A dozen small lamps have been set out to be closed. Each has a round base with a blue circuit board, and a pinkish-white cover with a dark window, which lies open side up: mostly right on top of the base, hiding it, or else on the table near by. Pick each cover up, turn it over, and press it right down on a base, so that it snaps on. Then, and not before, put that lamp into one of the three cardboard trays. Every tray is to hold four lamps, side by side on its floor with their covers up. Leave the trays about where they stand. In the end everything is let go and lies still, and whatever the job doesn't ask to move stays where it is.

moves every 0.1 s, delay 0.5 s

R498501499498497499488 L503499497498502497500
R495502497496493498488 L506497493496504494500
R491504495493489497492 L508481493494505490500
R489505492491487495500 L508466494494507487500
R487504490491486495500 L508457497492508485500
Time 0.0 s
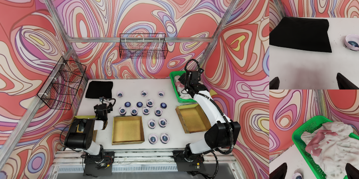C551 R602650395540549577578526443092 L432702375473541587596509525093

R490500491493488496500 L508469497492507487500
R486499488494488496500 L512478492488508487500
R481500486494486495500 L516482488485509486500
R477502483493485495500 L516470487486510485500
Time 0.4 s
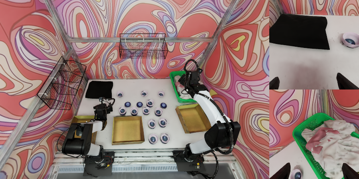C551 R600652394535554577582522448080 L433697373478545587597504522093

R481501486494488496500 L513472490491508488500
R477505484493486495500 L517481485490509486500
R472510480491484494500 L522492481487510483500
R474509481492485495500 L520493483488509484500
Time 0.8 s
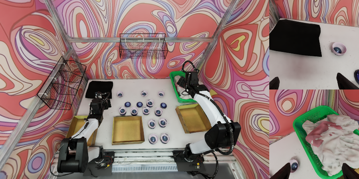C551 R597655392529559575588515455080 L434685373489552585598494517093

R472512480491484495500 L521490484490509483500
R473516479490483495500 L523492482490510481500
R476515481491485495500 L521493484492509483500
R475518480491483495500 L523492484492510482500
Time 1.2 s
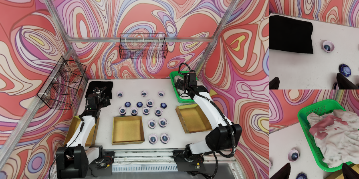C551 R590658387521564574594507467080 L438678370501560580598483511093

R475520480490482495500 L525492483491511481500
R479517483492484495500 L521491486493510483500
R476518483491483495500 L523491485491511481500
R475522482490481494500 L526494483489512479500
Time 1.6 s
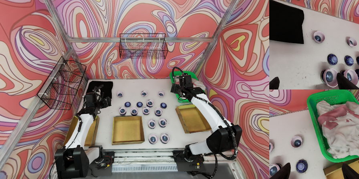C551 R581664382512571569598500482080 L442678366516567572595470507093

R480518485491485495500 L522493486492510482500
R479522484489483495500 L524493483491510481500
R478525484487481494500 L526492481490511479500
R475530482485478493500 L529491479488513476500
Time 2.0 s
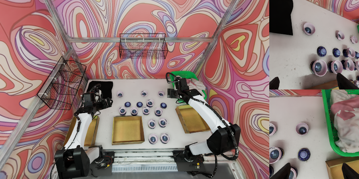C551 R575670377506577563600495497080 L447677362532569565590456503093

R474532480483476492500 L530490478487514474500
R476529480483476492500 L531489476487514473500
R478525481483475492500 L532488475487515473500
R480520483484475493500 L532487474489514474500
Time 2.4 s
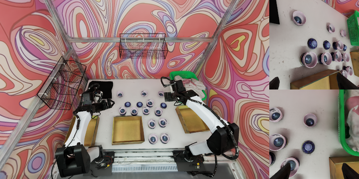C551 R568675373499582557599491514080 L453678358547569555582443501093

R481514485485475493500 L531486474490513476500
R483512484485475494500 L531486474494510481500
R484512483484474493500 L531488474496507486500
R487510484483474493500 L530491473497505490500
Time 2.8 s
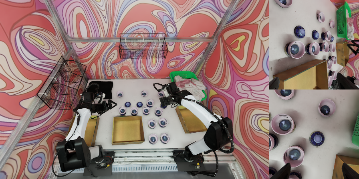C551 R561686368495591541592488537080 L460679352566563540568427503093

R489509485483474493500 L527490477498503492500
R493505487487481495500 L518490486499501493500
R496503487487482495500 L514497490498501494500
R497502487487483495500 L512502491498501495500
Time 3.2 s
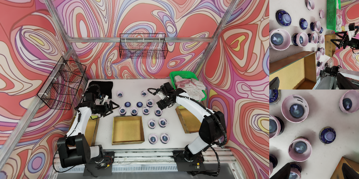C551 R557690365494596527580489558080 L467678347578555529557418503093

R496501490487483495500 L512505490498501495500
R498502488489487496500 L509502492499501496500
R499501488491490497500 L506501496500501497500
R500500489492492498500 L505501497500501497500
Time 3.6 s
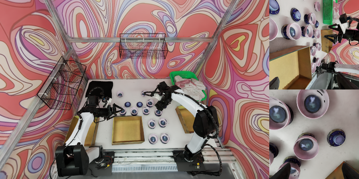C551 R554693364496599514567492574080 L473677342580553529555416502093

R498499492492492498500 L506505496500502497500
R498500493492493498500 L506507495499502497500
R498501492492493498500 L506506495500502498500
R499501491493494498500 L505502496
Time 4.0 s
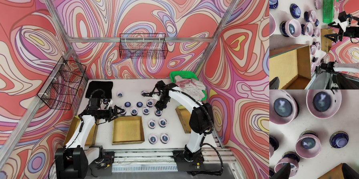C551 R553693364499600507558495582080 L475679340581552528553415503093

R499500491494496499500 L504500496
R499499491495497499500 L503498497
R499499492495497499500 L503498496
R499499492495497500500 L503499496
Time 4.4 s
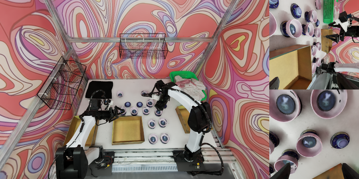C551 R553693364500600504553497584080 L476682340581552528553415503093

R499500493496498500500 L503499496
R500500494497499500500 L503499496
R500500496 L503498496
L502498497
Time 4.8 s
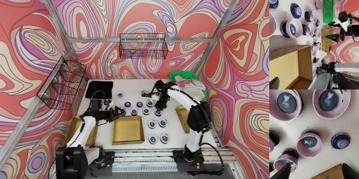C551 R553693364500600502552498586080 L476682340581551528553415503093

L502498498
L501499498
L501499498
hold
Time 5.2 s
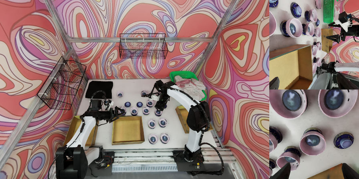C551 R552693362500600499550501587080 L476682340581551528553415503093

hold
hold
hold
R498506503 L501500500499500499500
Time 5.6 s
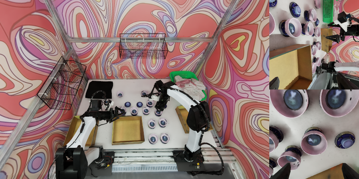C551 R552693362500600498550501587080 L477682339582551528552415502093

R496511504 L502500500498500498500
R496523504 L504499500498500496500
R495532503 L507498500497500495500
R498537499 L511498501498500494500
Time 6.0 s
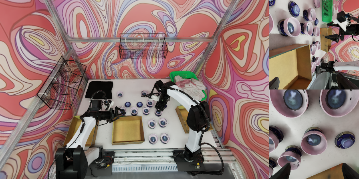C551 R552693362500600498550501587080 L477682339582550527551414502093

R500537498 L514496503498500494500
R501531499 L515494504499500493500
R501526499 L516492505500499493500
R501521499 L516492506500499493500
R502518498 L516491506500499493500
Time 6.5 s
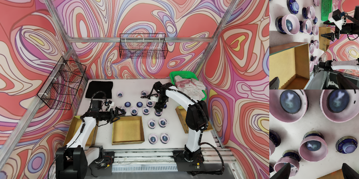C551 R551701362501600498549502587080 L479682338584548525548412506093

R502513497 L516490508500498493500
R503509496 L515490507501498493500
R503506495500501500474 L515490507501498493500
R503504495500501500474 L514489508501498492500
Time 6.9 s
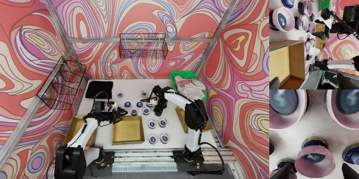C551 R552708362501600498549502587080 L484682337587543522542410509093

R503503495500501500486 L513489508501498492500
R503501496500501500490 L513489508501498492500
R500500497500501501490 L513490508501499493500
R498498497501501503490 L513490508501499493500
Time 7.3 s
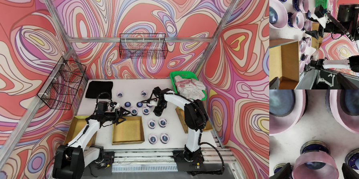C551 R552711361500600498549501587068 L489682337590539520537408512093

R494490497502500511490 L512491508501498493500
R489482497503498518490 L511491508501498492500
R485472493504497525490 L510491508501498492500
R485465493505496527490 L510490509502498492500
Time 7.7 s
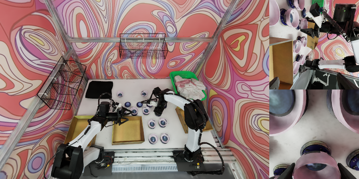C551 R552711361500600498549501587064 L493680336592533520530406515093

R483462490505496528490 L510489508502498492500
R479463489505495529490 L510489508502498492500
R475466486505495529490 L509489508502498492500
R473467485505495530490 L508489508502498492500
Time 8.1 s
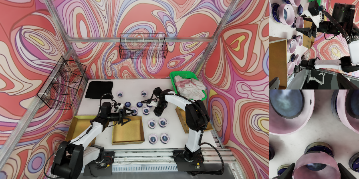C551 R549709360489599499548507588064 L496680337594528519524405518093

R473468484506495530490 L507489507502498492500
R474469485506495530490 L507488507503498492500
R475470485506496531490 L506488507503498492500
R474471486507496531490 L506488507503498492500
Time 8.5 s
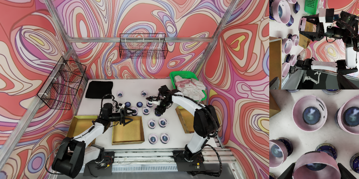C551 R545699357464593502542515589064 L499680337596522518518404521093

R473472485507496532490 L505488507503498492500
R472471486507496532490 L504488507503498492500
R470469487507496533490 L503488507503498492500
R469467488507496533490 L503488506503498493500
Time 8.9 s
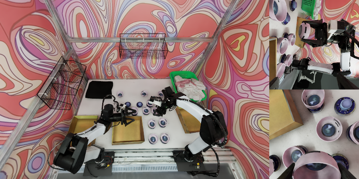C551 R538692351442581502534522592064 L501680337597517517512404524093

R468466487508496534490 L503488505504498494500
R468465486508495534490 L502488505505498495500
R469465487509496534490 L501490506505498497500
R471463489510496532490 L501492506504498498500
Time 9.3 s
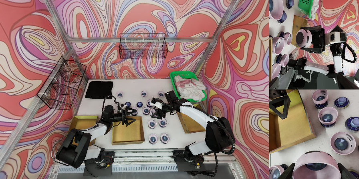C551 R533689345423564502525527593064 L502680337598511517507404527093

R479464494510497526490 L500493506504497498500
R482464496510497524490 L500494506504497498500
R485470496508498521490 L500496506503498499500
R487478493506498518490 L500498505
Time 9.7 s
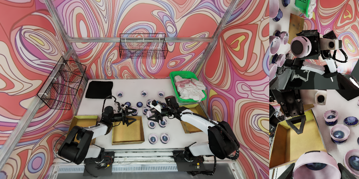C551 R524687339409541501515531594064 L503678337598508517503404527093

R491480493506498515490 L500499503
R493478495507499514490 L500499503
R494479495507499513490 L500499502
R494482493506499513490
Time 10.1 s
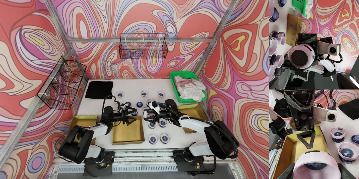C551 R517682337402522501507529596064 L503677338598506517501403524093

R497485495505499511490
R498486495505500509490
R499485496505500509490
R500486495505500507490
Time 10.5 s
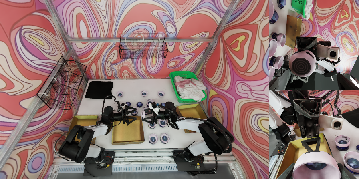C551 R514680336401512499502528596064 L503677338598506518501403524093

R501490497504501506490
R503491498503501505490
R503492498503501504490
R503493498502501503490
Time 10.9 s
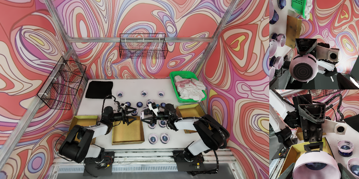C551 R512679335400506498499526596064 L503677338598506519501403524093

R503494498502501503490
R502493498503501503490
R502492499503501503490
R501493501503501502490
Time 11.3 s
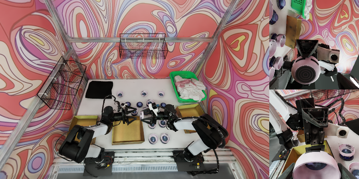C551 R512678334400503497498525597064 L503677339598505519501403523093

R501495501
R501496501
R500498500
R500499500
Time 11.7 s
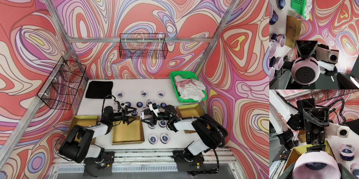C551 R512677334400502497498525597064 L503677339598505519501403523093

hold
hold
L506499499500499500500
L511498498501498500500
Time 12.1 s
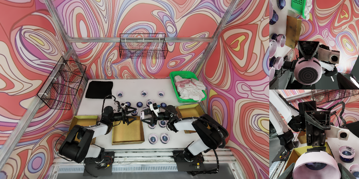C551 R512676334400501497498523597064 L503677339598506519501403523093

L521497495501497500500
L526495496501495499500
L524495497500494499500
L518496501500492499500
L509496505500492499500
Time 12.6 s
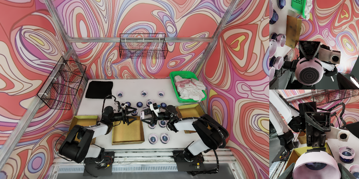C551 R512676334400500497498523597064 L505677337598506518502403523093

L504496507500493499500
L501495507500494498500
L500495506500496498500
L500495504500497498460
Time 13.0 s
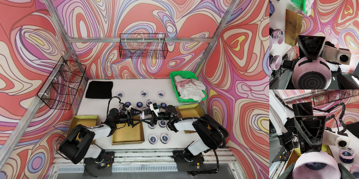C551 R512676334400500497498523597064 L513677333598507518503403523093

L499495503500498498460
L499495503500498498477
L499497502499499499489
L499497501500499499489
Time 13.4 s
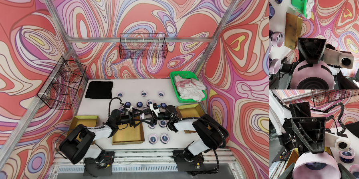C551 R512676334400501497498523597064 L515677334597508522503403523093

L499497501500499499489
R500498501501501501516 L499498501
R500499501501501501516 L499497501
R504499500500500500512 L496497501
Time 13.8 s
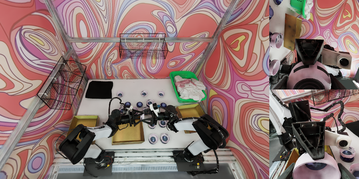C551 R512677333400501497498524597064 L515677335597507522502403523064

R507500500 L493498499
R515500499 L485501501502501501490
R521503499499499497500 L477505503501502503490
R520506498499498494500 L476511507500503508490
R515508496499496491500 L481518508500505513490
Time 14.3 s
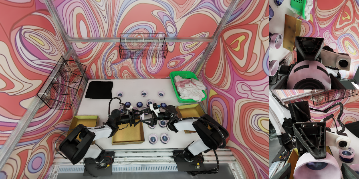C551 R512676334400501498498523597078 L515676335597507524501403525064

R510513496498494487500 L485523515500507519490
R507515499498494484500 L486524523500508523490
R507515501498493481500 L484529527500508526490
R509518499498493478500 L482539525497508528490
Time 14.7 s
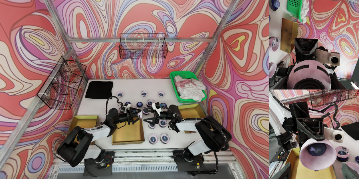C551 R518674336400501501501520598078 L508673339596505528499402522064

R509519495496494481500 L485542511494508523490
R510522492495494479500 L484545507494508524490
R512523492495494476500 L482546508495508525490
R510517495496495480500 L484537508496506520490
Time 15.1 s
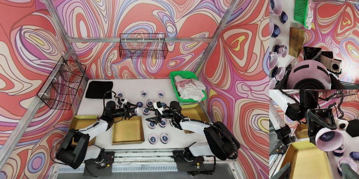C551 R520673337401512499501514599078 L504673350594520529515403517064

R512520495496495478500 L481538510497506522490
R514527494495495474500 L479540510497506524490
R515526496497495471500 L477540516497506528490
R515524496498495470500 L475541517497506530490
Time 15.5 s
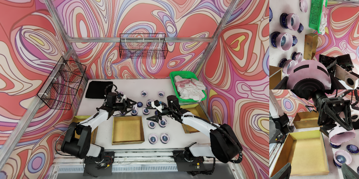C551 R522675338405530496499511599078 L499681358588541525537409517064

R517525493498494469500 L475539513497506531490
R517526492497494469500 L475537510496506531490
R518526493497494468500 L477534507496506531490
R519525494497495468500 L479531506495506531490
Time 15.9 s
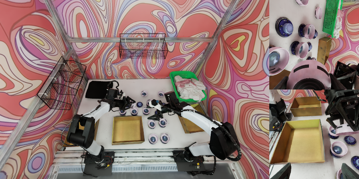C551 R524677341413549495498506600078 L495688367578558524556418515064

R516521492496496476500 L485526497494505523490
R518521492496497476500 L486525494494506524490
R519520493497497476500 L485525492493505524490
R515516494497497480500 L488522494493505521490
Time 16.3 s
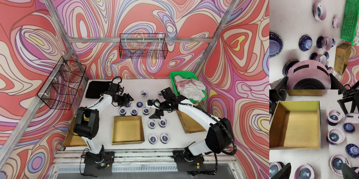C551 R527680343430571495494501600078 L489694377559576526576437512064

R514516494497497479500 L489521493493505522490
R515516494497497478500 L489520492493505522490
R512514494497497479500 L490519492493505521490
R513515493497497478500 L490518491493505523490
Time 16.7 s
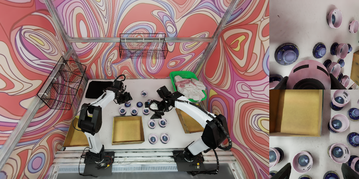C551 R530684344448585496491500600078 L485697381542587527588455511064

R514515493497497476500 L489519490493504525490
R513514493497498478500 L489518488493504523490
R512512492497498480500 L490517487492504521490
R512510491497499481500 L490517487492503520490
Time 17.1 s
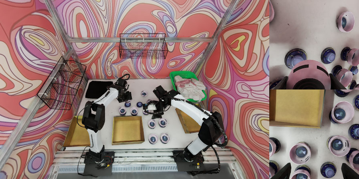C551 R531687345464593498487498599078 L485699384526592527595470509064

R511508491496500485500 L490515487492503516490
R510507491495501489500 L491515485492503512490
R511507491494502492500 L490515483491503509490
R509506491493503494500 L490514485491502507490
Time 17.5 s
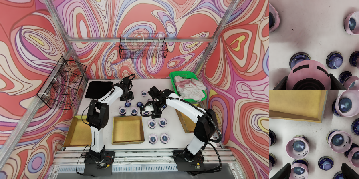C551 R532689346480598500483496598078 L485699385511595528599487507064

R507505491493503495500 L492514485491503506490
R506505490493502495500 L493514485491503506490
R506505491494502496500 L494512487492503505490
R505503493496501497500 L495508489494502504490
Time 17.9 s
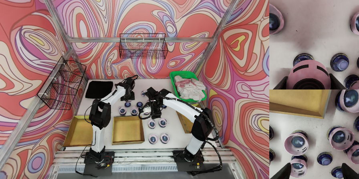C551 R533690346488599502481495598078 L485700386503596529600495507064

R503501495497501499500 L498503493497501502490
R501500497 L499500497
hold
hold
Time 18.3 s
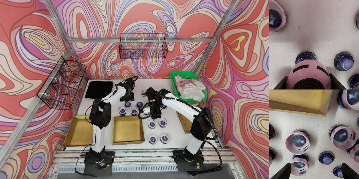C551 R534691345491600499482499598078 L483702384499597524600499506064

R498500500
R498500500
R498500500
hold
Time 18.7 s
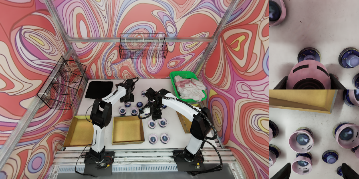C551 R535691344493600497483502599078 L483703382498598521600501505064

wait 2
L501504502
L502508504500500501490
L503518506
L503528507499500502490
L502530506
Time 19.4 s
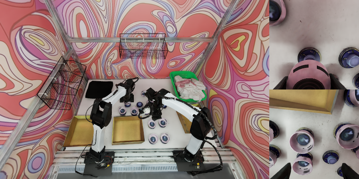C551 R535691344492600497483502599078 L483703382498598521600501505064

L501527503
L500519500
L499514498
L499516498
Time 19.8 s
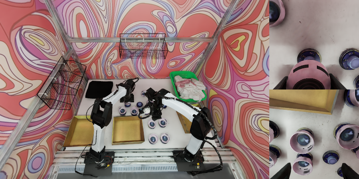C551 R535691344492600496483502599078 L483706383497598521600502505064

L498520497
L499526497
L499530498
L499531498
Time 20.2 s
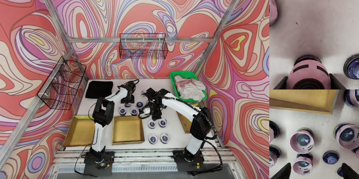C551 R535691344492600496483502599078 L483711384496598522600503505064

L500527499
L500525498
L500526498
L500529498
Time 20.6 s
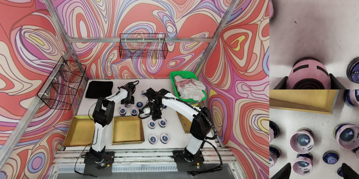C551 R535691344492600496483502599078 L483716384496598521600503505064

L500532498
L500534498
L500537498
L500537498
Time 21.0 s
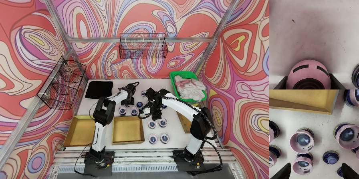C551 R535691344492600496483502599078 L483717384496597522600503505064

L500537497497500500490
L500537497497500500490
L500537497497500500490
L500537497496500499490
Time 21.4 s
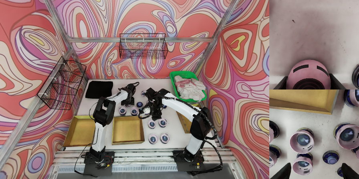C551 R535691344492600496483502599078 L483717384496597523600503505064

L500537497496500499490
L500537497496500499490
L500537497496500499490
R500500502 L500522497496500499490
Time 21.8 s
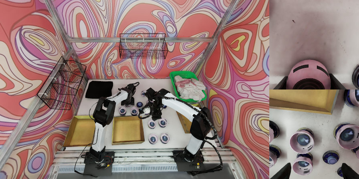C551 R535691344492600496483502599078 L483717384495597524600504505064

R500501503 L499507498496500499490
R500501504 L499500498496500500490
R500501509 L498494495496499500490
R500500515 L496488491497497499490
R501501520 L495476488497497499490
R502502522 L495462487498498499490
R502503520 L495451489500498498490
R502503520 L498443490502498497490
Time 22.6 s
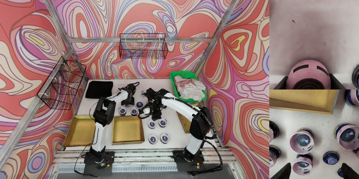C551 R534692344493600496483503599078 L483717384495597522600504505064

R502503520 L498443487501498497490
R502503521 L498446484
R503504523 L499455473
R503506525 L499461462
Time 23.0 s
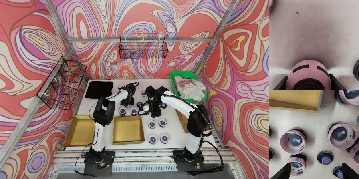C551 R534693351492600497484502599078 L482712381493598519600506505064

R503504518 L499472465
R503505515 L496484460
R502504512 L493494456498498500490
R501504515 L492500451498498500490
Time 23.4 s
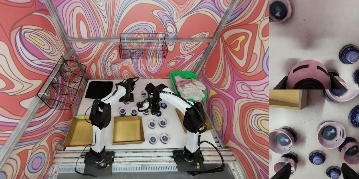C551 R534694359492600498484501599078 L482696380495597522600504506064

R502505515 L494496454
R503505514 L495493458502497498490
R503504513 L494495458502497499490
R503502508 L495497471502496499490
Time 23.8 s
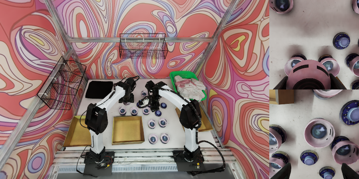C551 R534696365492600498484501599078 L482690368495598520600504505064

R503502507 L494499470502496499490
R503503507 L493500466501496499490
R502503510 L491500457500497500490
R503503507 L493498468
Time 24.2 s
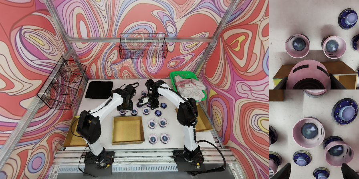C551 R534698371492600498484501599078 L481689352495598519600504504064

R503503506 L492502468500497500490
R503503506 L491509464500496501490
R502503508 L490514455499497501490
R503503506 L493508468500496500490
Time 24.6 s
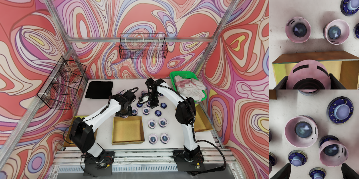C551 R534698374492600498484501599078 L480689342496598520600503504064

R503503505 L494514474500495500490
R503502505 L495524475500495501490
R502502506 L495533469499496502490
R503503506 L497535475500496500490
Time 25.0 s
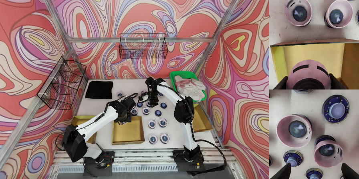C551 R535699377492600498484501599078 L479690330496598521600503503064

R503503504 L498532485502495499490
R503502503 L499529492502495498490
R502502502 L500524495503496498490
R502501501 L500518497502496498490
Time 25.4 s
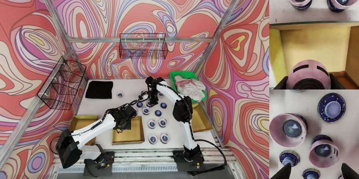C551 R535700379492600498484501599078 L478697320495598519600505503064

R502501501 L499515498502497499490
R502501501 L498514500502497499490
R503502501 L497514499
R503502501 L496514499
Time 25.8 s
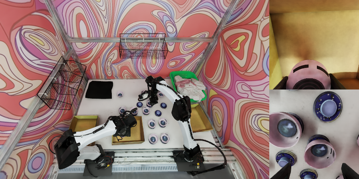C551 R535701381492600498484501599078 L478706315495598519600505504064

R503502501 L496513498
R502502501 L495513498
R502501501 L494514497
R502501500 L494511498
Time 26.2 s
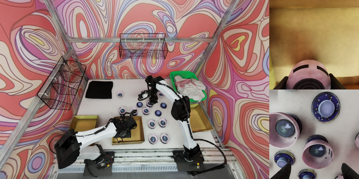C551 R534701382492600498483501599078 L478710315496598521600503505064

R503501500 L494508498
R503501498 L495506498
R503501498 L494506498
R502501499 L494506498499499502490
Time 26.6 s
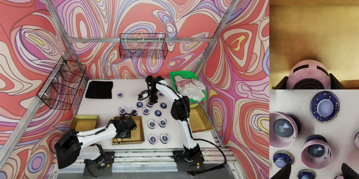C551 R534701383492600498483501599078 L478712315497598522600502506064

L493506497499499503490
L494505498499499502490
L496503499
L498501499
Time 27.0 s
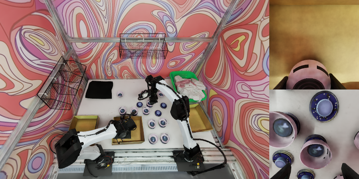C551 R535701383492600497483501599078 L478713315498597522600501506064

hold
hold
hold
hold
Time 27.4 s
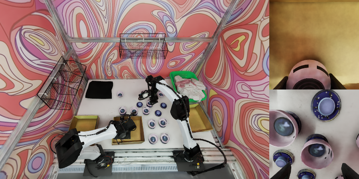C551 R535702383492600496483502598079 L477715314496598521600503506064

R499504503 L500503501
R499508505 L501507502
R498517506 L502508502500500500514
R499523507 L502507502500500500508
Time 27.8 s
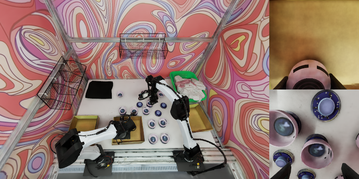C551 R535701383492600496483502598079 L477715314496598521600503506064

R499523504 L503493502500500499505
R501523500 L502482501
R502517498 L502467502500500495500
R501508499 L504455503501500490500
R500500500503499501500 L504451502500500487500
R500496500503499501475 L504452498498502485500
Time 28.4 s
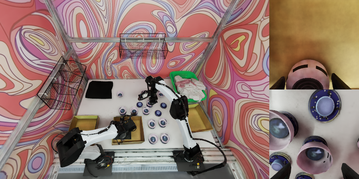C551 R535706384492600496483502598079 L477717314495598521600504506072

R500492500504499501475 L506454496497503485500
R500490500504500501486 L508454495497504483500
R500489499503500501490 L511453499498505483500
R500489499503500501490 L512453503498505482500
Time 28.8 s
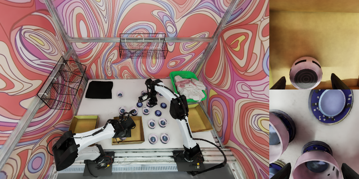C551 R536713383494600494483505598079 L478705316503597525599495509072

R500489500503500501490 L514452506499505482500
R500489500 L513462503499506485500
R497489502503500503490 L517462504499506481500
R495492502501500504490 L520459506500506478500
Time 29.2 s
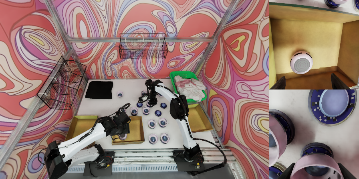C551 R535713383493600494482505598064 L479692317517595526597480510072

R496496501500500503490 L520463507501506479500
R493491501499501510490 L524469508503506476517
R490483501498502517490 L527477511504507472517
R491474500498502523490 L530481515505506468510
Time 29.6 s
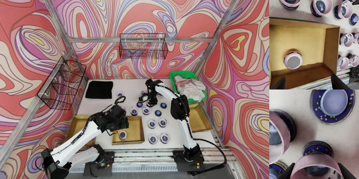C551 R536711383492600496482502598064 L481681320530592525594467511072

R492469500498502526490 L532484517506506466500
R489467496498501528490 L535481519507507465500
R485468493497501529490 L535477521508506464500
R482471485497500530490 L535473522509506463500
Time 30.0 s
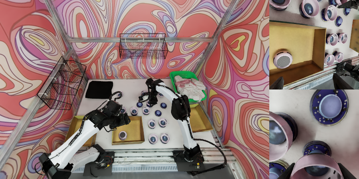C551 R534709382486599495483502599064 L484675323546585525586450513088

R480472480497500530490 L534472522510506462500
R479473472498501531490 L533470521511505462500
R477473469499501531490 L532468521511505463500
R480478478500501525490 L526465516511505470500
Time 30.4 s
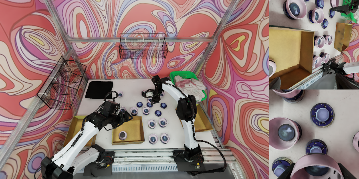C551 R535699382463593495487500599064 L489677328565571525570431514088

R479478480500502524490 L523462517512505471500
R479481478499503525490 L521462517513505471500
R482486477498502522490 L518468513512505475500
R480481476498502523490 L517469511512505476500
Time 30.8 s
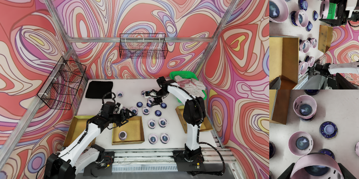C551 R532693371441580492488501599064 L496679333582550527548413515088

R476478475499502525490 L517463511514504476500
R478482477498501522490 L514465508514505479500
R477479476499501524490 L512471505513505481500
R477477479499501525490 L512474502514505483500
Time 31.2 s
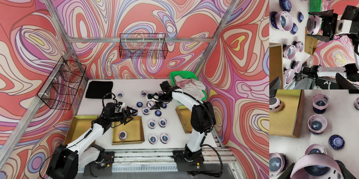C551 R530690361427568493491501600064 L501679339590532529529405516088

R480480480499501522490 L511478499513505486500
R479477484499500523490 L509482497513505489500
R481476490500500523490 L507482496513505491500
R484479489500500522490 L505486496512505493500
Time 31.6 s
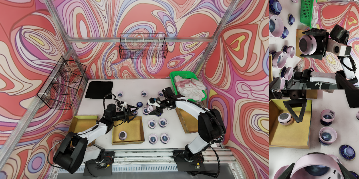C551 R526687352416554495493500600064 L504678344593517532513402514088

R486479494501500518490 L505487494511505494500
R487476496502500518490 L504485493511505495500
R489476498502499517490 L504483493511505495500
R490479496502499517490 L504483493510505496500
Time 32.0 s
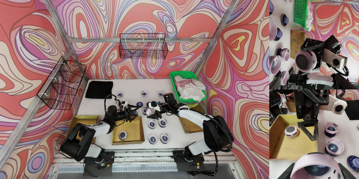C551 R522685343408538496496502600064 L506679345594509532506401512088

R491481496502499516490 L504485493509505496500
R492482498502499517490 L504486493508505497500
R493484500501499518490 L504486492508505497500
R495485501501500517490 L504488493507504497500
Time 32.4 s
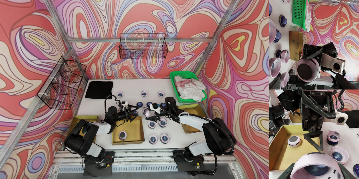C551 R520683340403525498498503600064 L507680346594507532504401510088

R496482501502500516490 L503489495506503498500
R496481500503499513490 L501493497504502498500
R496483501504499511490 L500497499
R497489500503499507490 L500498501
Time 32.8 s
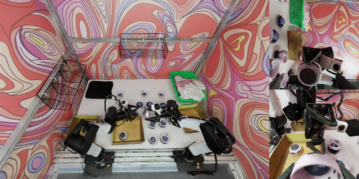C551 R519680339401511499499504600064 L507678345595505531503400508088

R498494499501499505490
R498497499501499503490 L499502502
R498500500 L499502502
R498501501 L499502502
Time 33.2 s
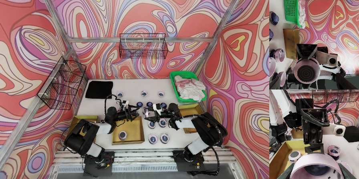C551 R518677339400500499499504600064 L508676344596501528500400502088

L500501501
hold
hold
hold
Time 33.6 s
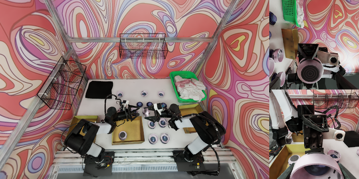C551 R518676339400497498498503600064 L508675344596501528500400502088

hold
hold
R500501500 L506500500500498500500
R500501499 L513499499500496500500
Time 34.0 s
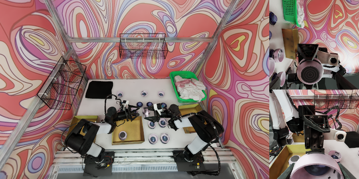C551 R517676339400496497497502600064 L508676344596501528500400502088

R500501499500499500490 L525498495500492500500
R500501498 L533497493500489500500
L529497495500487499500
L520496500501486499500
L509495507501487499500
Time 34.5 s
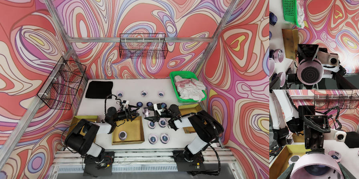C551 R517676339400496497497502600064 L509676343596501528500400502088

L503495508501490499500
L500495508501493499500
L500495506501495499500
L501495503501497499464
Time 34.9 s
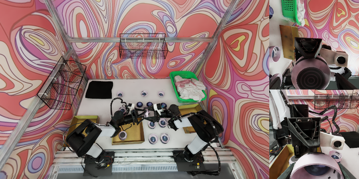C551 R517676338400496497497502600064 L520676338594502533501400503088

L501495502501499499464
L501494501502499499480
L501498501501499500489
L501498501501499500489
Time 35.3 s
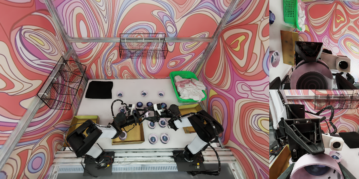C551 R517676338400496497496502600064 L521676339592502540501400503088

L501498500501500500489
R500499500500500500516 L501498500
R500499500500500500516 L501498500
R505499500500500500512 L496498500
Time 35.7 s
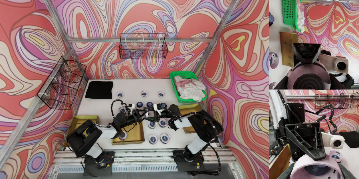C551 R517676338400496496496503600064 L521676340591501541500400502064

R509498500 L491496501
R520498500496501499500 L482497503503501502490
R529498502493503499500 L474500503503503505490
R532498504487505498500 L477507507504506512490
R529501504481506496500 L484515509505509519490
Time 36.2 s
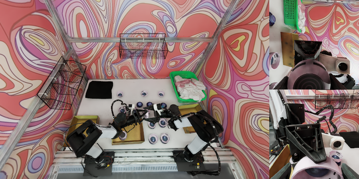C551 R517676338400496496496502600078 L521676340591503541501400503064

R529504506476507495500 L495522515505512524490
R530507508472507495500 L499523521506513526490
R534513511469508494500 L499528525506514527490
R536516511467508494500 L498537527504514528490
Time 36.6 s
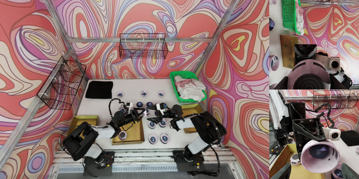C551 R525675339400496500500506600078 L515673343590503543504400499064

R538515510467507495500 L496545525503514529490
R537513510468506495500 L494546523503513528490
R537511510469506496500 L493547519504513527490
R537510508470505496500 L491546518504513527490
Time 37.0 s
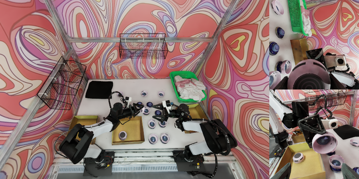C551 R534673342401499510510523597078 L514674352591519538525404489064

R537512504470505497500 L489544518504512527490
R536512500469505498500 L487541519505511527490
R536514497468505499500 L486538518505510527490
R535513495468505499500 L485536517505510527490
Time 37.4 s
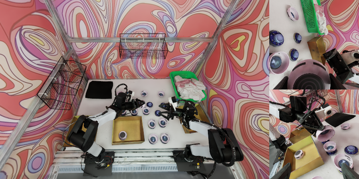C551 R547675348403508521523547585078 L514683363585542531549415479064

R535510494469505500500 L485533516505509528490
R534508493470505499500 L487530514504509528490
R534507494470506499500 L487529512504509528490
R531505494472505499500 L489527507503509527490
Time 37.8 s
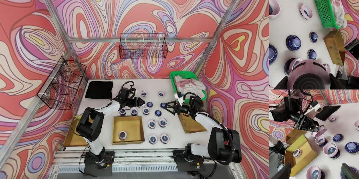C551 R560676354406519528534564569078 L514691371576560526566432467064

R521503492478504500500 L489525501501507521490
R517502491479503501500 L490522499500506519490
R514501492480503501500 L491520500499505518490
R516500496481504501500 L493517502500504517490
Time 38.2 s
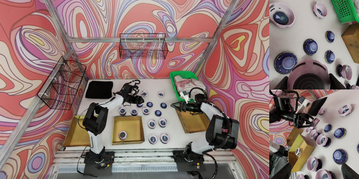C551 R573679358409530530541578548078 L512696380560575528577454456064

R513499495484504501500 L494516500499504514490
R510499494483504502500 L493517497499503514490
R508499494482504502500 L493516498499503514490
R509500496482505502500 L494516499499503514490
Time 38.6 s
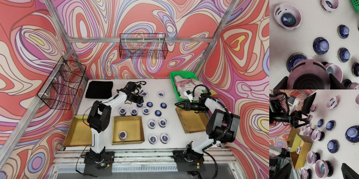C551 R580681359412537529546583532078 L511699382547584528581472449064

R508500495481505502500 L494515499499503513490
R506499495484505503500 L493515498498502511490
R506499494483505503500 L494515498498502512490
R506499494483505503500 L496514499499503513490
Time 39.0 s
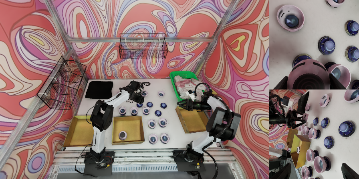C551 R584681360414543528549584522078 L511699383537588530582485444064

R504498494485504503500 L497513498498502510490
R502497494488503504500 L495514496497501507490
R500497493490502504500 L493514495495500505490
R500497493492502504500 L493513496495499504490
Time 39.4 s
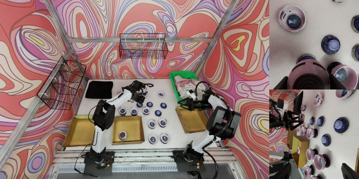C551 R586682360416547527551585512078 L511700384529590532581495441064

R500497493493501504500 L494513497496499503490
R499496493494501504500 L495513496496499502490
R499496494494501504500 L496512497496499502490
R498497495496500503500 L496510497497499501490
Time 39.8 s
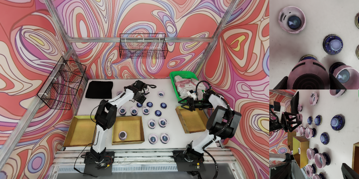C551 R588682360417549527552585505078 L512700384524591533579501439064

R498497496497500503500 L497506498
R499498498 L498502499
L499501498
L499501498
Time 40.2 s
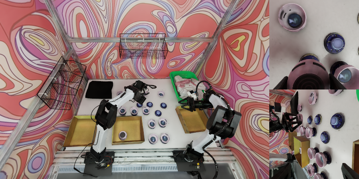C551 R588682360417549526551586501078 L511701384522592532579502439064

hold
hold
L501498500
L501497501
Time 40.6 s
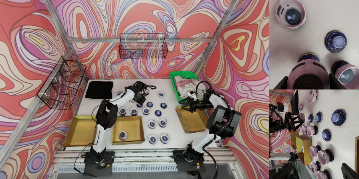C551 R588681359416549524549587497078 L511703384522593530579502439064

L501497501
L501497501
L501497501
L501497501
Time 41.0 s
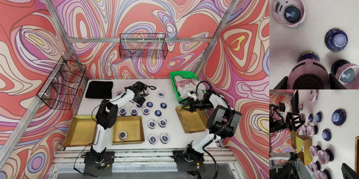C551 R588681358416549524550587498078 L511704383521593530579501439064

L501497501
L501497501
L501497501
L500497500
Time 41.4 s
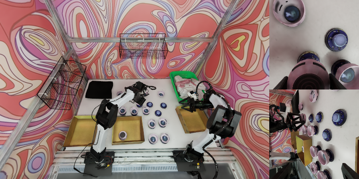C551 R588681359416548524549587499078 L511704383521593529579501439064

L500497500
L501502502
L502506504501500501490
L503515505
L503524505501500503490
L502529504501500503490
L500532502500500504490
L498528501499500504490
L498522501499500503490
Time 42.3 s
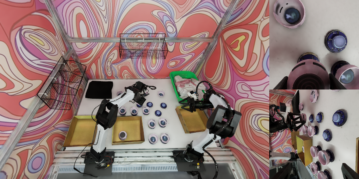C551 R588681359416548524549587499078 L511703384522593531579501439064

L499522501
L498526500
L499535500499500503490
L499540500499500503490
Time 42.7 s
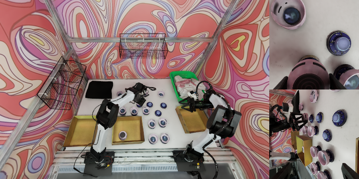C551 R588681359416548524549587499078 L511708384522592532580502440064

L499542501499500503490
L499536501499500503490
L499531501
L499531501499500503490
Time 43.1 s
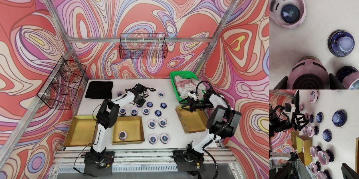C551 R588681359416548524549587499078 L511711384522592532580502440064

L499534501499500503490
L499536501499500503490
L499539501499500503490
L499542501499500503490
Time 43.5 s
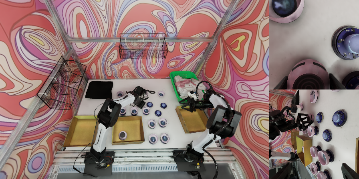C551 R588681359416548524549587499078 L511717384522592532580502440064

L499545501499500503490
L499545501499500504490
L499545501498500504490
L498545501498500504490
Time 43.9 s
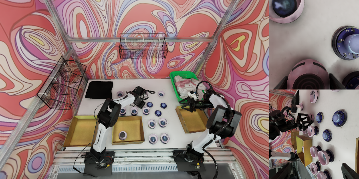C551 R588681359416548524549587499078 L511717384523592532580502440064

L498545500498500504490
L498545500498500504490
L499545500498500504490
L498545500498500504490
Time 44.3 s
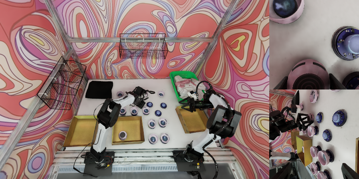C551 R588681359416548524549587499078 L511717384523591533580502440064

L498545500498500504490
L498521500497500504490
L498498500497500504490
L495493499497496504490
L492488497497492504490
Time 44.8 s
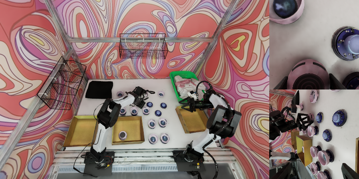C551 R588681359416548524549587499078 L511717384523591533580502440064

L488473493498484504490
L486455491499478503490
L490432486501473502490
L494419481503471501490
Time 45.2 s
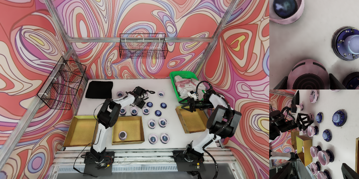C551 R588681359416548524549587499078 L511716384523592533580502440064

L493435470502473502490
L488458460499474503490
L483479458497476505490
L479493456497477506490
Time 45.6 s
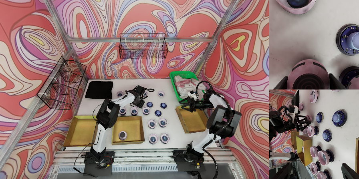C551 R588681359416548524549587499078 L508708382515593532589501455064

L477500455497477506490
L476502454498477506490
L478499455500481505490
L479498456501484504490
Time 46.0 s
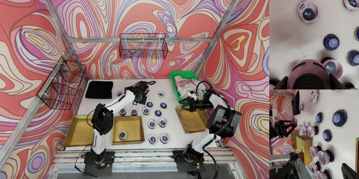C551 R588681359416548524549587499078 L509688373510592539597499476064

L478498456501486504490
L483498472502490504490
L483504472502493505490
L482509470501495506490
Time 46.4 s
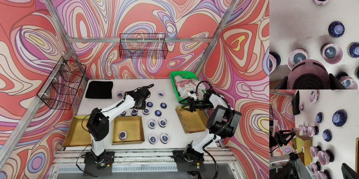C551 R588681359416548524549587499078 L505688358501593536600501495064

L481512465501497506490
L487520474502498505490
L490531484503498504490
L494538492503498504490
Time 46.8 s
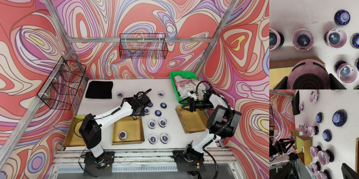C551 R588681359416548524549587499078 L501687346499593537600499505064

L496537498503498503490
L499530504504499502490
L499526507504499502490
L498522506503500504490
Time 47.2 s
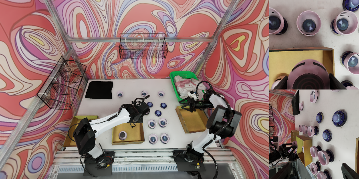C551 R588681359416548524549587499078 L498694335497594535600502505064

L496521505503500505490
L495519504502500505490
L493518503502500506490
L493517503501500506490
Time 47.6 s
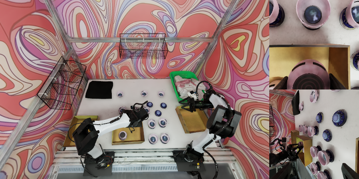C551 R588681359416548524549587499078 L497704333497593536600500507064

L493516502501500506490
L492513502501500507490
L492514501501500507490
L491514501501500507490
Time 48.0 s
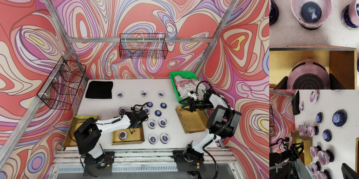C551 R588681359416548524549587499078 L498708334499593537600499507064

L490514500501500507490
L490511501501500507490
L492508501501500507490
L492507502501500507490
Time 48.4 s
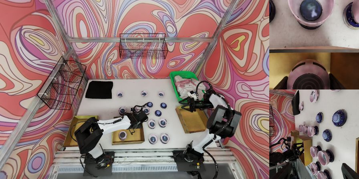C551 R588681359416548524549587499078 L498710334499593537600498507064

L491507501501500507490
L491507501501500507490
L492506501500500507490
L494504500500500505490
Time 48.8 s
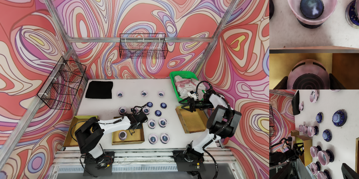C551 R588681359416548524549587499078 L498712334499593537600498507064

L495502499500500503490
L498499499
hold
hold
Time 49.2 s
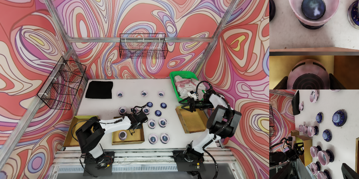C551 R588681359416548524549587499078 L496713334496593538600501507064

hold
hold
hold
hold
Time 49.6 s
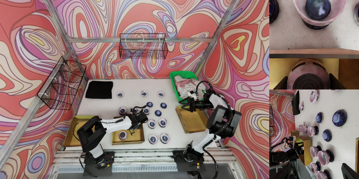C551 R588681359416548524549587499078 L495714334493592538600504507064

L502503501
L503506502
L503507502500500500514
L503508502500500500508
L502498501499504500505
L502486501499508500500
L502468501498516500500
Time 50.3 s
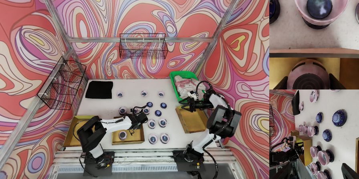C551 R588681359416548524549587499078 L495714334493592538600504507064

L505450501497522500500
L509445497496526499500
L510451491495528500500
L520462491493530503500
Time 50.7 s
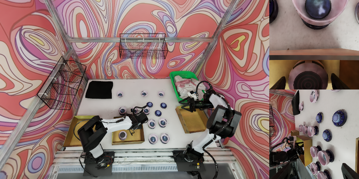C551 R588681359416548524549587499078 L495714334493592538600506505073

L532467496493530504500
L543474500494528502500
L546485499494525502500
L544493495493524503500
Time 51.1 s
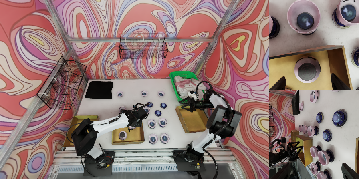C551 R588681359416548524549587499078 L498698336503592539599504484073

L546496496494522502507
L548497497494521501507
L549498497495521500505
L535500496495516500500
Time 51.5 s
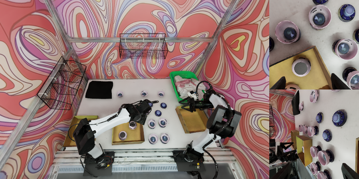C551 R588681359416548524549587499078 L509687337509593535591506460073

L534505495495515500500
L536508495495516500500
L547511497496518499500
L537510496496515499500
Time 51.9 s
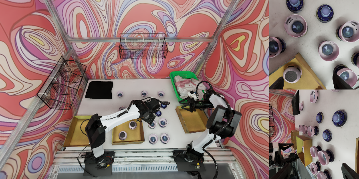C551 R588681359416548524549587499078 L523686338513595529582507443079

L535515495496516499500
L534517496496516499500
L538519498496517498500
L534518497496515498500
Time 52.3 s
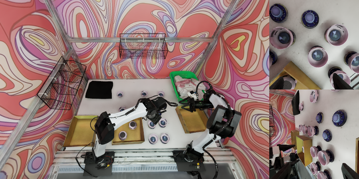C551 R588681359416548524549587499078 L534687339515596525573506432079

L529516495496515498500
L525512496496515498500
L523511496496514498500
L520511495496513498500
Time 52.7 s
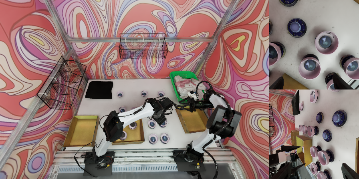C551 R588681359416548524549587499078 L543692339517596521563506422079

L517511494496511498500
L516509494496510498500
L516507495496510497500
L516507496496511497500
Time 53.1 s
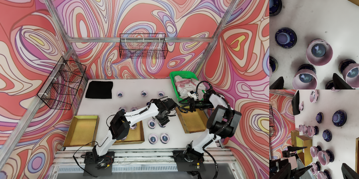C551 R588681359416548524549587499078 L550697340518597518553506415079

L515508495496511498500
L514507496496509498500
L510506496497506498500
L508504495497504498500
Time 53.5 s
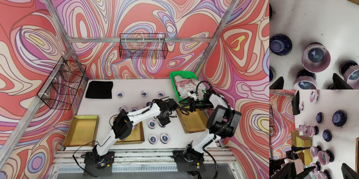C551 R588681359416548524549587499078 L553699340519597515546505411079

L507503495497503498500
L507503495497503498500
L507503496497503497500
L507503496497502497500
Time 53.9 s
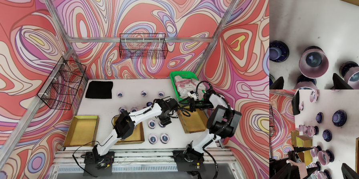C551 R588681359416548524549587499078 L555701340519597513539504408079

L506502498498501498500
L505502499
L504501501
L502499501
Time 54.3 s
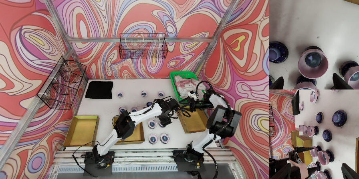C551 R588681359416548524549587499078 L555701339520597511538503407079

L502497501
L501498501
L501498501
hold
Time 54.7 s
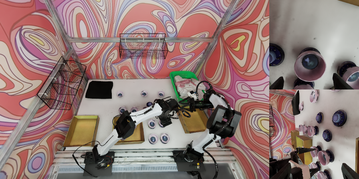C551 R588681359416548524549587499078 L556702338521597509537501407079

hold
hold
hold
hold
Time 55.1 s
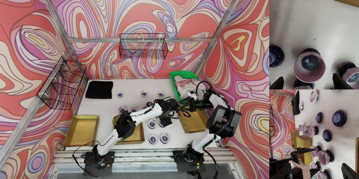C551 R588681359416548524549587499078 L557702339522597509537500407079

R500498500500500500511 L502503501
R500496500500500500511 L504506501
R500491500500500500506 L506514501
R500485500 L506522500
R499481499 L503523500
R499479498 L499523499
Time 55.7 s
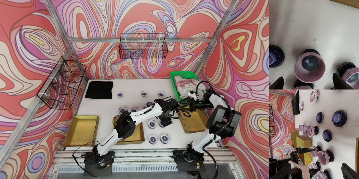C551 R588681359416548524549587499083 L557702339522597509537501407079

R498479497 L495519498
R498478497 L494513498
R498478496 L495504499501500500474
R498478496 L496498500501500499474
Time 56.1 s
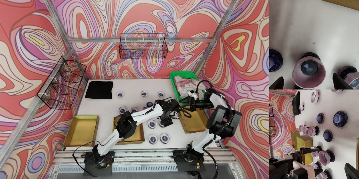C551 R588679360416548525549587499089 L559705339523597510536501407079

R496479495 L497494500501499499485
R494480494 L498493500501499499490
R489481492 L500488501501499497490
R485480491 L503483501501500495490
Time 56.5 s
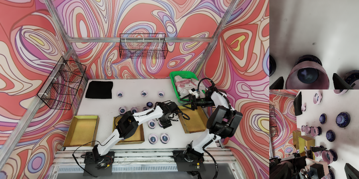C551 R588674360416548524549587499089 L558712338520598508536500407068

R480481490 L506469501502500489490
R477484489 L508454501502501483490
R478489490 L509445501502501480490
R478492492 L502438502503501478490
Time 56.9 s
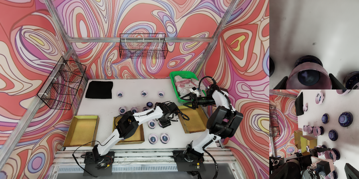C551 R588670360416548524549587497089 L558712338520598508536500407064

R478493493500501503500 L494440502503501477490
R477492493500501504500 L485445503502501478490
R477492493500501506500 L486443506502501477490
R476491493500501508500 L489441506503502476490
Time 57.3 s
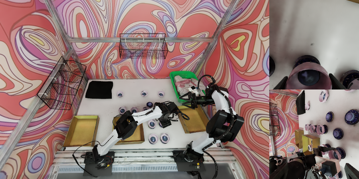C551 R582665357416549524550587498089 L559706337529595509535498406064

R476491493500501509500 L490441504503502476490
R482492496501501508500 L495454502503502481490
R480491496501500509500 L492455502503503480490
R476491494500500510500 L488456501503503477490
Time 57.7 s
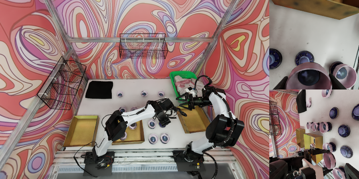C551 R576665354415548522549587496089 L555691336545589510534493406064

R476492493500500509500 L485461501502503479490
R473490492500500511500 L484462502504503474490
R471490493500501512500 L485466502505503470490
R467492492499500514500 L481476500505504468490
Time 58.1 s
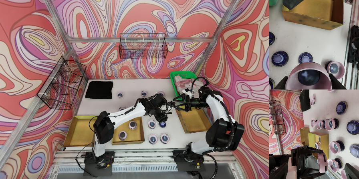C551 R570664352413544521543590492089 L552678336560579511532489406064

R466491492500500514500 L482474502505504465490
R467490495500501515500 L484469502507504463490
R467489496501501515500 L484465501508504461490
R466488498501501515500 L483463500509505461490
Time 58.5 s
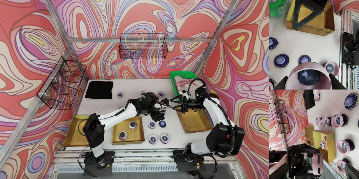C551 R562664348409537519536593488089 L545673336573567510529483406064

R466486499502501515500 L481461499509505460490
R467485500503501516500 L479461498510505462490
R469484501504502515500 L478460496510505464490
R479481505507503512500 L484460496511504471490
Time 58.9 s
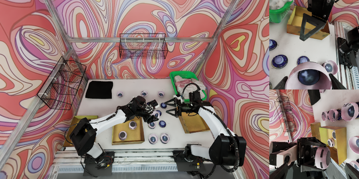C551 R551666342405528517525595481089 L536675336588547510524476406064

R482480506508504510500 L485465495510504476490
R485482507509505509500 L485472495508504481490
R485489504507505508500 L483480495507503484490
R488491504507505507500 L486485496505502487490
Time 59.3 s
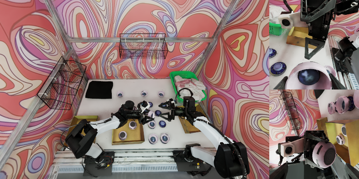C551 R540669338402517513513595472089 L529674336598519511516471406064

R491489505508505507500 L487487495505502490490
R493489505509505506500 L488488496505501491490
R493490504508504506500 L487489497504500492490
R493491503508504506500 L488493497503500493490
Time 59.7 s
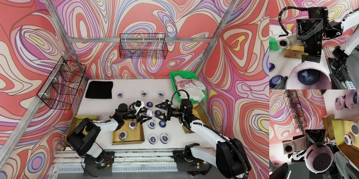C551 R534668337401510512506595471089 L526668336600501509509474404064

R495491503508504505500 L489494497503500495490
R495491502508504505500 L490494497503500496490
R496490503509504505500 L490495498503500496490
R497491503508504505500 L491496498502500497490
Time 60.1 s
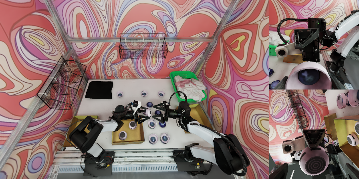C551 R531669337401507513502595470089 L524666335600493507506475403064

R499490503508504504500 L492497498502499497490
R500488503508504504500 L493498498
R500488503509504503500 L494499498
R500489503508504503500 L494499499
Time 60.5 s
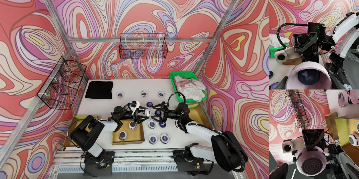C551 R529670336401504512500595469089 L522665335599490507504476403064

R500490502508503503500 L494499499
R500490501507502502500 L495499500
R500491501506501502500 L497498501
R500494500504501501500 L498498500
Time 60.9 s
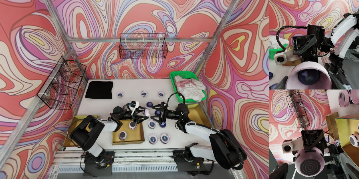C551 R529670337401503513499595469089 L522664335599489506504477403064

R500496500
hold
hold
hold
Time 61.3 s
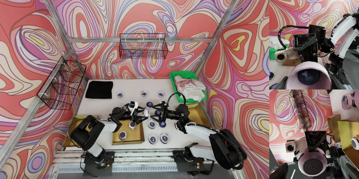C551 R529668337401501516497596474089 L521664335599488507504478403064

R500502500
hold
hold
hold
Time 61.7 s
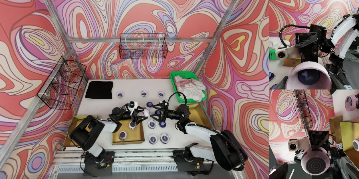C551 R529667337401500516496597476089 L520664335599487507504478403064

hold
hold
hold
hold
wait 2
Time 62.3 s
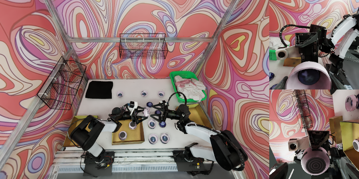C551 R529667337401500516496597477089 L520664335599487507504478403064

R495500498
R489498497500500501500
R480495493501502502500
R474493493501504503500
R476493494501505503500
R481493499500506503500
R490494504499507502500
R495495506499506502500
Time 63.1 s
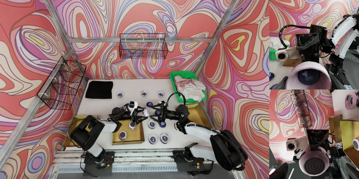C551 R526667335401500515497597476089 L520664335599487507504478403064

R499494507500505502500
R500494505500503502500
R500494503500502502463
R500494502500501502463
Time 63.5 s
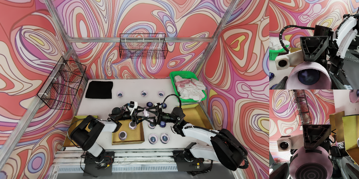C551 R518667331401500515496597477089 L520664334599487507504478403064

R500495502499501502480
R500497501499501502489 L501497501
R500497502499501501489 L501497501
R500497501499501501489 L500497501
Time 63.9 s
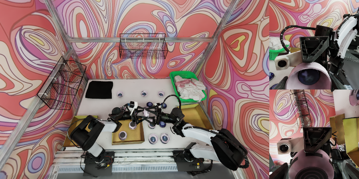C551 R518667332402500519495597477072 L520665334599488507504477403064

R500497501 L500497501501500500516
R500497501 L500497501502500500516
R503498501 L497497501502500500512
R507498500 L494498501
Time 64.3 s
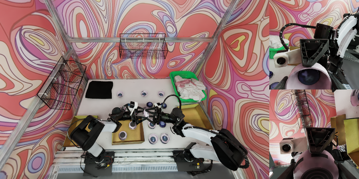C551 R518666332402499519495597477064 L520665334599489507504476403064

R515500500 L486499502
R523502499502499498490 L481501502499500502500
R525507496500500494490 L482506503497500505500
R521510493498499490490 L486511503495500508500
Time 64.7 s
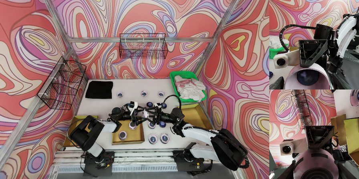C551 R518666333402499520494596474064 L520664334599488507504477403079

R519518492496499484490 L491519508492500513500
R519527495493501480490 L493525513490499517500
R521529497491502476490 L493529519488498520500
R522530497491503475490 L493532520487497523500
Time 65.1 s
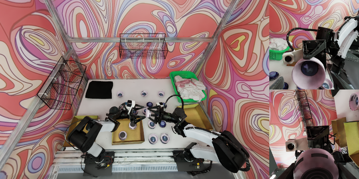C551 R524665335403499525492597475064 L515662337599487510507480402079

R524534497490504473490 L492539519485496526500
R526539496489504472490 L491544517483496528500
R526542496489504472490 L490549515482494529500
R526541495490504473490 L489551514482494529500
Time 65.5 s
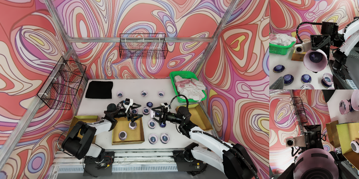C551 R530668334405513528504596472064 L511663341599498514513478403079

R526542494490504473490 L488555512482493530500
R527541495490505473490 L487556511482493530500
R528538496491505473490 L485553508483493530500
R527534496492505474490 L484550505484494529500
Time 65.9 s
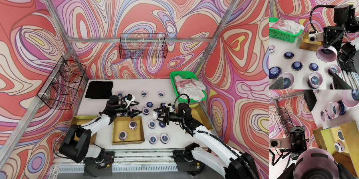C551 R536675336413537533524589462064 L510669349596521519524475406079

R527531495491505474490 L483547503484494529500
R525528495491504474490 L484544501484494529500
R523524495491504474490 L485540499484494529500
R522521495491504474490 L485536497484494529500
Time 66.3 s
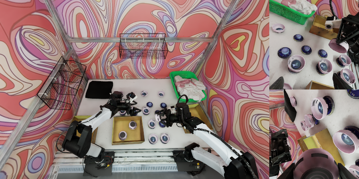C551 R543686336428561534542577451064 L507680356585547522539472412079

R521519494490505474490 L485533496484494529500
R520517494490506474490 L486530495484493529500
R520515493489508474490 L486528493483493529500
R520514492489509474490 L485526490483492529500
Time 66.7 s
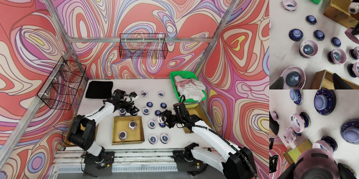C551 R550694336447578533554561442064 L503690360568569523553475419079

R519512492489509474490 L486523489482491529500
R519510491488509473490 L486521488482490530500
R517508491488510473490 L488519488482490530500
R517506491488510472490 L488518486482490531500
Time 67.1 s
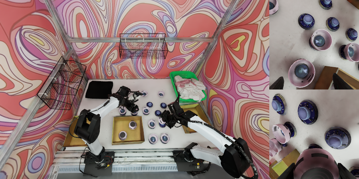C551 R552699336469590529564543436064 L501695364548586520563482424079

R516505490489509475490 L488516484482491528500
R516504489490508478490 L488514483484492525500
R517502488492506483490 L486513480486494519500
R517501487493504488490 L485511479488495514500
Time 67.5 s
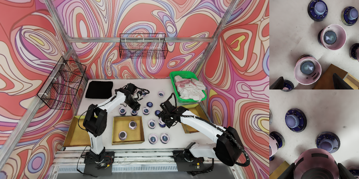C551 R553701337492597524566523429064 L501698367526596514571492430079

R517500487494502491490 L486510479489497510500
R515500488494501492490 L489509482491497508500
R514500489494500493490 L492509484492498507500
R513500489494500493490 L493509485492498506500
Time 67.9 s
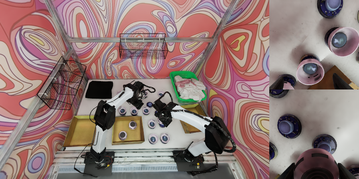C551 R552703338509598519564509423064 L502699369507599508576500435079

R512500490494499494490 L494508487493499505500
R509500492495499495490 L496505489495500504500
R507500494496499496490 L497502493497500502500
R504500496498499498490 L499500497
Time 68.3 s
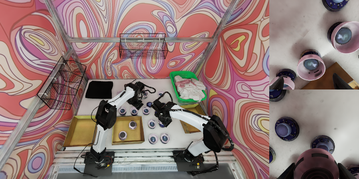C551 R553703338512598519562507422064 L500700367503600505577501437079

R502500498 L499500499
hold
hold
hold
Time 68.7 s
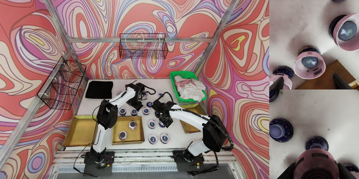C551 R556703336517598515562501422064 L499702364498600500578501437079

R500505502498500499490
R499510504497500499490
R498519506496500498490
R498526508495500498490
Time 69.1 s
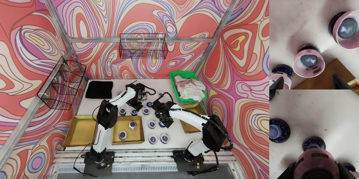C551 R556703335517597514562500422064 L499702364498600499578501437079

R496525507
R496522505
R497514502
R499512498
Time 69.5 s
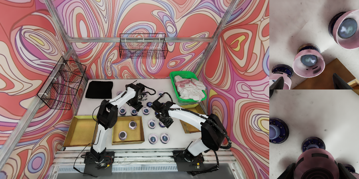C551 R557705335520597511563496422064 L499702364498600499578501437079

R501515497
R501519497
R501521497
R500521498
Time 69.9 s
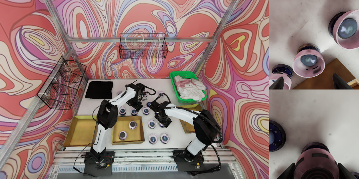C551 R556711337521597509563494423064 L499702364498600499578501437079

R499518498
R499517498
R500514498
R500516498
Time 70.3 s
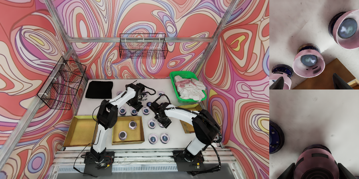C551 R556714337521597509563494423064 L499702364498600499578501437079

R499516498
R500518497
R500517497
R500517497
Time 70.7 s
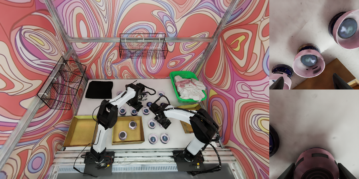C551 R556717337521597510563494423064 L499702364498600499578501437079

R500517497
R500517497
R500517497
R500517497
R500517497
R500517497
R500509497
R500501497
R503493493498505501490
R504486491499509501490
R511465486499517501490
R516446484500524502490
R524435488500529502490
R533435489498532502490
R542456490495530500490
R545473491494528500490
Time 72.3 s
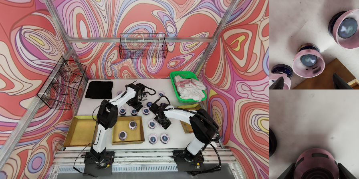C551 R557715335523597508560492420064 L499702363498600499578501437079

R538487491494522500490
R536493493496516501490
R535494496498511502490
R539496498499509503490
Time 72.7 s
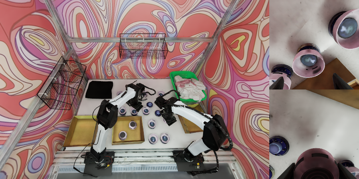C551 R565694337522597507535499407064 L499702363498600499578501437079

R541499495498505502490
R541502493498501502490
R541502493498498502490
R527502496499496502490
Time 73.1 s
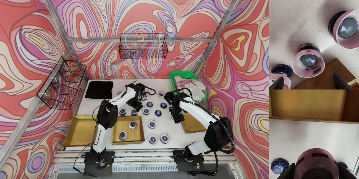C551 R579691338524597499515495401064 L499702363498600499578501437079

R527502498500495501490
R531503499500495501490
R540502498501497501490
R544505499501497500490
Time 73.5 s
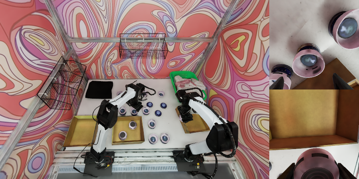C551 R594690337523597495507494400064 L499702363498600499578501437079

R542509501501495500490
R542512503501495500490
R529511505501495500490
R526520505501495500490
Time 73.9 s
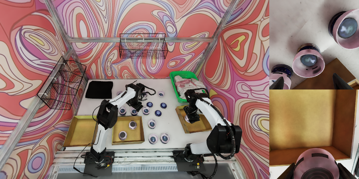C551 R605691336521598494507493401064 L499702363498600499578501437079

R525528506501495500490
R529533505501497500490
R523525506502497500490
R516524507503497499490
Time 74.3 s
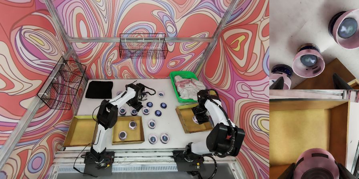C551 R619692335521598494506493400064 L499702363498600499578501437079

R512524506504497499490
R510527504503498500490
R510524503
R506520505503499500490
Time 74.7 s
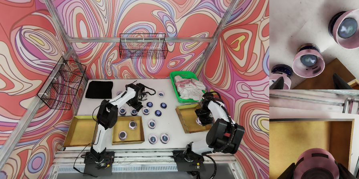C551 R626700335520598492509490401064 L499702363498600499578501437079

R503517505503500500490
R501516504
R500516503
R500515502
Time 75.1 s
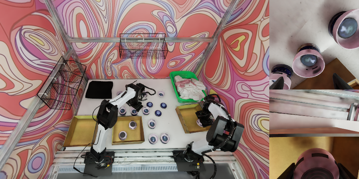C551 R629706334521598493511491401064 L499702363498600499578501437079

R500515502
R500514501
R500511502
R499508502
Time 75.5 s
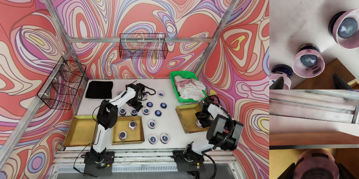C551 R630710335521598494511491401064 L499702363498600499578501437079

R500506502
R499506501
R499506501
R499506501
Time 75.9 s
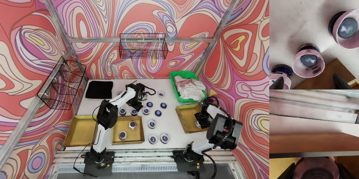C551 R630713335521597494511492401064 L499702363498600499578501437079

R499505501
R499503501
R499502501
R499501501
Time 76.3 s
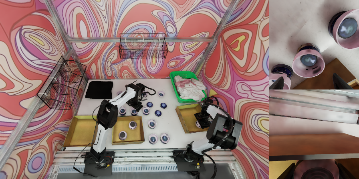C551 R630713335522597495511492401064 L499702363498600499578501437079

hold
hold
hold
hold
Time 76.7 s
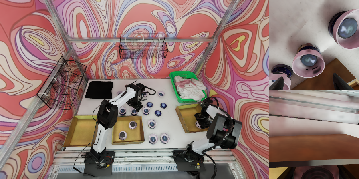C551 R630714335522597495511493401064 L499702363498600499578501437079

hold
R500504500 L502505502
R501507501 L503509504
R501508502500500500514 L503519505
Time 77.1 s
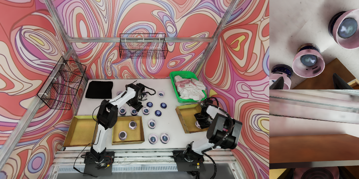C551 R630714335521598496511494401064 L499702363498600499578501437079

R502505503501500499509 L503528505
R502491503501500499505 L501531502
R501480502 L500530501
R500465502 L500525500
R499451504 L500519499
R497444504 L500514499
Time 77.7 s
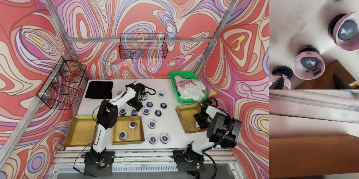C551 R630716335521598495511493401074 L499704364499600500578501437079

R490446497501499500500 L499510499499500501475
R483450491 L499507500499500501475
R479451488499499502500 L500505500500500501486
R482460490 L500505500500500501490
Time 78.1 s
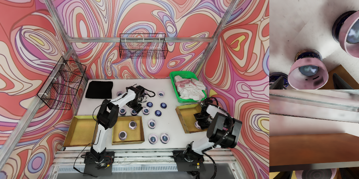C551 R630711336520598495511493401072 L499709363499600500578501437079

R480461497503498505500 L500505500499500501490
R476462502505495510500 L499504501499500501490
R476464505507494510500 L499505501
R467471504510491513500 L502502502500500499490
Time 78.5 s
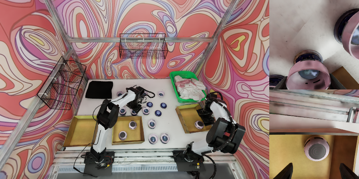C551 R628696336521598497512494401072 L499710363498600500578501437064

R457480502512488517500 L504499502501501497490
R449486502513486520517 L508487502503504490490
R446491503514484521517 L512475502506506484490
R444496502514484522510 L515461499508508477490
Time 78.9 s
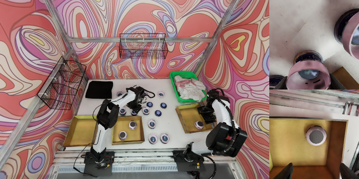C551 R623686337515599501514499401072 L499711363498600500578501437064

R445496504515484522500 L514450499510508474490
R446494507517484521500 L513448497510509472490
R446492510519484521500 L513452495510509472490
R447491510519484522500 L514459491509510472490
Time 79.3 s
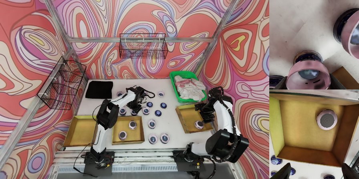C551 R611682337498599514523514404088 L499710362503600500576498435064

R447490511520484522500 L515463490510511472490
R447489511520484522500 L518464490511511471490
R446488511521483523500 L521463491512511471490
R446486512521484523500 L524463493512511470490
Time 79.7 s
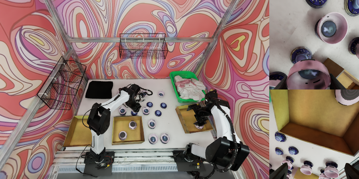C551 R596683336476594522532529410089 L501696360526596508570487430064

R447485512521484523500 L525463493513511469490
R447483512522485524500 L524465493513511469490
R447482513522486524500 L524465493513511469490
R447481513522486525500 L525465494514511468490
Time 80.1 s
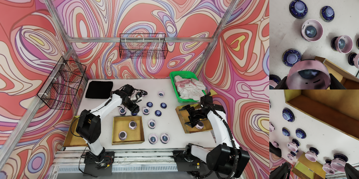C551 R582684337454584529535548419089 L503688354548587511560477423064

R448479513522486525500 L524466493515511468490
R449477514522486526500 L523468493515511468490
R449474513523486526500 L523468493515510467490
R449472513524486526500 L522469493515510467490
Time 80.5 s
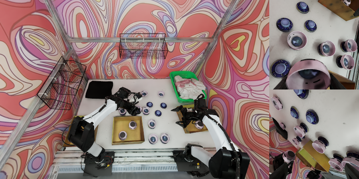C551 R567685337434568532534565432089 L507683349568572512547469417064

R452471513524487525500 L520469493515510468490
R464469513521490520500 L517467497515509473490
R469466512521491519500 L516468497515508475490
R472465510521491518500 L514474497514508477490
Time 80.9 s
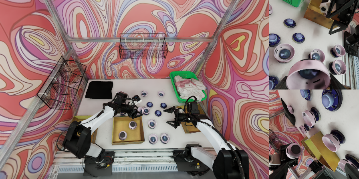C551 R553687338417548529527579445089 L512681345584553511532467411064

R473471505519491516500 L512483495511508480490
R479473503517492514500 L510484495510507484490
R483471503517493512500 L509483495510506485490
R485472502516494511500 L508484494510506486490
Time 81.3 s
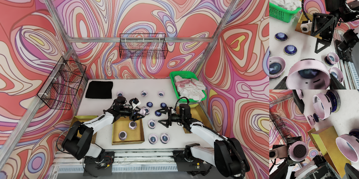C551 R541687340408530526516588456089 L516679343594531510520468408064

R485476499514494509500 L508490494509506488490
R486479498513494509500 L507492494508505489490
R489481498511495507500 L506489494508505490490
R490482498511496506500 L505490494508505490490
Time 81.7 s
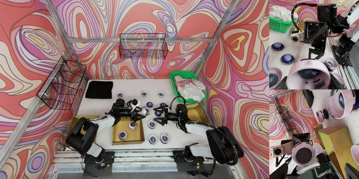C551 R535686342404518523508592463089 L517679342598519508514470406064

R490481497510497506500 L505492494508505491490
R491484497509497505500 L504492495507504492490
R494486499508498504500 L503491495506503494490
R496486500508499503500 L503488495506503495490
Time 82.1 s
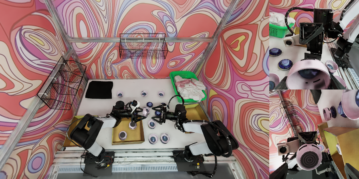C551 R532685343403511520504594467089 L519681341599512506509471405064

R497487500507499503500 L503489496505503496490
R497487499507499502500 L502491496504503496490
R497488499507499502500 L502492496504502497490
R497489500506499502500 L502493497504502497490
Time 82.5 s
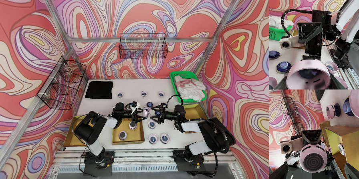C551 R530683342402508518502595470089 L519681341600507505507473404064

R498490500506499502500 L501496498502501498490
R499491501505500501500
R500494501503500501500
R500496501
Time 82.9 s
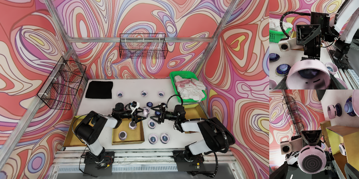C551 R530683342402507518502596471089 L520679340600505504505476403064

R500498501 L500502500
L500502500
hold
hold
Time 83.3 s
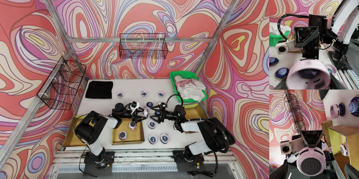C551 R529681342402505518501597475089 L520678340600503503503478403064

hold
R495497500
R490495498502500501500
R480493494
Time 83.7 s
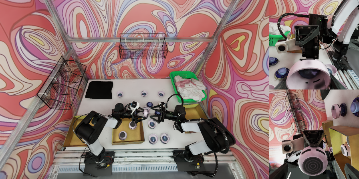C551 R529680342402505518500597476089 L520678340600503503503478403064

R475492493502502502500
R477493495500504502500
R482495498498505502500
R490497503498506501500
R495497505498505501500
R499498506498505501500
R500498505499504501500
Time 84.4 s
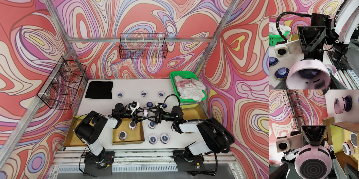C551 R521679337401504514501598478089 L520678339600503503503478403064

R500498504499502501463
R500498503499502501463
R500498502499501501480
R500499502499501500489
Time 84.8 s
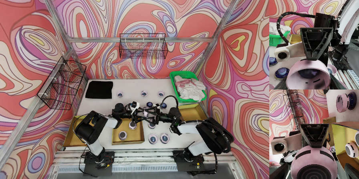C551 R519679337401504517500597477089 L520678340600503503503478403064

R500499502499501500489
R500499502499501500489
L500500500501500500516
L500500500501500500516
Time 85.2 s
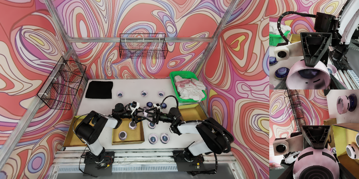C551 R518678337402503518499597477064 L520678340600503503504477403064

R504499501 L496500500501500500512
R507500499 L493500500
R514503500 L484500503500500501500
R521507502499499497490 L477499505501500502500
R520511505498498493490 L472499513500499504500
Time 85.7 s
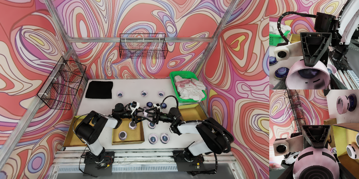C551 R518678338402503519498597476064 L520678340600503503504477403078

R515514505498497490490 L474499516500499506500
R508518510498496486490 L475503523499498509500
R505520515497496483490 L476504530498497512500
R505521511497496485490 L480503524498498510500
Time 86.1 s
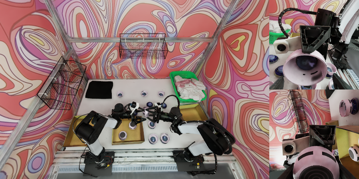C551 R522676341403502522497597478064 L517680341600505504506475403078

R506524510496496484490 L479507522497498511500
R507528510495496482490 L478511522496498511500
R506526512495496482490 L476509526496497511500
R508531513495497481490 L475514529496496512500
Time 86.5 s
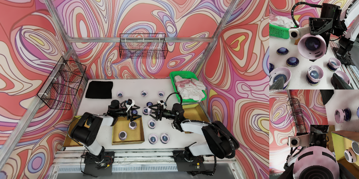C551 R525676347404510525505597478064 L509681349599513510514475404078

R510539511493498479490 L473521528494496513500
R511541510493499479490 L473523527494495513500
R511540510493499479490 L472522528494495513500
R512538509494499479490 L472520528494495513500
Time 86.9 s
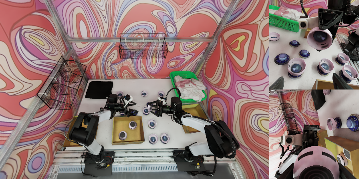C551 R526677353406523525518596479064 L503683358596524515521475405078

R513536509494499480490 L473518529495495513500
R514535509494499479490 L472517529495494513500
R514534508494499479490 L471516530495494514500
R513532507494499480490 L472515529495494513500
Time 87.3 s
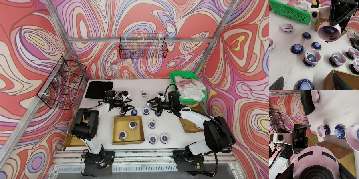C551 R527683360412540525535591476064 L495689368591537519530474408078

R513531506494499479490 L472514531494494513500
R513530505493499478490 L472514530493493514500
R511527503493499480490 L476511525494494512500
R510527501493499478490 L474511525493493514500
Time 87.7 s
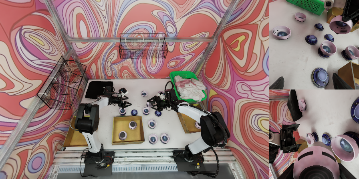C551 R530689366421556526550582474064 L488695379584549523539475411078

R510528502492499476490 L472512527492492515500
R511528503491499473490 L470512530492490517500
R512528503491500472490 L470514527492489518500
R513526495491499478490 L477511514492492513500
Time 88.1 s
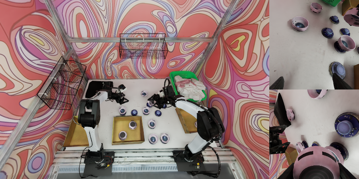C551 R532693372434570528564572472064 L480699390575561526548478415078

R514526492491500477490 L479509513492491513500
R515525491490500477490 L480508512492491513500
R512522492491499480490 L483506511493491511500
R511520492491499480490 L485505509493491512500
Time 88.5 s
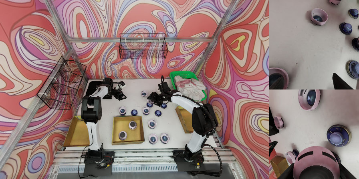C551 R533695378451582529577556470064 L474702401562573529557483420078

R512520490490500479490 L487505507492491512500
R510519491491500479490 L490504508493491512500
R509520489490500478490 L492504506493491512500
R511520488490501477490 L492504503492491512500
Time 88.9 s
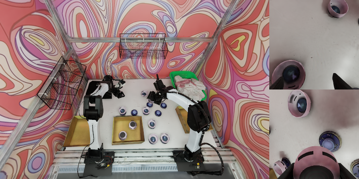C551 R533697381467590528585541467064 L468704406549582530565489425078

R512519489490502478490 L492503503492491512500
R512518488490503479490 L493502502493491511500
R512518488490503480490 L494502499493491511500
R512517486490503484490 L495502497494493507500
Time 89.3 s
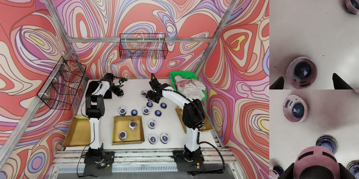C551 R533698383482594528590527467064 L466706410537588530571494430078

R513517484490502488490 L496501496495495504500
R515516483490501490490 L496501495496496502500
R514515485491501492490 L496500496497497501500
R511515487492501493490 L497500498498498500500
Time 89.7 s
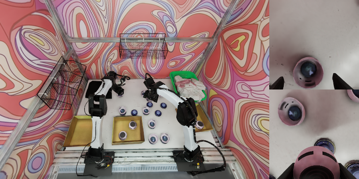C551 R531699385497596527593513465064 L465706412524593528575500434078

R510516487492501494490 L498500498
R509514488493500495490
R506509491495500497490
R504504494497500498490
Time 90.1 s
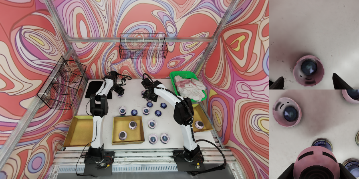C551 R532699384503597526593507464064 L464706412520594526577502436078

R503503496
R502503498
R501503499
R501503500
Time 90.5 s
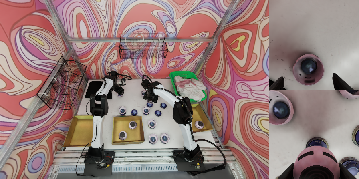C551 R534702382507598521593501463064 L464706411520595525578501437078

R500503500
R500502500
hold
hold
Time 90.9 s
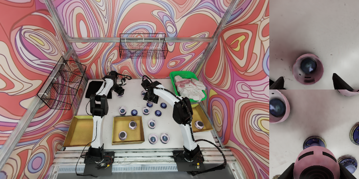C551 R534702381508598519593500463064 L464707411520595525578500437078

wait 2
R499505501
R498509502499500500490
R496519503498500500490
R495526504
R495525504
R495520503
R495510504502500503490
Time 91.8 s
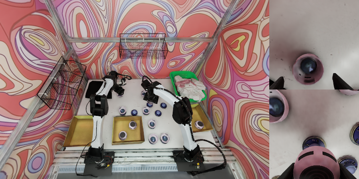C551 R535704381509598518593499463064 L464707411520595525578500437078

R495505504502500503490
R495506503502500503490
R496510503501500503490
R496517502
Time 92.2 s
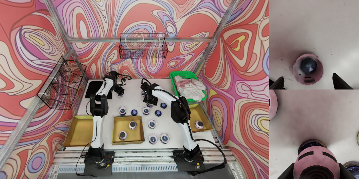C551 R535712380511598515593495464064 L464707411520595525578500437078

R495519502
R496522501
R496521501
R497523501
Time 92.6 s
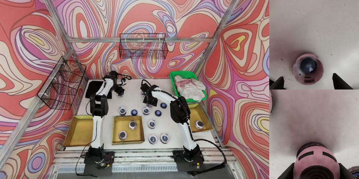C551 R535715380510598516593496463064 L464707411520595525578500437078

R496526500
R496528501
R496531500
R497534501
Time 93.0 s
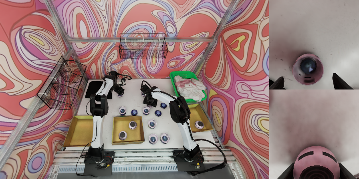C551 R534717381509598517593498463064 L464707411520595525578500437078

R496537501
R496537500
R496537500
R496536500
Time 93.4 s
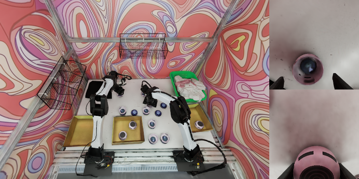C551 R534717381509598518593499463064 L464707411520595525578500437078

R496537500
R495537500
R495536500
R495536500
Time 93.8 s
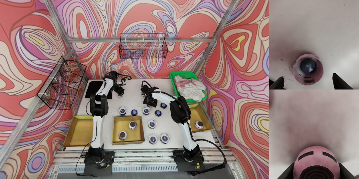C551 R534717381509598519593499464064 L464707411520595525578500437078

R496536500
R496536500
R496518500
R495499500
R498492496498504501490
R501486493498508501490
R509466488498516502490
R515446485499522502490
R523428487500526502490
R527415492503529503490
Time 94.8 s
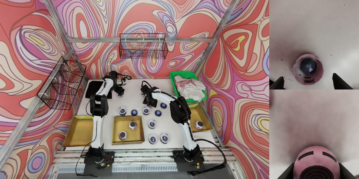C551 R534717381509598518593498463064 L464707411520595525578500437078

R523431497504522503490
R531451495503521501490
R538468492500521500490
R534475494500519500490
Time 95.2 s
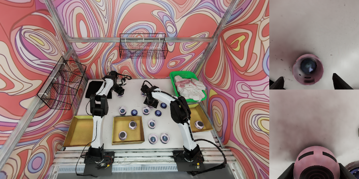C551 R538712376514598512586494449064 L464707411520595525578500437078

R539478492502519501490
R541480488503518501490
R543482485503518501490
R543481490505519501490
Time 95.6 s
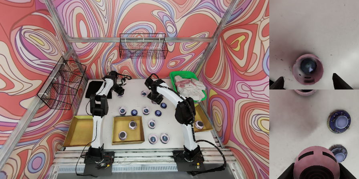C551 R545697377515598512572497431064 L464707411520595525578500437078

R543483491506519501490
R542485490506519501490
R529485493505513501490
R529485494506513501490
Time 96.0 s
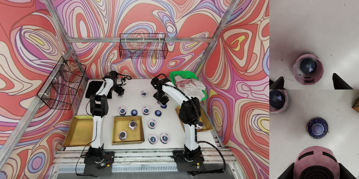C551 R558696373518598505557494418064 L464707411520595525578500437078

R532487493505514501490
R540488488504516501490
R531486493505513501490
R531486493505512501490
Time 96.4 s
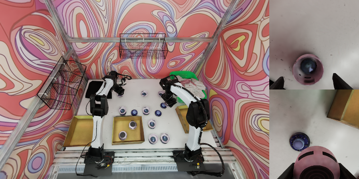C551 R572695370519598502540494409064 L464707411520595525578500437078

R532488492505511500490
R539489489504513500490
R530488492504510500490
R530488493505505500490
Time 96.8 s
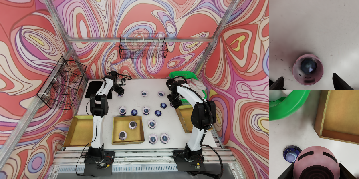C551 R583694367520598500526495404064 L464707411520595525578500437078

R532489492504501500490
R539489489504500500490
R545492491504499500490
R543496492504497500490
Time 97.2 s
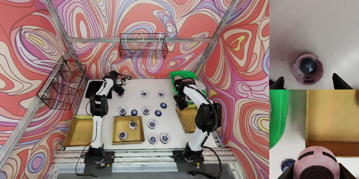C551 R594694364520598498513495401064 L464707411520595525578500437078

R541500494504495500490
R527498498504494500490
R524504500504494500490
R524510501505495500490
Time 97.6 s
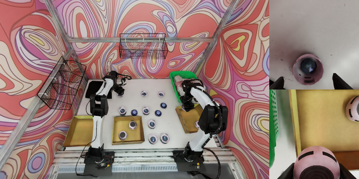C551 R605694360519598498508496400064 L464707411520595525578500437078

R527517500505495500490
R521510502505497500490
R515511506505496500490
R510513507505496500490
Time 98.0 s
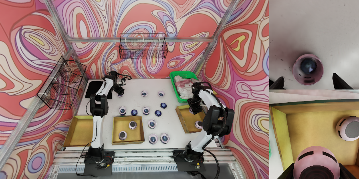C551 R616697357519598496508495400064 L464707411520595525578500437078

R508518503504496500490
R508517502503497501490
R506514505503497501490
R504511507504497501490
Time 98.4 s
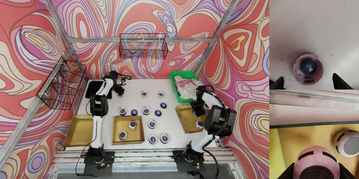C551 R624703355519598497508496400064 L464707411520595525578500437078

R501509506504497501490
R500508505503498501490
R500507505503498501490
R499507504503499501490
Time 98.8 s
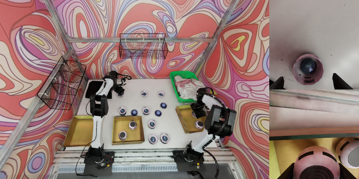C551 R626709354520598498510496401064 L464707411520595525578500437078

R499508503
R499505504
R500502505502499501490
R500500505
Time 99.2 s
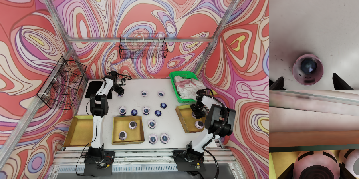C551 R626712354520598499511497401064 L464707411520595525578500437078

R499499504
R499498504
R499498504502499501490
R499498504
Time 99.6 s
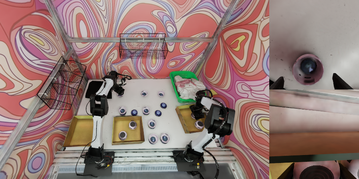C551 R626715354520598499511497401064 L464707411520595525578500437078

R499498504
R499498503
R500498502
R500498502
R501498502
R501498502
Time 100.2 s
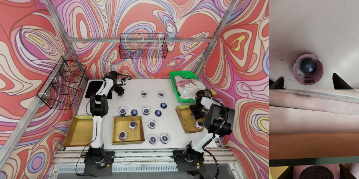C551 R626715354520598500511497401064 L464707411520595525578500437078

R501498502
R501498501
R501498502
R501498502
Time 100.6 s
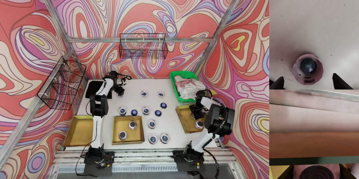C551 R625715355519598500512498401064 L464707411520595525578500437078

R501498501
R501498501
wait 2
L500503503
L500507505
L500513504
L500517503
L500517501
L499518499
L499514499
L499511500
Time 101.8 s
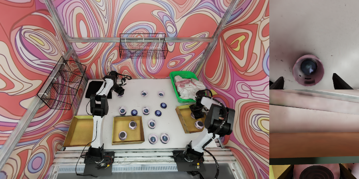C551 R626715355519598500512498401064 L464708412520595525578500437078

L499510500
L499512498
L499512497
L499508498
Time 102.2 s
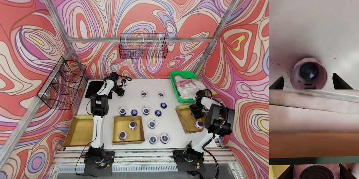C551 R626715355519598500512498401064 L464712412520595525578500437078

L499505499
L499503499
L499502499
hold
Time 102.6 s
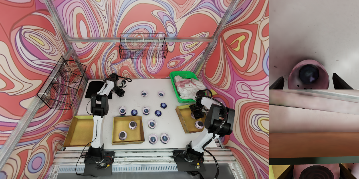C551 R626715355519598500512498401064 L464715412520595525578500437078

L499501498
hold
hold
L500497501
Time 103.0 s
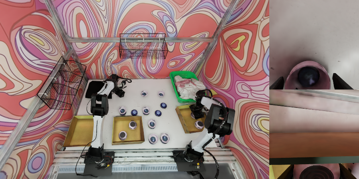C551 R626715355519598501512498401064 L464716412520595525578500437078

L500497501
L500497501
L500497501
L500497501
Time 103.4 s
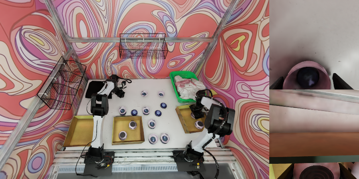C551 R626714355519598501512498401064 L464717411520595524578500437078

L500497501
L500497501
L500497501
L500497501
L500497501
L500497500
L500497501
L500498500
L500497500
L500498500
L500498500
L500498500
L500498500
L500498500
R501504501 L500498500500500500475
R501508502 L500498500500500500475
R501509502500500500514 L500499500500499500486
R501510503500499500509 L500499500500500500489
R500501502502497503506 L500499500500500500490
R500492501503495507500 L501498500500500499490
R498477500507491513500 L505488500502502494490
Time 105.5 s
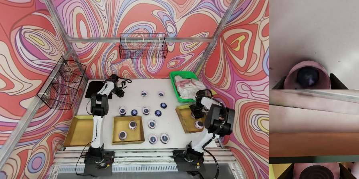C551 R626714355519598501512498401064 L464717411520595525578500437064

R495463502510488517500 L509478501503503489490
R479456499513485520500 L513463495505506484490
R463456495513482522500 L515454488507507481490
R454460491511481524500 L520450478507509478490
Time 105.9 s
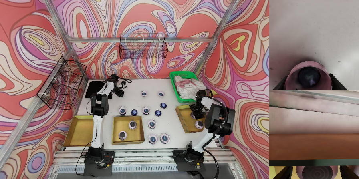C551 R627714355518598502512500401073 L464717411520595525578500437064

R454461492511481525500 L525449474508510477490
R452462493512482525500 L529454466509511476490
R448463492512482526500 L531460458509511476490
R444467491511483524516 L531468460508510478490
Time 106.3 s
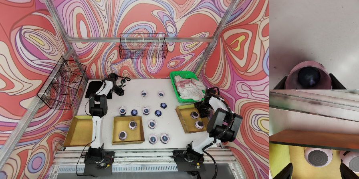C551 R627700355504598517520516403073 L466707410532590528576494435064

R446471492511485522516 L530470468508509479490
R447475492510486520509 L530473474508508481490
R458483495507489516500 L523484483505506485490
R457486494506489516500 L525484481504506486490
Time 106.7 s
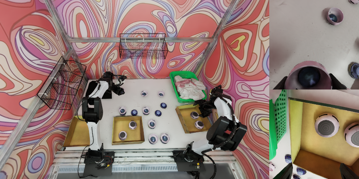C551 R615687352482594527530532410073 L472691398552579531568483429064

R456487493506489517500 L528482479505506485490
R451485491508488518500 L531480471505507484490
R460489492506491515500 L526482479504506486490
R459489493506491516500 L526480481505506486490
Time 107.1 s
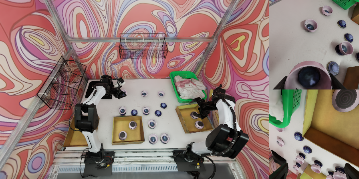C551 R603677349465587534533546418088 L478681387566567533561478424064

R457488493506490517500 L526482478505506485490
R451486492507489519500 L529483470504507484490
R462489495505492516500 L524485479504506487490
R462488495505492517500 L524482481505506486490
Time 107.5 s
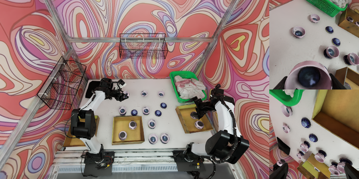C551 R593672347453580537535555424088 L484675379575557533554475420064

R460488496506492518500 L525483479505506485490
R454486494507490519500 L528484471504507484490
R451483494509490520500 L530480469506508483490
R451482495509490521500 L530477470507507482490
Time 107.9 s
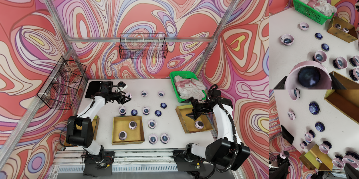C551 R582667344442573537536563431088 L490669370582547532548472417064

R453483496509490520500 L529478471507507482490
R453483497509490521500 L529478470507507482490
R452482498509490521500 L529477470508506482490
R454483498509490520500 L527478472508506482490
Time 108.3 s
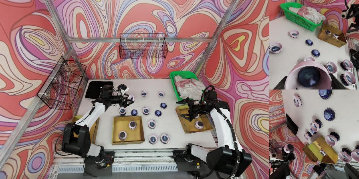C551 R572664340432563536533571438088 L497665361589535530541470414064

R454481499510489521500 L525477473509505481490
R454480499511489521500 L523477476509504481490
R459481500511490519500 L520479479508503482490
R463480500512490519500 L517479482509502482490
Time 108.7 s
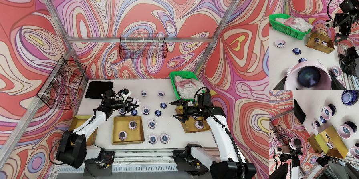C551 R558661337420550534527581447088 L505660350595519525530468410064

R468479501512490518500 L514481486508501483490
R472481499512490517500 L512486489507500485490
R477482499511491514500 L510490493505500487490
R480485498511491513500 L508491495504499489490
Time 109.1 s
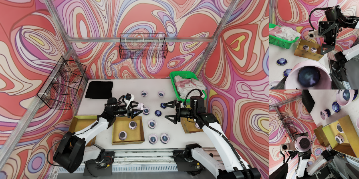C551 R545659334411534529519587455088 L513656339599503517517469406064

R483488498510491512500 L507493497503499490490
R484491496509491511500 L506495496503499491490
R486491495509491510500 L506498497502499492490
R487491494509492509500 L505500498502499493490
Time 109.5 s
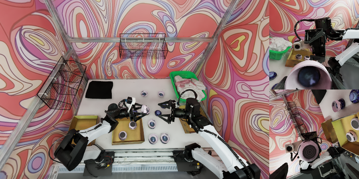C551 R537655333405520526509592463088 L517652333599489512509474404064

R487492494509492509500 L505500498501499494490
R488494494508492508500 L505500498501499494490
R490495495507493506500 L504502499500498495490
R494496495506495505500 L503504501500498496490
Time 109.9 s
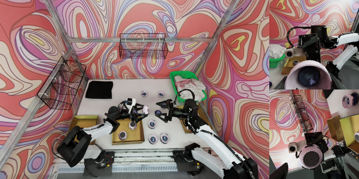C551 R533654334403510522503595468088 L519649331598481510505477403064

R496497494505495503500 L502505503499497498490
R496500494504496502500 L502505504499498498490
R496502494504496502500 L502506504498498499490
R496502495504496502500 L502506504498498499490
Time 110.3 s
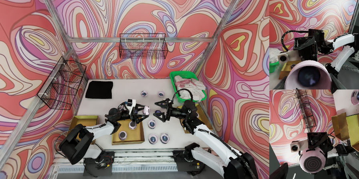C551 R531652334402504519498596471088 L520648329597477508503479402064

R497501496503496502500 L502506503
R498499498503498501500 L502503502
R499497498
R500498499
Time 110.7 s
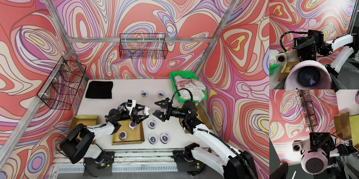C551 R530651333402502518497596473088 L520648329597475508503479402064

hold
hold
hold
hold
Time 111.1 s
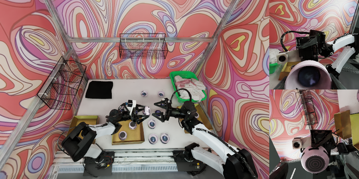C551 R530652332401500515496597475088 L520649330596475510504477403064

R495499499
R489498498501502501500
R479496494501504501500
R473494495501508502500
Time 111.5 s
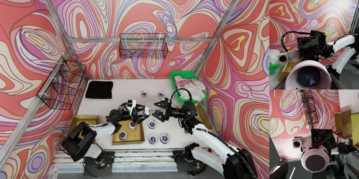C551 R529651332401500515496597476088 L520649330596475510505478403064

R475494498500510502500
R481495503499511502500
R491496509499511502500
R497496511499510502500
R500496510499507501500
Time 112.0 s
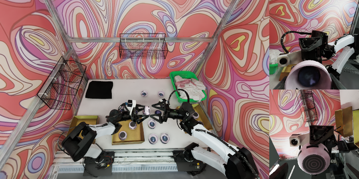C551 R523651327401499511497597476088 L520649330596475510505478403064

R500497508499505501500
R500497506499504501464
R500497505499503501464
R500497503499502501481
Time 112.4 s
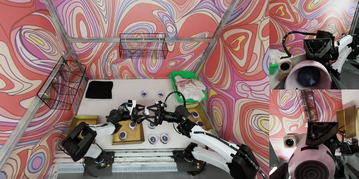C551 R518651326401499517495597477088 L520649330596475510505478403064

R499499502499501500489
R499499502499501500489
R500499502499501500489
R499499502 L499499500501500499516
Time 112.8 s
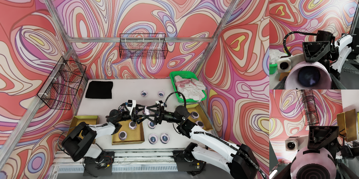C551 R518650327402498520494597478064 L521649330596475510504477403064

R500499502 L499499500501500499516
R503499502 L496499499501500499512
R507499500 L492498499
R516501500500499498490 L485499499501500501500
R523502501500499497490 L478499498500500502500
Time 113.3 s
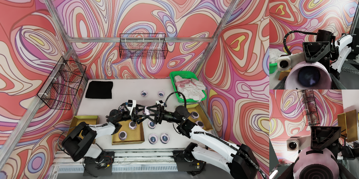C551 R518650327402498521493597477064 L521649330596475510504477403067

R524507502499500491490 L477501500499499506500
R519513503498499486490 L482505500497500509500
R515519506496498481490 L486513504495500515500
R516521510496499478490 L488519509493499520500
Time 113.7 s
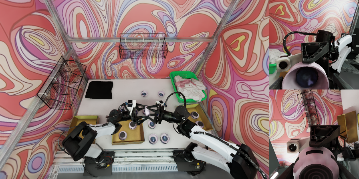C551 R519651329403499523493597475064 L520649330596475510504477403079

R517529513495499476490 L486521515492498524500
R519537513494499475490 L484522517492499527500
R520543513493499475490 L482529518490499529500
R520544512493500475490 L480537516488499531500
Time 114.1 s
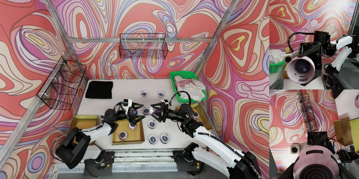C551 R526652333405508529500596473064 L513647330597479511506479402079

R520545512494500476490 L478541512488500531500
R520544512495500476490 L476543510488500531500
R515532506497499483490 L481538503489501523500
R515530507498500483490 L480538501489501524500
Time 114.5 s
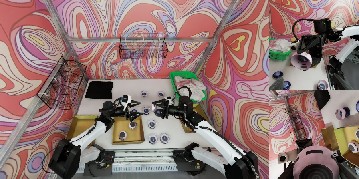C551 R532659341411532532521592466064 L509648337599500516516479404079

R515530509498501482490 L478536503490500525500
R516533513496502479490 L474533511491499527500
R517535513495502478490 L471536511492498529500
R519534511495502477490 L470540509491498530500
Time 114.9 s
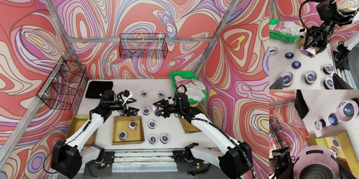C551 R536672346422554532540582459064 L504655344594528517524477406079

R520533509495502477490 L470541507490498530500
R519531507494502477490 L468540509491498530500
R519530506494502477490 L467540509491498530500
R518526505493502477490 L466540510491498530500
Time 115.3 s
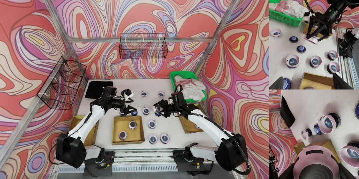C551 R541682351436569533553571453064 L499662349585550516531477408079

R517524503493503476490 L466541510491497530500
R516520501493503476490 L465541510491497530500
R515519499492504476490 L465540508491497530500
R514514496493504483490 L472528503493498522500
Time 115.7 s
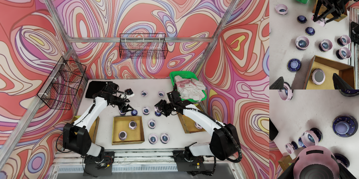C551 R545692355455583532565555447064 L492673354567572514538481410079

R514512495492505483490 L474525501493499521500
R513510493492505484490 L477523500493499520500
R509509495492504484490 L480523501493499520500
R510509493492504485490 L483523498492499519500
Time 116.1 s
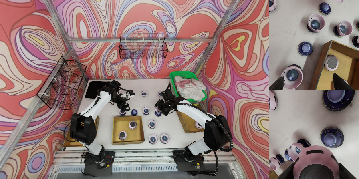C551 R548698359476592529574537444064 L484685361544589511546488412079

R511508491492504486490 L485519495492499517500
R511506490492504487490 L487515494493498515500
R511505490492504488490 L488512493493498513500
R511505490492504489490 L488511492493497512500
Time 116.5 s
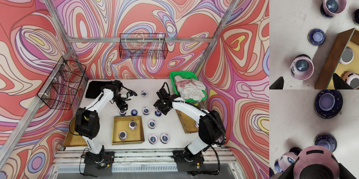C551 R548700361491596528576525440064 L479693364527596509549494413079

R511505489493503491490 L489509491494497510500
R509506489493503490490 L490510491493497511500
R507506490492503489490 L491510490493497512500
R506505491492503490490 L491510491492497512500
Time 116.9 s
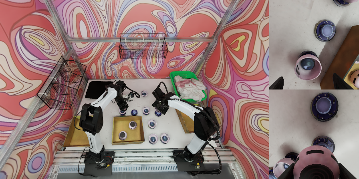C551 R549701361502597526577515438064 L477698366514599506549498413079

R508505490493502492490 L491508489493497509500
R511504488493502494490 L490504489494497506500
R511503488494501495490 L491502488494498505500
R510503489494501496490 L492502487494498504500
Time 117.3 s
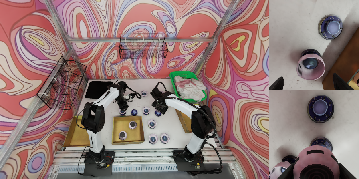C551 R548702362509597524576509436064 L476700367506600506550502413079

R509503489494501496490 L493501487494498504500
R508503490495501496490 L493501488494498503500
R506502493496501497490 L494501489495499503500
R504501496 L496501492496499502500
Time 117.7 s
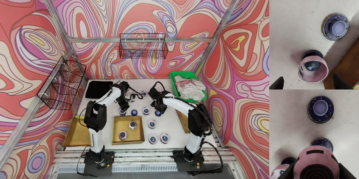C551 R548702362512597523575506435064 L476701368502600505551504414079

R502500499 L498501496
L499501498
hold
hold
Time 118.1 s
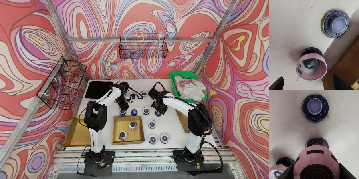C551 R550703360516597519575501434064 L475701366500600502552502414079

hold
R499505501
R498510503499500501490
R498520503
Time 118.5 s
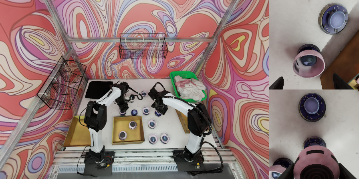C551 R550702359516597518575500434064 L474702364498600500552501415079

R497528503498499502490
R497528502
R499526500
R499518498
R499513497
R500514496
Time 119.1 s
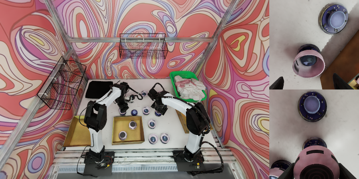C551 R550706360517597517575499434064 L474702364498600500552501415079

R500518496
R500522495
R500524496
R499523496
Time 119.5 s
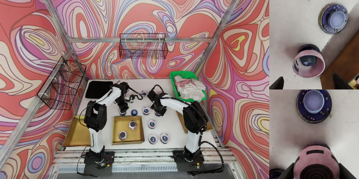C551 R550711361517597517575499434064 L474702364498600500552501415079

R499520497
R499516497
R499516497
R499519497
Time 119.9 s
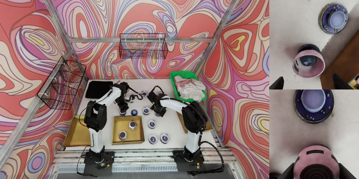C551 R550715360517597517575499434064 L474702364498600500552501415079

R499522497
R499525497
R499526497
R499525497
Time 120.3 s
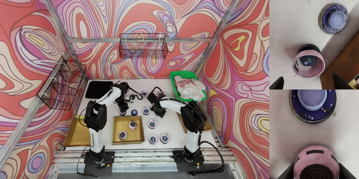C551 R550717360517597517575499434064 L474702364498600500552501415079

R499525497
R499525497
R499525497
R499525497
R499525497
R499525497
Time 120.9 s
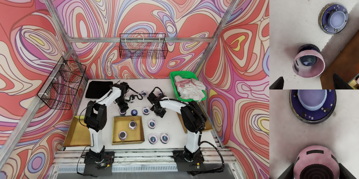C551 R550717360517597517575499433064 L474702364498600500552501415079

R499525497
R499513497
R499500497
R501493493498503502490
R504486490498508502490
R511466484498516502490
R518446479499522502490
R530431479501526503490
R540428477501529503490
R548448475498528501490
R549469474496526500490
R541485476495520500490
R539493476497519501490
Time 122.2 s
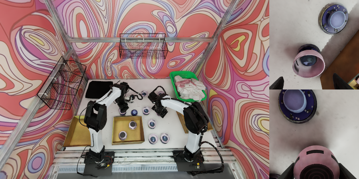C551 R553706357519597515562500422064 L474702364498600500552501415079

R540497474497518501490
R540499473498518501490
R540499474498514501490
R539500474499511502490
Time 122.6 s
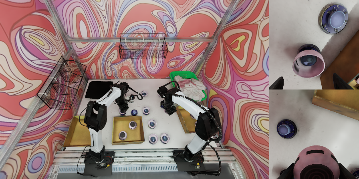C551 R568692354521597510538501408064 L474702364498600500552501415079

R540500474498509502490
R540500475499504502490
R539501476
R538502476499496502490
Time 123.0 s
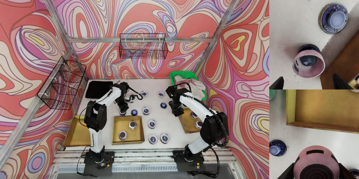C551 R581691349523597505520500402064 L474702364498600500552501415079

R536506480499495502490
R535511483500494502490
R526513487500493502490
R517524492500492502490
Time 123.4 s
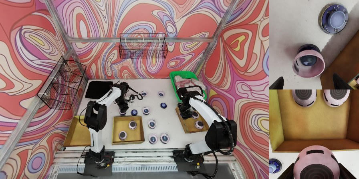C551 R595691342524597502507500400064 L474702364498600500552501415079

R509532497502492502490
R504530499502494502490
R500528501503495502490
R497525504504496502490
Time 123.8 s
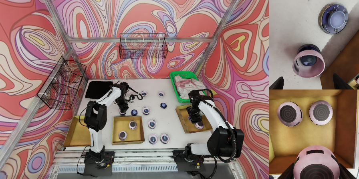C551 R609693335523597499505498400064 L474702364498600500552501415079

R495527501503497502490
R495523501502497502490
R495520501502497502490
R496517501502498502490
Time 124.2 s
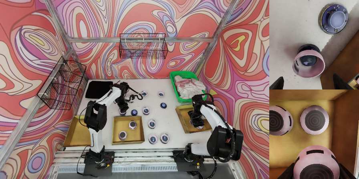C551 R612701333523597499509496401064 L474702364498600500552501415079

R495516500502498502490
R495515499501498502490
R495515499501498502490
R495515498501498502490
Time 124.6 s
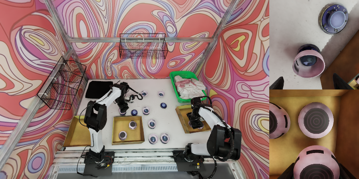C551 R612707333524597500510497401064 L474702364498600500552501415079

R495515497501498502490
R495512498501498502490
R495509498501498502490
R495506499501498503490
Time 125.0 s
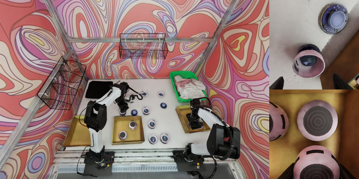C551 R612711333524597501510498401064 L474702364498600500552501415079

R495506498500498503490
R495506497500498503490
R495506497500498503490
R495505498500498502490
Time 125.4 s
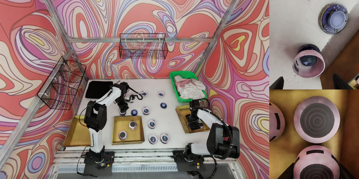C551 R612713333524597501510499400064 L474702364498600500552501415079

R497502499
hold
hold
hold
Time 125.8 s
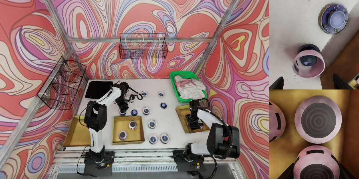C551 R611714333523597501510499401064 L474702364498600500552501415079

hold
hold
R500503501 L501505502
R501507502 L501510504
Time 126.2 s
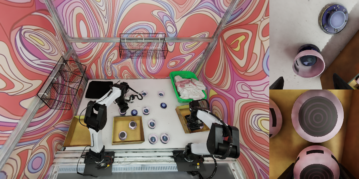C551 R611715332522598501511499401064 L474702364498600500552501415079

R501507502500500500514 L502519505
R501507503499500500509 L502526505
R501496502499500500505 L501525503
R501485500 L500521501
R499469501 L500511501
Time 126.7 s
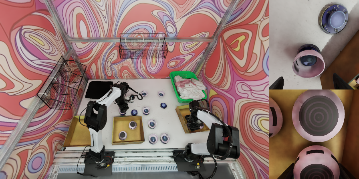C551 R610715332522598502512500401064 L474703365498600499552500415079

R498456502 L500505501
R497452501 L500500501
R493454493 L500498501502500499474
R490456487496501502500 L500496500502500499474
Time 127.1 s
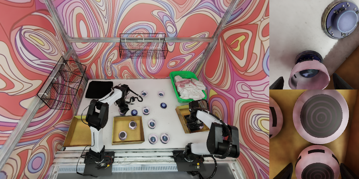C551 R610715333522598502512500401072 L474711364498600498552499415079

R488455483496501502500 L500494501502500499486
R491466485497502502500 L500493500502500499490
R487468492499500505500 L500493501502500499490
R483468500501497509500 L500493501502500499490
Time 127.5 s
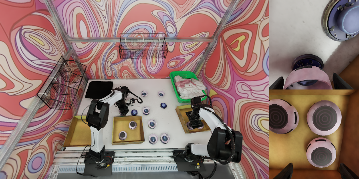C551 R610702335522597506514503401072 L474714364497600498552499415068

R482466506504496511500 L500493501
R475473506507493514500 L501489501503501497490
R468483502508489517500 L503485500503501495490
R464490501509488518517 L507472497504502489490
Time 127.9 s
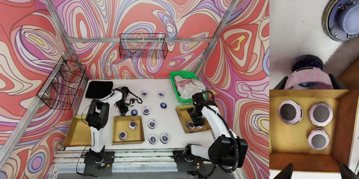C551 R606690333520598506516503401072 L474714364498600498552500415064

R464494503510487519517 L510460495504503484490
R469499504508489516510 L510459494504503483490
R471500506508490515500 L509455494503503482490
R472499509509490515500 L509455494502504482490
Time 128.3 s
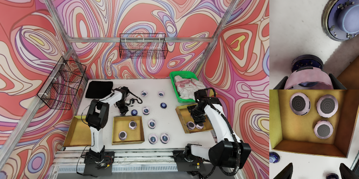C551 R600682335508599514521512403072 L474713363498600499552500415064

R471498509510490515500 L509452495501504481490
R479497509508492511500 L508461498502504485490
R475497509510491513500 L514458498503504482490
R471496510512489515500 L519457495503505479490
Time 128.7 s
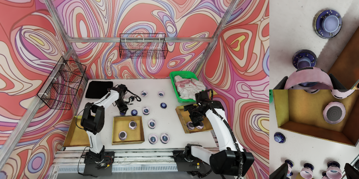C551 R591681334491597522528524407089 L476702362513599504550497414064

R474497509511490514500 L518461497504504480490
R470494511512489516500 L523466494505504477490
R466494513514488518500 L530474490506505474490
R460494512516486521500 L536482486506506471490
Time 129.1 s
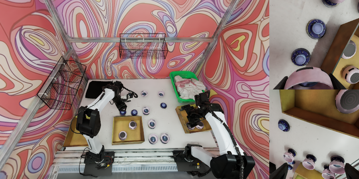C551 R585681335478594527532533411089 L478692360527596504547490413064

R457492513517485522500 L539486487507506469490
R456488514518484523500 L542485490508505467490
R456487515519484524500 L543482492510505466490
R456486515520484524500 L545479493510505465490
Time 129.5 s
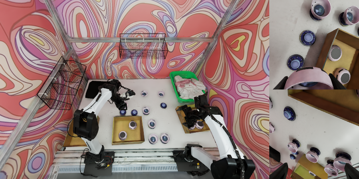C551 R578682335463587532535545418089 L483684358544590505543484411064

R456484515520485525500 L546476494511506465490
R456481515520485525500 L545475494511506464490
R457479516520485526500 L544473494512506464490
R457477515521485526500 L543471493512506464490
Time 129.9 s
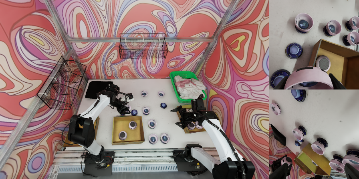C551 R566684336442574535535561429089 L491686351565576505535475410064

R458477515520485526500 L543468494513506463490
R458476514521485526500 L541465495514505464490
R461474514521486525500 L536463496514505467490
R471472512519489521500 L528465500513504473490
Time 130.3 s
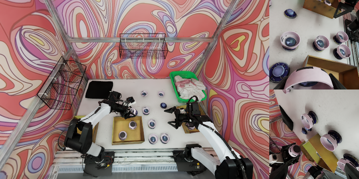C551 R554685337424556534530576442089 L502687345583555505525470408064

R475469511519490519500 L522468500512504477490
R478469509518491517500 L517468501511503481490
R479475506516491515500 L514473499511504483490
R484478504513493513500 L511477498509503486490
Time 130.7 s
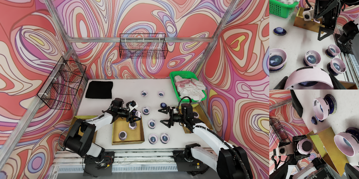C551 R543687338410535527520587454089 L512687341595530506516469406064

R488478503512495511500 L508481498508503489490
R489480502511495509500 L506482497508503490490
R489483502510495508500 L506484498508503491490
R490486502509496507500 L506488497507502492490
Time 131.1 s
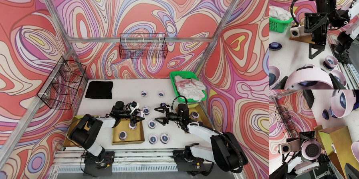C551 R536685341405520523510593464089 L517683341599515505510471405064

R491487502508497506500 L505489497506502494490
R492486501507497505500 L503489498506502495490
R495488501506498504500 L503489500505501496490
R497490502505499504500 L502491500505501496490
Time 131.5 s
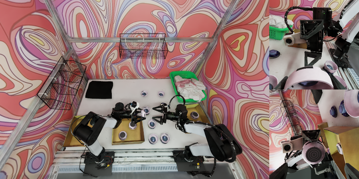C551 R532682341403512520505595470089 L519681340600507505507473404064

R498491503505499503500 L502491500505501496490
R498492502504499503500 L502493500504501497490
R498493502504499502500 L502494499503501498490
R498493502504499502500 L502496499
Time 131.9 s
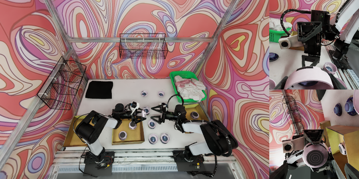C551 R530681341402508518503596472089 L520680340600505504505474404064

R499494502503499502500 L501497500
R499494501503499502500 L500498501
R499495501
R500496501
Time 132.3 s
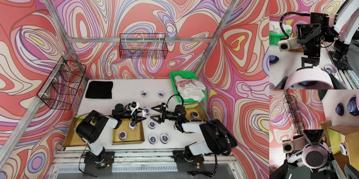C551 R530681342402507518502596474089 L520679340600502504504476403064

R500498501
L500499502
hold
hold
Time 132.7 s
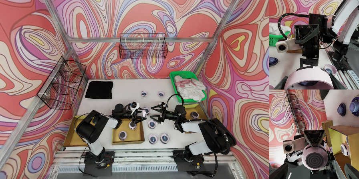C551 R530680342402505518500597476089 L520678339600502503503477403064

hold
hold
hold
hold
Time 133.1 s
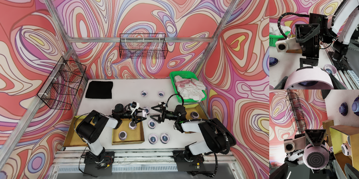C551 R530679342402504517500597476089 L520678339600502503503478403064

R493499499500502499500 L500501500
R486498498501502500500 L500501498500501500490
R474497495501504500500 L500500498
R467496494501507500500 L500500497500502500490
R470496496500509500500 L500500498
R477496500500511500500
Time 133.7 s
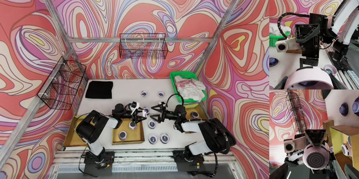C551 R529679341402504517500597477089 L520678340600502503503477403064

R489496507500511500500
R495496509501509500500
R499496508501507501500
R500496506501505501500
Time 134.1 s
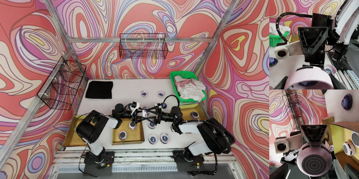C551 R518680335401505514502597476089 L520678339600502502502477403064

R501496504501504501463
R501496503501503501463
R501496503501503501480
R501498502501502500489
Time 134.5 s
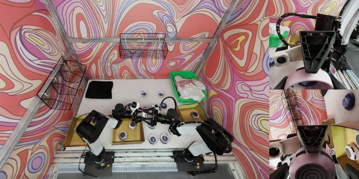C551 R515680336402506521501597476089 L520678339600502501501478403064

R501498502501502500489
R501499502501502500489
R501499502 L500499500501500499516
R501499502 L500499500501499500516
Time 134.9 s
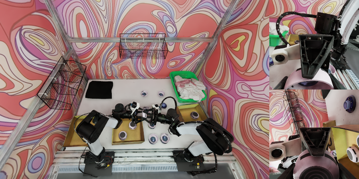C551 R515679337403505522500597476064 L520678339600502501501477403064

R505499501 L495499500501499500512
R509499498 L491500500
R519501499500499498490 L481500499497498500500
R528505499498499496490 L471501498494498501500
R528510501496498492490 L469500495490496502500
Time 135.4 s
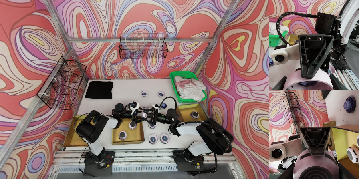C551 R515679338403505524499597476064 L520678339600502501501477403078

R522514500495497489490 L473499494486495503500
R518519502493497483490 L475502492482495504500
R516518507492498480490 L474507494478494505500
R518516512492499477490 L472511495476493505500
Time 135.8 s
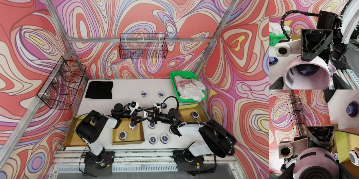C551 R520676340404504529497598479064 L516679340600502503504475403078

R521521513490500475490 L471513495475493505500
R524528512487501473490 L471514494474494505500
R527530511486502472490 L472514493474494505500
R527532511486503472490 L474515491473494505500
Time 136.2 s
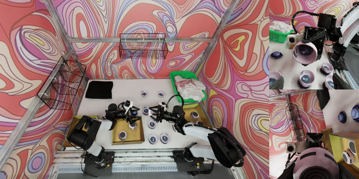C551 R527676344407515533508597476064 L508676340599504510511466406078

R528534511486503472490 L476516490473495505500
R530535511486503472490 L477516491472495505500
R531533511487504472490 L478514492473495504500
R532532511487504473490 L480509492475495504500
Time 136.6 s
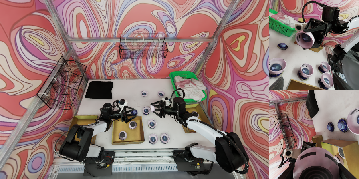C551 R533676351414537536528592471064 L498676342598509519521451416078

R533531510488504473490 L482508490477495503500
R534531511488504474490 L484507490477495503500
R535529512488504474490 L484508490477494503500
R534528513488505474490 L485507491477494504500
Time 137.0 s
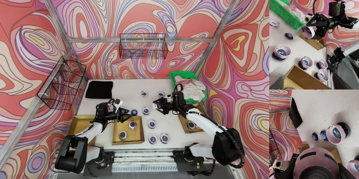C551 R541682359430561537548579461064 L490678342595518525531434431078

R534527513488505474490 L486507492478493504500
R533527512487506474490 L488508492478493504500
R531526511487505475490 L489508491478493504500
R525521504489504481490 L492507492482494503500
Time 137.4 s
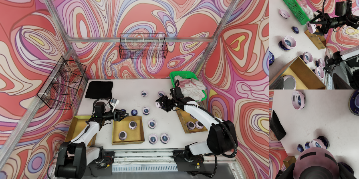C551 R549688365451579536563561453064 L485679341592526528537423448078

R521520501489503483490 L493505493483494503500
R518519500489504484490 L493505493484494503500
R516518503490504484490 L493503494485494503500
R512517498491503488490 L495503494488496502500
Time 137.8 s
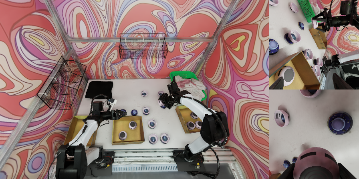C551 R557693373474591533573541445064 L481680341589534529543416466078

R510517494490503488490 L496503494488496502500
R510515494490503489490 L496503494488496502500
R508516496490504488490 L496503495488495502500
R509517495490505488490 L496503494487495502500
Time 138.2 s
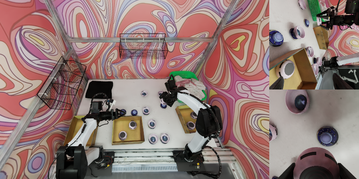C551 R562696378490595531575527440064 L479681341587540529547414479078

R509516492490504490490 L497504494489496501500
R509515492490505489490 L497502494489496501500
R509514492490505488490 L498503494488496501500
R507513492491504491490 L498502494490497501500
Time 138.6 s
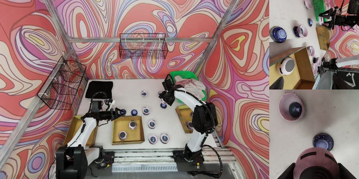C551 R563698380501596529577517439064 L478681341585544529549414487078

R506513489492503493490 L499502494492498501500
R507511487492503496490 L499503494493499500500
R506510488492503497490 L500503494494500500500
R505511488492502497490 L500502495495500500500
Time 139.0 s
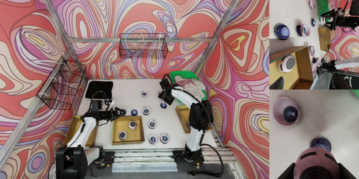C551 R564699381511596526576509436064 L477681340583547529551414496078

R505511489493502498490 L500502495496500500500
R504510490494502498490 L500502495497500500500
R503506493495501499490 L500501496
R502504495497501499490 L500501498
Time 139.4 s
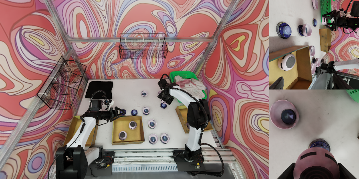C551 R564700381515596525576505435064 L477681340582549528551414500078

R501502497
hold
hold
hold
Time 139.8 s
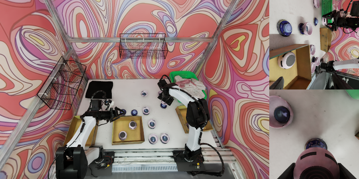C551 R565702379517597520575501434064 L477682339582550527551414503078

R499504503
R498508505500499501490
R497519507499499501490
R496527509
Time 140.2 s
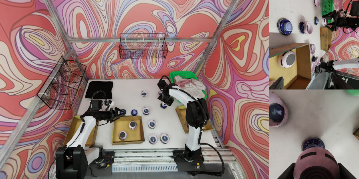C551 R566703378517597518575499433064 L477682339582550526551414503078

R496528507
R497524504
R498517500
R498513499
R499515499
R499519498
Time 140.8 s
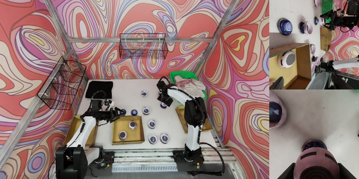C551 R565709380518597517575498433064 L477682339582550526551414503078

R499524498
R499527498
R499526499
R498522499
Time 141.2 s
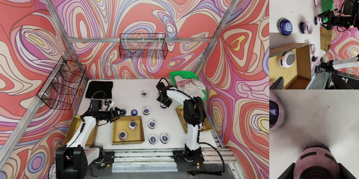C551 R565712381518597518575499433064 L477682339582550526551414503078

R498521500
R498522499
R498525499
R498528499
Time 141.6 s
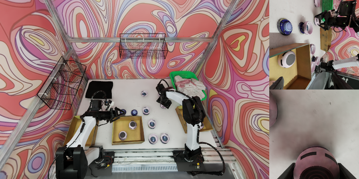C551 R565717380518597518575498433064 L477682339582550526551414503078

R498530499
R499531499
R499531499
R498530499
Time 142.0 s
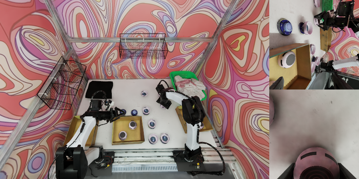C551 R565717380518597518575499433064 L477682339582550527551414503079

R498531499
R498531499
R499531499
R498530499
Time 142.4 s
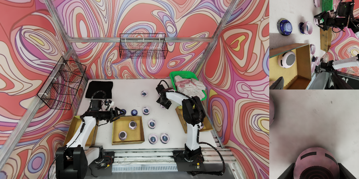C551 R565717380518597519575499433064 L477682339582550527551414503079

R498530499
R498530499
R498515499
R498499499
R499492496
R501486493
R503467489
R503447488
R506427490501500503490
R510416492502501503490
R522427487501508503490
R533442481498515502490
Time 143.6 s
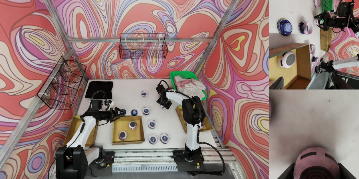C551 R566717378519597516575496433064 L477682339582550527551414503079

R540466472496519501490
R541480469496520501490
R539488468498519501490
R539493467499519501490
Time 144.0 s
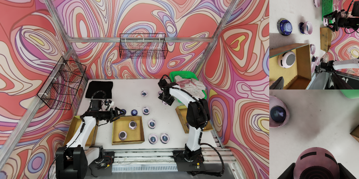C551 R568694379517596520573501432064 L477682339582550527551414503079

R539495469500519501490
R540496471501518501490
R527496480501513501490
R526500481501513501490
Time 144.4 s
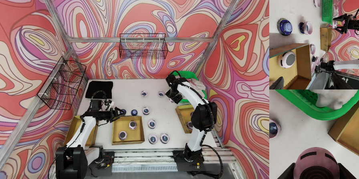C551 R580686372520597513558499419064 L477682339582550527551414503079

R528505480501514500490
R531508476501516500490
R530517481502517500490
R524525488504516500490
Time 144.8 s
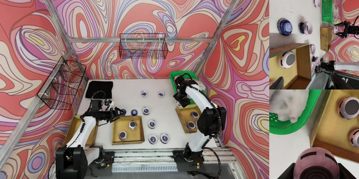C551 R593686364522597508541498409064 L477682339582550527551414503079

R520535492504515500490
R514525498504511499490
R510524500505507499490
R506525501505504499490
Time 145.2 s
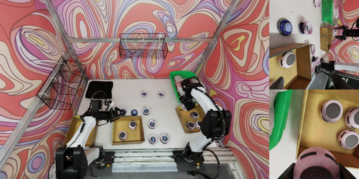C551 R602689358523597503527496404064 L477682339582550527551414503079

R506531496503503500490
R506526497503502500490
R505520501503501499490
R503517501503501500490
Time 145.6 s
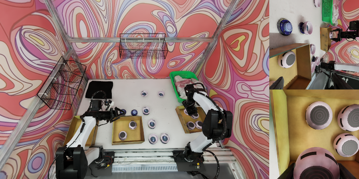C551 R606698356523597501515497401064 L477682339582550527551414503079

R502516500
R502516497
R502515497
R502515497
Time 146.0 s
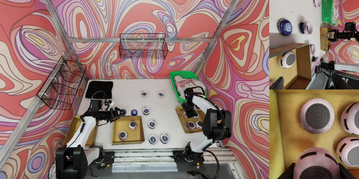C551 R607707354523597501513498401064 L477682339582550527551414503079

R501514496
R501514495
R501511495
R501509496
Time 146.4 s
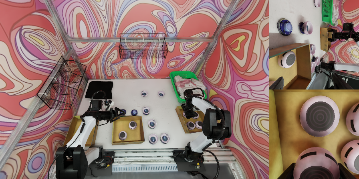C551 R607710354524597503513500401064 L477682339582550527551414503079

R501507497
R501506496
R501506495
R501506495
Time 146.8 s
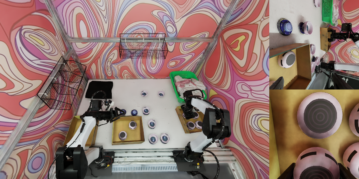C551 R607712354524597503512500401064 L477682339582550527551414503079

R501505496
R501503498
hold
hold
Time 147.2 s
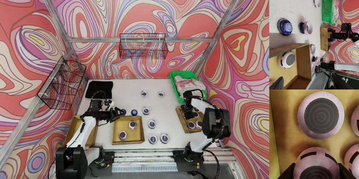C551 R608713354524597504512501401064 L477682339582550527551414503079

hold
hold
R499504500
R500507502
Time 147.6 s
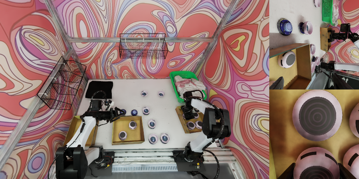C551 R608714353524597503512500401064 L477682339582550527551414503079

R500508502500500500514
R500506503500500500509
R500492502500495500506
R500479502500491500500
R498457501499483500500
R497436502499477500500
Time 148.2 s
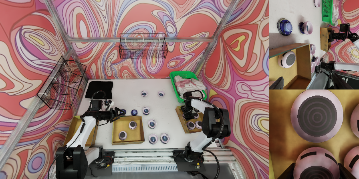C551 R608716353524597502512499401066 L477682339582550527551414503079

R491424495499473501500
R486425483497470501500
R479444477493469501500
R473459480492468501500
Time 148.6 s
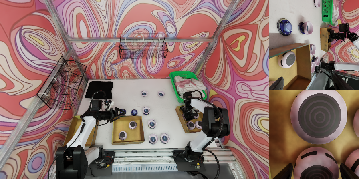C551 R608714353523597501517497402073 L477682339582550527551414503079

R469477482492468502500
R468486481494468502500
R467489479496469503507
R467492477496469502507
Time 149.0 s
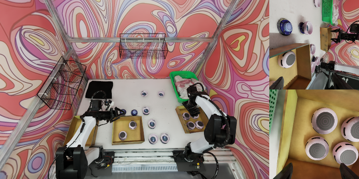C551 R607692352523597509541498409073 L477682339582550527551414503079

R467495476495470502500
R467496477495470502500
R468496477496471503500
R468496477496471503500
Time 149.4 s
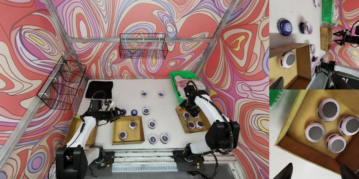C551 R598688347521597509566493426075 L477682339582550527551414503079

R468496476496471503500
R468497476496470502500
R468497476495471502500
R469497476495471502500
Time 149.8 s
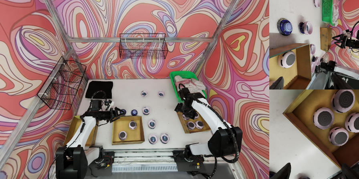C551 R589687341517598510585490449079 L477682339582550527551414503079

R469497476495471503500
R470497475495471503500
R470497475495471503500
R470497475495471502500
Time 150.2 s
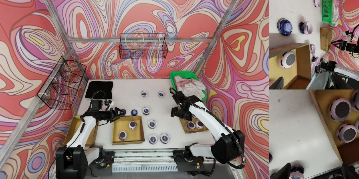C551 R579687335514598511597489476079 L477682339582550527551414503079

R470498475495471502500
R470497475495472502500
R470497476495472502500
R470497476494472502500
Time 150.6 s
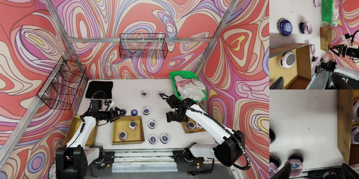C551 R570687329510599511599489506079 L477682339582550527551414503079

R469497477494472502500
R468495478495472503500
R467493479495471504500
R466492479495471504500
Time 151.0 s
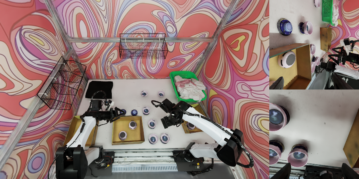C551 R561687323507599510593490534079 L477682339582550527551414503079

R466493479495471503500
R466494478495471503500
R468499479495471503500
R469504480494471503500
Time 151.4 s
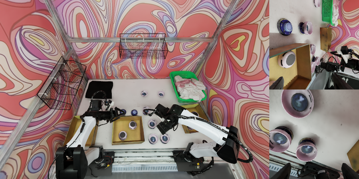C551 R553688316506600506580492560079 L477682339582550527551414503079

R474512485495475504500
R478515489496481505500
R483516492497485505500
R487517492497488503500
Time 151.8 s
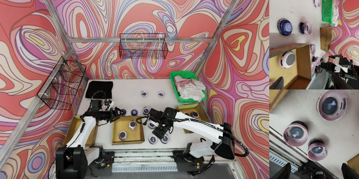C551 R543688311505600504560494580079 L477682339582550527551414503079

R488515492497490503500
R490511493497492503500
R492508493497494503500
R493507493498496503500
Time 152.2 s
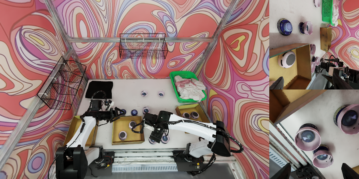C551 R538693308504600502543497590079 L477682339582550527551414503079

R494508492497496502500
R494509491497497502500
R494509492497497502500
R495506492497497502500
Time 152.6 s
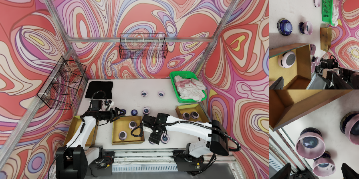C551 R537698308503600501537498593079 L477682339582550527551414503079

R495503493498498502500
R495500493498498502500
R496500493497498502500
R497500494497498501500
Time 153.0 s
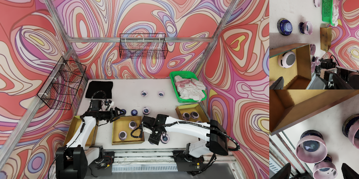C551 R536701307503600501536498593079 L477682339582550527551414503079

R498500494497498501500
R498500494
R499500496
R499500497
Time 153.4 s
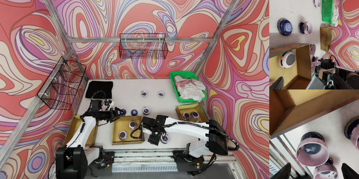C551 R536701307502600501536498593079 L477682339582550527551414503079

hold
hold
hold
hold
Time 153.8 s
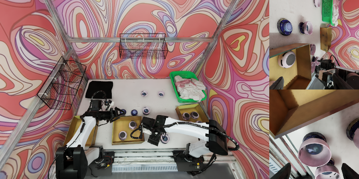C551 R535701306501600499535500594079 L477682339582550527551414503079

R499505501 L501499500499500499511
R497509502 L503499500499500498511
R497518502 L506498499498500496506
R496525503 L509497499497500494500
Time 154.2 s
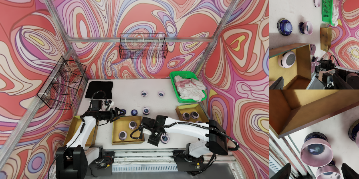C551 R535701306501600499534501594079 L477682339582550527551414503079

R498524502 L513495499497500492500
R498520502 L518492499497501491500
R499512501502501503500 L521490500497501490500
R500506501502501503500 L522489501497501490500
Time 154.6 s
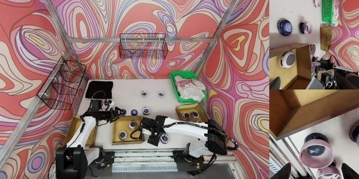C551 R535704306502600498534501594079 L477682339582550527551414503089

R499501501502501503474 L522489501497501489500
R499498501502501503474 L522489501497501489500
R498496502502501503486 L521488502497500490500
R498495502502501503490 L520487502498500490500
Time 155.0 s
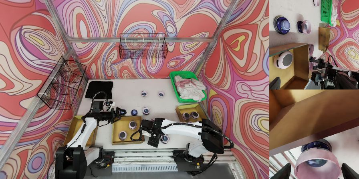C551 R536711305503600498534501594079 L481682339585546525546412506089

R496493502502501504490 L519487503498500490500
R494492502502501506490 L518488502498500490500
R491485502502500513490 L518488502498500490500
R489479502502500519490 L517489503498501490500
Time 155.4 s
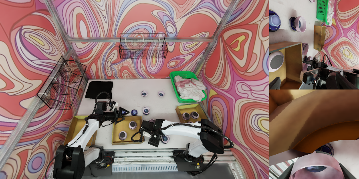C551 R537713305503600498534501594064 L487682338588541523539409510089

R489472504502499524490 L516489503498501490500
R487468507502498527490 L515490503498501490500
R484467511501498527490 L515490502498501490500
R480467513501497528490 L515490502498501490500
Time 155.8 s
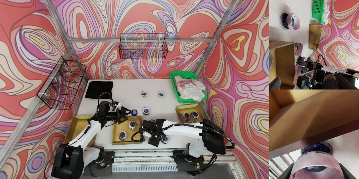C551 R536711305499600499534501594064 L492681338591535522532406512089

R477467516502496528490 L514489502498501490500
R476467518502496529490 L513489502499501490500
R476468519503496530490 L511489501499501490500
R477468520503495531490 L511489501499501490500
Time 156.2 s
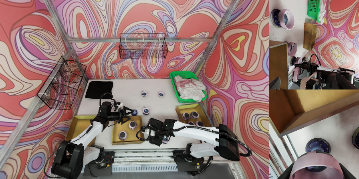C551 R535703306475597501532507594064 L496680338594528521525405516089

R477469520504495532490 L510489501499501490500
R477468520505494533490 L510488501499501490500
R476468520505494533490 L508488501499501490500
R475467520506494534490 L508488500500501490500
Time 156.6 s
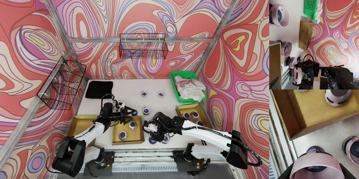C551 R531695311453588501530515594064 L499680338595522520518404519089

R474465521507494535490 L507489500500501491500
R473463521508494535490 L506489500501501492500
R473462522508495535490 L505489500502501494500
R474462522507495535490 L504490500502501495500
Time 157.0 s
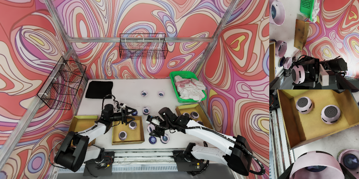C551 R528691316432574501525522594064 L502679338597515520511403523089

R476463522507496535490 L503492499502501496500
R478463521507496534490 L503494499501501497500
R482463517508497528490 L503496499
R485462515509497525490 L502496500
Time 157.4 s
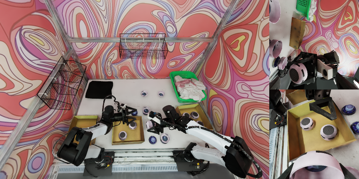C551 R523688322415553500516526595064 L503679339598510520505403524089

R488462514509498522490 L501498500
R490469513507498520490
R493474511506499516490
R495475510506499515490
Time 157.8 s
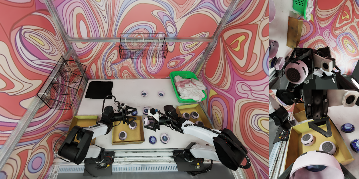C551 R518687327405531499509530595064 L503677339598507519502403523089

R496474510507499515490
R496478509506499513490
R497480507505500512490
R498480506505500511490
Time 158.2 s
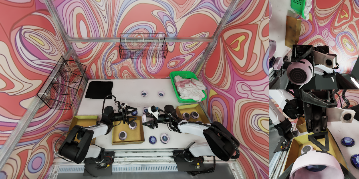C551 R514683330401517498503529596064 L504676339598506519501403523089

R500482505505500509490
R501484504505500507490
R501485503505501505490
R501488503504501504490
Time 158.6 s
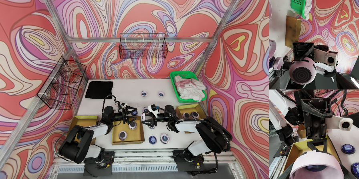C551 R512680332400508498500528596064 L504676339598506519501403523089

R501489504503501504490
R501489503503501504490
R501490503503501503490
R501493503502501502490
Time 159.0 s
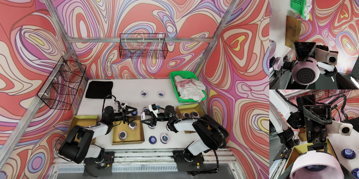C551 R512679332400504497498526597064 L504676339598506519501403523089

R501496502
R500496501
R500497501
hold
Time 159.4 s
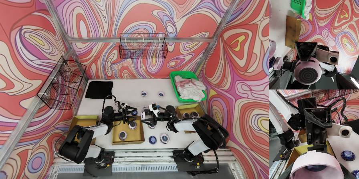C551 R512677333400502497498525597064 L504676339598506519501403523089

hold
hold
hold
hold
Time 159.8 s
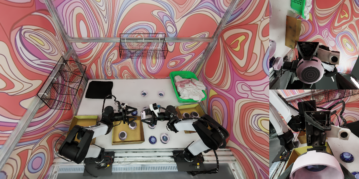C551 R512676333400501498498524597064 L504676338598506519501403523089

L506498499501499500500
L512496498502498500500
L522494496502496499500
L528492497502493499500
L526492499501492498500
L520492503501490498500
L510491509501490498500
L505491509501492498500
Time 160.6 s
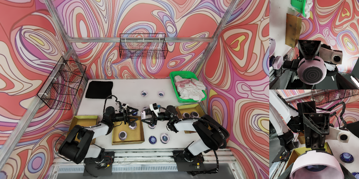C551 R512676333400501498498524597064 L508677336598506517502403523089

L501491510501494497500
L500491508501495497500
L500490507501496497463
L500490506502497497463
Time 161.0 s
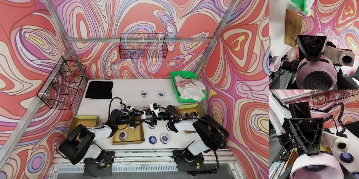C551 R512676333400501498498524597064 L516677332598508519503403523089

R499497500 L500494504500498498480
R499496500503500502490 L500497503499498499489
R500496500503500502490 L500497503499498499489
R500496501503501502490 L500497502499499499489
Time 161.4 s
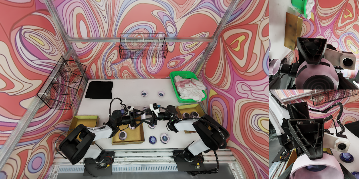C551 R512677333400502497498525597064 L516676334597507523501403522073

R500496501503500502516 L500497502
R500496501503500502516 L500497502
R504497501502500501512 L496498502
R508505499 L492498500
R516509499496500496500 L484498499
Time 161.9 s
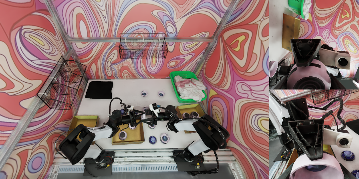C551 R512677333400502497498526596064 L516676334597506524500402522064

R524510497496500495500 L476498498503501500490
R522514494494499492500 L479501495503503503490
R516520491491499488500 L486505492502505506490
R512526490489499484500 L496508488502506511490
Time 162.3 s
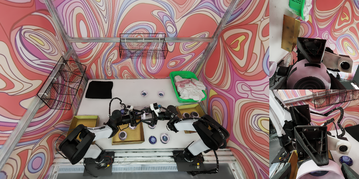C551 R513674334400498498498520598078 L516676335596506526499403525064

R513529491487500480500 L501510488503506515490
R519529493486501477500 L506509487504506520490
R524530492485502474500 L509512486504505524490
R532535488484503470500 L511519482503505528490
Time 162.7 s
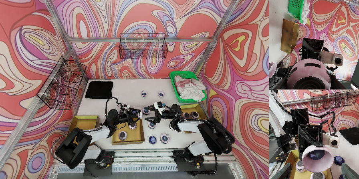C551 R519670335400498501501515599078 L510674336596506528499403524064

R538540484482503467500 L511525480503504530490
R544542480481504466500 L510529480503503531490
R548542477480504465500 L509528480503502532490
R551539472480503465500 L508526483504502532490
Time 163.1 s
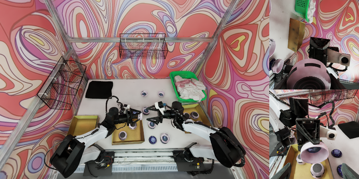C551 R523669335401512504506514599078 L512674334595519525514403521064

R550537468480502466500 L507527485504501532490
R550536465480502467500 L505530485504501532490
R549534464481502468500 L504531485504501532490
R549531465481502469500 L502530486504502531490
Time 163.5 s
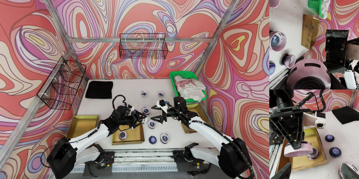C551 R533672337408536511518515597078 L518678327588543520540410519064

R549528466482502469500 L501529487504502531490
R550526466482503470500 L499529486504502531490
R550526465482503470500 L499529485504502531490
R551526465482504470500 L499528484504502531490
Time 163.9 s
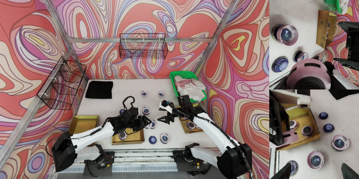C551 R546677336423562514529514595078 L523683320573566519564425515064

R548524465482503472500 L497527486503501530490
R537519467483502479500 L493521491502500523490
R533516468484502480500 L492519492502500522490
R530515469484502481500 L493517492502500522490
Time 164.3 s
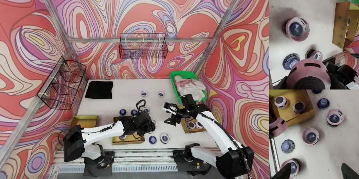C551 R559681334444581515537509592078 L528690315553583520583445510064

R528514470484503481500 L497516491501501522490
R521511471485502486500 L493514493500501517490
R518511472484502487500 L487514495500501518490
R516511472484503487500 L486513496501501518490
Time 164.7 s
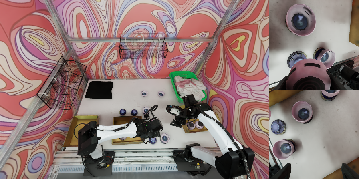C551 R570685331464592513543504590078 L531695311534591522593464508064

R515511472484503487500 L490513495501501518490
R514510472485504487500 L489514494500501518490
R513509472485504488500 L486512495500501517490
R513508472485504488500 L487511496500501517490
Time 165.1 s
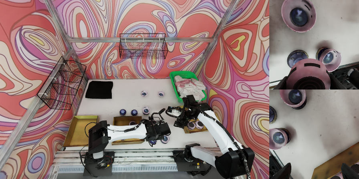C551 R576687331477597513546499589078 L535698309522595523597476506064

R513508472485504487500 L487511496500501518490
R512507472485504489500 L486510497500501517490
R510506472485503491500 L483509498500501514490
R510506473486503494500 L480507498500501512490
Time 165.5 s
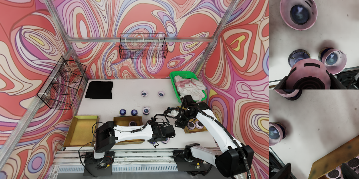C551 R578688331488599512547496588078 L537700307513596524599486505064

R508505473486502495500 L481505499500501510490
R507505473486502496500 L484505499499501509490
R507505473486501496500 L485505499499501508490
R506504474487501497500 L487505499499501507490
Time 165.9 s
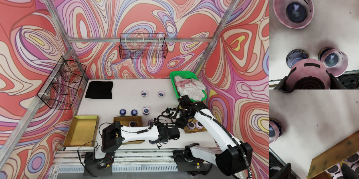C551 R579689330496599510549493587078 L539702307506597524600493505064

R505503478490500497500 L490504500500501505490
R504502481492500498500 L493503500500501504490
R504501486494500498500 L496502500
R503501490496500499500 L498502500
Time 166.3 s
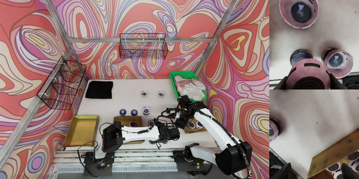C551 R580690329497600507550495587078 L537702307502597524600497505064

R502501494
R501501497
hold
hold
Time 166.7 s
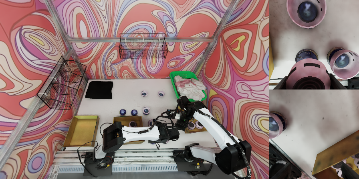C551 R581690326499600501550499587078 L534702307498597524600501505064

hold
L501504500
L501509501499500499490
L502519501
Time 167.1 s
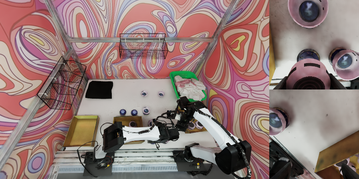C551 R581690324500600499550501587078 L534703306497597524600502504064

L501529501498500499490
L501531500
L502527500
L503517500499499497490
L502510500499499497490
L501512499498499498490
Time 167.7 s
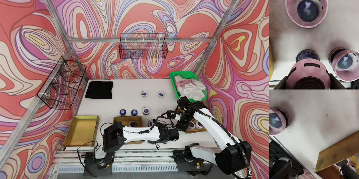C551 R581690324500600499550501587078 L534706306497597524600502503064

L500515499
L499520499
L499523499
L500522499
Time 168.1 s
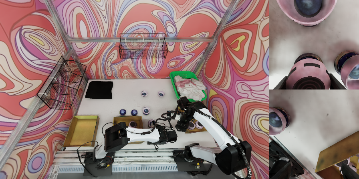C551 R581690324500600499550501587078 L534712306497597524600502503064

L501519499
L501516499
L499517499
L499520499
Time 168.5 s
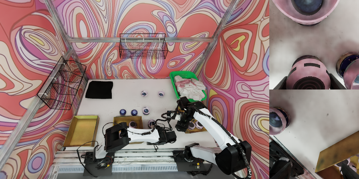C551 R581690324500600499550501587078 L534716306497597524600502503064

L499523499
L499525499
L499527499
L499527499
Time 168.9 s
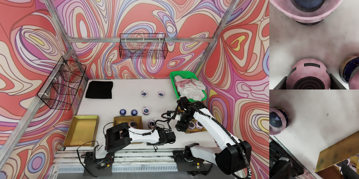C551 R581690324500600499550501587078 L534718306498597524600502503064

L499527499
L499527499
L499527499
L499527499
L499527499
L499527499
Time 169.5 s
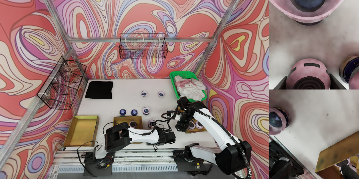C551 R581690324500600499550501587078 L534718306498597524600501503064

L499526499
R499500500 L499513499
R498500499 L499499499
R496501498 L495492498498498500490
R494501496 L493485498498497500490
R492501495 L491471497498497499490
R492501495 L489457497498498499490
R492501495 L491448497498498497490
R491501495500503500500 L495442498499497496490
R490501494500503500500 L495444499498498497490
R490501495500503500500 L495453499498498499490
R489502494500504500500 L492463502498498499490
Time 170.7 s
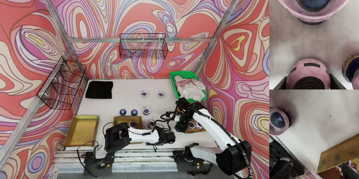C551 R579691322500600499548501588078 L531715306495597524600505503064

R488503493500504500500 L489470506498498500490
R486504492500504500500 L478478511498498499490
R486504493501504500500 L470482516498498498490
R486504494501505501500 L460486517498499497490
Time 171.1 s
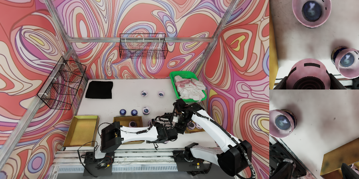C551 R576691320500600498547501588078 L533699306498597524600501503064

R488503496501505501500 L457490516498500497490
R489503497501505501500 L462493515499501497490
R489503497501504501500 L465494514499501496490
R488504496501504501500 L465496515499501495490
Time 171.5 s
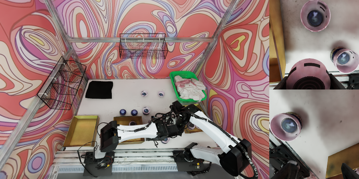C551 R572692317501600497546502589078 L528694310496597524600503505064

R488504496501504501500 L463496515499501495490
R491503498501504501500 L476495510499502495490
R491503498501504501500 L478496509499502495490
R491504498501504501500 L474498510499502496490
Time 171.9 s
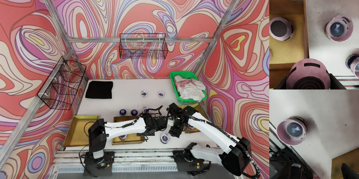C551 R569693315501600498547501588078 L513692315494597524600505506064

R489505496 L464499513499501496490
R491504498500503500500 L474497510499501496490
R490504498500503500500 L477501511500503496490
R489505497500503500500 L477507513499503496490
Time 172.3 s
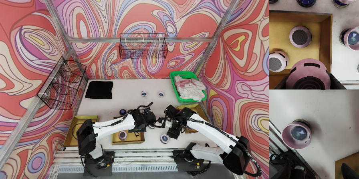C551 R566694314501600498548501588078 L502691320495597524600504506064

R489505496501503500500 L474510514499502496490
R489506496501503500500 L478516517500502495490
R488507496500504500500 L485522518501504494490
R489507497500504500500 L489526517501504495490
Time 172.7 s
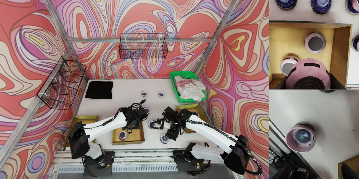C551 R564696312501600498548501588078 L491691324494597523600504507064

R489507497500504500500 L494526514502503494490
R490507496501504501500 L500523512503503493490
R491506497501503501500 L502522510502502493490
R493505498501503501500 L504517509502502494490
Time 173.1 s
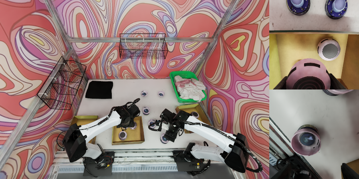C551 R561697310501600499547501588078 L480697328492598521599506508064

R493504499501503501500 L505515507502501494490
R494504499500503500500 L506514505502501495490
R494504499500503500500 L505513503502500495490
R495504500500503500500 L505511503502500495490
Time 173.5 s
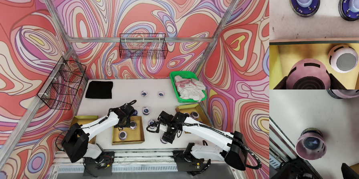C551 R559699308501600499547501588078 L476706331493598520600506506064

R495504499 L505511503501500495490
R496504500 L505507503501499496490
R496504499 L504508502501499496490
R496504499 L503509501501499496490
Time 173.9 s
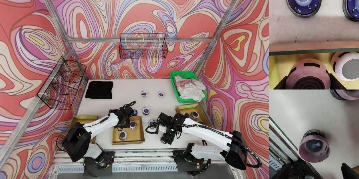C551 R558700307501600499548501588078 L476710332494598521600505505064

R496504500 L503508501501499496490
R497503501 L504505501501499496490
R497502501 L505502502501499496490
R498502501 L504502502501499496490
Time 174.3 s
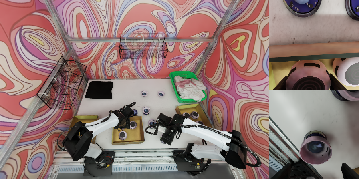C551 R557700307501600499548500588078 L476712332495598521600504504064

R498502501 L503502501500499496490
R498501501 L503502501500499496490
L503501501500499497490
L503500501
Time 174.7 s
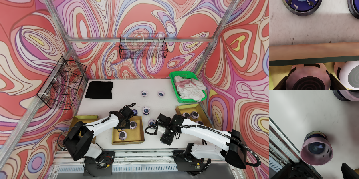C551 R557701307501600499548500588078 L476714332495597522600504504064

L502499501
hold
hold
hold
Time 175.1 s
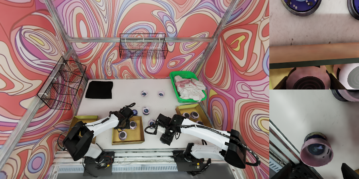C551 R556701307501600499550500587078 L476714332497598522600502505064

hold
R498504501 L500503501
R497509502 L501507501
R497518503 L501508502500500500514
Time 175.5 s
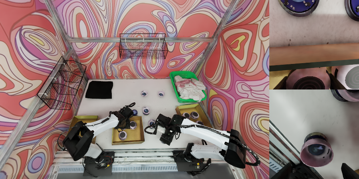C551 R556701307501600499550500587078 L477714332498598522600501505064

R498526503 L501507502500500500508
R500525502 L501495502500500500505
R500520502 L501483501
R500511502502500503500 L502468500499500495500
R500506501 L503454502499500490500
R502503500 L503449501499500488500
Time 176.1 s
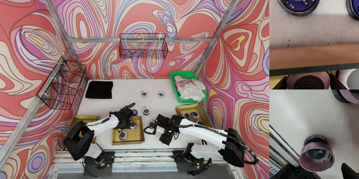C551 R556706307502600498550500587078 L477716332498597522600501505074

R502500499501500502475 L505451495497501487500
R502499499501499501475 L507454490495502486500
R502499499501499501486 L508455487494502484500
R502499500500500501490 L509453492495502482500
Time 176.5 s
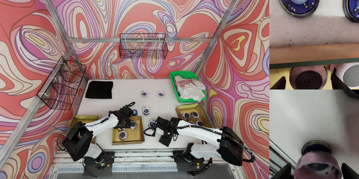C551 R557711307502600498550500587078 L477709333502597523600496507072

R502499500500500500490 L511452497495502481500
R502499500500500500490 L512456500496503482500
R501497500501499502490 L516465499496504479500
R500496499501499504490 L519474497496504475500
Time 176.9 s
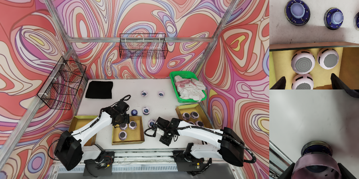C551 R557712306501600499550500587064 L478694334516596523598481509072

R496489499502498511490 L522482496496503472517
R492483499502497517490 L525486498497503470517
R485475504503495522490 L528490499498503469510
R479471508503494524490 L529489503499502467500
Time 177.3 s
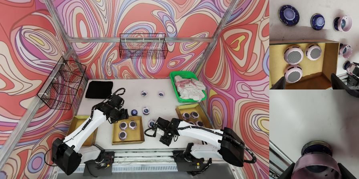C551 R557711306500600499550501587064 L480682335533592521592464512072

R471471514503493523490 L528486505500502468500
R464470519503493524490 L527482507501502468500
R464471519504493521490 L524481507503502473500
R461469523505494523490 L523481506503502474500
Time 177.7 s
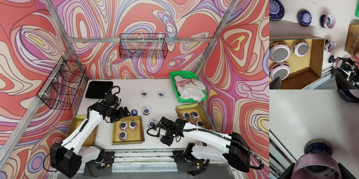C551 R556707306486599502549505587064 L483681334554582517581443516088

R458469524506493523490 L522480505503502473500
R462471524506494521490 L519481505503502476500
R460469526507494524490 L520480506503501474500
R460467527507494527490 L522478507503501471500
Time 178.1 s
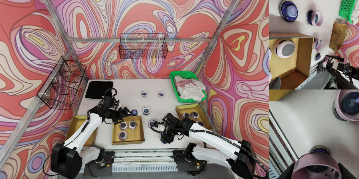C551 R550701310467594502545514588064 L489682334573567516564426520088

R459466528508494531490 L522478507503501469500
R458464528509493532490 L523475507504501468500
R459466526510493533490 L522472508505502470500
R461470522509492533490 L521471508506502473500
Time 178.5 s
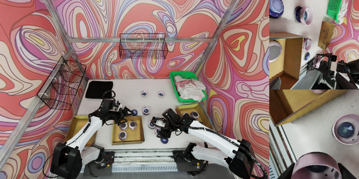C551 R542696314452588502540520590064 L493682335584551516547415523088

R464472520509492533490 L520468506508503477500
R464468520509493533490 L517468503509503480500
R466465520509493534490 L513470501509503485500
R468464519509494534490 L510474499509503489500
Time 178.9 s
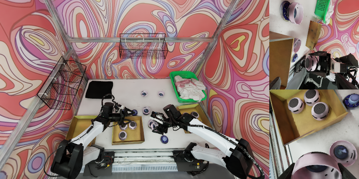C551 R532690322432573504532525591064 L498684337593530520524407530088

R476468515509495527490 L507479498508504492500
R479467513509495526490 L506485497507504495500
R482466512510495526490 L505490496505503497500
R485471511509496523490 L504491495505503497500
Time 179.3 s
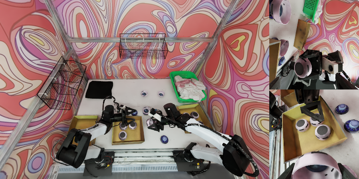C551 R524688326415553503521529593064 L502682339597514521507405530088

R488472509509497522490 L504492495505503498500
R489470509509497521490 L503493496504503498500
R490471508509497520490 L502496498502502499500
R491473508509497520490 L501498499
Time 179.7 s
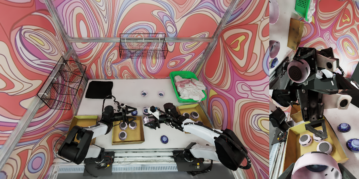C551 R518684329406533501512530595064 L503678340597509521503404527088

R492473507509498519490
R494474506509498517490
R496474504509499514490
R498476502509499511490
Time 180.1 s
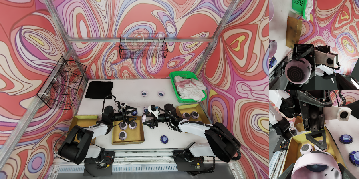C551 R515683331402519500506531595064 L504676339598506519502403523088

R500481501507499508490
R500486501506500506490
R500490501504500504490
R501492502504500503490
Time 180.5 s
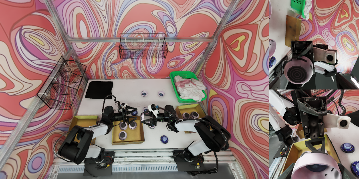C551 R512681333400507498501529596064 L504676338598506519501403523088

R501494502503500503490
R501495502503501502490
R500497502
R500498501
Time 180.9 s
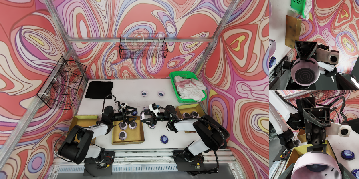C551 R512677333400503498499526597064 L504676338598506519502403523088

hold
hold
hold
L506499500501499500500
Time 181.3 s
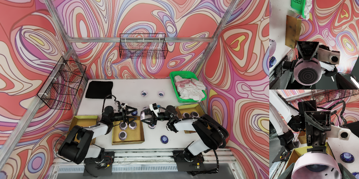C551 R512676333400501498498523597064 L504676338598506519502403523088

L511498498
L520497496501497500500
L526495496501495500500
L524495498501494500500
L519495501501492499500
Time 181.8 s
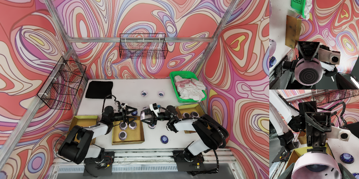C551 R512676333400500498498523597064 L504676338598506518502403523088

L509496506501492499500
L504496507501493499500
L500496508502494499500
L500495506502496499500
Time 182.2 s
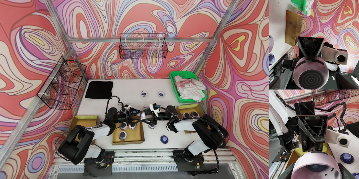C551 R512676333400500498498523597064 L513677333599507515503403523088

L500495505502497499464
L500495504502498499464
L500496503502498499480
L500498502501499499489
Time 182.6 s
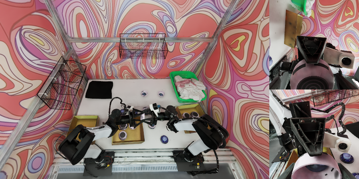C551 R512676333400500498498523597064 L515677333598508520503403524088

L500498501501499499489
L500498501501499499489
R500498500500499501516 L500498501
R500498500500499501516
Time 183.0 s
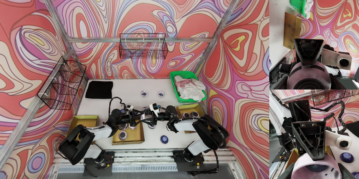C551 R512676333400501498498524597064 L515676334597507521502403523064

R504498500500499501512 L496499500
R507499500 L492500499
R517500501499500499500 L484502498
R525501499498501497500 L477503497
R529502497496502494500 L482504493500504503490
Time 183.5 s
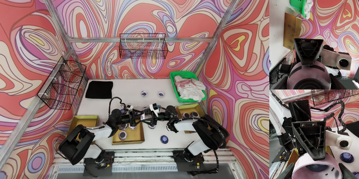C551 R512676333400501498498524597078 L515676335597507523501403523064

R527506496493503490500 L492505489501506506490
R527514497489506485500 L504509484502509513490
R529521499485508481500 L511511484504509517490
R534525501483510479500 L518512482506511522490
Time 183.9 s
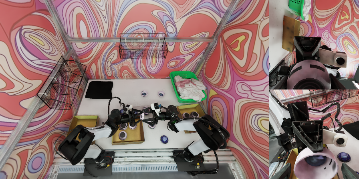C551 R516675335400500501501522597078 L512675336596506526500402522064

R537525504482511478500 L522517480506511525490
R540525504481512478500 L522524480506510529490
R540525501480512477500 L521527480506509530490
R541525498480512478500 L520530480507508531490
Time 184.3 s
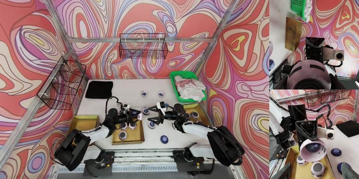C551 R526672335401508509511522597078 L511674335597511522507402518064

R541524496481512478500 L519533481507508532490
R542523495482512479500 L517534481507507532490
R542521494483511479500 L516532483508507531490
R542519494483511480500 L514532483508507531490
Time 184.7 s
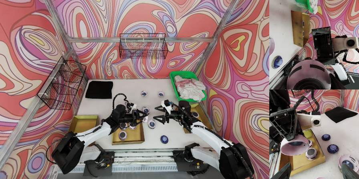C551 R538674339407528522530528591078 L521674329595529513529404507064

R542518494483511480500 L513532484508508531490
R541520494483511480500 L510533485509508531490
R541520494483512481500 L508532485509508531490
R542519495484512481500 L506532485509508531490
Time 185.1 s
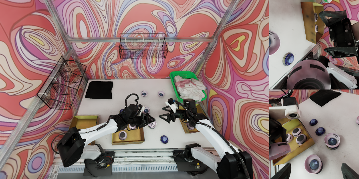C551 R551678341419549531550531581078 L532680323585553509553415495064

R542518496484513481500 L506531484509508531490
R543517497484513481500 L505531484509508532490
R542517496485512482500 L503530485508508531490
R531513495488509487500 L494524490505506525490
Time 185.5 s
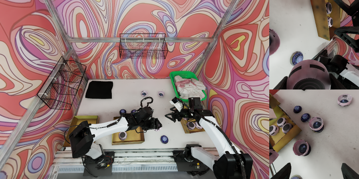C551 R564681342435568535566527570078 L541686319569572509572433483064

R526511494488508488500 L492522491505506524490
R522509495489508489500 L491519492505505524490
R522508497489508489500 L497517490505506523490
R516507496491507493500 L491516490503505520490
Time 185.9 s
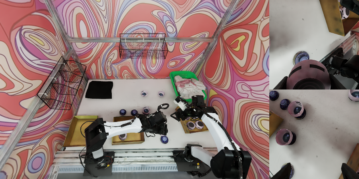C551 R577685344455582535580520557078 L550693313551585511583454470064

R514506496491508493500 L484516493502504520490
R511506495491508494500 L483515496502504520490
R510506496491509493500 L486514496503504520490
R509506496491508494500 L486515494502505520490
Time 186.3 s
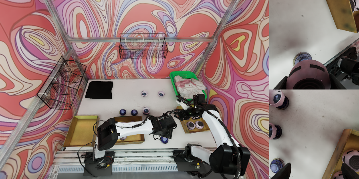C551 R585688344469589532586512550078 L556696311538591515588469463064

R507505496492507495500 L482514494502505519490
R506504496492508495500 L481513495502504519490
R505503495492508495500 L482512496502504519490
R503503495492507495500 L483511496502504518490
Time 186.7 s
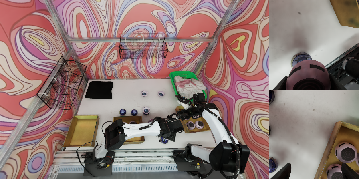C551 R589689345479593530590506544078 L558698310529594518589480460064

R502503495493506497500 L480510496501503516490
R501502494494504499500 L476508497500502514490
R500502494494503500500 L476506498499502512490
R499501494495503501500 L479505499499501511490
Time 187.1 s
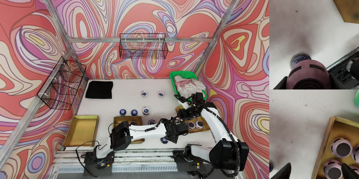C551 R591690345486595528592502539078 L560700309521596520589489456064

R499501495495502501500 L480505499499501510490
R499501495496502501500 L483505499499501509490
R499501497497501501500 L485505499499501508490
R499501498 L489504500499500506490
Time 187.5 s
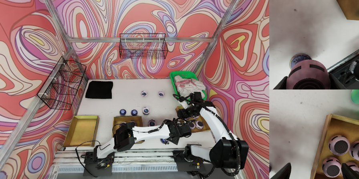C551 R592691345491596527593499536078 L560702309517596521589495455064

L493502500499500503490
L497501501
hold
hold
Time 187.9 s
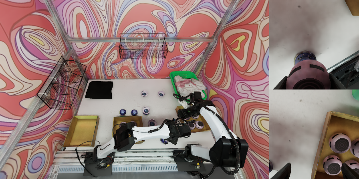C551 R592691344491597524594501534078 L557702308511597520589500454064

hold
L501505500
L503509501
L504520502500500501490
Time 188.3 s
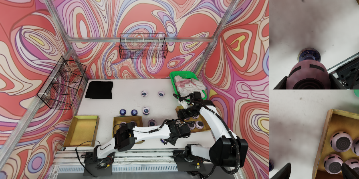C551 R592691343491597523594501534078 L555703308508598520588502453064

L505529503
L503533503
L501530503
L502518503
L503510503
L502511503
L500515502
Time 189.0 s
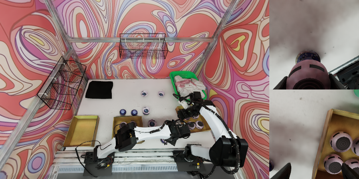C551 R592691343491597523594501534078 L556709308507598520588504453064

L500521502
L502524503
L503525503
L502524502
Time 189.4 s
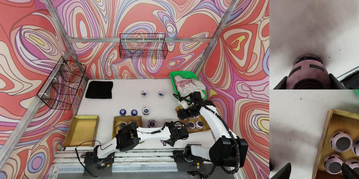C551 R592691343491597523594501534078 L556713308507598520588504453064

L502523502
L502526502
L502529502
L502531502
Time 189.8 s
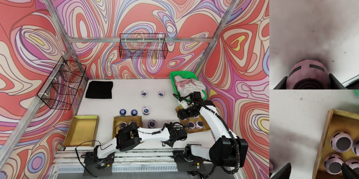C551 R592691343490597523594501534078 L556718308507598520588503453064

L502534502
L502537502
L502537502
L501537502
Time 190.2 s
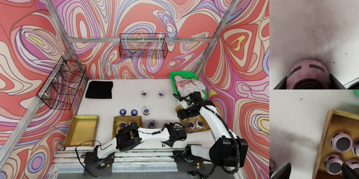C551 R592691344490597523594501534078 L556718308508598520588503453064

L501537502
L501537502
L501537502
L501537502
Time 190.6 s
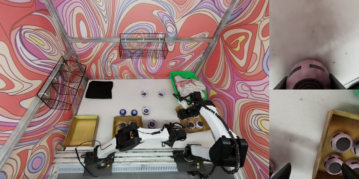C551 R592691344490597523594501534078 L556718308508598520588502453064

L501537502
L501537502
L501537502
R499496501 L501522502
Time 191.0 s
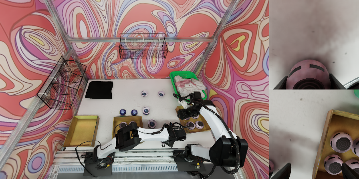C551 R592691344490597523594501534078 L556718308509597520588502453064

R498492502 L501507502
R498491502 L501499502
R496484507 L497492502499495501490
R494478512 L492486501500491501490
R492477517497501500500 L486474502500485500490
R492482516497502500500 L482461503500482499490
R492488513495502500500 L481448504501480497490
R496494506495503499500 L487451504501484496490
R496496509496503499500 L484450507502483495490
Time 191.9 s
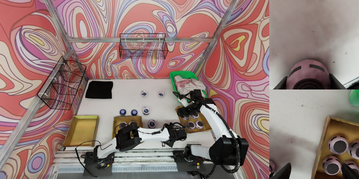C551 R590685349490596526593500536078 L555718308506598520589504454064

R495496511496503499500 L477453509502482497490
R493495518496503499500 L470452510501480498490
R495497514497503498500 L475458508501483498490
R495499517497503498500 L469464510501481498490
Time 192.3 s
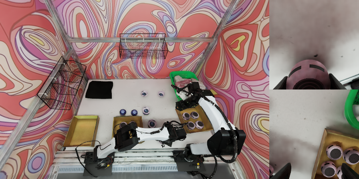C551 R587678357489596526593501537078 L550710307502598520594505467064

R494500520497503498500 L463471511502479498490
R494500522497503498500 L462478510501480499490
R494503522497503498500 L457483510501484499490
R494505521497503497500 L456489509501488499490
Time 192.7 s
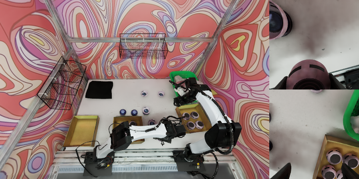C551 R583676364488596525593502537078 L544700309500598521598504481064

R494506522497503497500 L454492509502491499490
R494509523497503497500 L457491510502494497490
R494512523497503498500 L459491510502496496490
R495513523497503498500 L459493510502497496490
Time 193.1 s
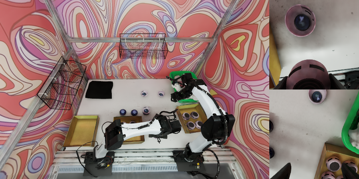C551 R580676372488596525593503537078 L534694312497598521600504498064

R497510514498503498500 L472494508502499496490
R496513518498503498500 L473499507502500497490
R494515523498503498500 L470505507502501497490
R494516526499503497500 L469507507
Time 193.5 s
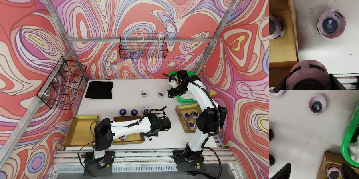C551 R576677381488596524593502537078 L518693314494598520600505505064

R493523526498502497500 L477513505
R493525526498502497500 L488520504502501497490
R493523528499503498500 L493526502502501498490
R494527527499503498500 L496528502502500497490
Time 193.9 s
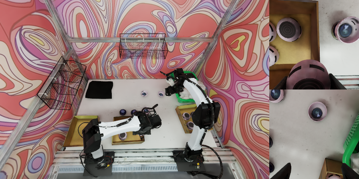C551 R573680389488596524593503536078 L507694315495598520600504506064

R494529525499503498500 L500525502502500496490
R495528524500503498500 L502523502502500496490
R498519517500502498500 L504514503502500496490
R499517512501502498500 L504511503502499496490
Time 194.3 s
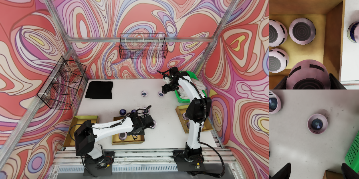C551 R569688398488597523593503537078 L499701315493598520600506506064

R500515511501502498500 L502511502502499497490
R500516511501502498500 L499512501
R500519509500502497500 L499511501
R501518508500503497500 L500509501
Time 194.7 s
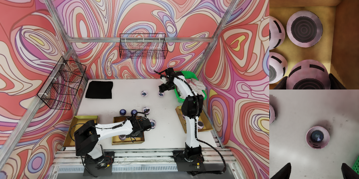C551 R566696405488597521593504536078 L498708315495598520600504505064

R502513507500503498500 L500508501
R502511507500503498500 L499509500
R503511507500502498500 L498509500
R503511506500502498500 L497508500
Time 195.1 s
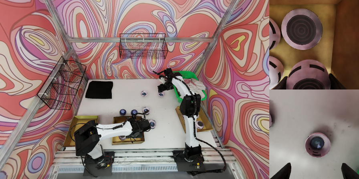C551 R565700408488597522593503537078 L498711315496598521600503505064

R503511504500502498500 L497507500
R503508503500502498500 L498506500
R504506502500502498500 L498504500
R504506501500502497500 L498504500
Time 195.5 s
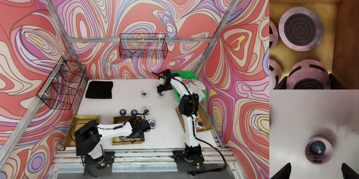C551 R564703410488597522593503536078 L498713315497598521600502505064

R504507501499502497500 L498504500
R504507500499502497500 L497504500
R504507500499502498500 L498503500
R504505499
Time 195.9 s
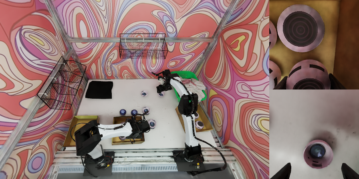C551 R563704411488597523593503536078 L498714315497598522600502505064

R503504499
R502504499
R502503498
R501503498
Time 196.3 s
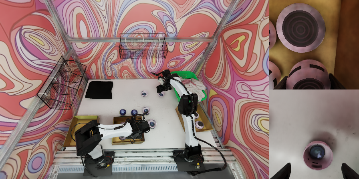C551 R564705411489597523593503536078 L498714315497598521600502505064

R501503498
R501502499
hold
hold
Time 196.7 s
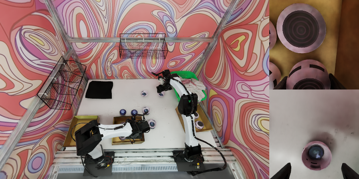C551 R564705411490597523594502535078 L498715315497598522600502506064

hold
R500505502
R499509504
R499515503
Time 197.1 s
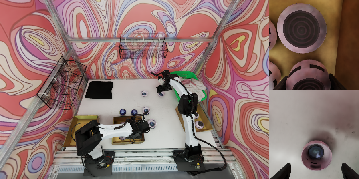C551 R564706411490597523594502535078 L498715315497598522600502506064

R499516502
R500513502
R500509503
R499501505503500500500
R499500504503500500500
R499500504503500500500
R500503502
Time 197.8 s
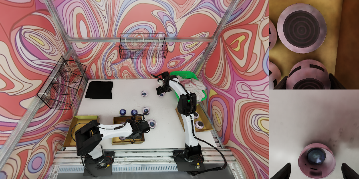C551 R564713410490598520594502535078 L498715315497598522600502506064

R500501501
R500498502
R499495503503500501500
R499493503503500501500
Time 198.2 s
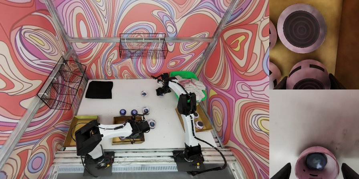C551 R564716411490597520594502535078 L498715315497598522600502506064

R499493502
R500493501
R500493501
R500493501
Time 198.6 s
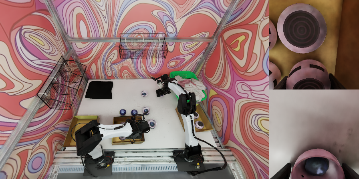C551 R565718410491598520594501535078 L498715315497598522600502506064

R500493501
R499493501
R499493501
R499493501
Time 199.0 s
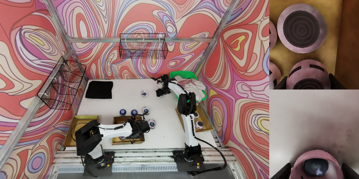C551 R565718410491597521594501534078 L498715315497598522600502506064

R500493501
R500494501
R500494501
R499494501
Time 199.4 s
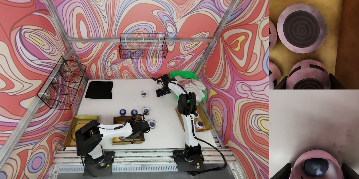C551 R565718410491597521594501534078 L498715315497598522600502506064

R499494501
R499495501
R500496500
hold
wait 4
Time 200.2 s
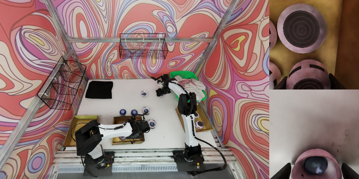C551 R565717411491597522594501534078 L498715315497598522600502506064

R499501499499500500475 L501503501
R499500499500500500475 L502507501
R500500499499500500486 L502508501500500500514
R500500500500500500490 L502506502500500500508
R500500501500500500490 L503492502500500499505
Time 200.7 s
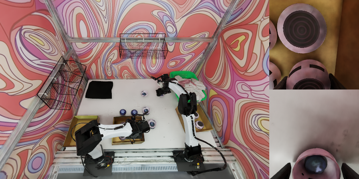C551 R565717411491597523594501534078 L498715315497598522600502506064

R499499501500499500490 L502480502
R496493503502497503490 L503465502500501494500
R493487505504495506490 L505452503500501489500
R490482507506493509490 L504446502500501486500
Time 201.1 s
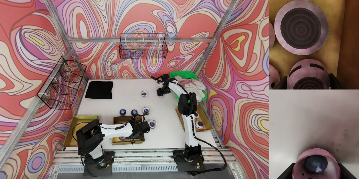C551 R565717411491597523594501535064 L498717315496598521600503506074

R487470501510489513490 L504439500498503481500
R486462495513486516490 L504435498497504478500
R483456486515484519490 L506428502496505475500
R477451484518483520490 L510424506496506472500
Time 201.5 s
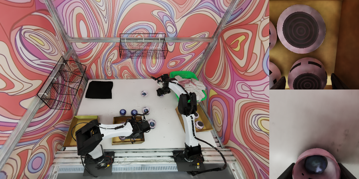C551 R564716411489597522594503535064 L498710316499597523600499506072

R470453475519482521490 L512430507497507472500
R465456468519482522490 L512437505497509471500
R467464468518483520490 L512455502497509473517
R469469472517485519490 L514467501498509474517
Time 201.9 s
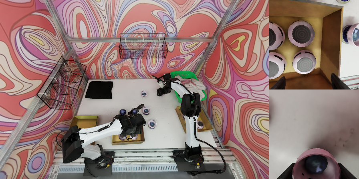C551 R561708406474593526589512544064 L498692318519595523598479507072

R470474474516485517490 L516475502500509475510
R470477473515486517490 L517481503501509474500
R471477472515486516490 L518483505502508474500
R472477474515486516490 L519481507503508473500
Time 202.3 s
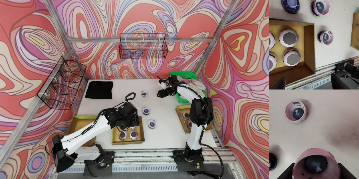C551 R555695392453582533579522557064 L498675322541588521590456508079

R471475474515486516490 L520478508505508472500
R470474474515486517490 L519476509506508471500
R470475473515487516490 L518475508506508472500
R470474472514487517490 L518473509507508471500
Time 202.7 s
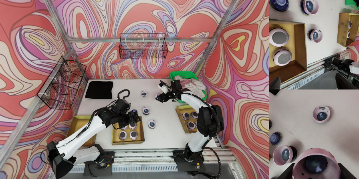C551 R549690380439571535569527568064 L499674323556581517581442509088

R470474472514488517490 L518472509507508470500
R471475473513488517490 L517472508507507471500
R471476472513488517490 L516470509507507470500
R471475471513487518490 L516468509508507469500
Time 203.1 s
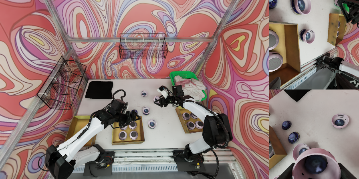C551 R542684369426558534557527578064 L500675326571569515569428510088

R474477474512488517490 L514468508508507471500
R474475473514488518490 L514468509508508470500
R475474472515487519490 L513467510509508468500
R480477479513489516490 L511469507509507473500
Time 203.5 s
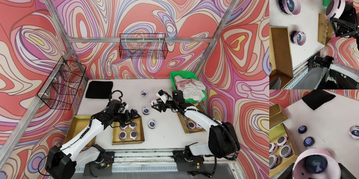C551 R535680358416544530544526586064 L503676329583554514553416510088

R481475481514489517490 L510466506510507473500
R483475483514489518490 L509461507512507474500
R484480482513490516490 L506465506512506477500
R486482484512490516490 L505467504511506479500
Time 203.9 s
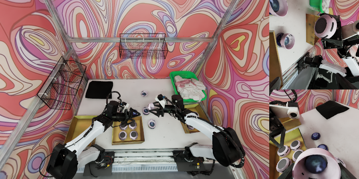C551 R528676348407529523530524592064 L505676332593535514533406511088

R488483487512490515490 L504465502512506481500
R490486489511491513490 L503468501512506483500
R492487490510493511490 L501471498512505486500
R493487491509494510490 L500473497512505488500
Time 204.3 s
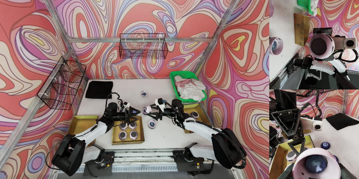C551 R523672341402514515518518597064 L507676336598517514515402513088

R494490491508494510490 L500475496511504489500
R494493492507494509490 L500478497510504490500
R495495493506495508490 L499481497510504491500
R496495493506496507490 L499482496510504493500
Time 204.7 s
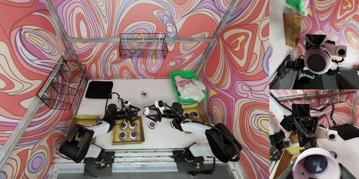C551 R520669338400502508508512599064 L509673338599505513503401512088

R497495494506497507490 L499482495510503494500
R498498496504498505490 L498482495509503495500
R498500498502499503490 L498485495509503496500
L499487495508503496500
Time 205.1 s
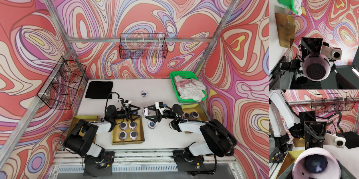C551 R518667335400494501501507600064 L510671339599498512496401511088

R498502500 L499488495508503497500
R499503501 L499489496507502497500
R499503501 L499492497505502498500
R499504501 L499494499504501499500
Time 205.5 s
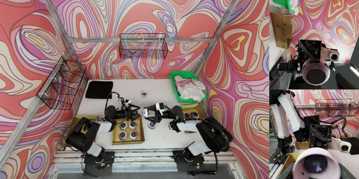C551 R518665334401489498498503600064 L510670340599495512494401509088

R499503501 L500497500
hold
L501498501
L500498501
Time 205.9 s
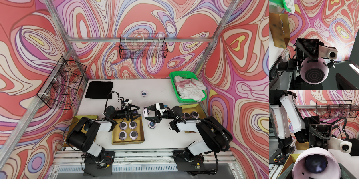C551 R517665334401489497497502600064 L509668338599492509491400504088

hold
hold
hold
hold
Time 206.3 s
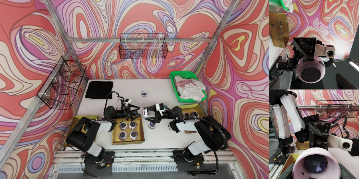C551 R517666333401488497497502600064 L509667338599492508491400503088

hold
hold
hold
hold
hold
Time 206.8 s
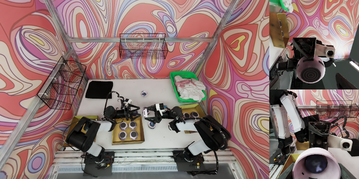C551 R517666334401488497497502600064 L509667338599491508491400502088

L505499499499499499500
L510498498500498498500
L519496496500497497500
L527495493500495497500
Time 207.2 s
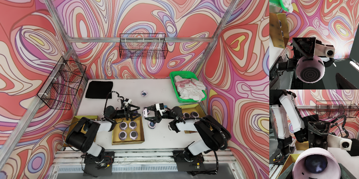C551 R517666334401488498497502600064 L509667338599492508491400502088

L525495494500494497500
L520495498499493497500
L511496503500493497500
L507497503500495498500
L504497503500497498500
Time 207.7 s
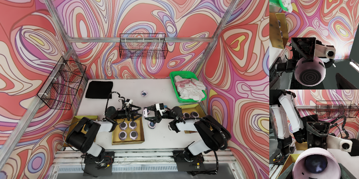C551 R517666334401488498498502600064 L514666336599490509490401502088

L503498501
L503499500500499499464
L503499499500500499464
L503499498500500499480
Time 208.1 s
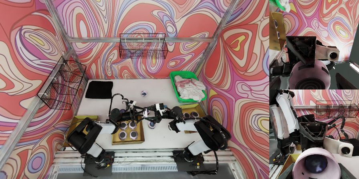C551 R517666334401488498498503600064 L519666335598489513488401503088

L502499498501500499489
L502499498501500499489
L502499498501500499489
R500500500500500500516 L502499498
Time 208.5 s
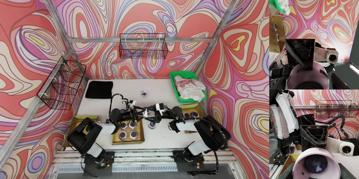C551 R517666334401488498498503600064 L519665336598488515488401503064

R500500500500500500516 L502499498
R504500500500500500512 L498499499
R507499500 L492501501
R514499500 L484504503500499501490
R520498499500500498500 L476506503499500503490
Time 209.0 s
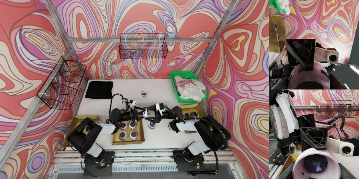C551 R517666334401488498498503600067 L519665336598488515488401503064

R519498498500500496500 L475509503499500506490
R514497496501499494500 L478508500499502509490
R508504498499499490500 L482511501498503513490
R505511502497500486500 L483517504497504518490
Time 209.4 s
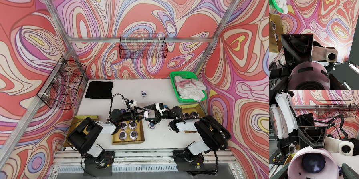C551 R518667334401489499498504600079 L519664336598487515486401501064

R504514506496501482500 L482520509496503522490
R504515507496502480500 L481522509496503525490
R505520507494504476500 L479528507494504528490
R506526506492505474500 L478533505492504529490
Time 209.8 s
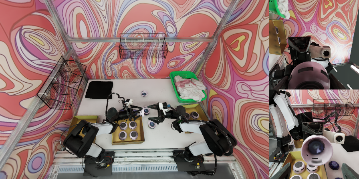C551 R523666335400493501501505600079 L512664338598491517491400498064

R507529505491505472500 L476537502491504530490
R507530503492505472500 L475539498490504530490
R507528501492504472500 L474541498490503530490
R507528501492504472500 L472542499490502530490
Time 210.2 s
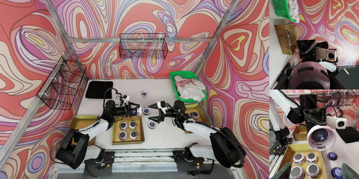C551 R524668337401510504505507600079 L507663344598510520511401494064

R508526501493505472500 L471540499491502530490
R508523501493505473500 L470537499492502529490
R508520501494505474500 L470535499493501529490
R508517503494505474500 L469534499493501529490
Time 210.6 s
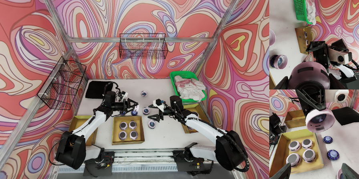C551 R525675340407537509515513598079 L502668350591536519537407495064

R509515502494505474500 L468534500493500528490
R511514502494505474500 L468534501493500528490
R512513501494506474500 L466535501493500528490
R513512500493506474500 L465535501493500528490
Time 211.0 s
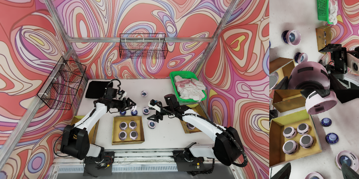C551 R526683341422562510524515596079 L495676354578560518562421496064

R512509499493507474500 L465534501494500528490
R512507499493507475500 L466532500494500528490
R511504497494506482500 L473524497494500521490
R511502497494506483500 L478521496494500520490
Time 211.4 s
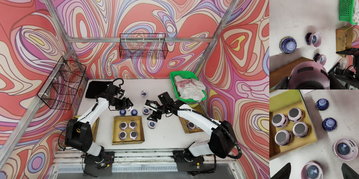C551 R527688343442581509532513594079 L488685358559579518580441497064

R509500497494506483500 L481519495494500519490
R505498498494505484500 L483519495493499518490
R504498497494505485500 L484518493493499517490
R507499495494505486500 L485517491493499516490
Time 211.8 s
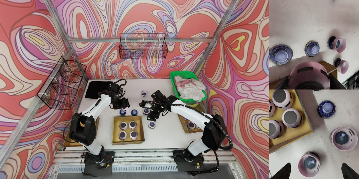C551 R529691343463593507539508592079 L480693363537591518593463497064

R506498495495505487500 L487515489493499515490
R506498495495504488500 L488514489493498514490
R505497495495504490500 L488512489493498512490
R504497496495504490500 L488512488493497512490
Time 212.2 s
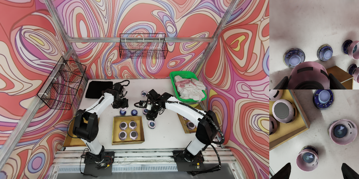C551 R529692344479598505544505590079 L477697365522596519598478497064

R502497496495504489500 L488512488493497513490
R502497495496503491500 L489510487493497510490
R504497494496502494500 L489508487493497508490
R506496493497502496500 L488506486492496505490
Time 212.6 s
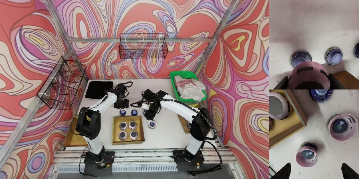C551 R529692344491600503547502588079 L476700366511598519599490495064

R505495495497502498500 L490505486492496504490
R503496496 L491505485492497503490
R502496497 L491506485492497503490
R501497497 L492505486493497503490
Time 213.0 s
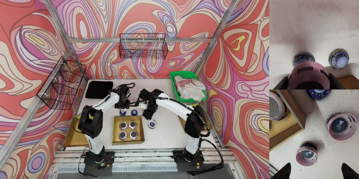C551 R528692345498600501549500587079 L475702367503598519600498495064

R501499497 L493504489494498502490
R500500498 L495503493496499501490
L497501496
hold
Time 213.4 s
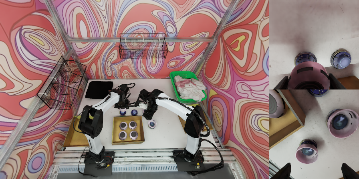C551 R529691344500600500550500587079 L475702366501598518600500496064

hold
hold
hold
L500505504
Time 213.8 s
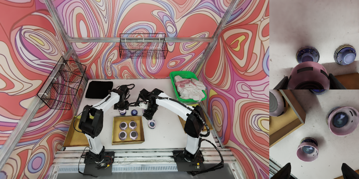C551 R530691344501600499550500587079 L473703363499599513600502498064

L500509507
L500518510
L501525512
L501524509
L501522505
L500515502
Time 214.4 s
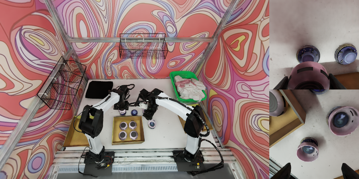C551 R530691343501600499550501586079 L473704363498599512600502498064

L500510501
L500512500
L500516499
L500520500
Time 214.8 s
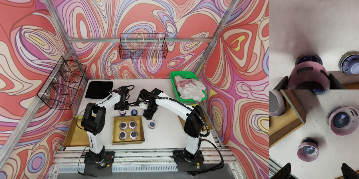C551 R530691343501600498550501586079 L473710365498599512600502499064

L500522500
L500521501
L500519500
L500515501
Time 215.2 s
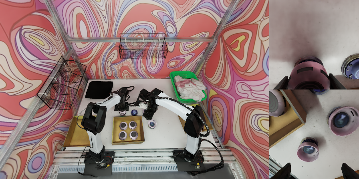C551 R530691343501600498550501586079 L473713365498599513600502499064

L500517501
L500520501
L500523501
L500526501
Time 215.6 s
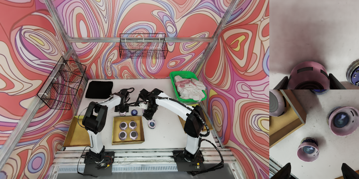C551 R530691343501600498550501586079 L473717365499599512600502499064

L500528501
L500528501
L500527501
L500527501
L500527501
L500527501
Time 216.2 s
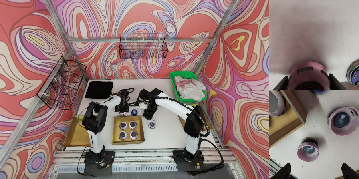C551 R530691343501600498550501586079 L473717365499599513600501499064

L500527501
L500527501
L500527501
R500500501 L500514501
L500500501
R500501504 L499494498
R499502505 L498489495
R499503508 L491481495501501501490
R499504510 L485472496503501501490
R500505513 L476464495506501501490
R500505514 L470460495508502501490
R500506513 L465463489508503503490
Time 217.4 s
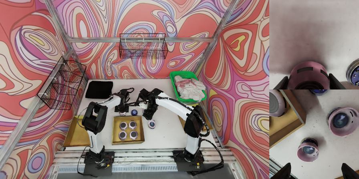C551 R529691344500600499550501586079 L473717365499599513600501499064

R500506511 L462469482506503504490
R501505508 L469479482504504505490
R501505508 L471481480505504504490
R501505508 L471481477505504504490
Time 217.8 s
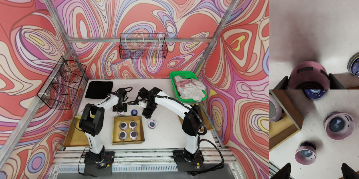C551 R528692348500600499551501586079 L467708364499599516600501500064

R501506508 L470482476505504504490
R501506508 L470480474506504504490
R500507508 L471483472506504504490
R500506509 L472485469505504504490
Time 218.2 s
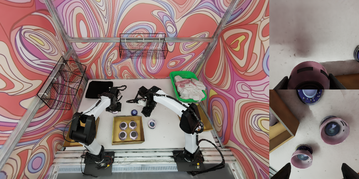C551 R527693351500600499551501586079 L457700359497598521600503500064

R500506508 L472486467504504504490
R501506508 L473488466504505504490
R501506507 L475492466503505504490
R501507507 L476494464502505504490
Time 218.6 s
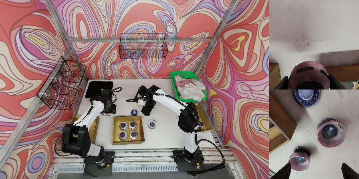C551 R527694353500600499551501586079 L448694351495596527600505500064

R501507507 L477496464501506503490
R501506507 L478497464501506503490
R500506507 L479500463500506502490
R500506508 L481502463499507502490
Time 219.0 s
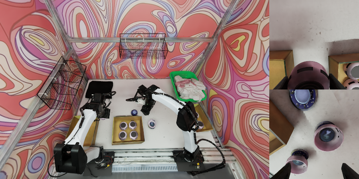C551 R526695355500600499551501586079 L438690341492595531600508501064

R500506507 L484504468498507501490
R501506507 L483508470497507500490
R501506507 L481511471496508500490
R501505506 L487511478497508499490
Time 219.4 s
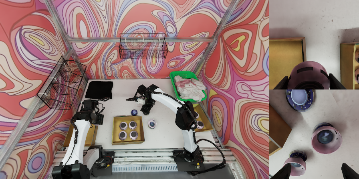C551 R526697357501600498551501586079 L429687329488594533599512502064

R500506507 L484512484496510499490
R500506507 L480514488496511497490
R500505506 L482513492497509498490
R501505506 L480517494496510497490
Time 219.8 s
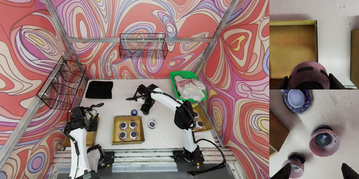C551 R526698358501600498551501586079 L420688318486594530599513505064

R501505506 L477519497497511497490
R501505506 L478516498499508497490
R501505506 L476519500499508497490
R500505506 L475519501500508498490
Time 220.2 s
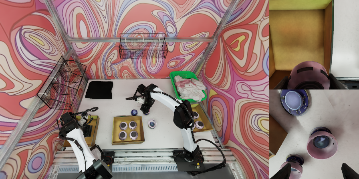C551 R526699360501600498551501586079 L413692310489597522599510505064

R500504505 L481514502501507499490
R500505505 L482515502501506499490
R501505505 L484515503501506500490
R501505505 L487513503501504500490
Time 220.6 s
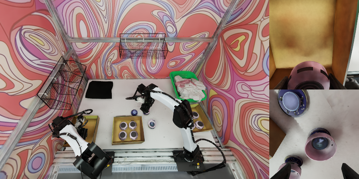C551 R526699361501600498551501586079 L406698307497599515600503500064

R501504504 L491514503502504501490
R500504504 L495514503503504502490
R500504505 L498516501502503501490
R500504504 L500514502502503500490
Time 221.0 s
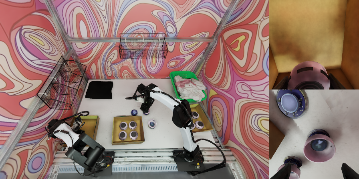C551 R525700362501600498551501586079 L401704306501599512600499497064

R500504503 L500511502502502500490
R500502503 L500510501502502501490
R500502503 L502511500
R500502503 L502511500
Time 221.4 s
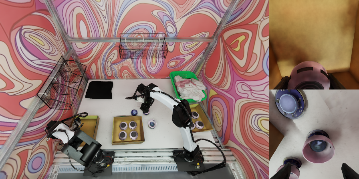C551 R525700362501600498551501586079 L398708306501599512600500496064

R501502502 L502510500
R500502501 L502510501
L502508501
L502506501
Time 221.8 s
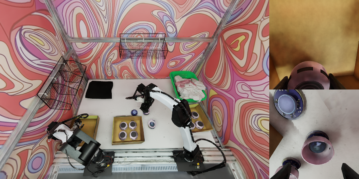C551 R525701363501600498550501586079 L398711306500599512600500495064

L502504501
L502503501
L503503501
L503502501
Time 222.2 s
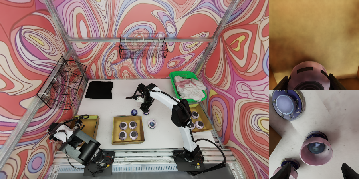C551 R525701363501600498550501587079 L398713306500599512600500495064

L502501501
L501500501
hold
hold
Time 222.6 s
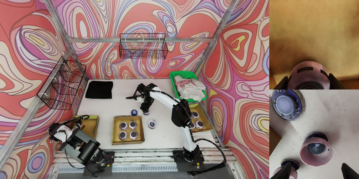C551 R525701363501600498550501587079 L398714306500599512600501494064

hold
hold
hold
R499505502 L498504500
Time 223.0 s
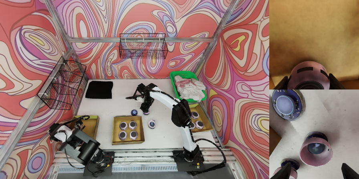C551 R525701363501600498550501587079 L398714306500599513600500493064

R497509503 L495507501
R497518504 L494508501500500500514
R497523504 L494507501500500500508
R499523501 L496497501500500500505
R502522497 L498489500
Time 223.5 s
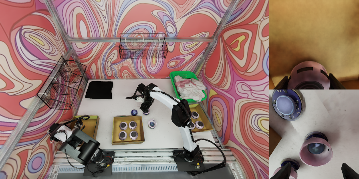C551 R525701363501600498550501587079 L398714306501599513600500493064

R504516496 L499475500
R504509495 L497462501
R503502497501500501474 L509458498501499500500
R502497497501500501474 L525463494501499497500
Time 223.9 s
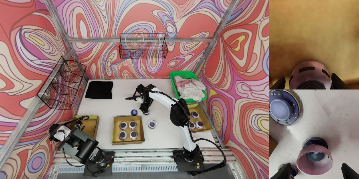C551 R524707365501600498550501587079 L397716306501599513600500494072

R501493498502500502486 L531474492500499494500
R501492498502500501490 L536476495499498492500
R501492499502500501490 L538475498500497490500
R501492498501500501490 L530479501500497492500
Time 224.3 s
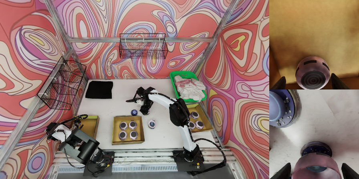C551 R526713363502600497550502587068 L395707307498599515600503494072

R499491499502499503490 L533478502501495491500
R497489500502499504490 L537478504501494489500
R496489501501499505490 L534480504501495490500
R492484502502498510490 L536480506502494489517
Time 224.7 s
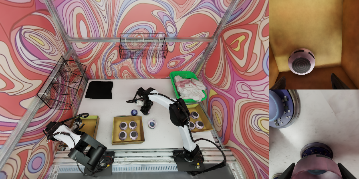C551 R526713363502600497550502587064 L405700305502599516600499494072

R490478503503498515490 L540481508502493487517
R491476503504498515490 L536483508501493488510
R491471502505497518490 L538482510501492486500
R491471499505496520490 L540483511501491484500
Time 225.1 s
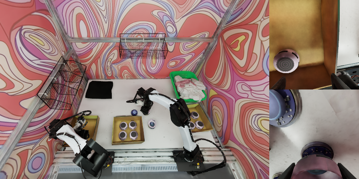C551 R525712363500600497550502587064 L414695306509598518600492495072

R492474497504496518490 L538484511501492485500
R490472498504496520490 L540484511502491484500
R487472497504496521490 L542484512502490483500
R488474496504496520490 L540485512501491483500
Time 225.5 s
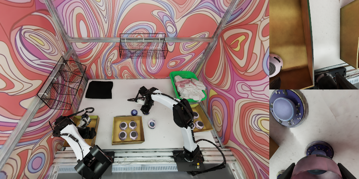C551 R524708363488599499548507587064 L425691309518596521598482498088

R488473495504496521490 L541486513500490481500
R487472494505496522490 L542487515499490480500
R488474494505496521490 L540488515499491481500
R488473494505496522490 L540488517499490480500
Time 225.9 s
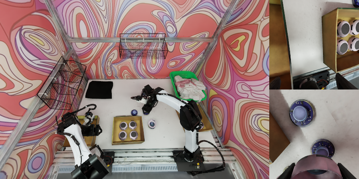C551 R523702360471596500544513589064 L436688312530592525595469501088

R488473494506496523490 L540487520499490479500
R489476495506496521490 L537488520500491480500
R488475494506496522490 L538487522500491479500
R487474495507496524490 L540485525500491478500
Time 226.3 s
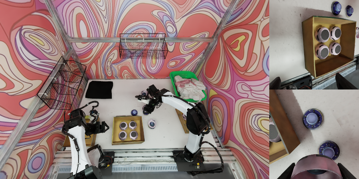C551 R523697357456590501540519590064 L450684315544586527589454504088

R488476495506496522490 L536485524500492480500
R488474495506496524490 L537484526501492479500
R486473495507496526490 L538483528501492477500
R488476495506496522490 L533484525502494480500
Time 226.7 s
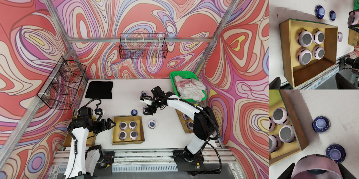C551 R522692353441581502535523591064 L461682319557577528578439509088

R486472495506496524490 L535481527502494478500
R484468495507496527490 L538479530502494476500
R487473496505497523490 L531482524502496481500
R486471495506496524490 L531479526502496480500
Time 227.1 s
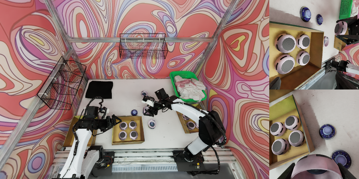C551 R521690349428569502527526593064 L472681324569566530565425515088

R485468495507496527490 L533476527503496478500
R486469491507495529490 L537477526503497476500
R486467491508495530490 L535477525503497475500
R487466496508496525490 L526473522506497480500
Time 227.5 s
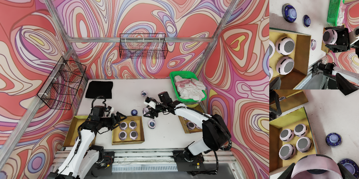C551 R519688346416555502520528594064 L483681329579553531550415520088

R488466496509496524490 L523471520507497481500
R489468496508496522490 L521469518508498482500
R491474495507496519490 L519475516507498484500
R492479495506497516490 L516478514506498485500
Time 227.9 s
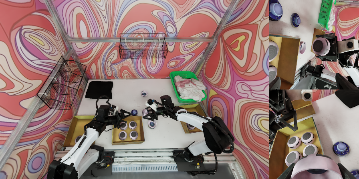C551 R517686342407537501513531594064 L492682334586541531533410527088

R493480495506497514490 L514477512507498486500
R494482495505497513490 L513478511507498487500
R494485497504498510490 L511479509507498489500
R495487497504498508490 L509481510508498490500
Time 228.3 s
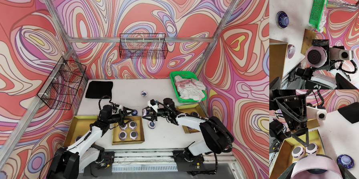C551 R515681341402519501506528596064 L497680338590529533520406529088

R496488497504498507490 L507483511508498491500
R497491498503499506490 L507486511507498492500
R497494498502499505490 L506485509507498493500
R497495499502499504490 L504483506508499494500
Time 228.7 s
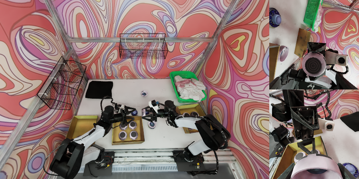C551 R514679340400509499502527596064 L501680340592521533511405530088

R497495499502499503490 L503483504507499495500
R498495499 L503485503506499496500
R498496500 L503488503506499497500
R499497500 L503488503506499497500
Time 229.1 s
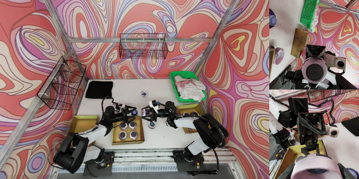C551 R513677339400505499500525597064 L502680342593517534506405529088

L502490503505499497500
L501493503503499498500
L500495502
L500498501
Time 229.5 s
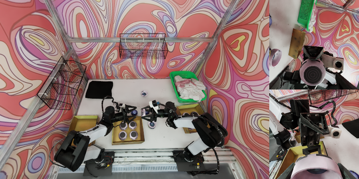C551 R513676339400503498499523597064 L502678343593514534504404527088

hold
hold
hold
R500500499 L507498499501498500500
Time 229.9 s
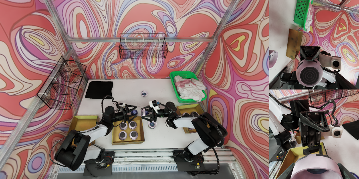C551 R512676339400502498498523597064 L503676343593510535502403524088

R500500498500499500490 L514497498502497500500
R500500497499498500490 L525496494502493500500
R500500496 L531495494502490500500
R500500497 L527496495501488500500
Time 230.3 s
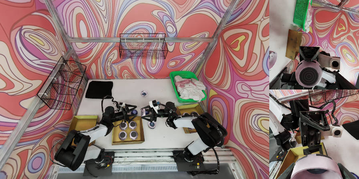C551 R512676339400502498498523597064 L503676344593510536502403523088

R500500498 L518497500500486500500
L507497507500487500500
L502496509501490499500
L498496509501493499500
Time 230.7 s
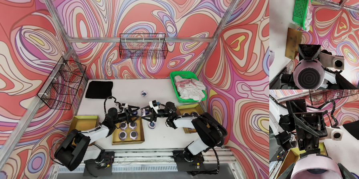C551 R512676338400502497497523597064 L511676339593511536503403522088

L499495507501496499500
L500496504501498499464
L500496503501499499464
L501496502501499499480
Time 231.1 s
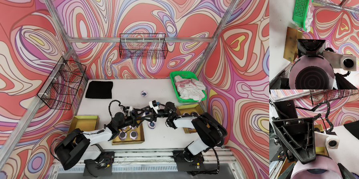C551 R512676338400502496497524597064 L517676337589512544502403523088

L501497502500499500489
L501497502500499500489
L501498501500500500489
R501500500501499500516 L501497501
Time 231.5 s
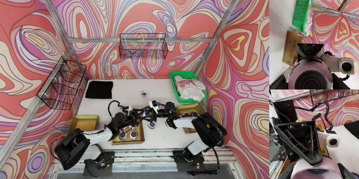C551 R512676338400503496497524597064 L516676338588511547500403522064

R501500500501499500516 L501497501
R505500500501500500512 L497498501
R509500500 L492499500
R519500500 L483500501500500502490
R528497501501501499500 L476501501500500505490
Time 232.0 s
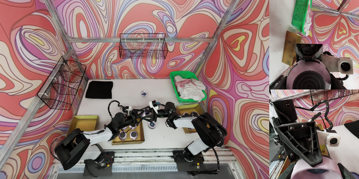C551 R512676338400503496497524597067 L516676339588511547500403522064

R531497502501502497500 L480506502499500512490
R528500500500502494500 L489513501498501519490
R527506499498503489500 L500518504496502525490
R529512499496504486500 L503519508496501528490
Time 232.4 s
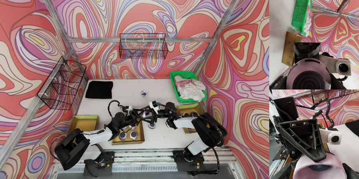C551 R514677337400503495496525597078 L515675339587511548500403522064

R533515501495506483500 L504523510496500530490
R535515503494506481500 L504531510495499531490
R537516502493507480500 L503535510495499532490
R538519499492507479500 L502534511495498533490
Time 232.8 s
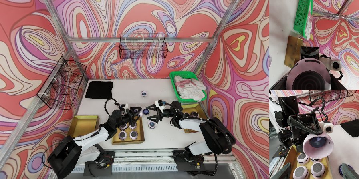C551 R524674338400505500501522598078 L511672342585520549510403522064

R539521496491508478500 L501531512496498532490
R539521495492508478500 L501530513497498532490
R540519495493508478500 L498532512497498532490
R541517495493507479500 L497533511496498532490
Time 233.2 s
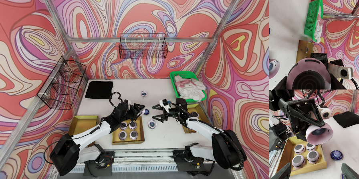C551 R534674341402520508513522597078 L515674346577541549533409525064

R541516495494507479500 L495533511496498532490
R540515495494507479500 L492534511496498532490
R540516494493507479500 L490536510496498532490
R540515495493507479500 L488536509496498533490
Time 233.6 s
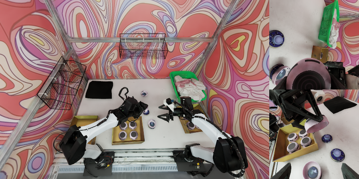C551 R546679343410539517528523593078 L519679351562561549556422528064

R541515496494507480500 L489535509496498533490
R540516496494507480500 L488533508496499532490
R529513495494504485500 L485527503496499526490
R525511495494504486500 L485525501496499525490
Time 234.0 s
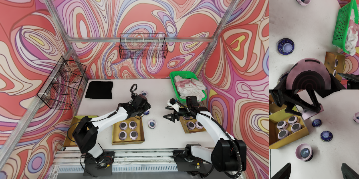C551 R558682344421556524541519589078 L522685357543576549573439531064

R523509496495504487500 L487522501496499524490
R524508497495505488500 L491521503496499523490
R518505497496503491500 L487520499496499519490
R515504497496503491500 L483520497495499520490
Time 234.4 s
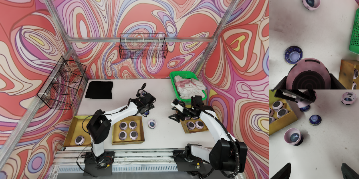C551 R570686344435570529552513585078 L524692361522585548585459533064

R513503497496503491500 L483518497496499520490
R512503497496504491500 L487518498496499520490
R511502498496504491500 L486520496496499520490
R510501498496504493500 L483518495495499518490
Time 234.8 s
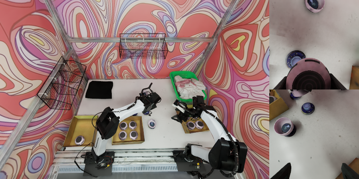C551 R576689344444577530557509582078 L527695364510588547590472534064

R508500498497504492500 L482516495495498519490
R508499498497505492500 L483515496496498519490
R506498498497504493500 L484514496496498517490
R505497499498503496500 L481514493496498515490
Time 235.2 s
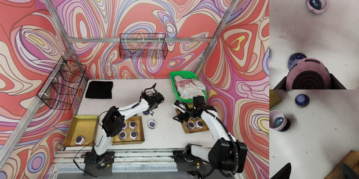C551 R579691344451582530560506580078 L528698365500588547592482535064

R504496499498502497500 L479512492496498513490
R503495499 L480509493496498511490
R502495499 L482508494497499509490
R501495499 L483509494497499509490
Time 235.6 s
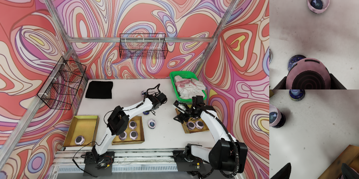C551 R581692344458586530562503578078 L529699366492588546593490535064

R500496498 L485510495497499508490
R500499496 L488509495497499506490
R500500496 L491508497497499504490
R500501497 L495504498
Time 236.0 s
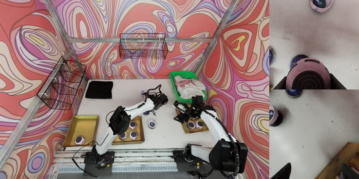C551 R581692345460587531563502577078 L528700366488588545593494536064

L497502500
hold
hold
hold
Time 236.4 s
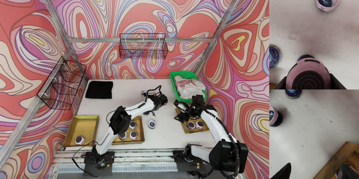C551 R581691344461587530564502577078 L525701365483588544593500536064

L501506500
L501511500
L501521501
L503528502500501499490
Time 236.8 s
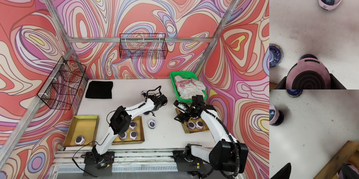C551 R581691344461587529564503577078 L524702364482589543593501536064

L505527504
L506522504
L507512505502501497490
L506504504502500496490
L505506503501500497490
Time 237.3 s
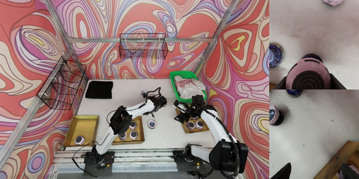C551 R581691344461587529564503577078 L523707363480589541593505536064

L504510502
L503517502
L503522502
L503524501
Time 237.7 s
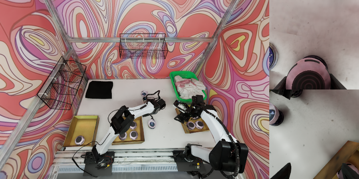C551 R581691344461587529564503577078 L523714363480589541593504536064

L503523500
L502524500
L502527500
L502530500
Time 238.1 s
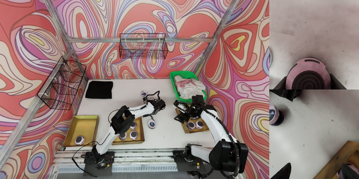C551 R581691344461587529564503577078 L524717364481588543593502537064

L502533500
L502536500497501498490
L502539500497500499490
L502539500497500499490
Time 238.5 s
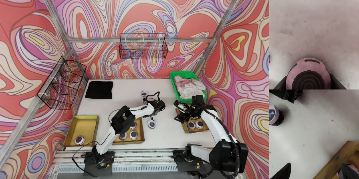C551 R581691344461587529564503577078 L523717364480588544593503536064

L502539499496500499490
L502539499496500499490
L502539499496500499490
L502539499496500499490
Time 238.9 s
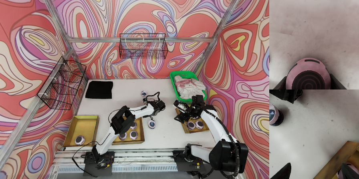C551 R581691344461587529564503577078 L523717364481587545593502536064

L502539499496500499490
L502539499495500499490
L502539499495500498490
L502539499495500498490
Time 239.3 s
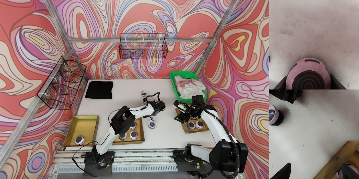C551 R581691344461587529564503577078 L523717364481587545593502536064

L502524499495500498490
R500500500 L502509499495500499490
L502500499495500499490
R498500503 L499494498495500498490
R497500506 L497489496496500498490
R494501511 L498476496497500496490
R491501515 L498464495497499495490
R488503519 L496450495498498494490
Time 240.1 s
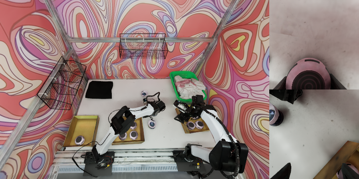C551 R581691344461587529564503577078 L523717364480587545593503536064

R486503522 L497437499500497491490
R491503517 L500442502502497490490
R491503518500503499500 L492444502502496490490
R490503519500503499500 L484448500500496491490
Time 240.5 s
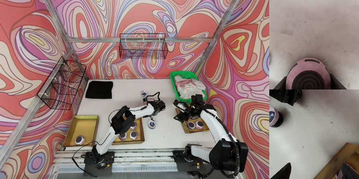C551 R580691346460587529563502578078 L522717363479588543593505536064

R490503518 L484457499500497492490
R490503519 L478458496500497491490
R490503519500503499500 L472462492500497492490
R490503518 L472465490499497492490
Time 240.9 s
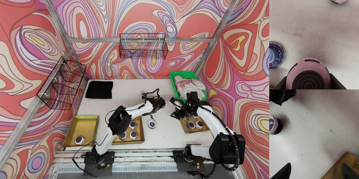C551 R575691351460587529562503578078 L521705363481588543592501539064

R490504518 L470466489500497491490
R490504518 L468470487500497491490
R489504520 L466473484500498491490
R488504520 L467474485501498490490
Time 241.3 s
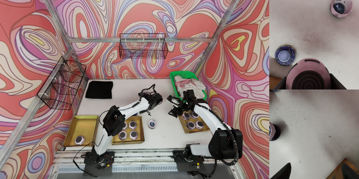C551 R571691356460587529562503578078 L513696362482589541590498543064

R489504520 L467477484501498489490
R489504519 L469480484502498490490
R489505519 L469482484502499490490
R488505519 L470485484502499490490
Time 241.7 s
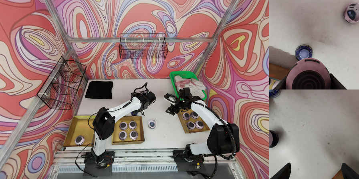C551 R567692360460587529562503578078 L500690357483591538588497548064

R488505519 L470487485502499490490
R488505520 L470488484503500490490
R489506520 L471490484503500490490
R489506519 L472491484503500490490
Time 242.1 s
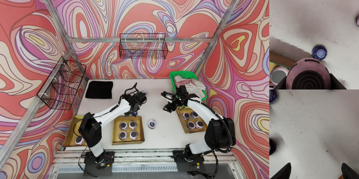C551 R563693365460587529563503578078 L487686351485592537585493552064

R488506519 L472492485503500491490
R488506519 L471494485503501492490
R488506519 L472495485503501492490
R488507519 L471497484504501493490
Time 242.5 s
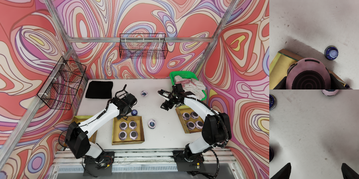C551 R559693370460587529563503578078 L473685344488592537582489556064

R488507519 L471498484504502494490
R488507518 L471499484503502495490
R488508518 L471500485503502496490
R487508518 L471501484503503497490
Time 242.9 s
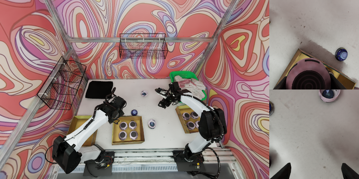C551 R555694375460587529563503578078 L460685337490592537578484560064

R487508519 L472503484503503497490
R487508519 L472503485503503498490
R488509519 L472504486503504500490
R488509518 L474503488503505501490
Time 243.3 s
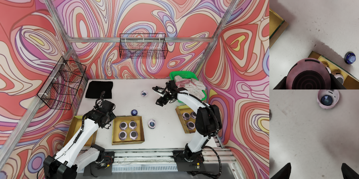C551 R551695380460587529563503578078 L448686331490592538574481565064

R488510518 L472503492503505502490
R487509518 L470503495504505503490
R488509518 L469502498505506504490
R488510517 L468502503506508505490
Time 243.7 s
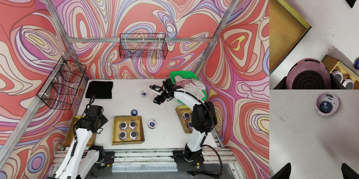C551 R546697385460587529563503578078 L435688324487592538569481570064

R488511516 L466500509507509507490
R488512516 L462500512507509508490
R488512516 L461504515507510509490
R488512515 L459507516507511509490
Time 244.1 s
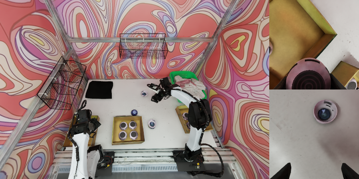C551 R542698390460587530563502578078 L423693317482593532564486575064

R489512513498502498500 L460506518507511510490
R488514514498502498500 L459506522507512512490
R486515516498502498500 L457507526506513513490
R490514512498502498500 L464502525507511512490
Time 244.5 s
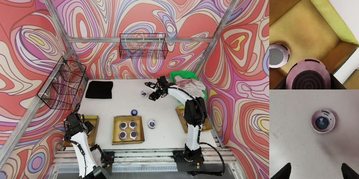C551 R538699396460586531563502578078 L411697314479593529563490577064

R489515513497502498500 L466501527507511513490
R488514513497502498500 L469500528507510513490
R490513513498502498500 L474497525507508512490
R491515509497501497500 L481500520507506510490
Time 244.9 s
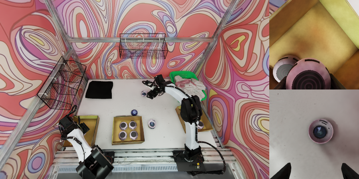C551 R533700401459586531563501578078 L401704314477594526567495574064

R492515507496501497500 L487501515508505509490
R492514509497501497500 L490503513507504508490
R495514505497502497500 L491500513507504507490
R497515502497502497500 L493500512506503505490
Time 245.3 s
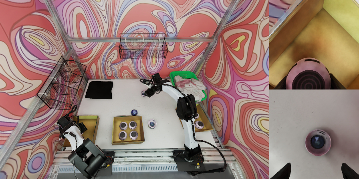C551 R529701407459585532563501577078 L394709318476593526572500570064

R497514503497502497500 L493500510506503505490
R497513505497501498500 L494501509505503504490
R497514505498501498500 L495501509505503504490
R497514503497501498500 L496501508505503503490
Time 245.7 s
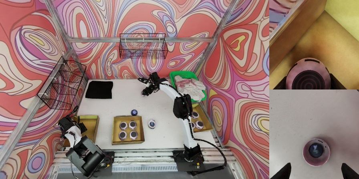C551 R526702410459586532563501578078 L393712319472592528573501569064

R497514502497501498500 L497504507505503503490
R497512502497501498500 L496502507504503503490
R499512498497501498500 L493495510505503504490
R500512497497501498500 L493495509505503504490
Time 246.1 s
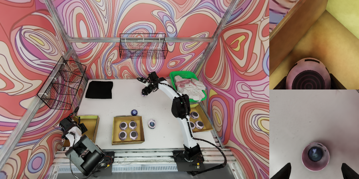C551 R524703412459586532563501577078 L393714319471591529573501568064

R500512497498501498500 L493495509505503504490
R500512497498501498500 L493495509505503504490
R500512497498501498500 L493495509505502504490
R501512498498501498500 L494495509505502504490
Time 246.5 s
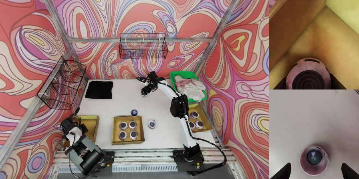C551 R523703413460586531563501577078 L393716318472592528573501568064

R502511498 L493495510505502504490
R502508499 L494495509505502504490
R501503500 L493495509505502504490
R500499501 L493495509505502504490
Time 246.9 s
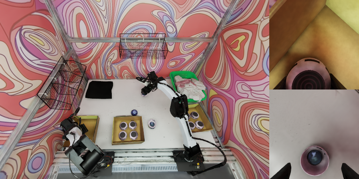C551 R523704413460586531564501577078 L393716318472592528574501568064

R500498501 L494495509505502504490
R500498501 L494495510505502504490
R500497502 L494495509505502504490
R500497502 L493495509505502504490
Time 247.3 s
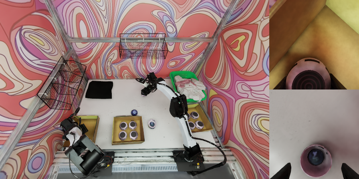C551 R524707412462588530564502577078 L393716318472592528574501568064

R500497502 L493495509505502504490
R499497502 L494495509505502504490
R500497501 L494495509505502504490
R500497501 L493495509505502504490
R500497501 L494495509505502504490
R500498501 L493495509505502504490
R500498500 L494495509505502504490
R499498500 L494495509505502504490
R499498500 L494495509505502504490
R500498500 L494495509505502504490
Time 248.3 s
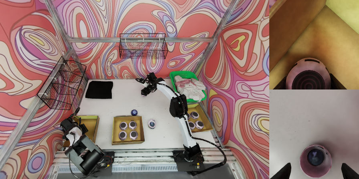C551 R523707412462587530564502577078 L393716318472592528574501568064

R499501502 L493495509505502504490
R498505504 L494495509505502504490
R498512503 L494495509505502504490
R498517503 L493495509505502504490
R499520502 L493495509505502504490
R500523499 L494495509505502504490
R500518499 L494494509505502504490
R500517499 L494495509505502504490
R500516499 L493495509505502504490
R500518498 L494495509505502504490
R500517498 L493495509505502504490
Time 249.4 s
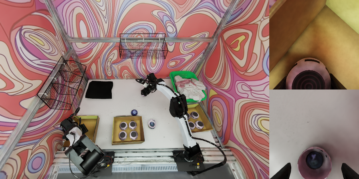C551 R523710413461587531564501577078 L393716318472592528574501568064

R500513498 L493495509505502504490
R500512498 L494495509505502504490
R500510497 L493494509505502504490
R500508498 L494495509505502504490
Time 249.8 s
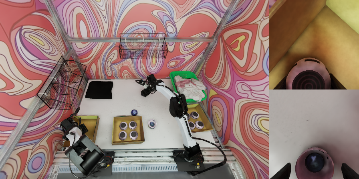C551 R523713413461587531564501577078 L393716318472592528574501568064

R500506499 L494495509505502504490
R500506498 L494495509505502504490
R500506498 L494495509505502504490
R500506498 L493495509505502504490
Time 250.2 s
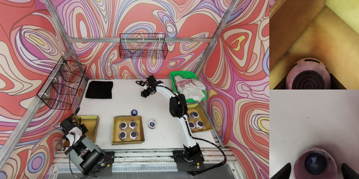C551 R523715413461587531564501577078 L393716318472592528574501568064

R500505498 L493495509505502504490
R500505498 L494494509505502504490
R500504498 L494495509505502504490
R500503499 L493495509505502504490
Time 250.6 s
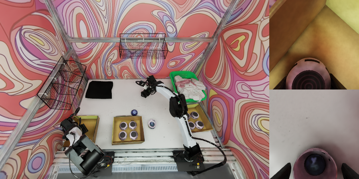C551 R523715413461587531564501577078 L393716318472592528574501568064

L494495509505502504490
L494495509505502504490
R500501500499500500475 L495498508505502504490
R500500500499500500475 L496502506505502504490
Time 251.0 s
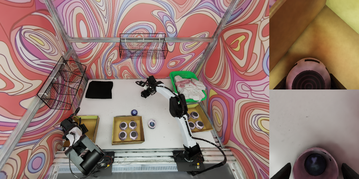C551 R523716412462587530564501577078 L393716318472592528574501568064

R500499500500500500486 L496503506505502504514
R500498500500500500490 L496503506505502503508
R499497500500500500490 L495492507505502503505
R499497501500500501490 L497482505504502502500
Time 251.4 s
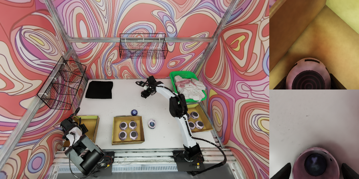C551 R524717412462587530564502577068 L393716318472592528574501568064

R496487501501498504490 L498467505504502502500
R492477501503496508490 L497454506504502502500
R490463496504495512490 L508454501507502500500
R489450490506493515490 L521463494508501497500
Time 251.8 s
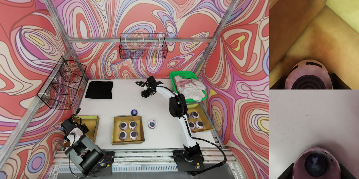C551 R523717412462587530564502577064 L393718319470591530574502568073

R491448490507494514490 L526479492507501495500
R491439487509494515490 L529482496508502492500
R491434486511494516490 L530482499509503489500
R492438483510494515490 L529479502510503489500
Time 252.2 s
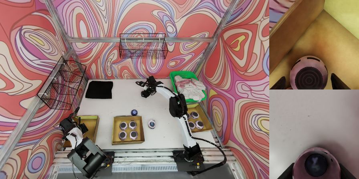C551 R522717412459586529563504578064 L393709318470590530573502568073

R492439479511494515490 L530475506511503489500
R492443474511494515490 L530471509513503490500
R492446467510494515490 L532471510513503489500
R492452478509496513490 L525475510512503491500
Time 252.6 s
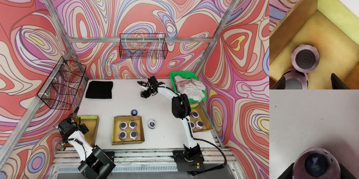C551 R521709405449582527558510580064 L401705313475591532573496568073

R490452478510496514490 L526474512512504490517
R489453473510495515490 L528473514512505488517
R491454463509494515490 L532469515514505487510
R490456475509495513490 L525473514513505491500
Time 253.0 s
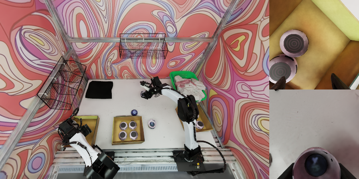C551 R521700396440575527554513583064 L410700312484591537572485568073

R488451477510495514490 L528473515513505489500
R488452475510495515490 L531472516513506487500
R490454467508495515490 L534468518515506486500
R489449464509494516490 L538466519515506484500
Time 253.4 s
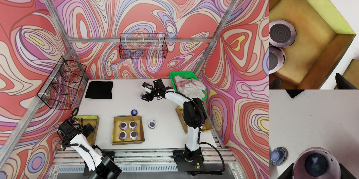C551 R520694386433569528550515585064 L417696313495591541570474566089

R488446465510494518490 L543465519516507482500
R489450468510494517490 L541466519515507483500
R489453468509494517490 L542466519515506482500
R490453468509494517490 L544465520515507481500
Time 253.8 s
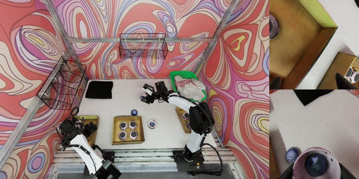C551 R518687378426561528546516587064 L425692314507589546569462562089

R491457470508494516490 L540466519514506482500
R492455470509494516490 L539463520515506481500
R492455469510494517490 L540459522516506480500
R493459472509494516490 L536460521516506482500
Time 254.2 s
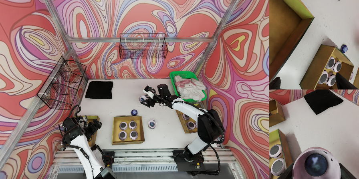C551 R516678367418550527540517590064 L436687317523583551565448555089

R493459472509494516490 L538458521517507481500
R494457473510494517490 L539456521517507479500
R495462474509495516490 L537459519516507481500
R496460474510494517490 L538459518515508479500
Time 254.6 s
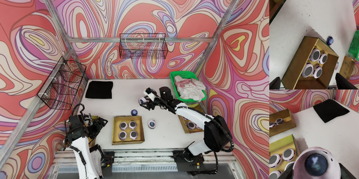C551 R513671358412540525534518592064 L448683320540576552559436549089

R496459474510494518490 L540459518514509478500
R497463477509495516490 L536461515514509480500
R497462476510494517490 L537457515515510479500
R498461476510494518490 L539454515516510477500
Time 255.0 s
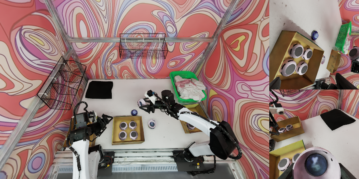C551 R511665350407529521527518595064 L459676324554565554551424540089

R499465480510495516490 L535457512516510480500
R499463479510495517490 L537454511516511478500
R500462478511494519490 L538450511517512476500
R501466481510495516490 L532455507516511480500
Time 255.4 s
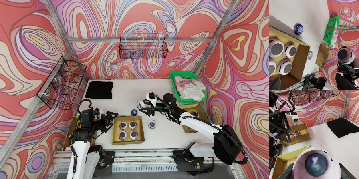C551 R510660344403517518521517596064 L469672328566553553540415535089

R502466481510495517490 L532452505517512479500
R502465481511495518490 L531448504518512477500
R503472483509496516490 L528453500517512481500
R502475485509496516490 L525453498517512481500
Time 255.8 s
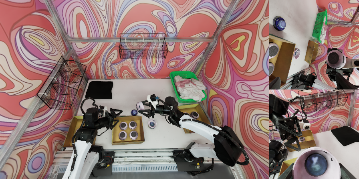C551 R508656339401505513514516598064 L479666331577538551527408528089

R503477488508496516490 L522451496518512481500
R503478488508496515490 L522453494518512482500
R504478488508497514490 L519456492517511484500
R505477488508497513490 L516456490518510485500
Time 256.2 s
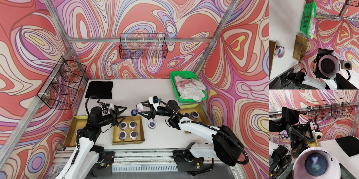C551 R507651334401493508507512599064 L487662334585523547513404523089

R505480490507498511490 L513459489517509487500
R505483491506498510490 L511462489516509488500
R505486492504499508490 L508465488516508490500
R505488493504499507490 L508467487515508490500
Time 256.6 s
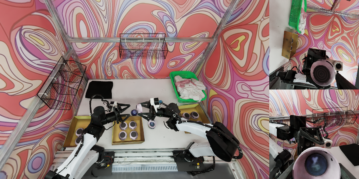C551 R506649332402483503502509600064 L493657336590510543502402520089

R505489494503499506490 L508468486515508490500
R504490494503500506490 L509469486515508490500
R504491495503500505490 L506471487514507492500
R504492495503501504490 L503472487514506494500
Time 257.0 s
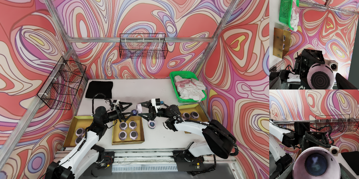C551 R506647331403476500499505600064 L497654337592501540494402516089

R505493497502501504490 L501473487513505495500
R504493497502501503490 L501475487513505496500
R504493497502501503490 L501476487512505496500
R503494498501501503490 L501477487513505496500
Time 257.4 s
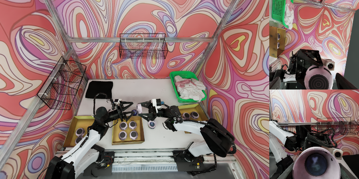C551 R506646330404473498497504600064 L499652337593496537489402515089

R503495499 L501478488512505496500
R503495500 L501482491510503497500
R502495501 L500488494506502498500
R501497501 L500493497503501499500
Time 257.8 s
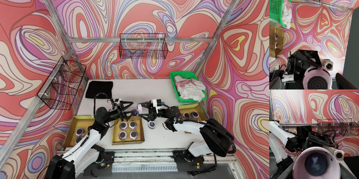C551 R506645330404472498497503600064 L499651337593494537488402513089

R501498501 L500496500
R501498501 L500499502
L500499502
L500499502
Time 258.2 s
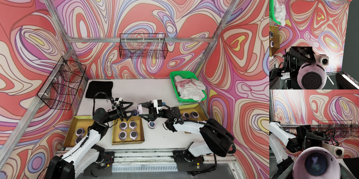C551 R507644329405470497496502600064 L499646334594488532486401505089

L500499502
L500500502
L500501502
L500502502
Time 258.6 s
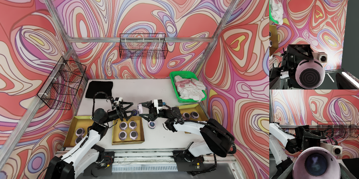C551 R507644329405469498497502600064 L499645333594487531485401504089

L500502502
L500502502
hold
hold
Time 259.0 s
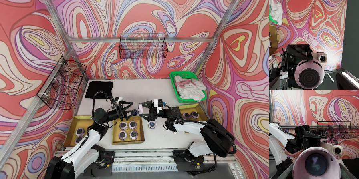C551 R507644329405469498497502600064 L499645333594487531485401503089

hold
hold
hold
L505499499500498499500
L510497498501497498500
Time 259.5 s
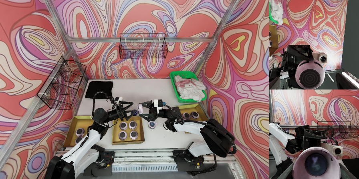C551 R507644329405469498497502600064 L499645334594488531486401504089

L519495495501495497500
L523494495501492496500
L520494497501490497500
L514495501501489497500
L506496506501489498500
L501496507502491498500
L499497506502494499500
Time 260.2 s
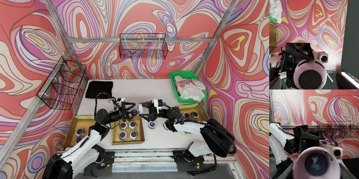C551 R507644329405470498497502600064 L506645330594486530483401505089

L499497504502496499500
L499497501502498499464
L500497500502499499464
L500496499502499499480
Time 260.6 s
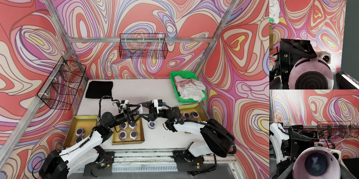C551 R507644329405470498497503600064 L510644329592484537481402504089

L500499499502500500489
L500499499502500500489
L500499499502500500489
R500499500501500500516
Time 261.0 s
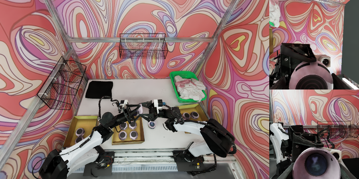C551 R507644329405470498497503600064 L509644331590484540481402503064

R500499500501500500516
R503498500501500500512 L497500499
R507498500 L493500500
R514498499500500499500 L485503502499500502490
R521500498499500497500 L479507502499500504490
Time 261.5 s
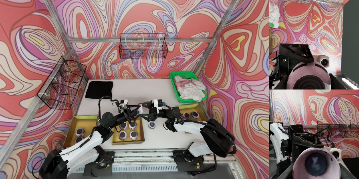C551 R507644329405470498497503600067 L510644331590483540481402503064

R522508497496501492500 L481514505498500511490
R518516496493501487500 L490522507496502517490
R515525496489502482500 L497530512494503522490
R514535499487503477500 L499529516494503524490
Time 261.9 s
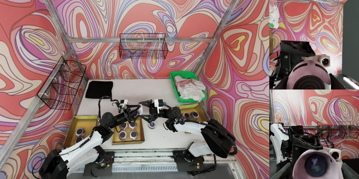C551 R509642329405469499498501600078 L509643331590483540481402500064

R515545500484505473500 L499534518494502525490
R516552501482506470500 L499539519494502526490
R516556500481506469500 L498546518494502526490
R517555500482506469500 L497547518495501525490
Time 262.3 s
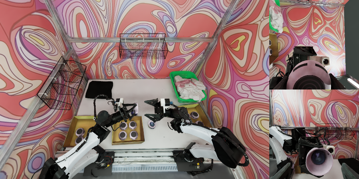C551 R517638328404472502502501600078 L503644334590492542492400498064

R517557500483506470500 L495550516495501525490
R519558499483506470500 L494550516496500525490
R519558497484507471500 L492549518497499525490
R520554496485507471500 L492549518497499525490
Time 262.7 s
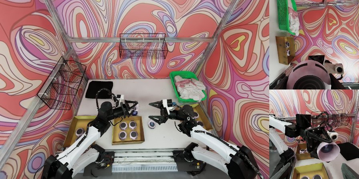C551 R523645327401494512511511599078 L503652342589515543516401500064

R520549494486506472500 L491547517497498525490
R520545494487506473500 L491545515497498524490
R519543494487506473500 L491542514498498524490
R519542494487506473500 L492541512497498525490
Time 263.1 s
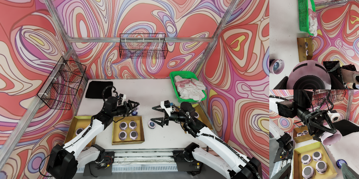C551 R529658327404523519524520595078 L504666347584537540540408502064

R518538494487506473500 L491540511497498525490
R518535494487506473500 L488539510497498525490
R517532494487506473500 L485537508497498525490
R517530494487507474500 L484535507496497525490
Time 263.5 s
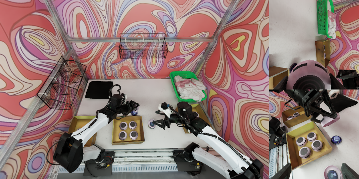C551 R535670327415548523538524589078 L502679354572556541560420503064

R517527494487507474500 L485532506496497526490
R517525494486508474500 L486529504496497526490
R514518494489506481500 L486522500496497519490
R514517493489507481500 L485520498495496520490
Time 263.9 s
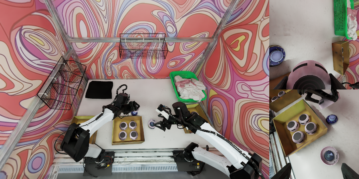C551 R539679326432571521550522584078 L501689358557571542577436503064

R515516492489507481500 L485519498495496520490
R511513493490505484500 L488517498495497518490
R511513493489506482500 L487518496495496519490
R511512492488507480500 L486517495495496521490
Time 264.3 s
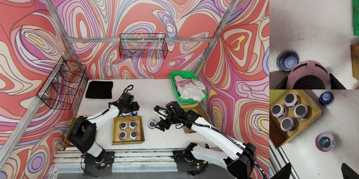C551 R542685326452586517560517578078 L501696362541581542589454502064

R509509492489506483500 L487514496495496518490
R510510492488507481500 L487513495495496520490
R512509490487508479500 L484514494495495523490
R508508491487507479500 L487513494495495523490
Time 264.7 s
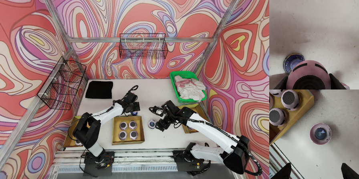C551 R545688325467593514567512573078 L500699363528586542595468503064

R509508490488506481500 L487512493494495521490
R511506489491504486500 L483510492494494516490
R511504489493503490500 L480508492495494512490
R510503490494501493500 L480508490495494509490
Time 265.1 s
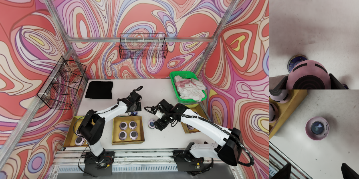C551 R545689326483598508573507569078 L501700365514589543598483503064

R507503491494501494500 L483508490495494507490
R506503491494500495500 L485507491495495506490
R506504492494500495500 L486507491495495505490
R505504492495500496500 L488507493496496504490
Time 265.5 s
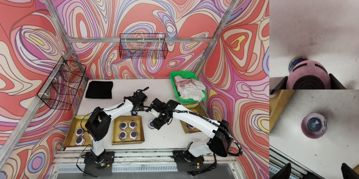C551 R545690325495600504576501565078 L502701365503591542600496502064

R503502494497500498500 L491505494497497503490
R501501496 L494504497498498502490
L496503498
L498502499
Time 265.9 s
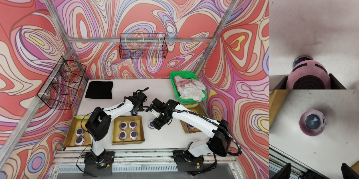C551 R546690325498600501577501564078 L500702364499591541600499504064

hold
hold
hold
L500505502
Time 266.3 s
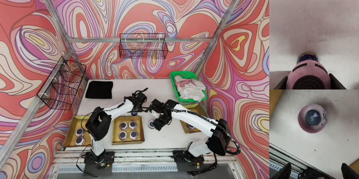C551 R547690324500600499577500564078 L498703363496592539600501507064

L501510504
L501520506
L502528507
L500528505
L500524504
L501514503
L501508503
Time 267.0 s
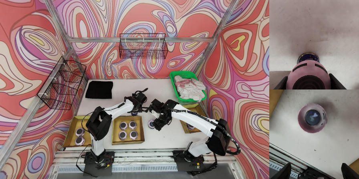C551 R547690324500600499577500564078 L499704363496592538600502507064

L500509503
L500514502
L499520501
L499524501
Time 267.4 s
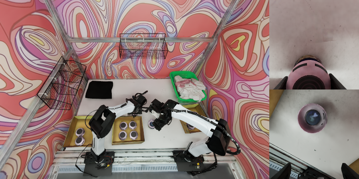C551 R547690324500600499577500564078 L498712363495593537600503507064

L499523501
L500521501
L500520501
L500523501
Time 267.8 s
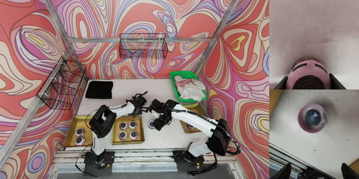C551 R547691324500600499577500564078 L499715364495592538600502508064

L500526501
L500529501
L500532501
L500533501
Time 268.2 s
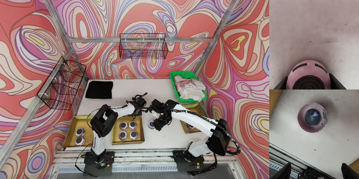C551 R547691323500600499577500564078 L498717364495592539600502508064

L500533501
L500533500
L500533500
L500533500
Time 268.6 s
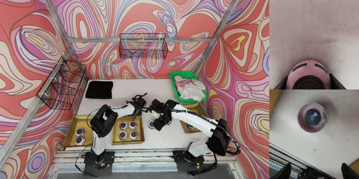C551 R547691323500600499577500564078 L498717364495592540600502508064

L500533500497501500490
L500533500497501500490
L500533500497501500490
L500533500497501500490
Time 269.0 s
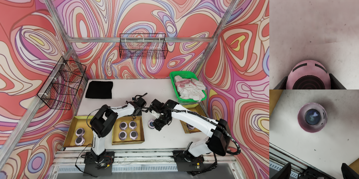C551 R547691323500600499577500564078 L498717364496591540600501508064

R499500501 L500518500497501500490
L500503500497501500490
L500500500497501500490
R498500502 L498495498497501500490
R496501503 L496489496
R494502505 L489479498498499498490
R492502507 L484468501499496497490
R491503508 L476458502501493496490
R489501510 L474452504503491495490
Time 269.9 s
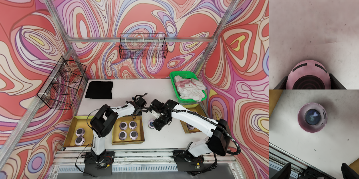C551 R547691323500600499577500564078 L498717364495592539600502508064

R489500510 L479458502503491495490
R488500510 L476463499503489495490
R488501510 L472466495503488496490
R489501510 L468467493503487496490
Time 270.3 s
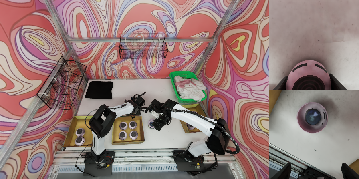C551 R546692324502600498577500564078 L493713363492593537599504511064

R489502510 L464468490504485496490
R489502510 L460473486504483497490
R489502510 L461477484503483498490
R488502511 L460479481504483498490
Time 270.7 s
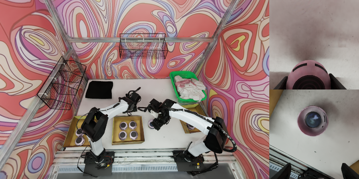C551 R545692325502600498577500564078 L486703364492592539598500522064

R488502511 L460481479504482498490
R488502510 L461484478504482498490
R489503510 L461486476504482498490
R489503510 L460489474504481498490
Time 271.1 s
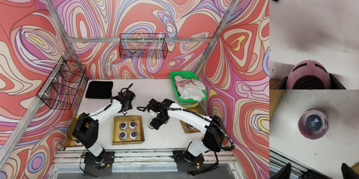C551 R544693326502600498577500564078 L475694361489590541593495537064

R489503510 L461492472503482499490
R489503510 L461493471504481499490
R489503509 L461496470504481499490
R490503509 L461498469503481499490
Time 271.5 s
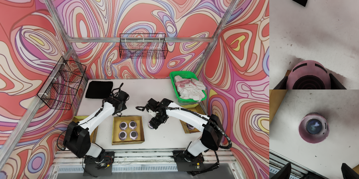C551 R542694327502600498577500564078 L464688355484589543585491552064

R490503509 L461499469503481500490
R490503509 L462500469502481500490
R490503509 L462502468502482500490
R490502509 L461503468501482501490
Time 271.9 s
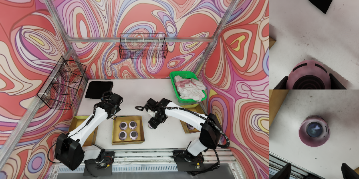C551 R541696328502600498577500564078 L452686346478588542574487566064

R489502509 L461504468500482501490
R489502509 L462505469500482501490
R490503509 L462507470499482502490
R490503509 L461509471498482502490
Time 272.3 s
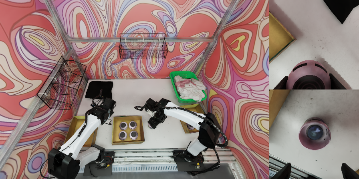C551 R540697329502600498577500564078 L441685337471587540559483579064

R491502509 L467508476497485502490
R491502509 L466511483495485501490
R490503509 L464513489493485501490
R490503509 L464522498492486500490
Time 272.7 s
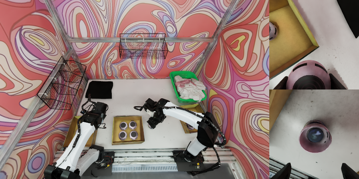C551 R539698330502600498577500564078 L429686328463586535542481589064

R490503509 L468527508492489498490
R490503509 L479534517493493496490
R491502509 L487538521494495494490
R491502508 L495528518498498495490
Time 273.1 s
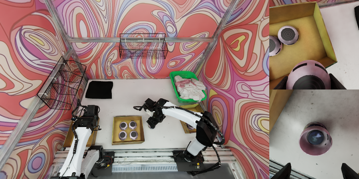C551 R539699330502600498577500564078 L416688320455586523520485597064

R492501508 L498523519499500495490
R492501507 L500519520500500495490
R492501507 L500518518499500495490
R492502507 L499515517501500497490
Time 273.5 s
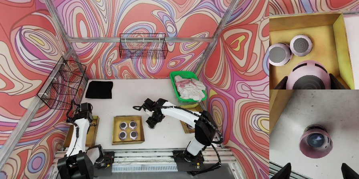C551 R538700331502600498577500564078 L407698322456590504507499600064

R492502507 L498510516504500498490
R492502507 L498509513504500499490
R492501507 L499510509504500499490
R492501507 L500510505503500498490
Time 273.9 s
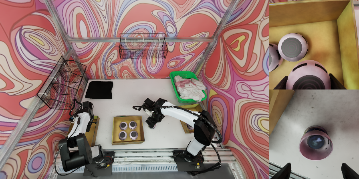C551 R537700331502600498577500564078 L407707326460592498506505600064

R492501507 L501512501
R493501507 L502511499
R494501505 L502511498
R496500503 L502511498
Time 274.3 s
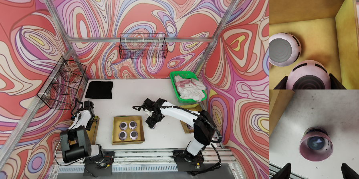C551 R537701331502600498577500564078 L406710330460592500506503600064

R498500502 L503510497
L503510497
L503507498
L503506498
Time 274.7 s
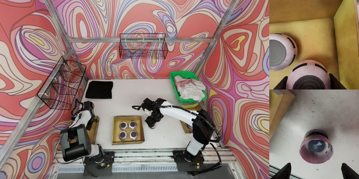C551 R536701333501600499577500564078 L405712331460592501506501600064

L503505498
L503505497
L503505496
L503505496
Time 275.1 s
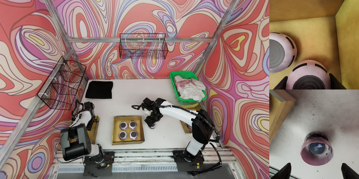C551 R535701333500600499577500564078 L405713330460592501505501600064

L503504497
L501502499
hold
hold
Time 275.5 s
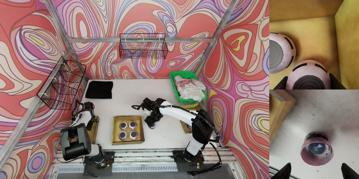C551 R535701333500600499577500564078 L405714330460592502505501600064

hold
hold
R499505502 L499503498
R498510503 L498507497
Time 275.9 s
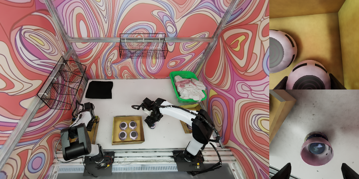C551 R535701333500600499577500564078 L406715330462592501505501600064

R497519504 L498507497500500501514
R497526504 L498505499500500501508
R501527500 L498495502500500501505
R504526497 L498487501
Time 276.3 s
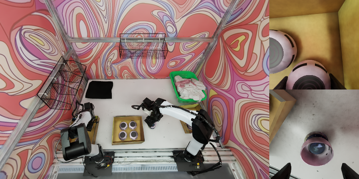C551 R535701333500600499577500564078 L406715330462592501506501600064

R506518495 L502475500
R505511495 L505464501
R505507495500499500475 L513462492503500499500
R505503495500499500475 L522466480504501498500
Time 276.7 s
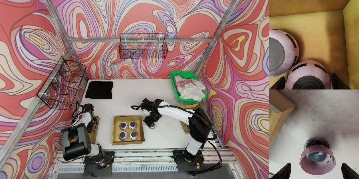C551 R534707335500600499577500564078 L406717329462592501506501600072

R505502496500499500486 L528469475506502495500
R505501496499499500490 L530471475506503493500
R502499497500499501490 L531473480506504490500
R500498497501498503490 L531473484506506489500
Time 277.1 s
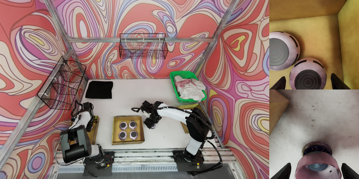C551 R535711334501600499577500564067 L406709329461592503506499600072

R496491498503496509490 L531470492508508487517
R493484499505494515490 L531465499511510485517
R490476499506492520490 L535468503512512483510
R489471500508491522490 L538472504513514482500
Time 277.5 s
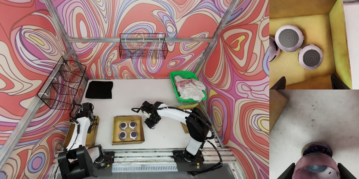C551 R535711334501600499577500564064 L414699324465593514510489599072

R487470500508491522490 L544476505513515481500
R485471500508490522490 L547477507514516481500
R481472501508490523490 L550477510514517480500
R479472501508490523490 L551478513514517480500
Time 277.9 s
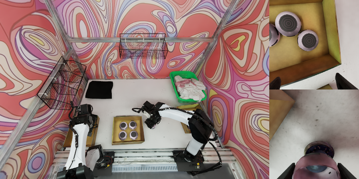C551 R533709333491600502575506566064 L422690322478594527516476596088

R479473500509490524490 L552479515515517479500
R479472501509490525490 L553479517516516478500
R481473501510490525490 L553481518516515478500
R481473502510490526490 L554484518515515477500
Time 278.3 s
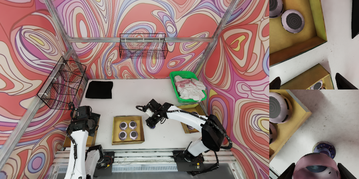C551 R530700333470595507568516572064 L433685323498591541523461589088

R482474502511490526490 L553484519515516477500
R482474502511490526490 L553483521516515476500
R482473502512490527490 L553481521517516476500
R481472502513489528490 L554480520517517476500
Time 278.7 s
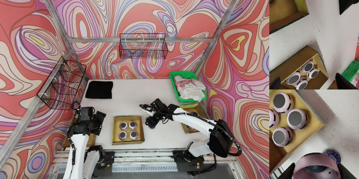C551 R526694333451587509559525577064 L448682326522585549530447579088

R481471502514489528490 L553477520518517476500
R481469502514489528490 L553476520518517475500
R481468502515489529490 L552476518517518475500
R482467502515489529490 L550475516518519475500
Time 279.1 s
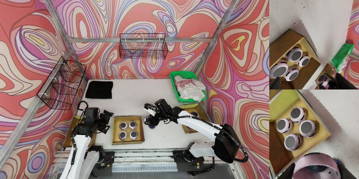C551 R523691333434575510548532582064 L462683330545574550530435569088

R484467502515490530490 L548472514519519475500
R485466502515490530490 L547469511520520475500
R487468501515490529490 L544467508520520476500
R488470500514491528490 L540465505520519477500
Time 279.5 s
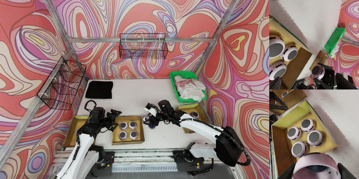C551 R519688333419559509536536586064 L476684334565558548526423558088

R491473499512492522490 L529465503518515482500
R494473499512493521490 L525465500518514483500
R495473499512494520490 L523466499517514484500
R497478498511494519490 L522474496514514486500
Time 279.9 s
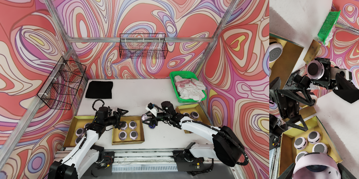C551 R516684333408538507521535591064 L488685337582541540519415549088

R499481497509496514490 L516476495512511489500
R500480497509496513490 L514475494512510490500
R501480497509497513490 L514477494512511490500
R501485497508497512490 L515481493510512490500
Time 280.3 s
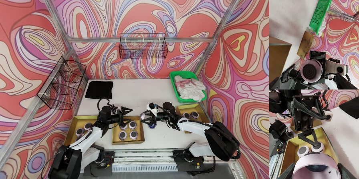C551 R513682334402521503510532594064 L495682339590526534512409539088

R502488497507498509490 L513483493509510492500
R503486497507498509490 L512482493510509492500
R503486497507499509490 L512481494511510491500
R503490497505499507490 L510485494509508493500
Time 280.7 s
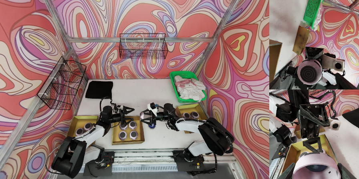C551 R512679334401511500503529596064 L499680340594518529508406533088

R504492496505499505490 L507485494507507494500
R504491497505500504490 L506482493508506495500
R504492497504500503490 L505484493507505496500
R504493498504501503490 L505487494506504496500
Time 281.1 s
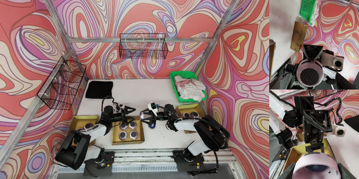C551 R511678334400505498500527596064 L501680340596513524505405530088

R503493498504500503490 L505488494505504497500
R502493499503500503490 L504489495504504497500
R501493499503500502490 L502493497503502498500
R501496499 L501495499
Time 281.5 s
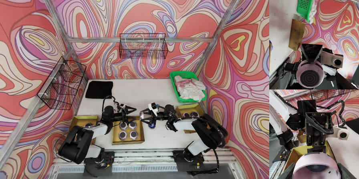C551 R511678334400503497498527596064 L502680340597510522504404527088

L501498500
hold
hold
hold
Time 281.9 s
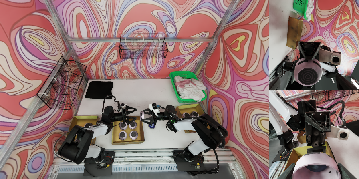C551 R512677334400501498498524597064 L503677338598507519502403524088

L499501501
hold
hold
hold
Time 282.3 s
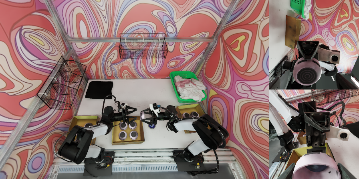C551 R512676333400500498498523597064 L504676338598505519501402522088

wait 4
L505501499
L511500498
L521500495500498501500
L528500493500496501500
L526500495500495501500
L520499499500493501500
L510498505500493500500
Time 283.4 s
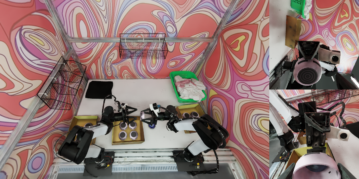C551 R512676333400500498498524597064 L505676338598506518502403523088

L506498506500494500500
L502497506500496500500
L502496504
L502496503501498499464
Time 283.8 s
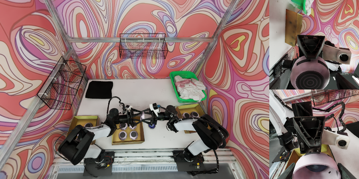C551 R512676333400501498498524597064 L513677333598508517504403523088

L502494503501499499464
L502494502501499499479
R499497501 L501497502500499499489
R499497501 L501497502500499499489
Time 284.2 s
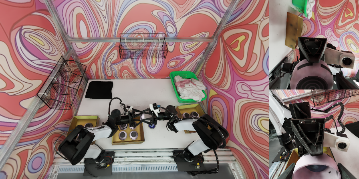C551 R512676333400501498498524597064 L514678334597509521504403524088

R499497501 L501497502500499499489
R499497501501500501516 L501497502
R500497501501500501516 L501497501
R503497501501500501512 L497497502
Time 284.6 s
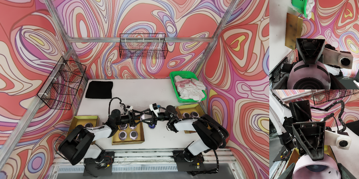C551 R512677333400501497497525597064 L514677334597508521503403523064

R507498501 L493497501
R516500501497502499500 L487497500503501501490
R524501500494502499500 L481498499503502503490
R529504497487503497500 L485501497505505507490
R529509497481504495500 L493506494506507512490
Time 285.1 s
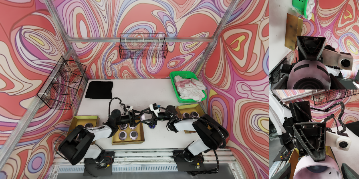C551 R512676333400501497497524597078 L515677334597509522503403525064

R531512497476505494500 L503510493507510517490
R533515498474505494500 L507511494508511521490
R537519499471505493500 L510515493508512523490
R539522498470504493500 L512520491508512525490
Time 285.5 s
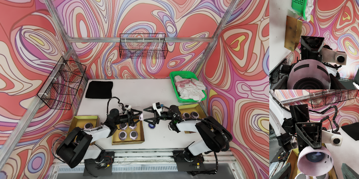C551 R519674335400499503502522597078 L510676336597509524504403523064

R539523496469504494500 L511525491508512527490
R538524494468503495500 L510529493507511528490
R535523493469502495500 L508530494507510528490
R533518492471502496500 L507530494508510528490
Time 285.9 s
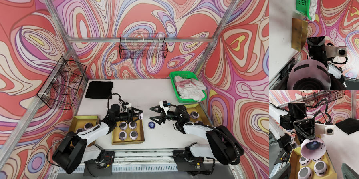C551 R530672337401502512512535593078 L513674336596523518521403515064

R530514491472502497500 L506529495508510528490
R528514487472502498500 L506528496509510527490
R525514485472501499500 L504529497509510527490
R523513484471502501500 L502531496509510527490
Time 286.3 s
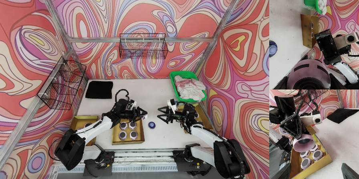C551 R544675339403511522524554581078 L519677335589544511544410503064

R519511483472502502500 L501532497509510527490
R517507482473503502500 L500531498509510527490
R515505484473504501500 L499531499509510527490
R515504486473505500500 L499530499509510527490
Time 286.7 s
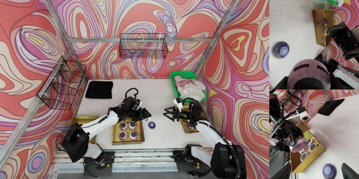C551 R556677342406522527535565567078 L524682335577563508564424491064

R513505488473506500500 L499529499508510528490
R512505489473506500500 L499529499508509528490
R509504489473506501500 L499527499508509527490
R507503490474506501500 L498525499507508525490
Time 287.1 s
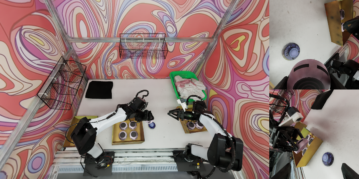C551 R564679341409529528540577550078 L528689335560579509579442478064

R504503490476506502500 L495521499505507522490
R502502490478506502500 L493519499504506520490
R501502491479506503500 L491517498503506519490
R501500492480505503500 L491517498503506518490
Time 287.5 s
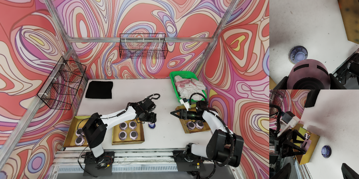C551 R569680341412538529546582534078 L532695335542590512587464466064

R501499493482505503500 L491517497503506517490
R500498493484504503500 L489515497501504514490
R499499493484504503500 L489514497501504515490
R499499493483505503500 L491513498502505515490
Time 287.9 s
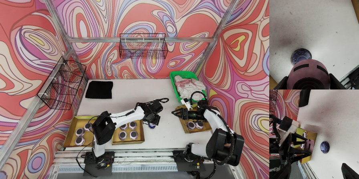C551 R571681340415544528550584520078 L535698335528595516589481460064

R498499493485504503500 L491512498501504513490
R497499492487503504500 L489512497500503511490
R497498492489501504500 L486510497499502509490
R496497492491501504500 L487508498498502508490
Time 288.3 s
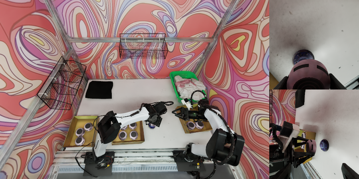C551 R572681340416547528552585512078 L536700335519596518589491456064

R496497492491500504500 L489508498498502507490
R496498493492500504500 L490508498498502506490
R496498493493500504500 L491508498498501506490
R497499495494500503500 L493506498499501504490
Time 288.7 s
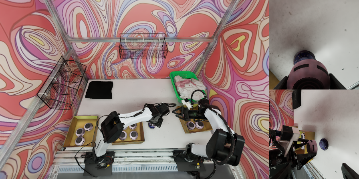C551 R572682341417549528552585505078 L536701335514597521589497454064

R498499496496500503500 L495504499
R498498498 L498501500
R499498500
R499498501
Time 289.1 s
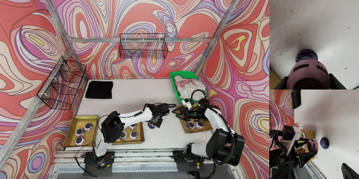C551 R572681340417549526552586502078 L535702335510598519588500453064

R499498501
R499498501
hold
hold
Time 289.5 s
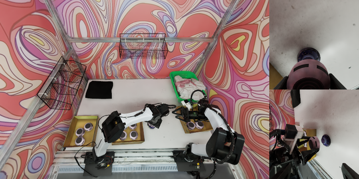C551 R571681338416549524550586498078 L534703334508598519588502452064

hold
hold
L501498501
L501498501
L501498501
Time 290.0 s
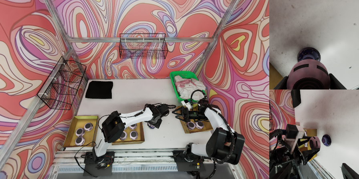C551 R571681338416549524550587498078 L534704334508598519588502452064

L501498501
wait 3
L502503502500500500490
L503507503500500501490
L504517504501500502490
L505526505501500504490
L504530504501500504490
L501529502500500503490
L500520500
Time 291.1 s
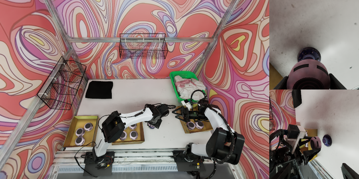C551 R571681339416548524549587498078 L534704334508598519588502452064

L499514500
L500516500
L499520499
L499526499
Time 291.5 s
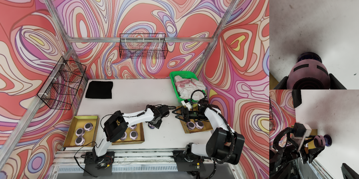C551 R571681339416548524549587498078 L535710336506598520588504453064

L499528500
L500529500
L500526500
L500525500
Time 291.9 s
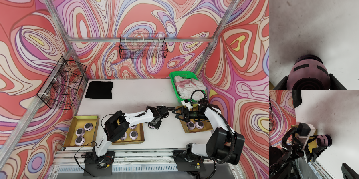C551 R571681339416548524549587498078 L535712336507598520588504453064

L499524499
L499527499
L499530499
L499533499
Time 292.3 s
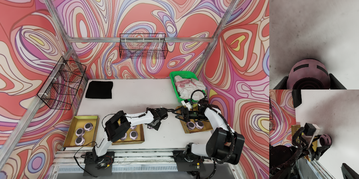C551 R571681339416548524549587498078 L535717336507598521588504453064

L499535499
L499534499498500503490
L499534499498500503490
L499534499498500503490
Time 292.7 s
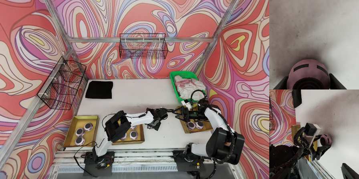C551 R571681339416548524549587498078 L535717336507597521588504453064

L499534499498500503490
L499534499498500503490
L500534499498500503490
L500534499498500503490
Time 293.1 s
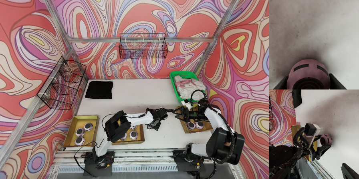C551 R571681339416548524549587498078 L535717336508597521588504453064

L500534499498500503490
L499517499498500503490
L499499499498500503490
L497494497498500503490
L494488496498500503490
L492476495499501501490
L491461494500502500490
L489442494501505497490
L487430493502506495490
L481428494502508495490
L477432493501510496490
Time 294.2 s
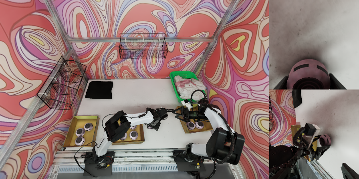C551 R571681339416548524549587498078 L533717335504598520588506452064

L465442492500511497490
L455450491499512498490
L451462489498512499490
L451475487498512500490
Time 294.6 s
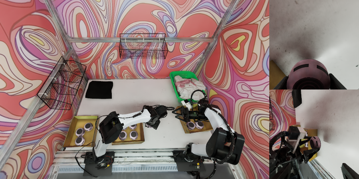C551 R571681339416548524549587498078 L530699333510597523586503449064

L456485487497511501490
L458490487497511501490
L459490488498511499490
L459491488499511499490
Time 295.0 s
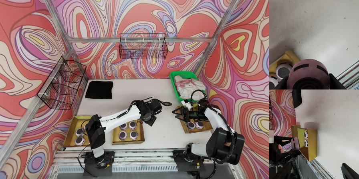C551 R571681339416548524549587498078 L518680332517595525581501442064

L459492488499511498490
L460494488499512498490
L461497488498512499490
L461499487499512499490
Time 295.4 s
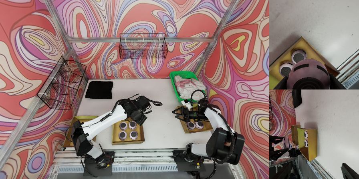C551 R571681339416548524549587498078 L503675330518596523576501436064

L461500486499512499490
L462501486499512499490
L463502486499511499490
L464504485499511500490
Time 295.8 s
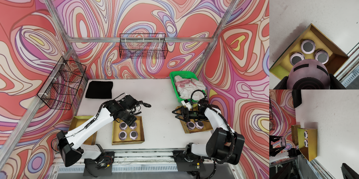C551 R571681339416548524549587498078 L488673328521595524572501431064

L464506485498511500490
L465507484499511500490
L465509484499511500490
L467510483499511500490
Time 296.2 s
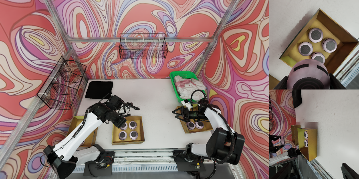C551 R571681339416548524549587498078 L474672325522594524569503427064

L468510483499511501490
L470512483499511501490
L472512484499510501490
L472514485499510501490
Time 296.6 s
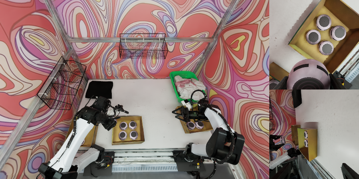C551 R571681339416548524549587498078 L459674322520595525567506426064

L472515486500510501490
L474516488500510500490
L474516490500511499490
L474517493500511499490
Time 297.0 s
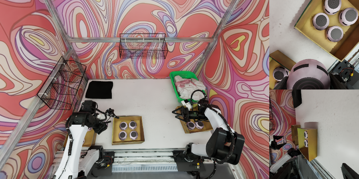C551 R571681339416548524549587498078 L445677317515596526567509426064

L475518496500511498490
L475521500500511498490
L472522505501511498490
L472522507501510498490
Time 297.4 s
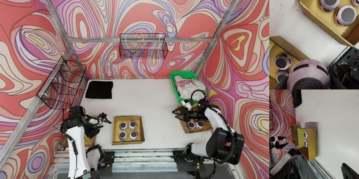C551 R571681339416548524549587498078 L433682313510597524566512426064

L473527508501510497490
L475531507500510497490
L483527506500508498490
L491527505500507498490
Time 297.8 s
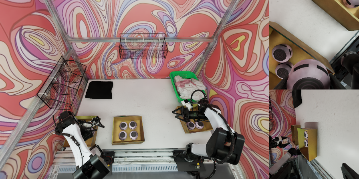C551 R571681338416548524549587498078 L422689310509598519563509423064

L498526504500506498490
L501525502499505497490
L503523502499503497490
L504519503500502498490
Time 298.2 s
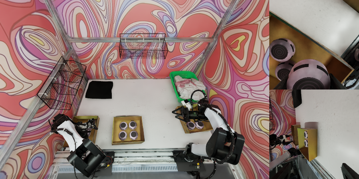C551 R571681338416548524549587498078 L413699311513598515558505419064

L505516503
L506514502501501497490
L507512501501500496490
L508512500500500496490
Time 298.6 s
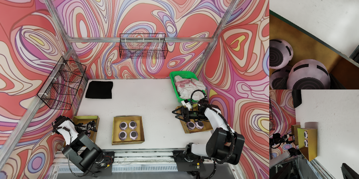C551 R571681338416548524549587498078 L412706312513598514555504416064

L508509500500500496490
L509511499500500496490
L511513498499501495490
L511514498499500495490
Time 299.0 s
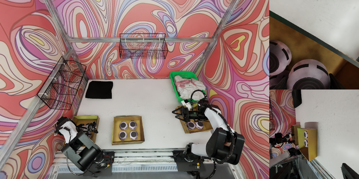C551 R571681338416548524549587498078 L412710312512598514554506416064

L511514497498500494490
L511513498499500494490
L511513498498500494490
L511513498498500494490
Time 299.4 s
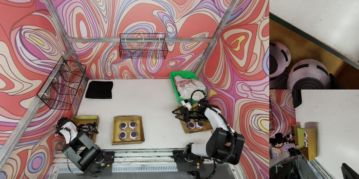C551 R571681338416548524549587498078 L412711312511598515554507416064

L511513498498500494490
L511512498498500494490
L511512498498500494490
L511512498499500494490
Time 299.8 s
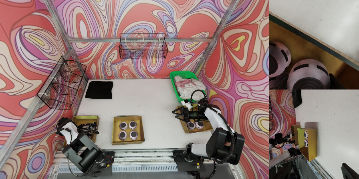C551 R571681338416548524549587498079 L412711312510598515554508416064

L510512498499500494490
L514506495499500494490
L518499493498500493490
L518499495498500493490
L516499497498500493490
L513502499498500493490
L510505501498499493490
L510505501499499494490
L510507501499499494490
L509508500500499495490
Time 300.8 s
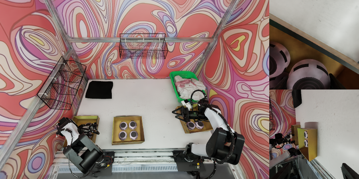C551 R571681338416548524549587498079 L413710312510598515553508416064

L509509499499499495490
L510508499499499495490
L509507499500499495490
L509505499500500495490
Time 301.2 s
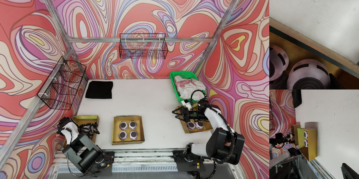C551 R571681338416548524549587498079 L413711312511598514553506415064

L509503500500500495490
L508502500500500495490
L508502500499500495490
L509502500499500495490
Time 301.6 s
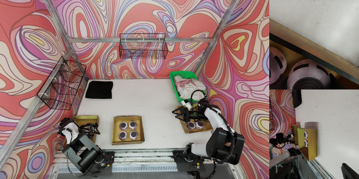C551 R571681338416548524549587498079 L414713312511598514553506416064

L508501500500500495490
L507500500500499496490
L507500500500499496490
L505500499500499497490
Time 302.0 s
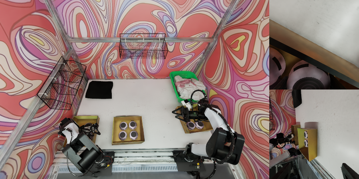C551 R571681338416548524549587498079 L414714312511598514553506416064

L504500499
L502500500
hold
hold
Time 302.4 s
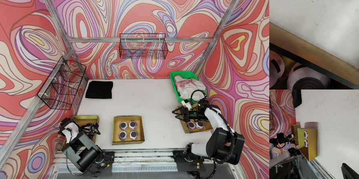C551 R571681338416548524549587498079 L415714312513598514553505416064

hold
L500504500
L500507500
L499508501500500500514
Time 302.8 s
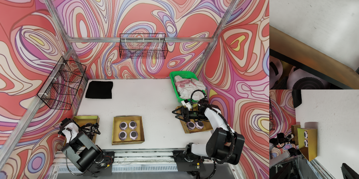C551 R571681338416548524549587498079 L416714312515598514554504416064

L498507502500500501508
L499496501500501501505
L501486499
L501465499
L501445499
L502437497
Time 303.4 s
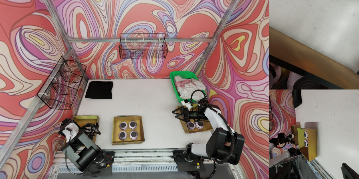C551 R571681338416548524549587498079 L415716312515598515554504416074

L508439491
L511456489497500497500
L508469491497500497500
L505483494497500497500
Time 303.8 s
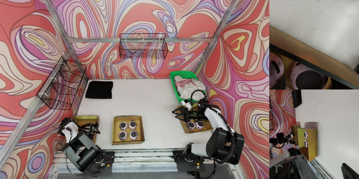C551 R571681338416548524549587498079 L415708312515598515554505416072

L502490497
L500494499
L498495500
L496495501
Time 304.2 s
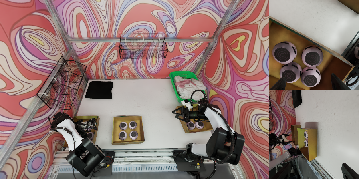C551 R571681338416548524549587498079 L416692312514598515554505416072

L496495502
L496496502
L498498501
hold
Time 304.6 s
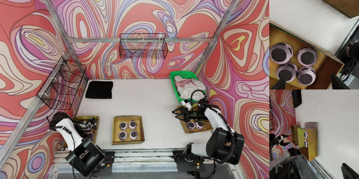C551 R571681338416548524549587498079 L418691310517598513554502416072

hold
hold
hold
hold
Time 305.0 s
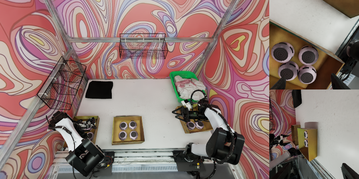C551 R571681338416548524549587498079 L417690311516598514554503416072

hold
hold
hold
hold
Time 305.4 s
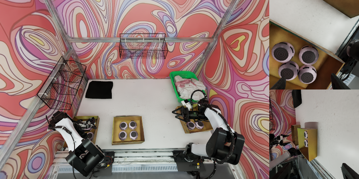C551 R571681338416548524549587498079 L417690311516598514554503416072

hold
hold
hold
hold
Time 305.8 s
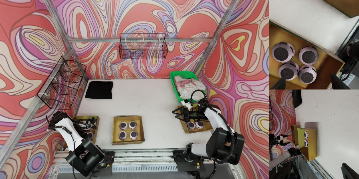C551 R571681338416548524549587498079 L417690311516598514554503416072

done
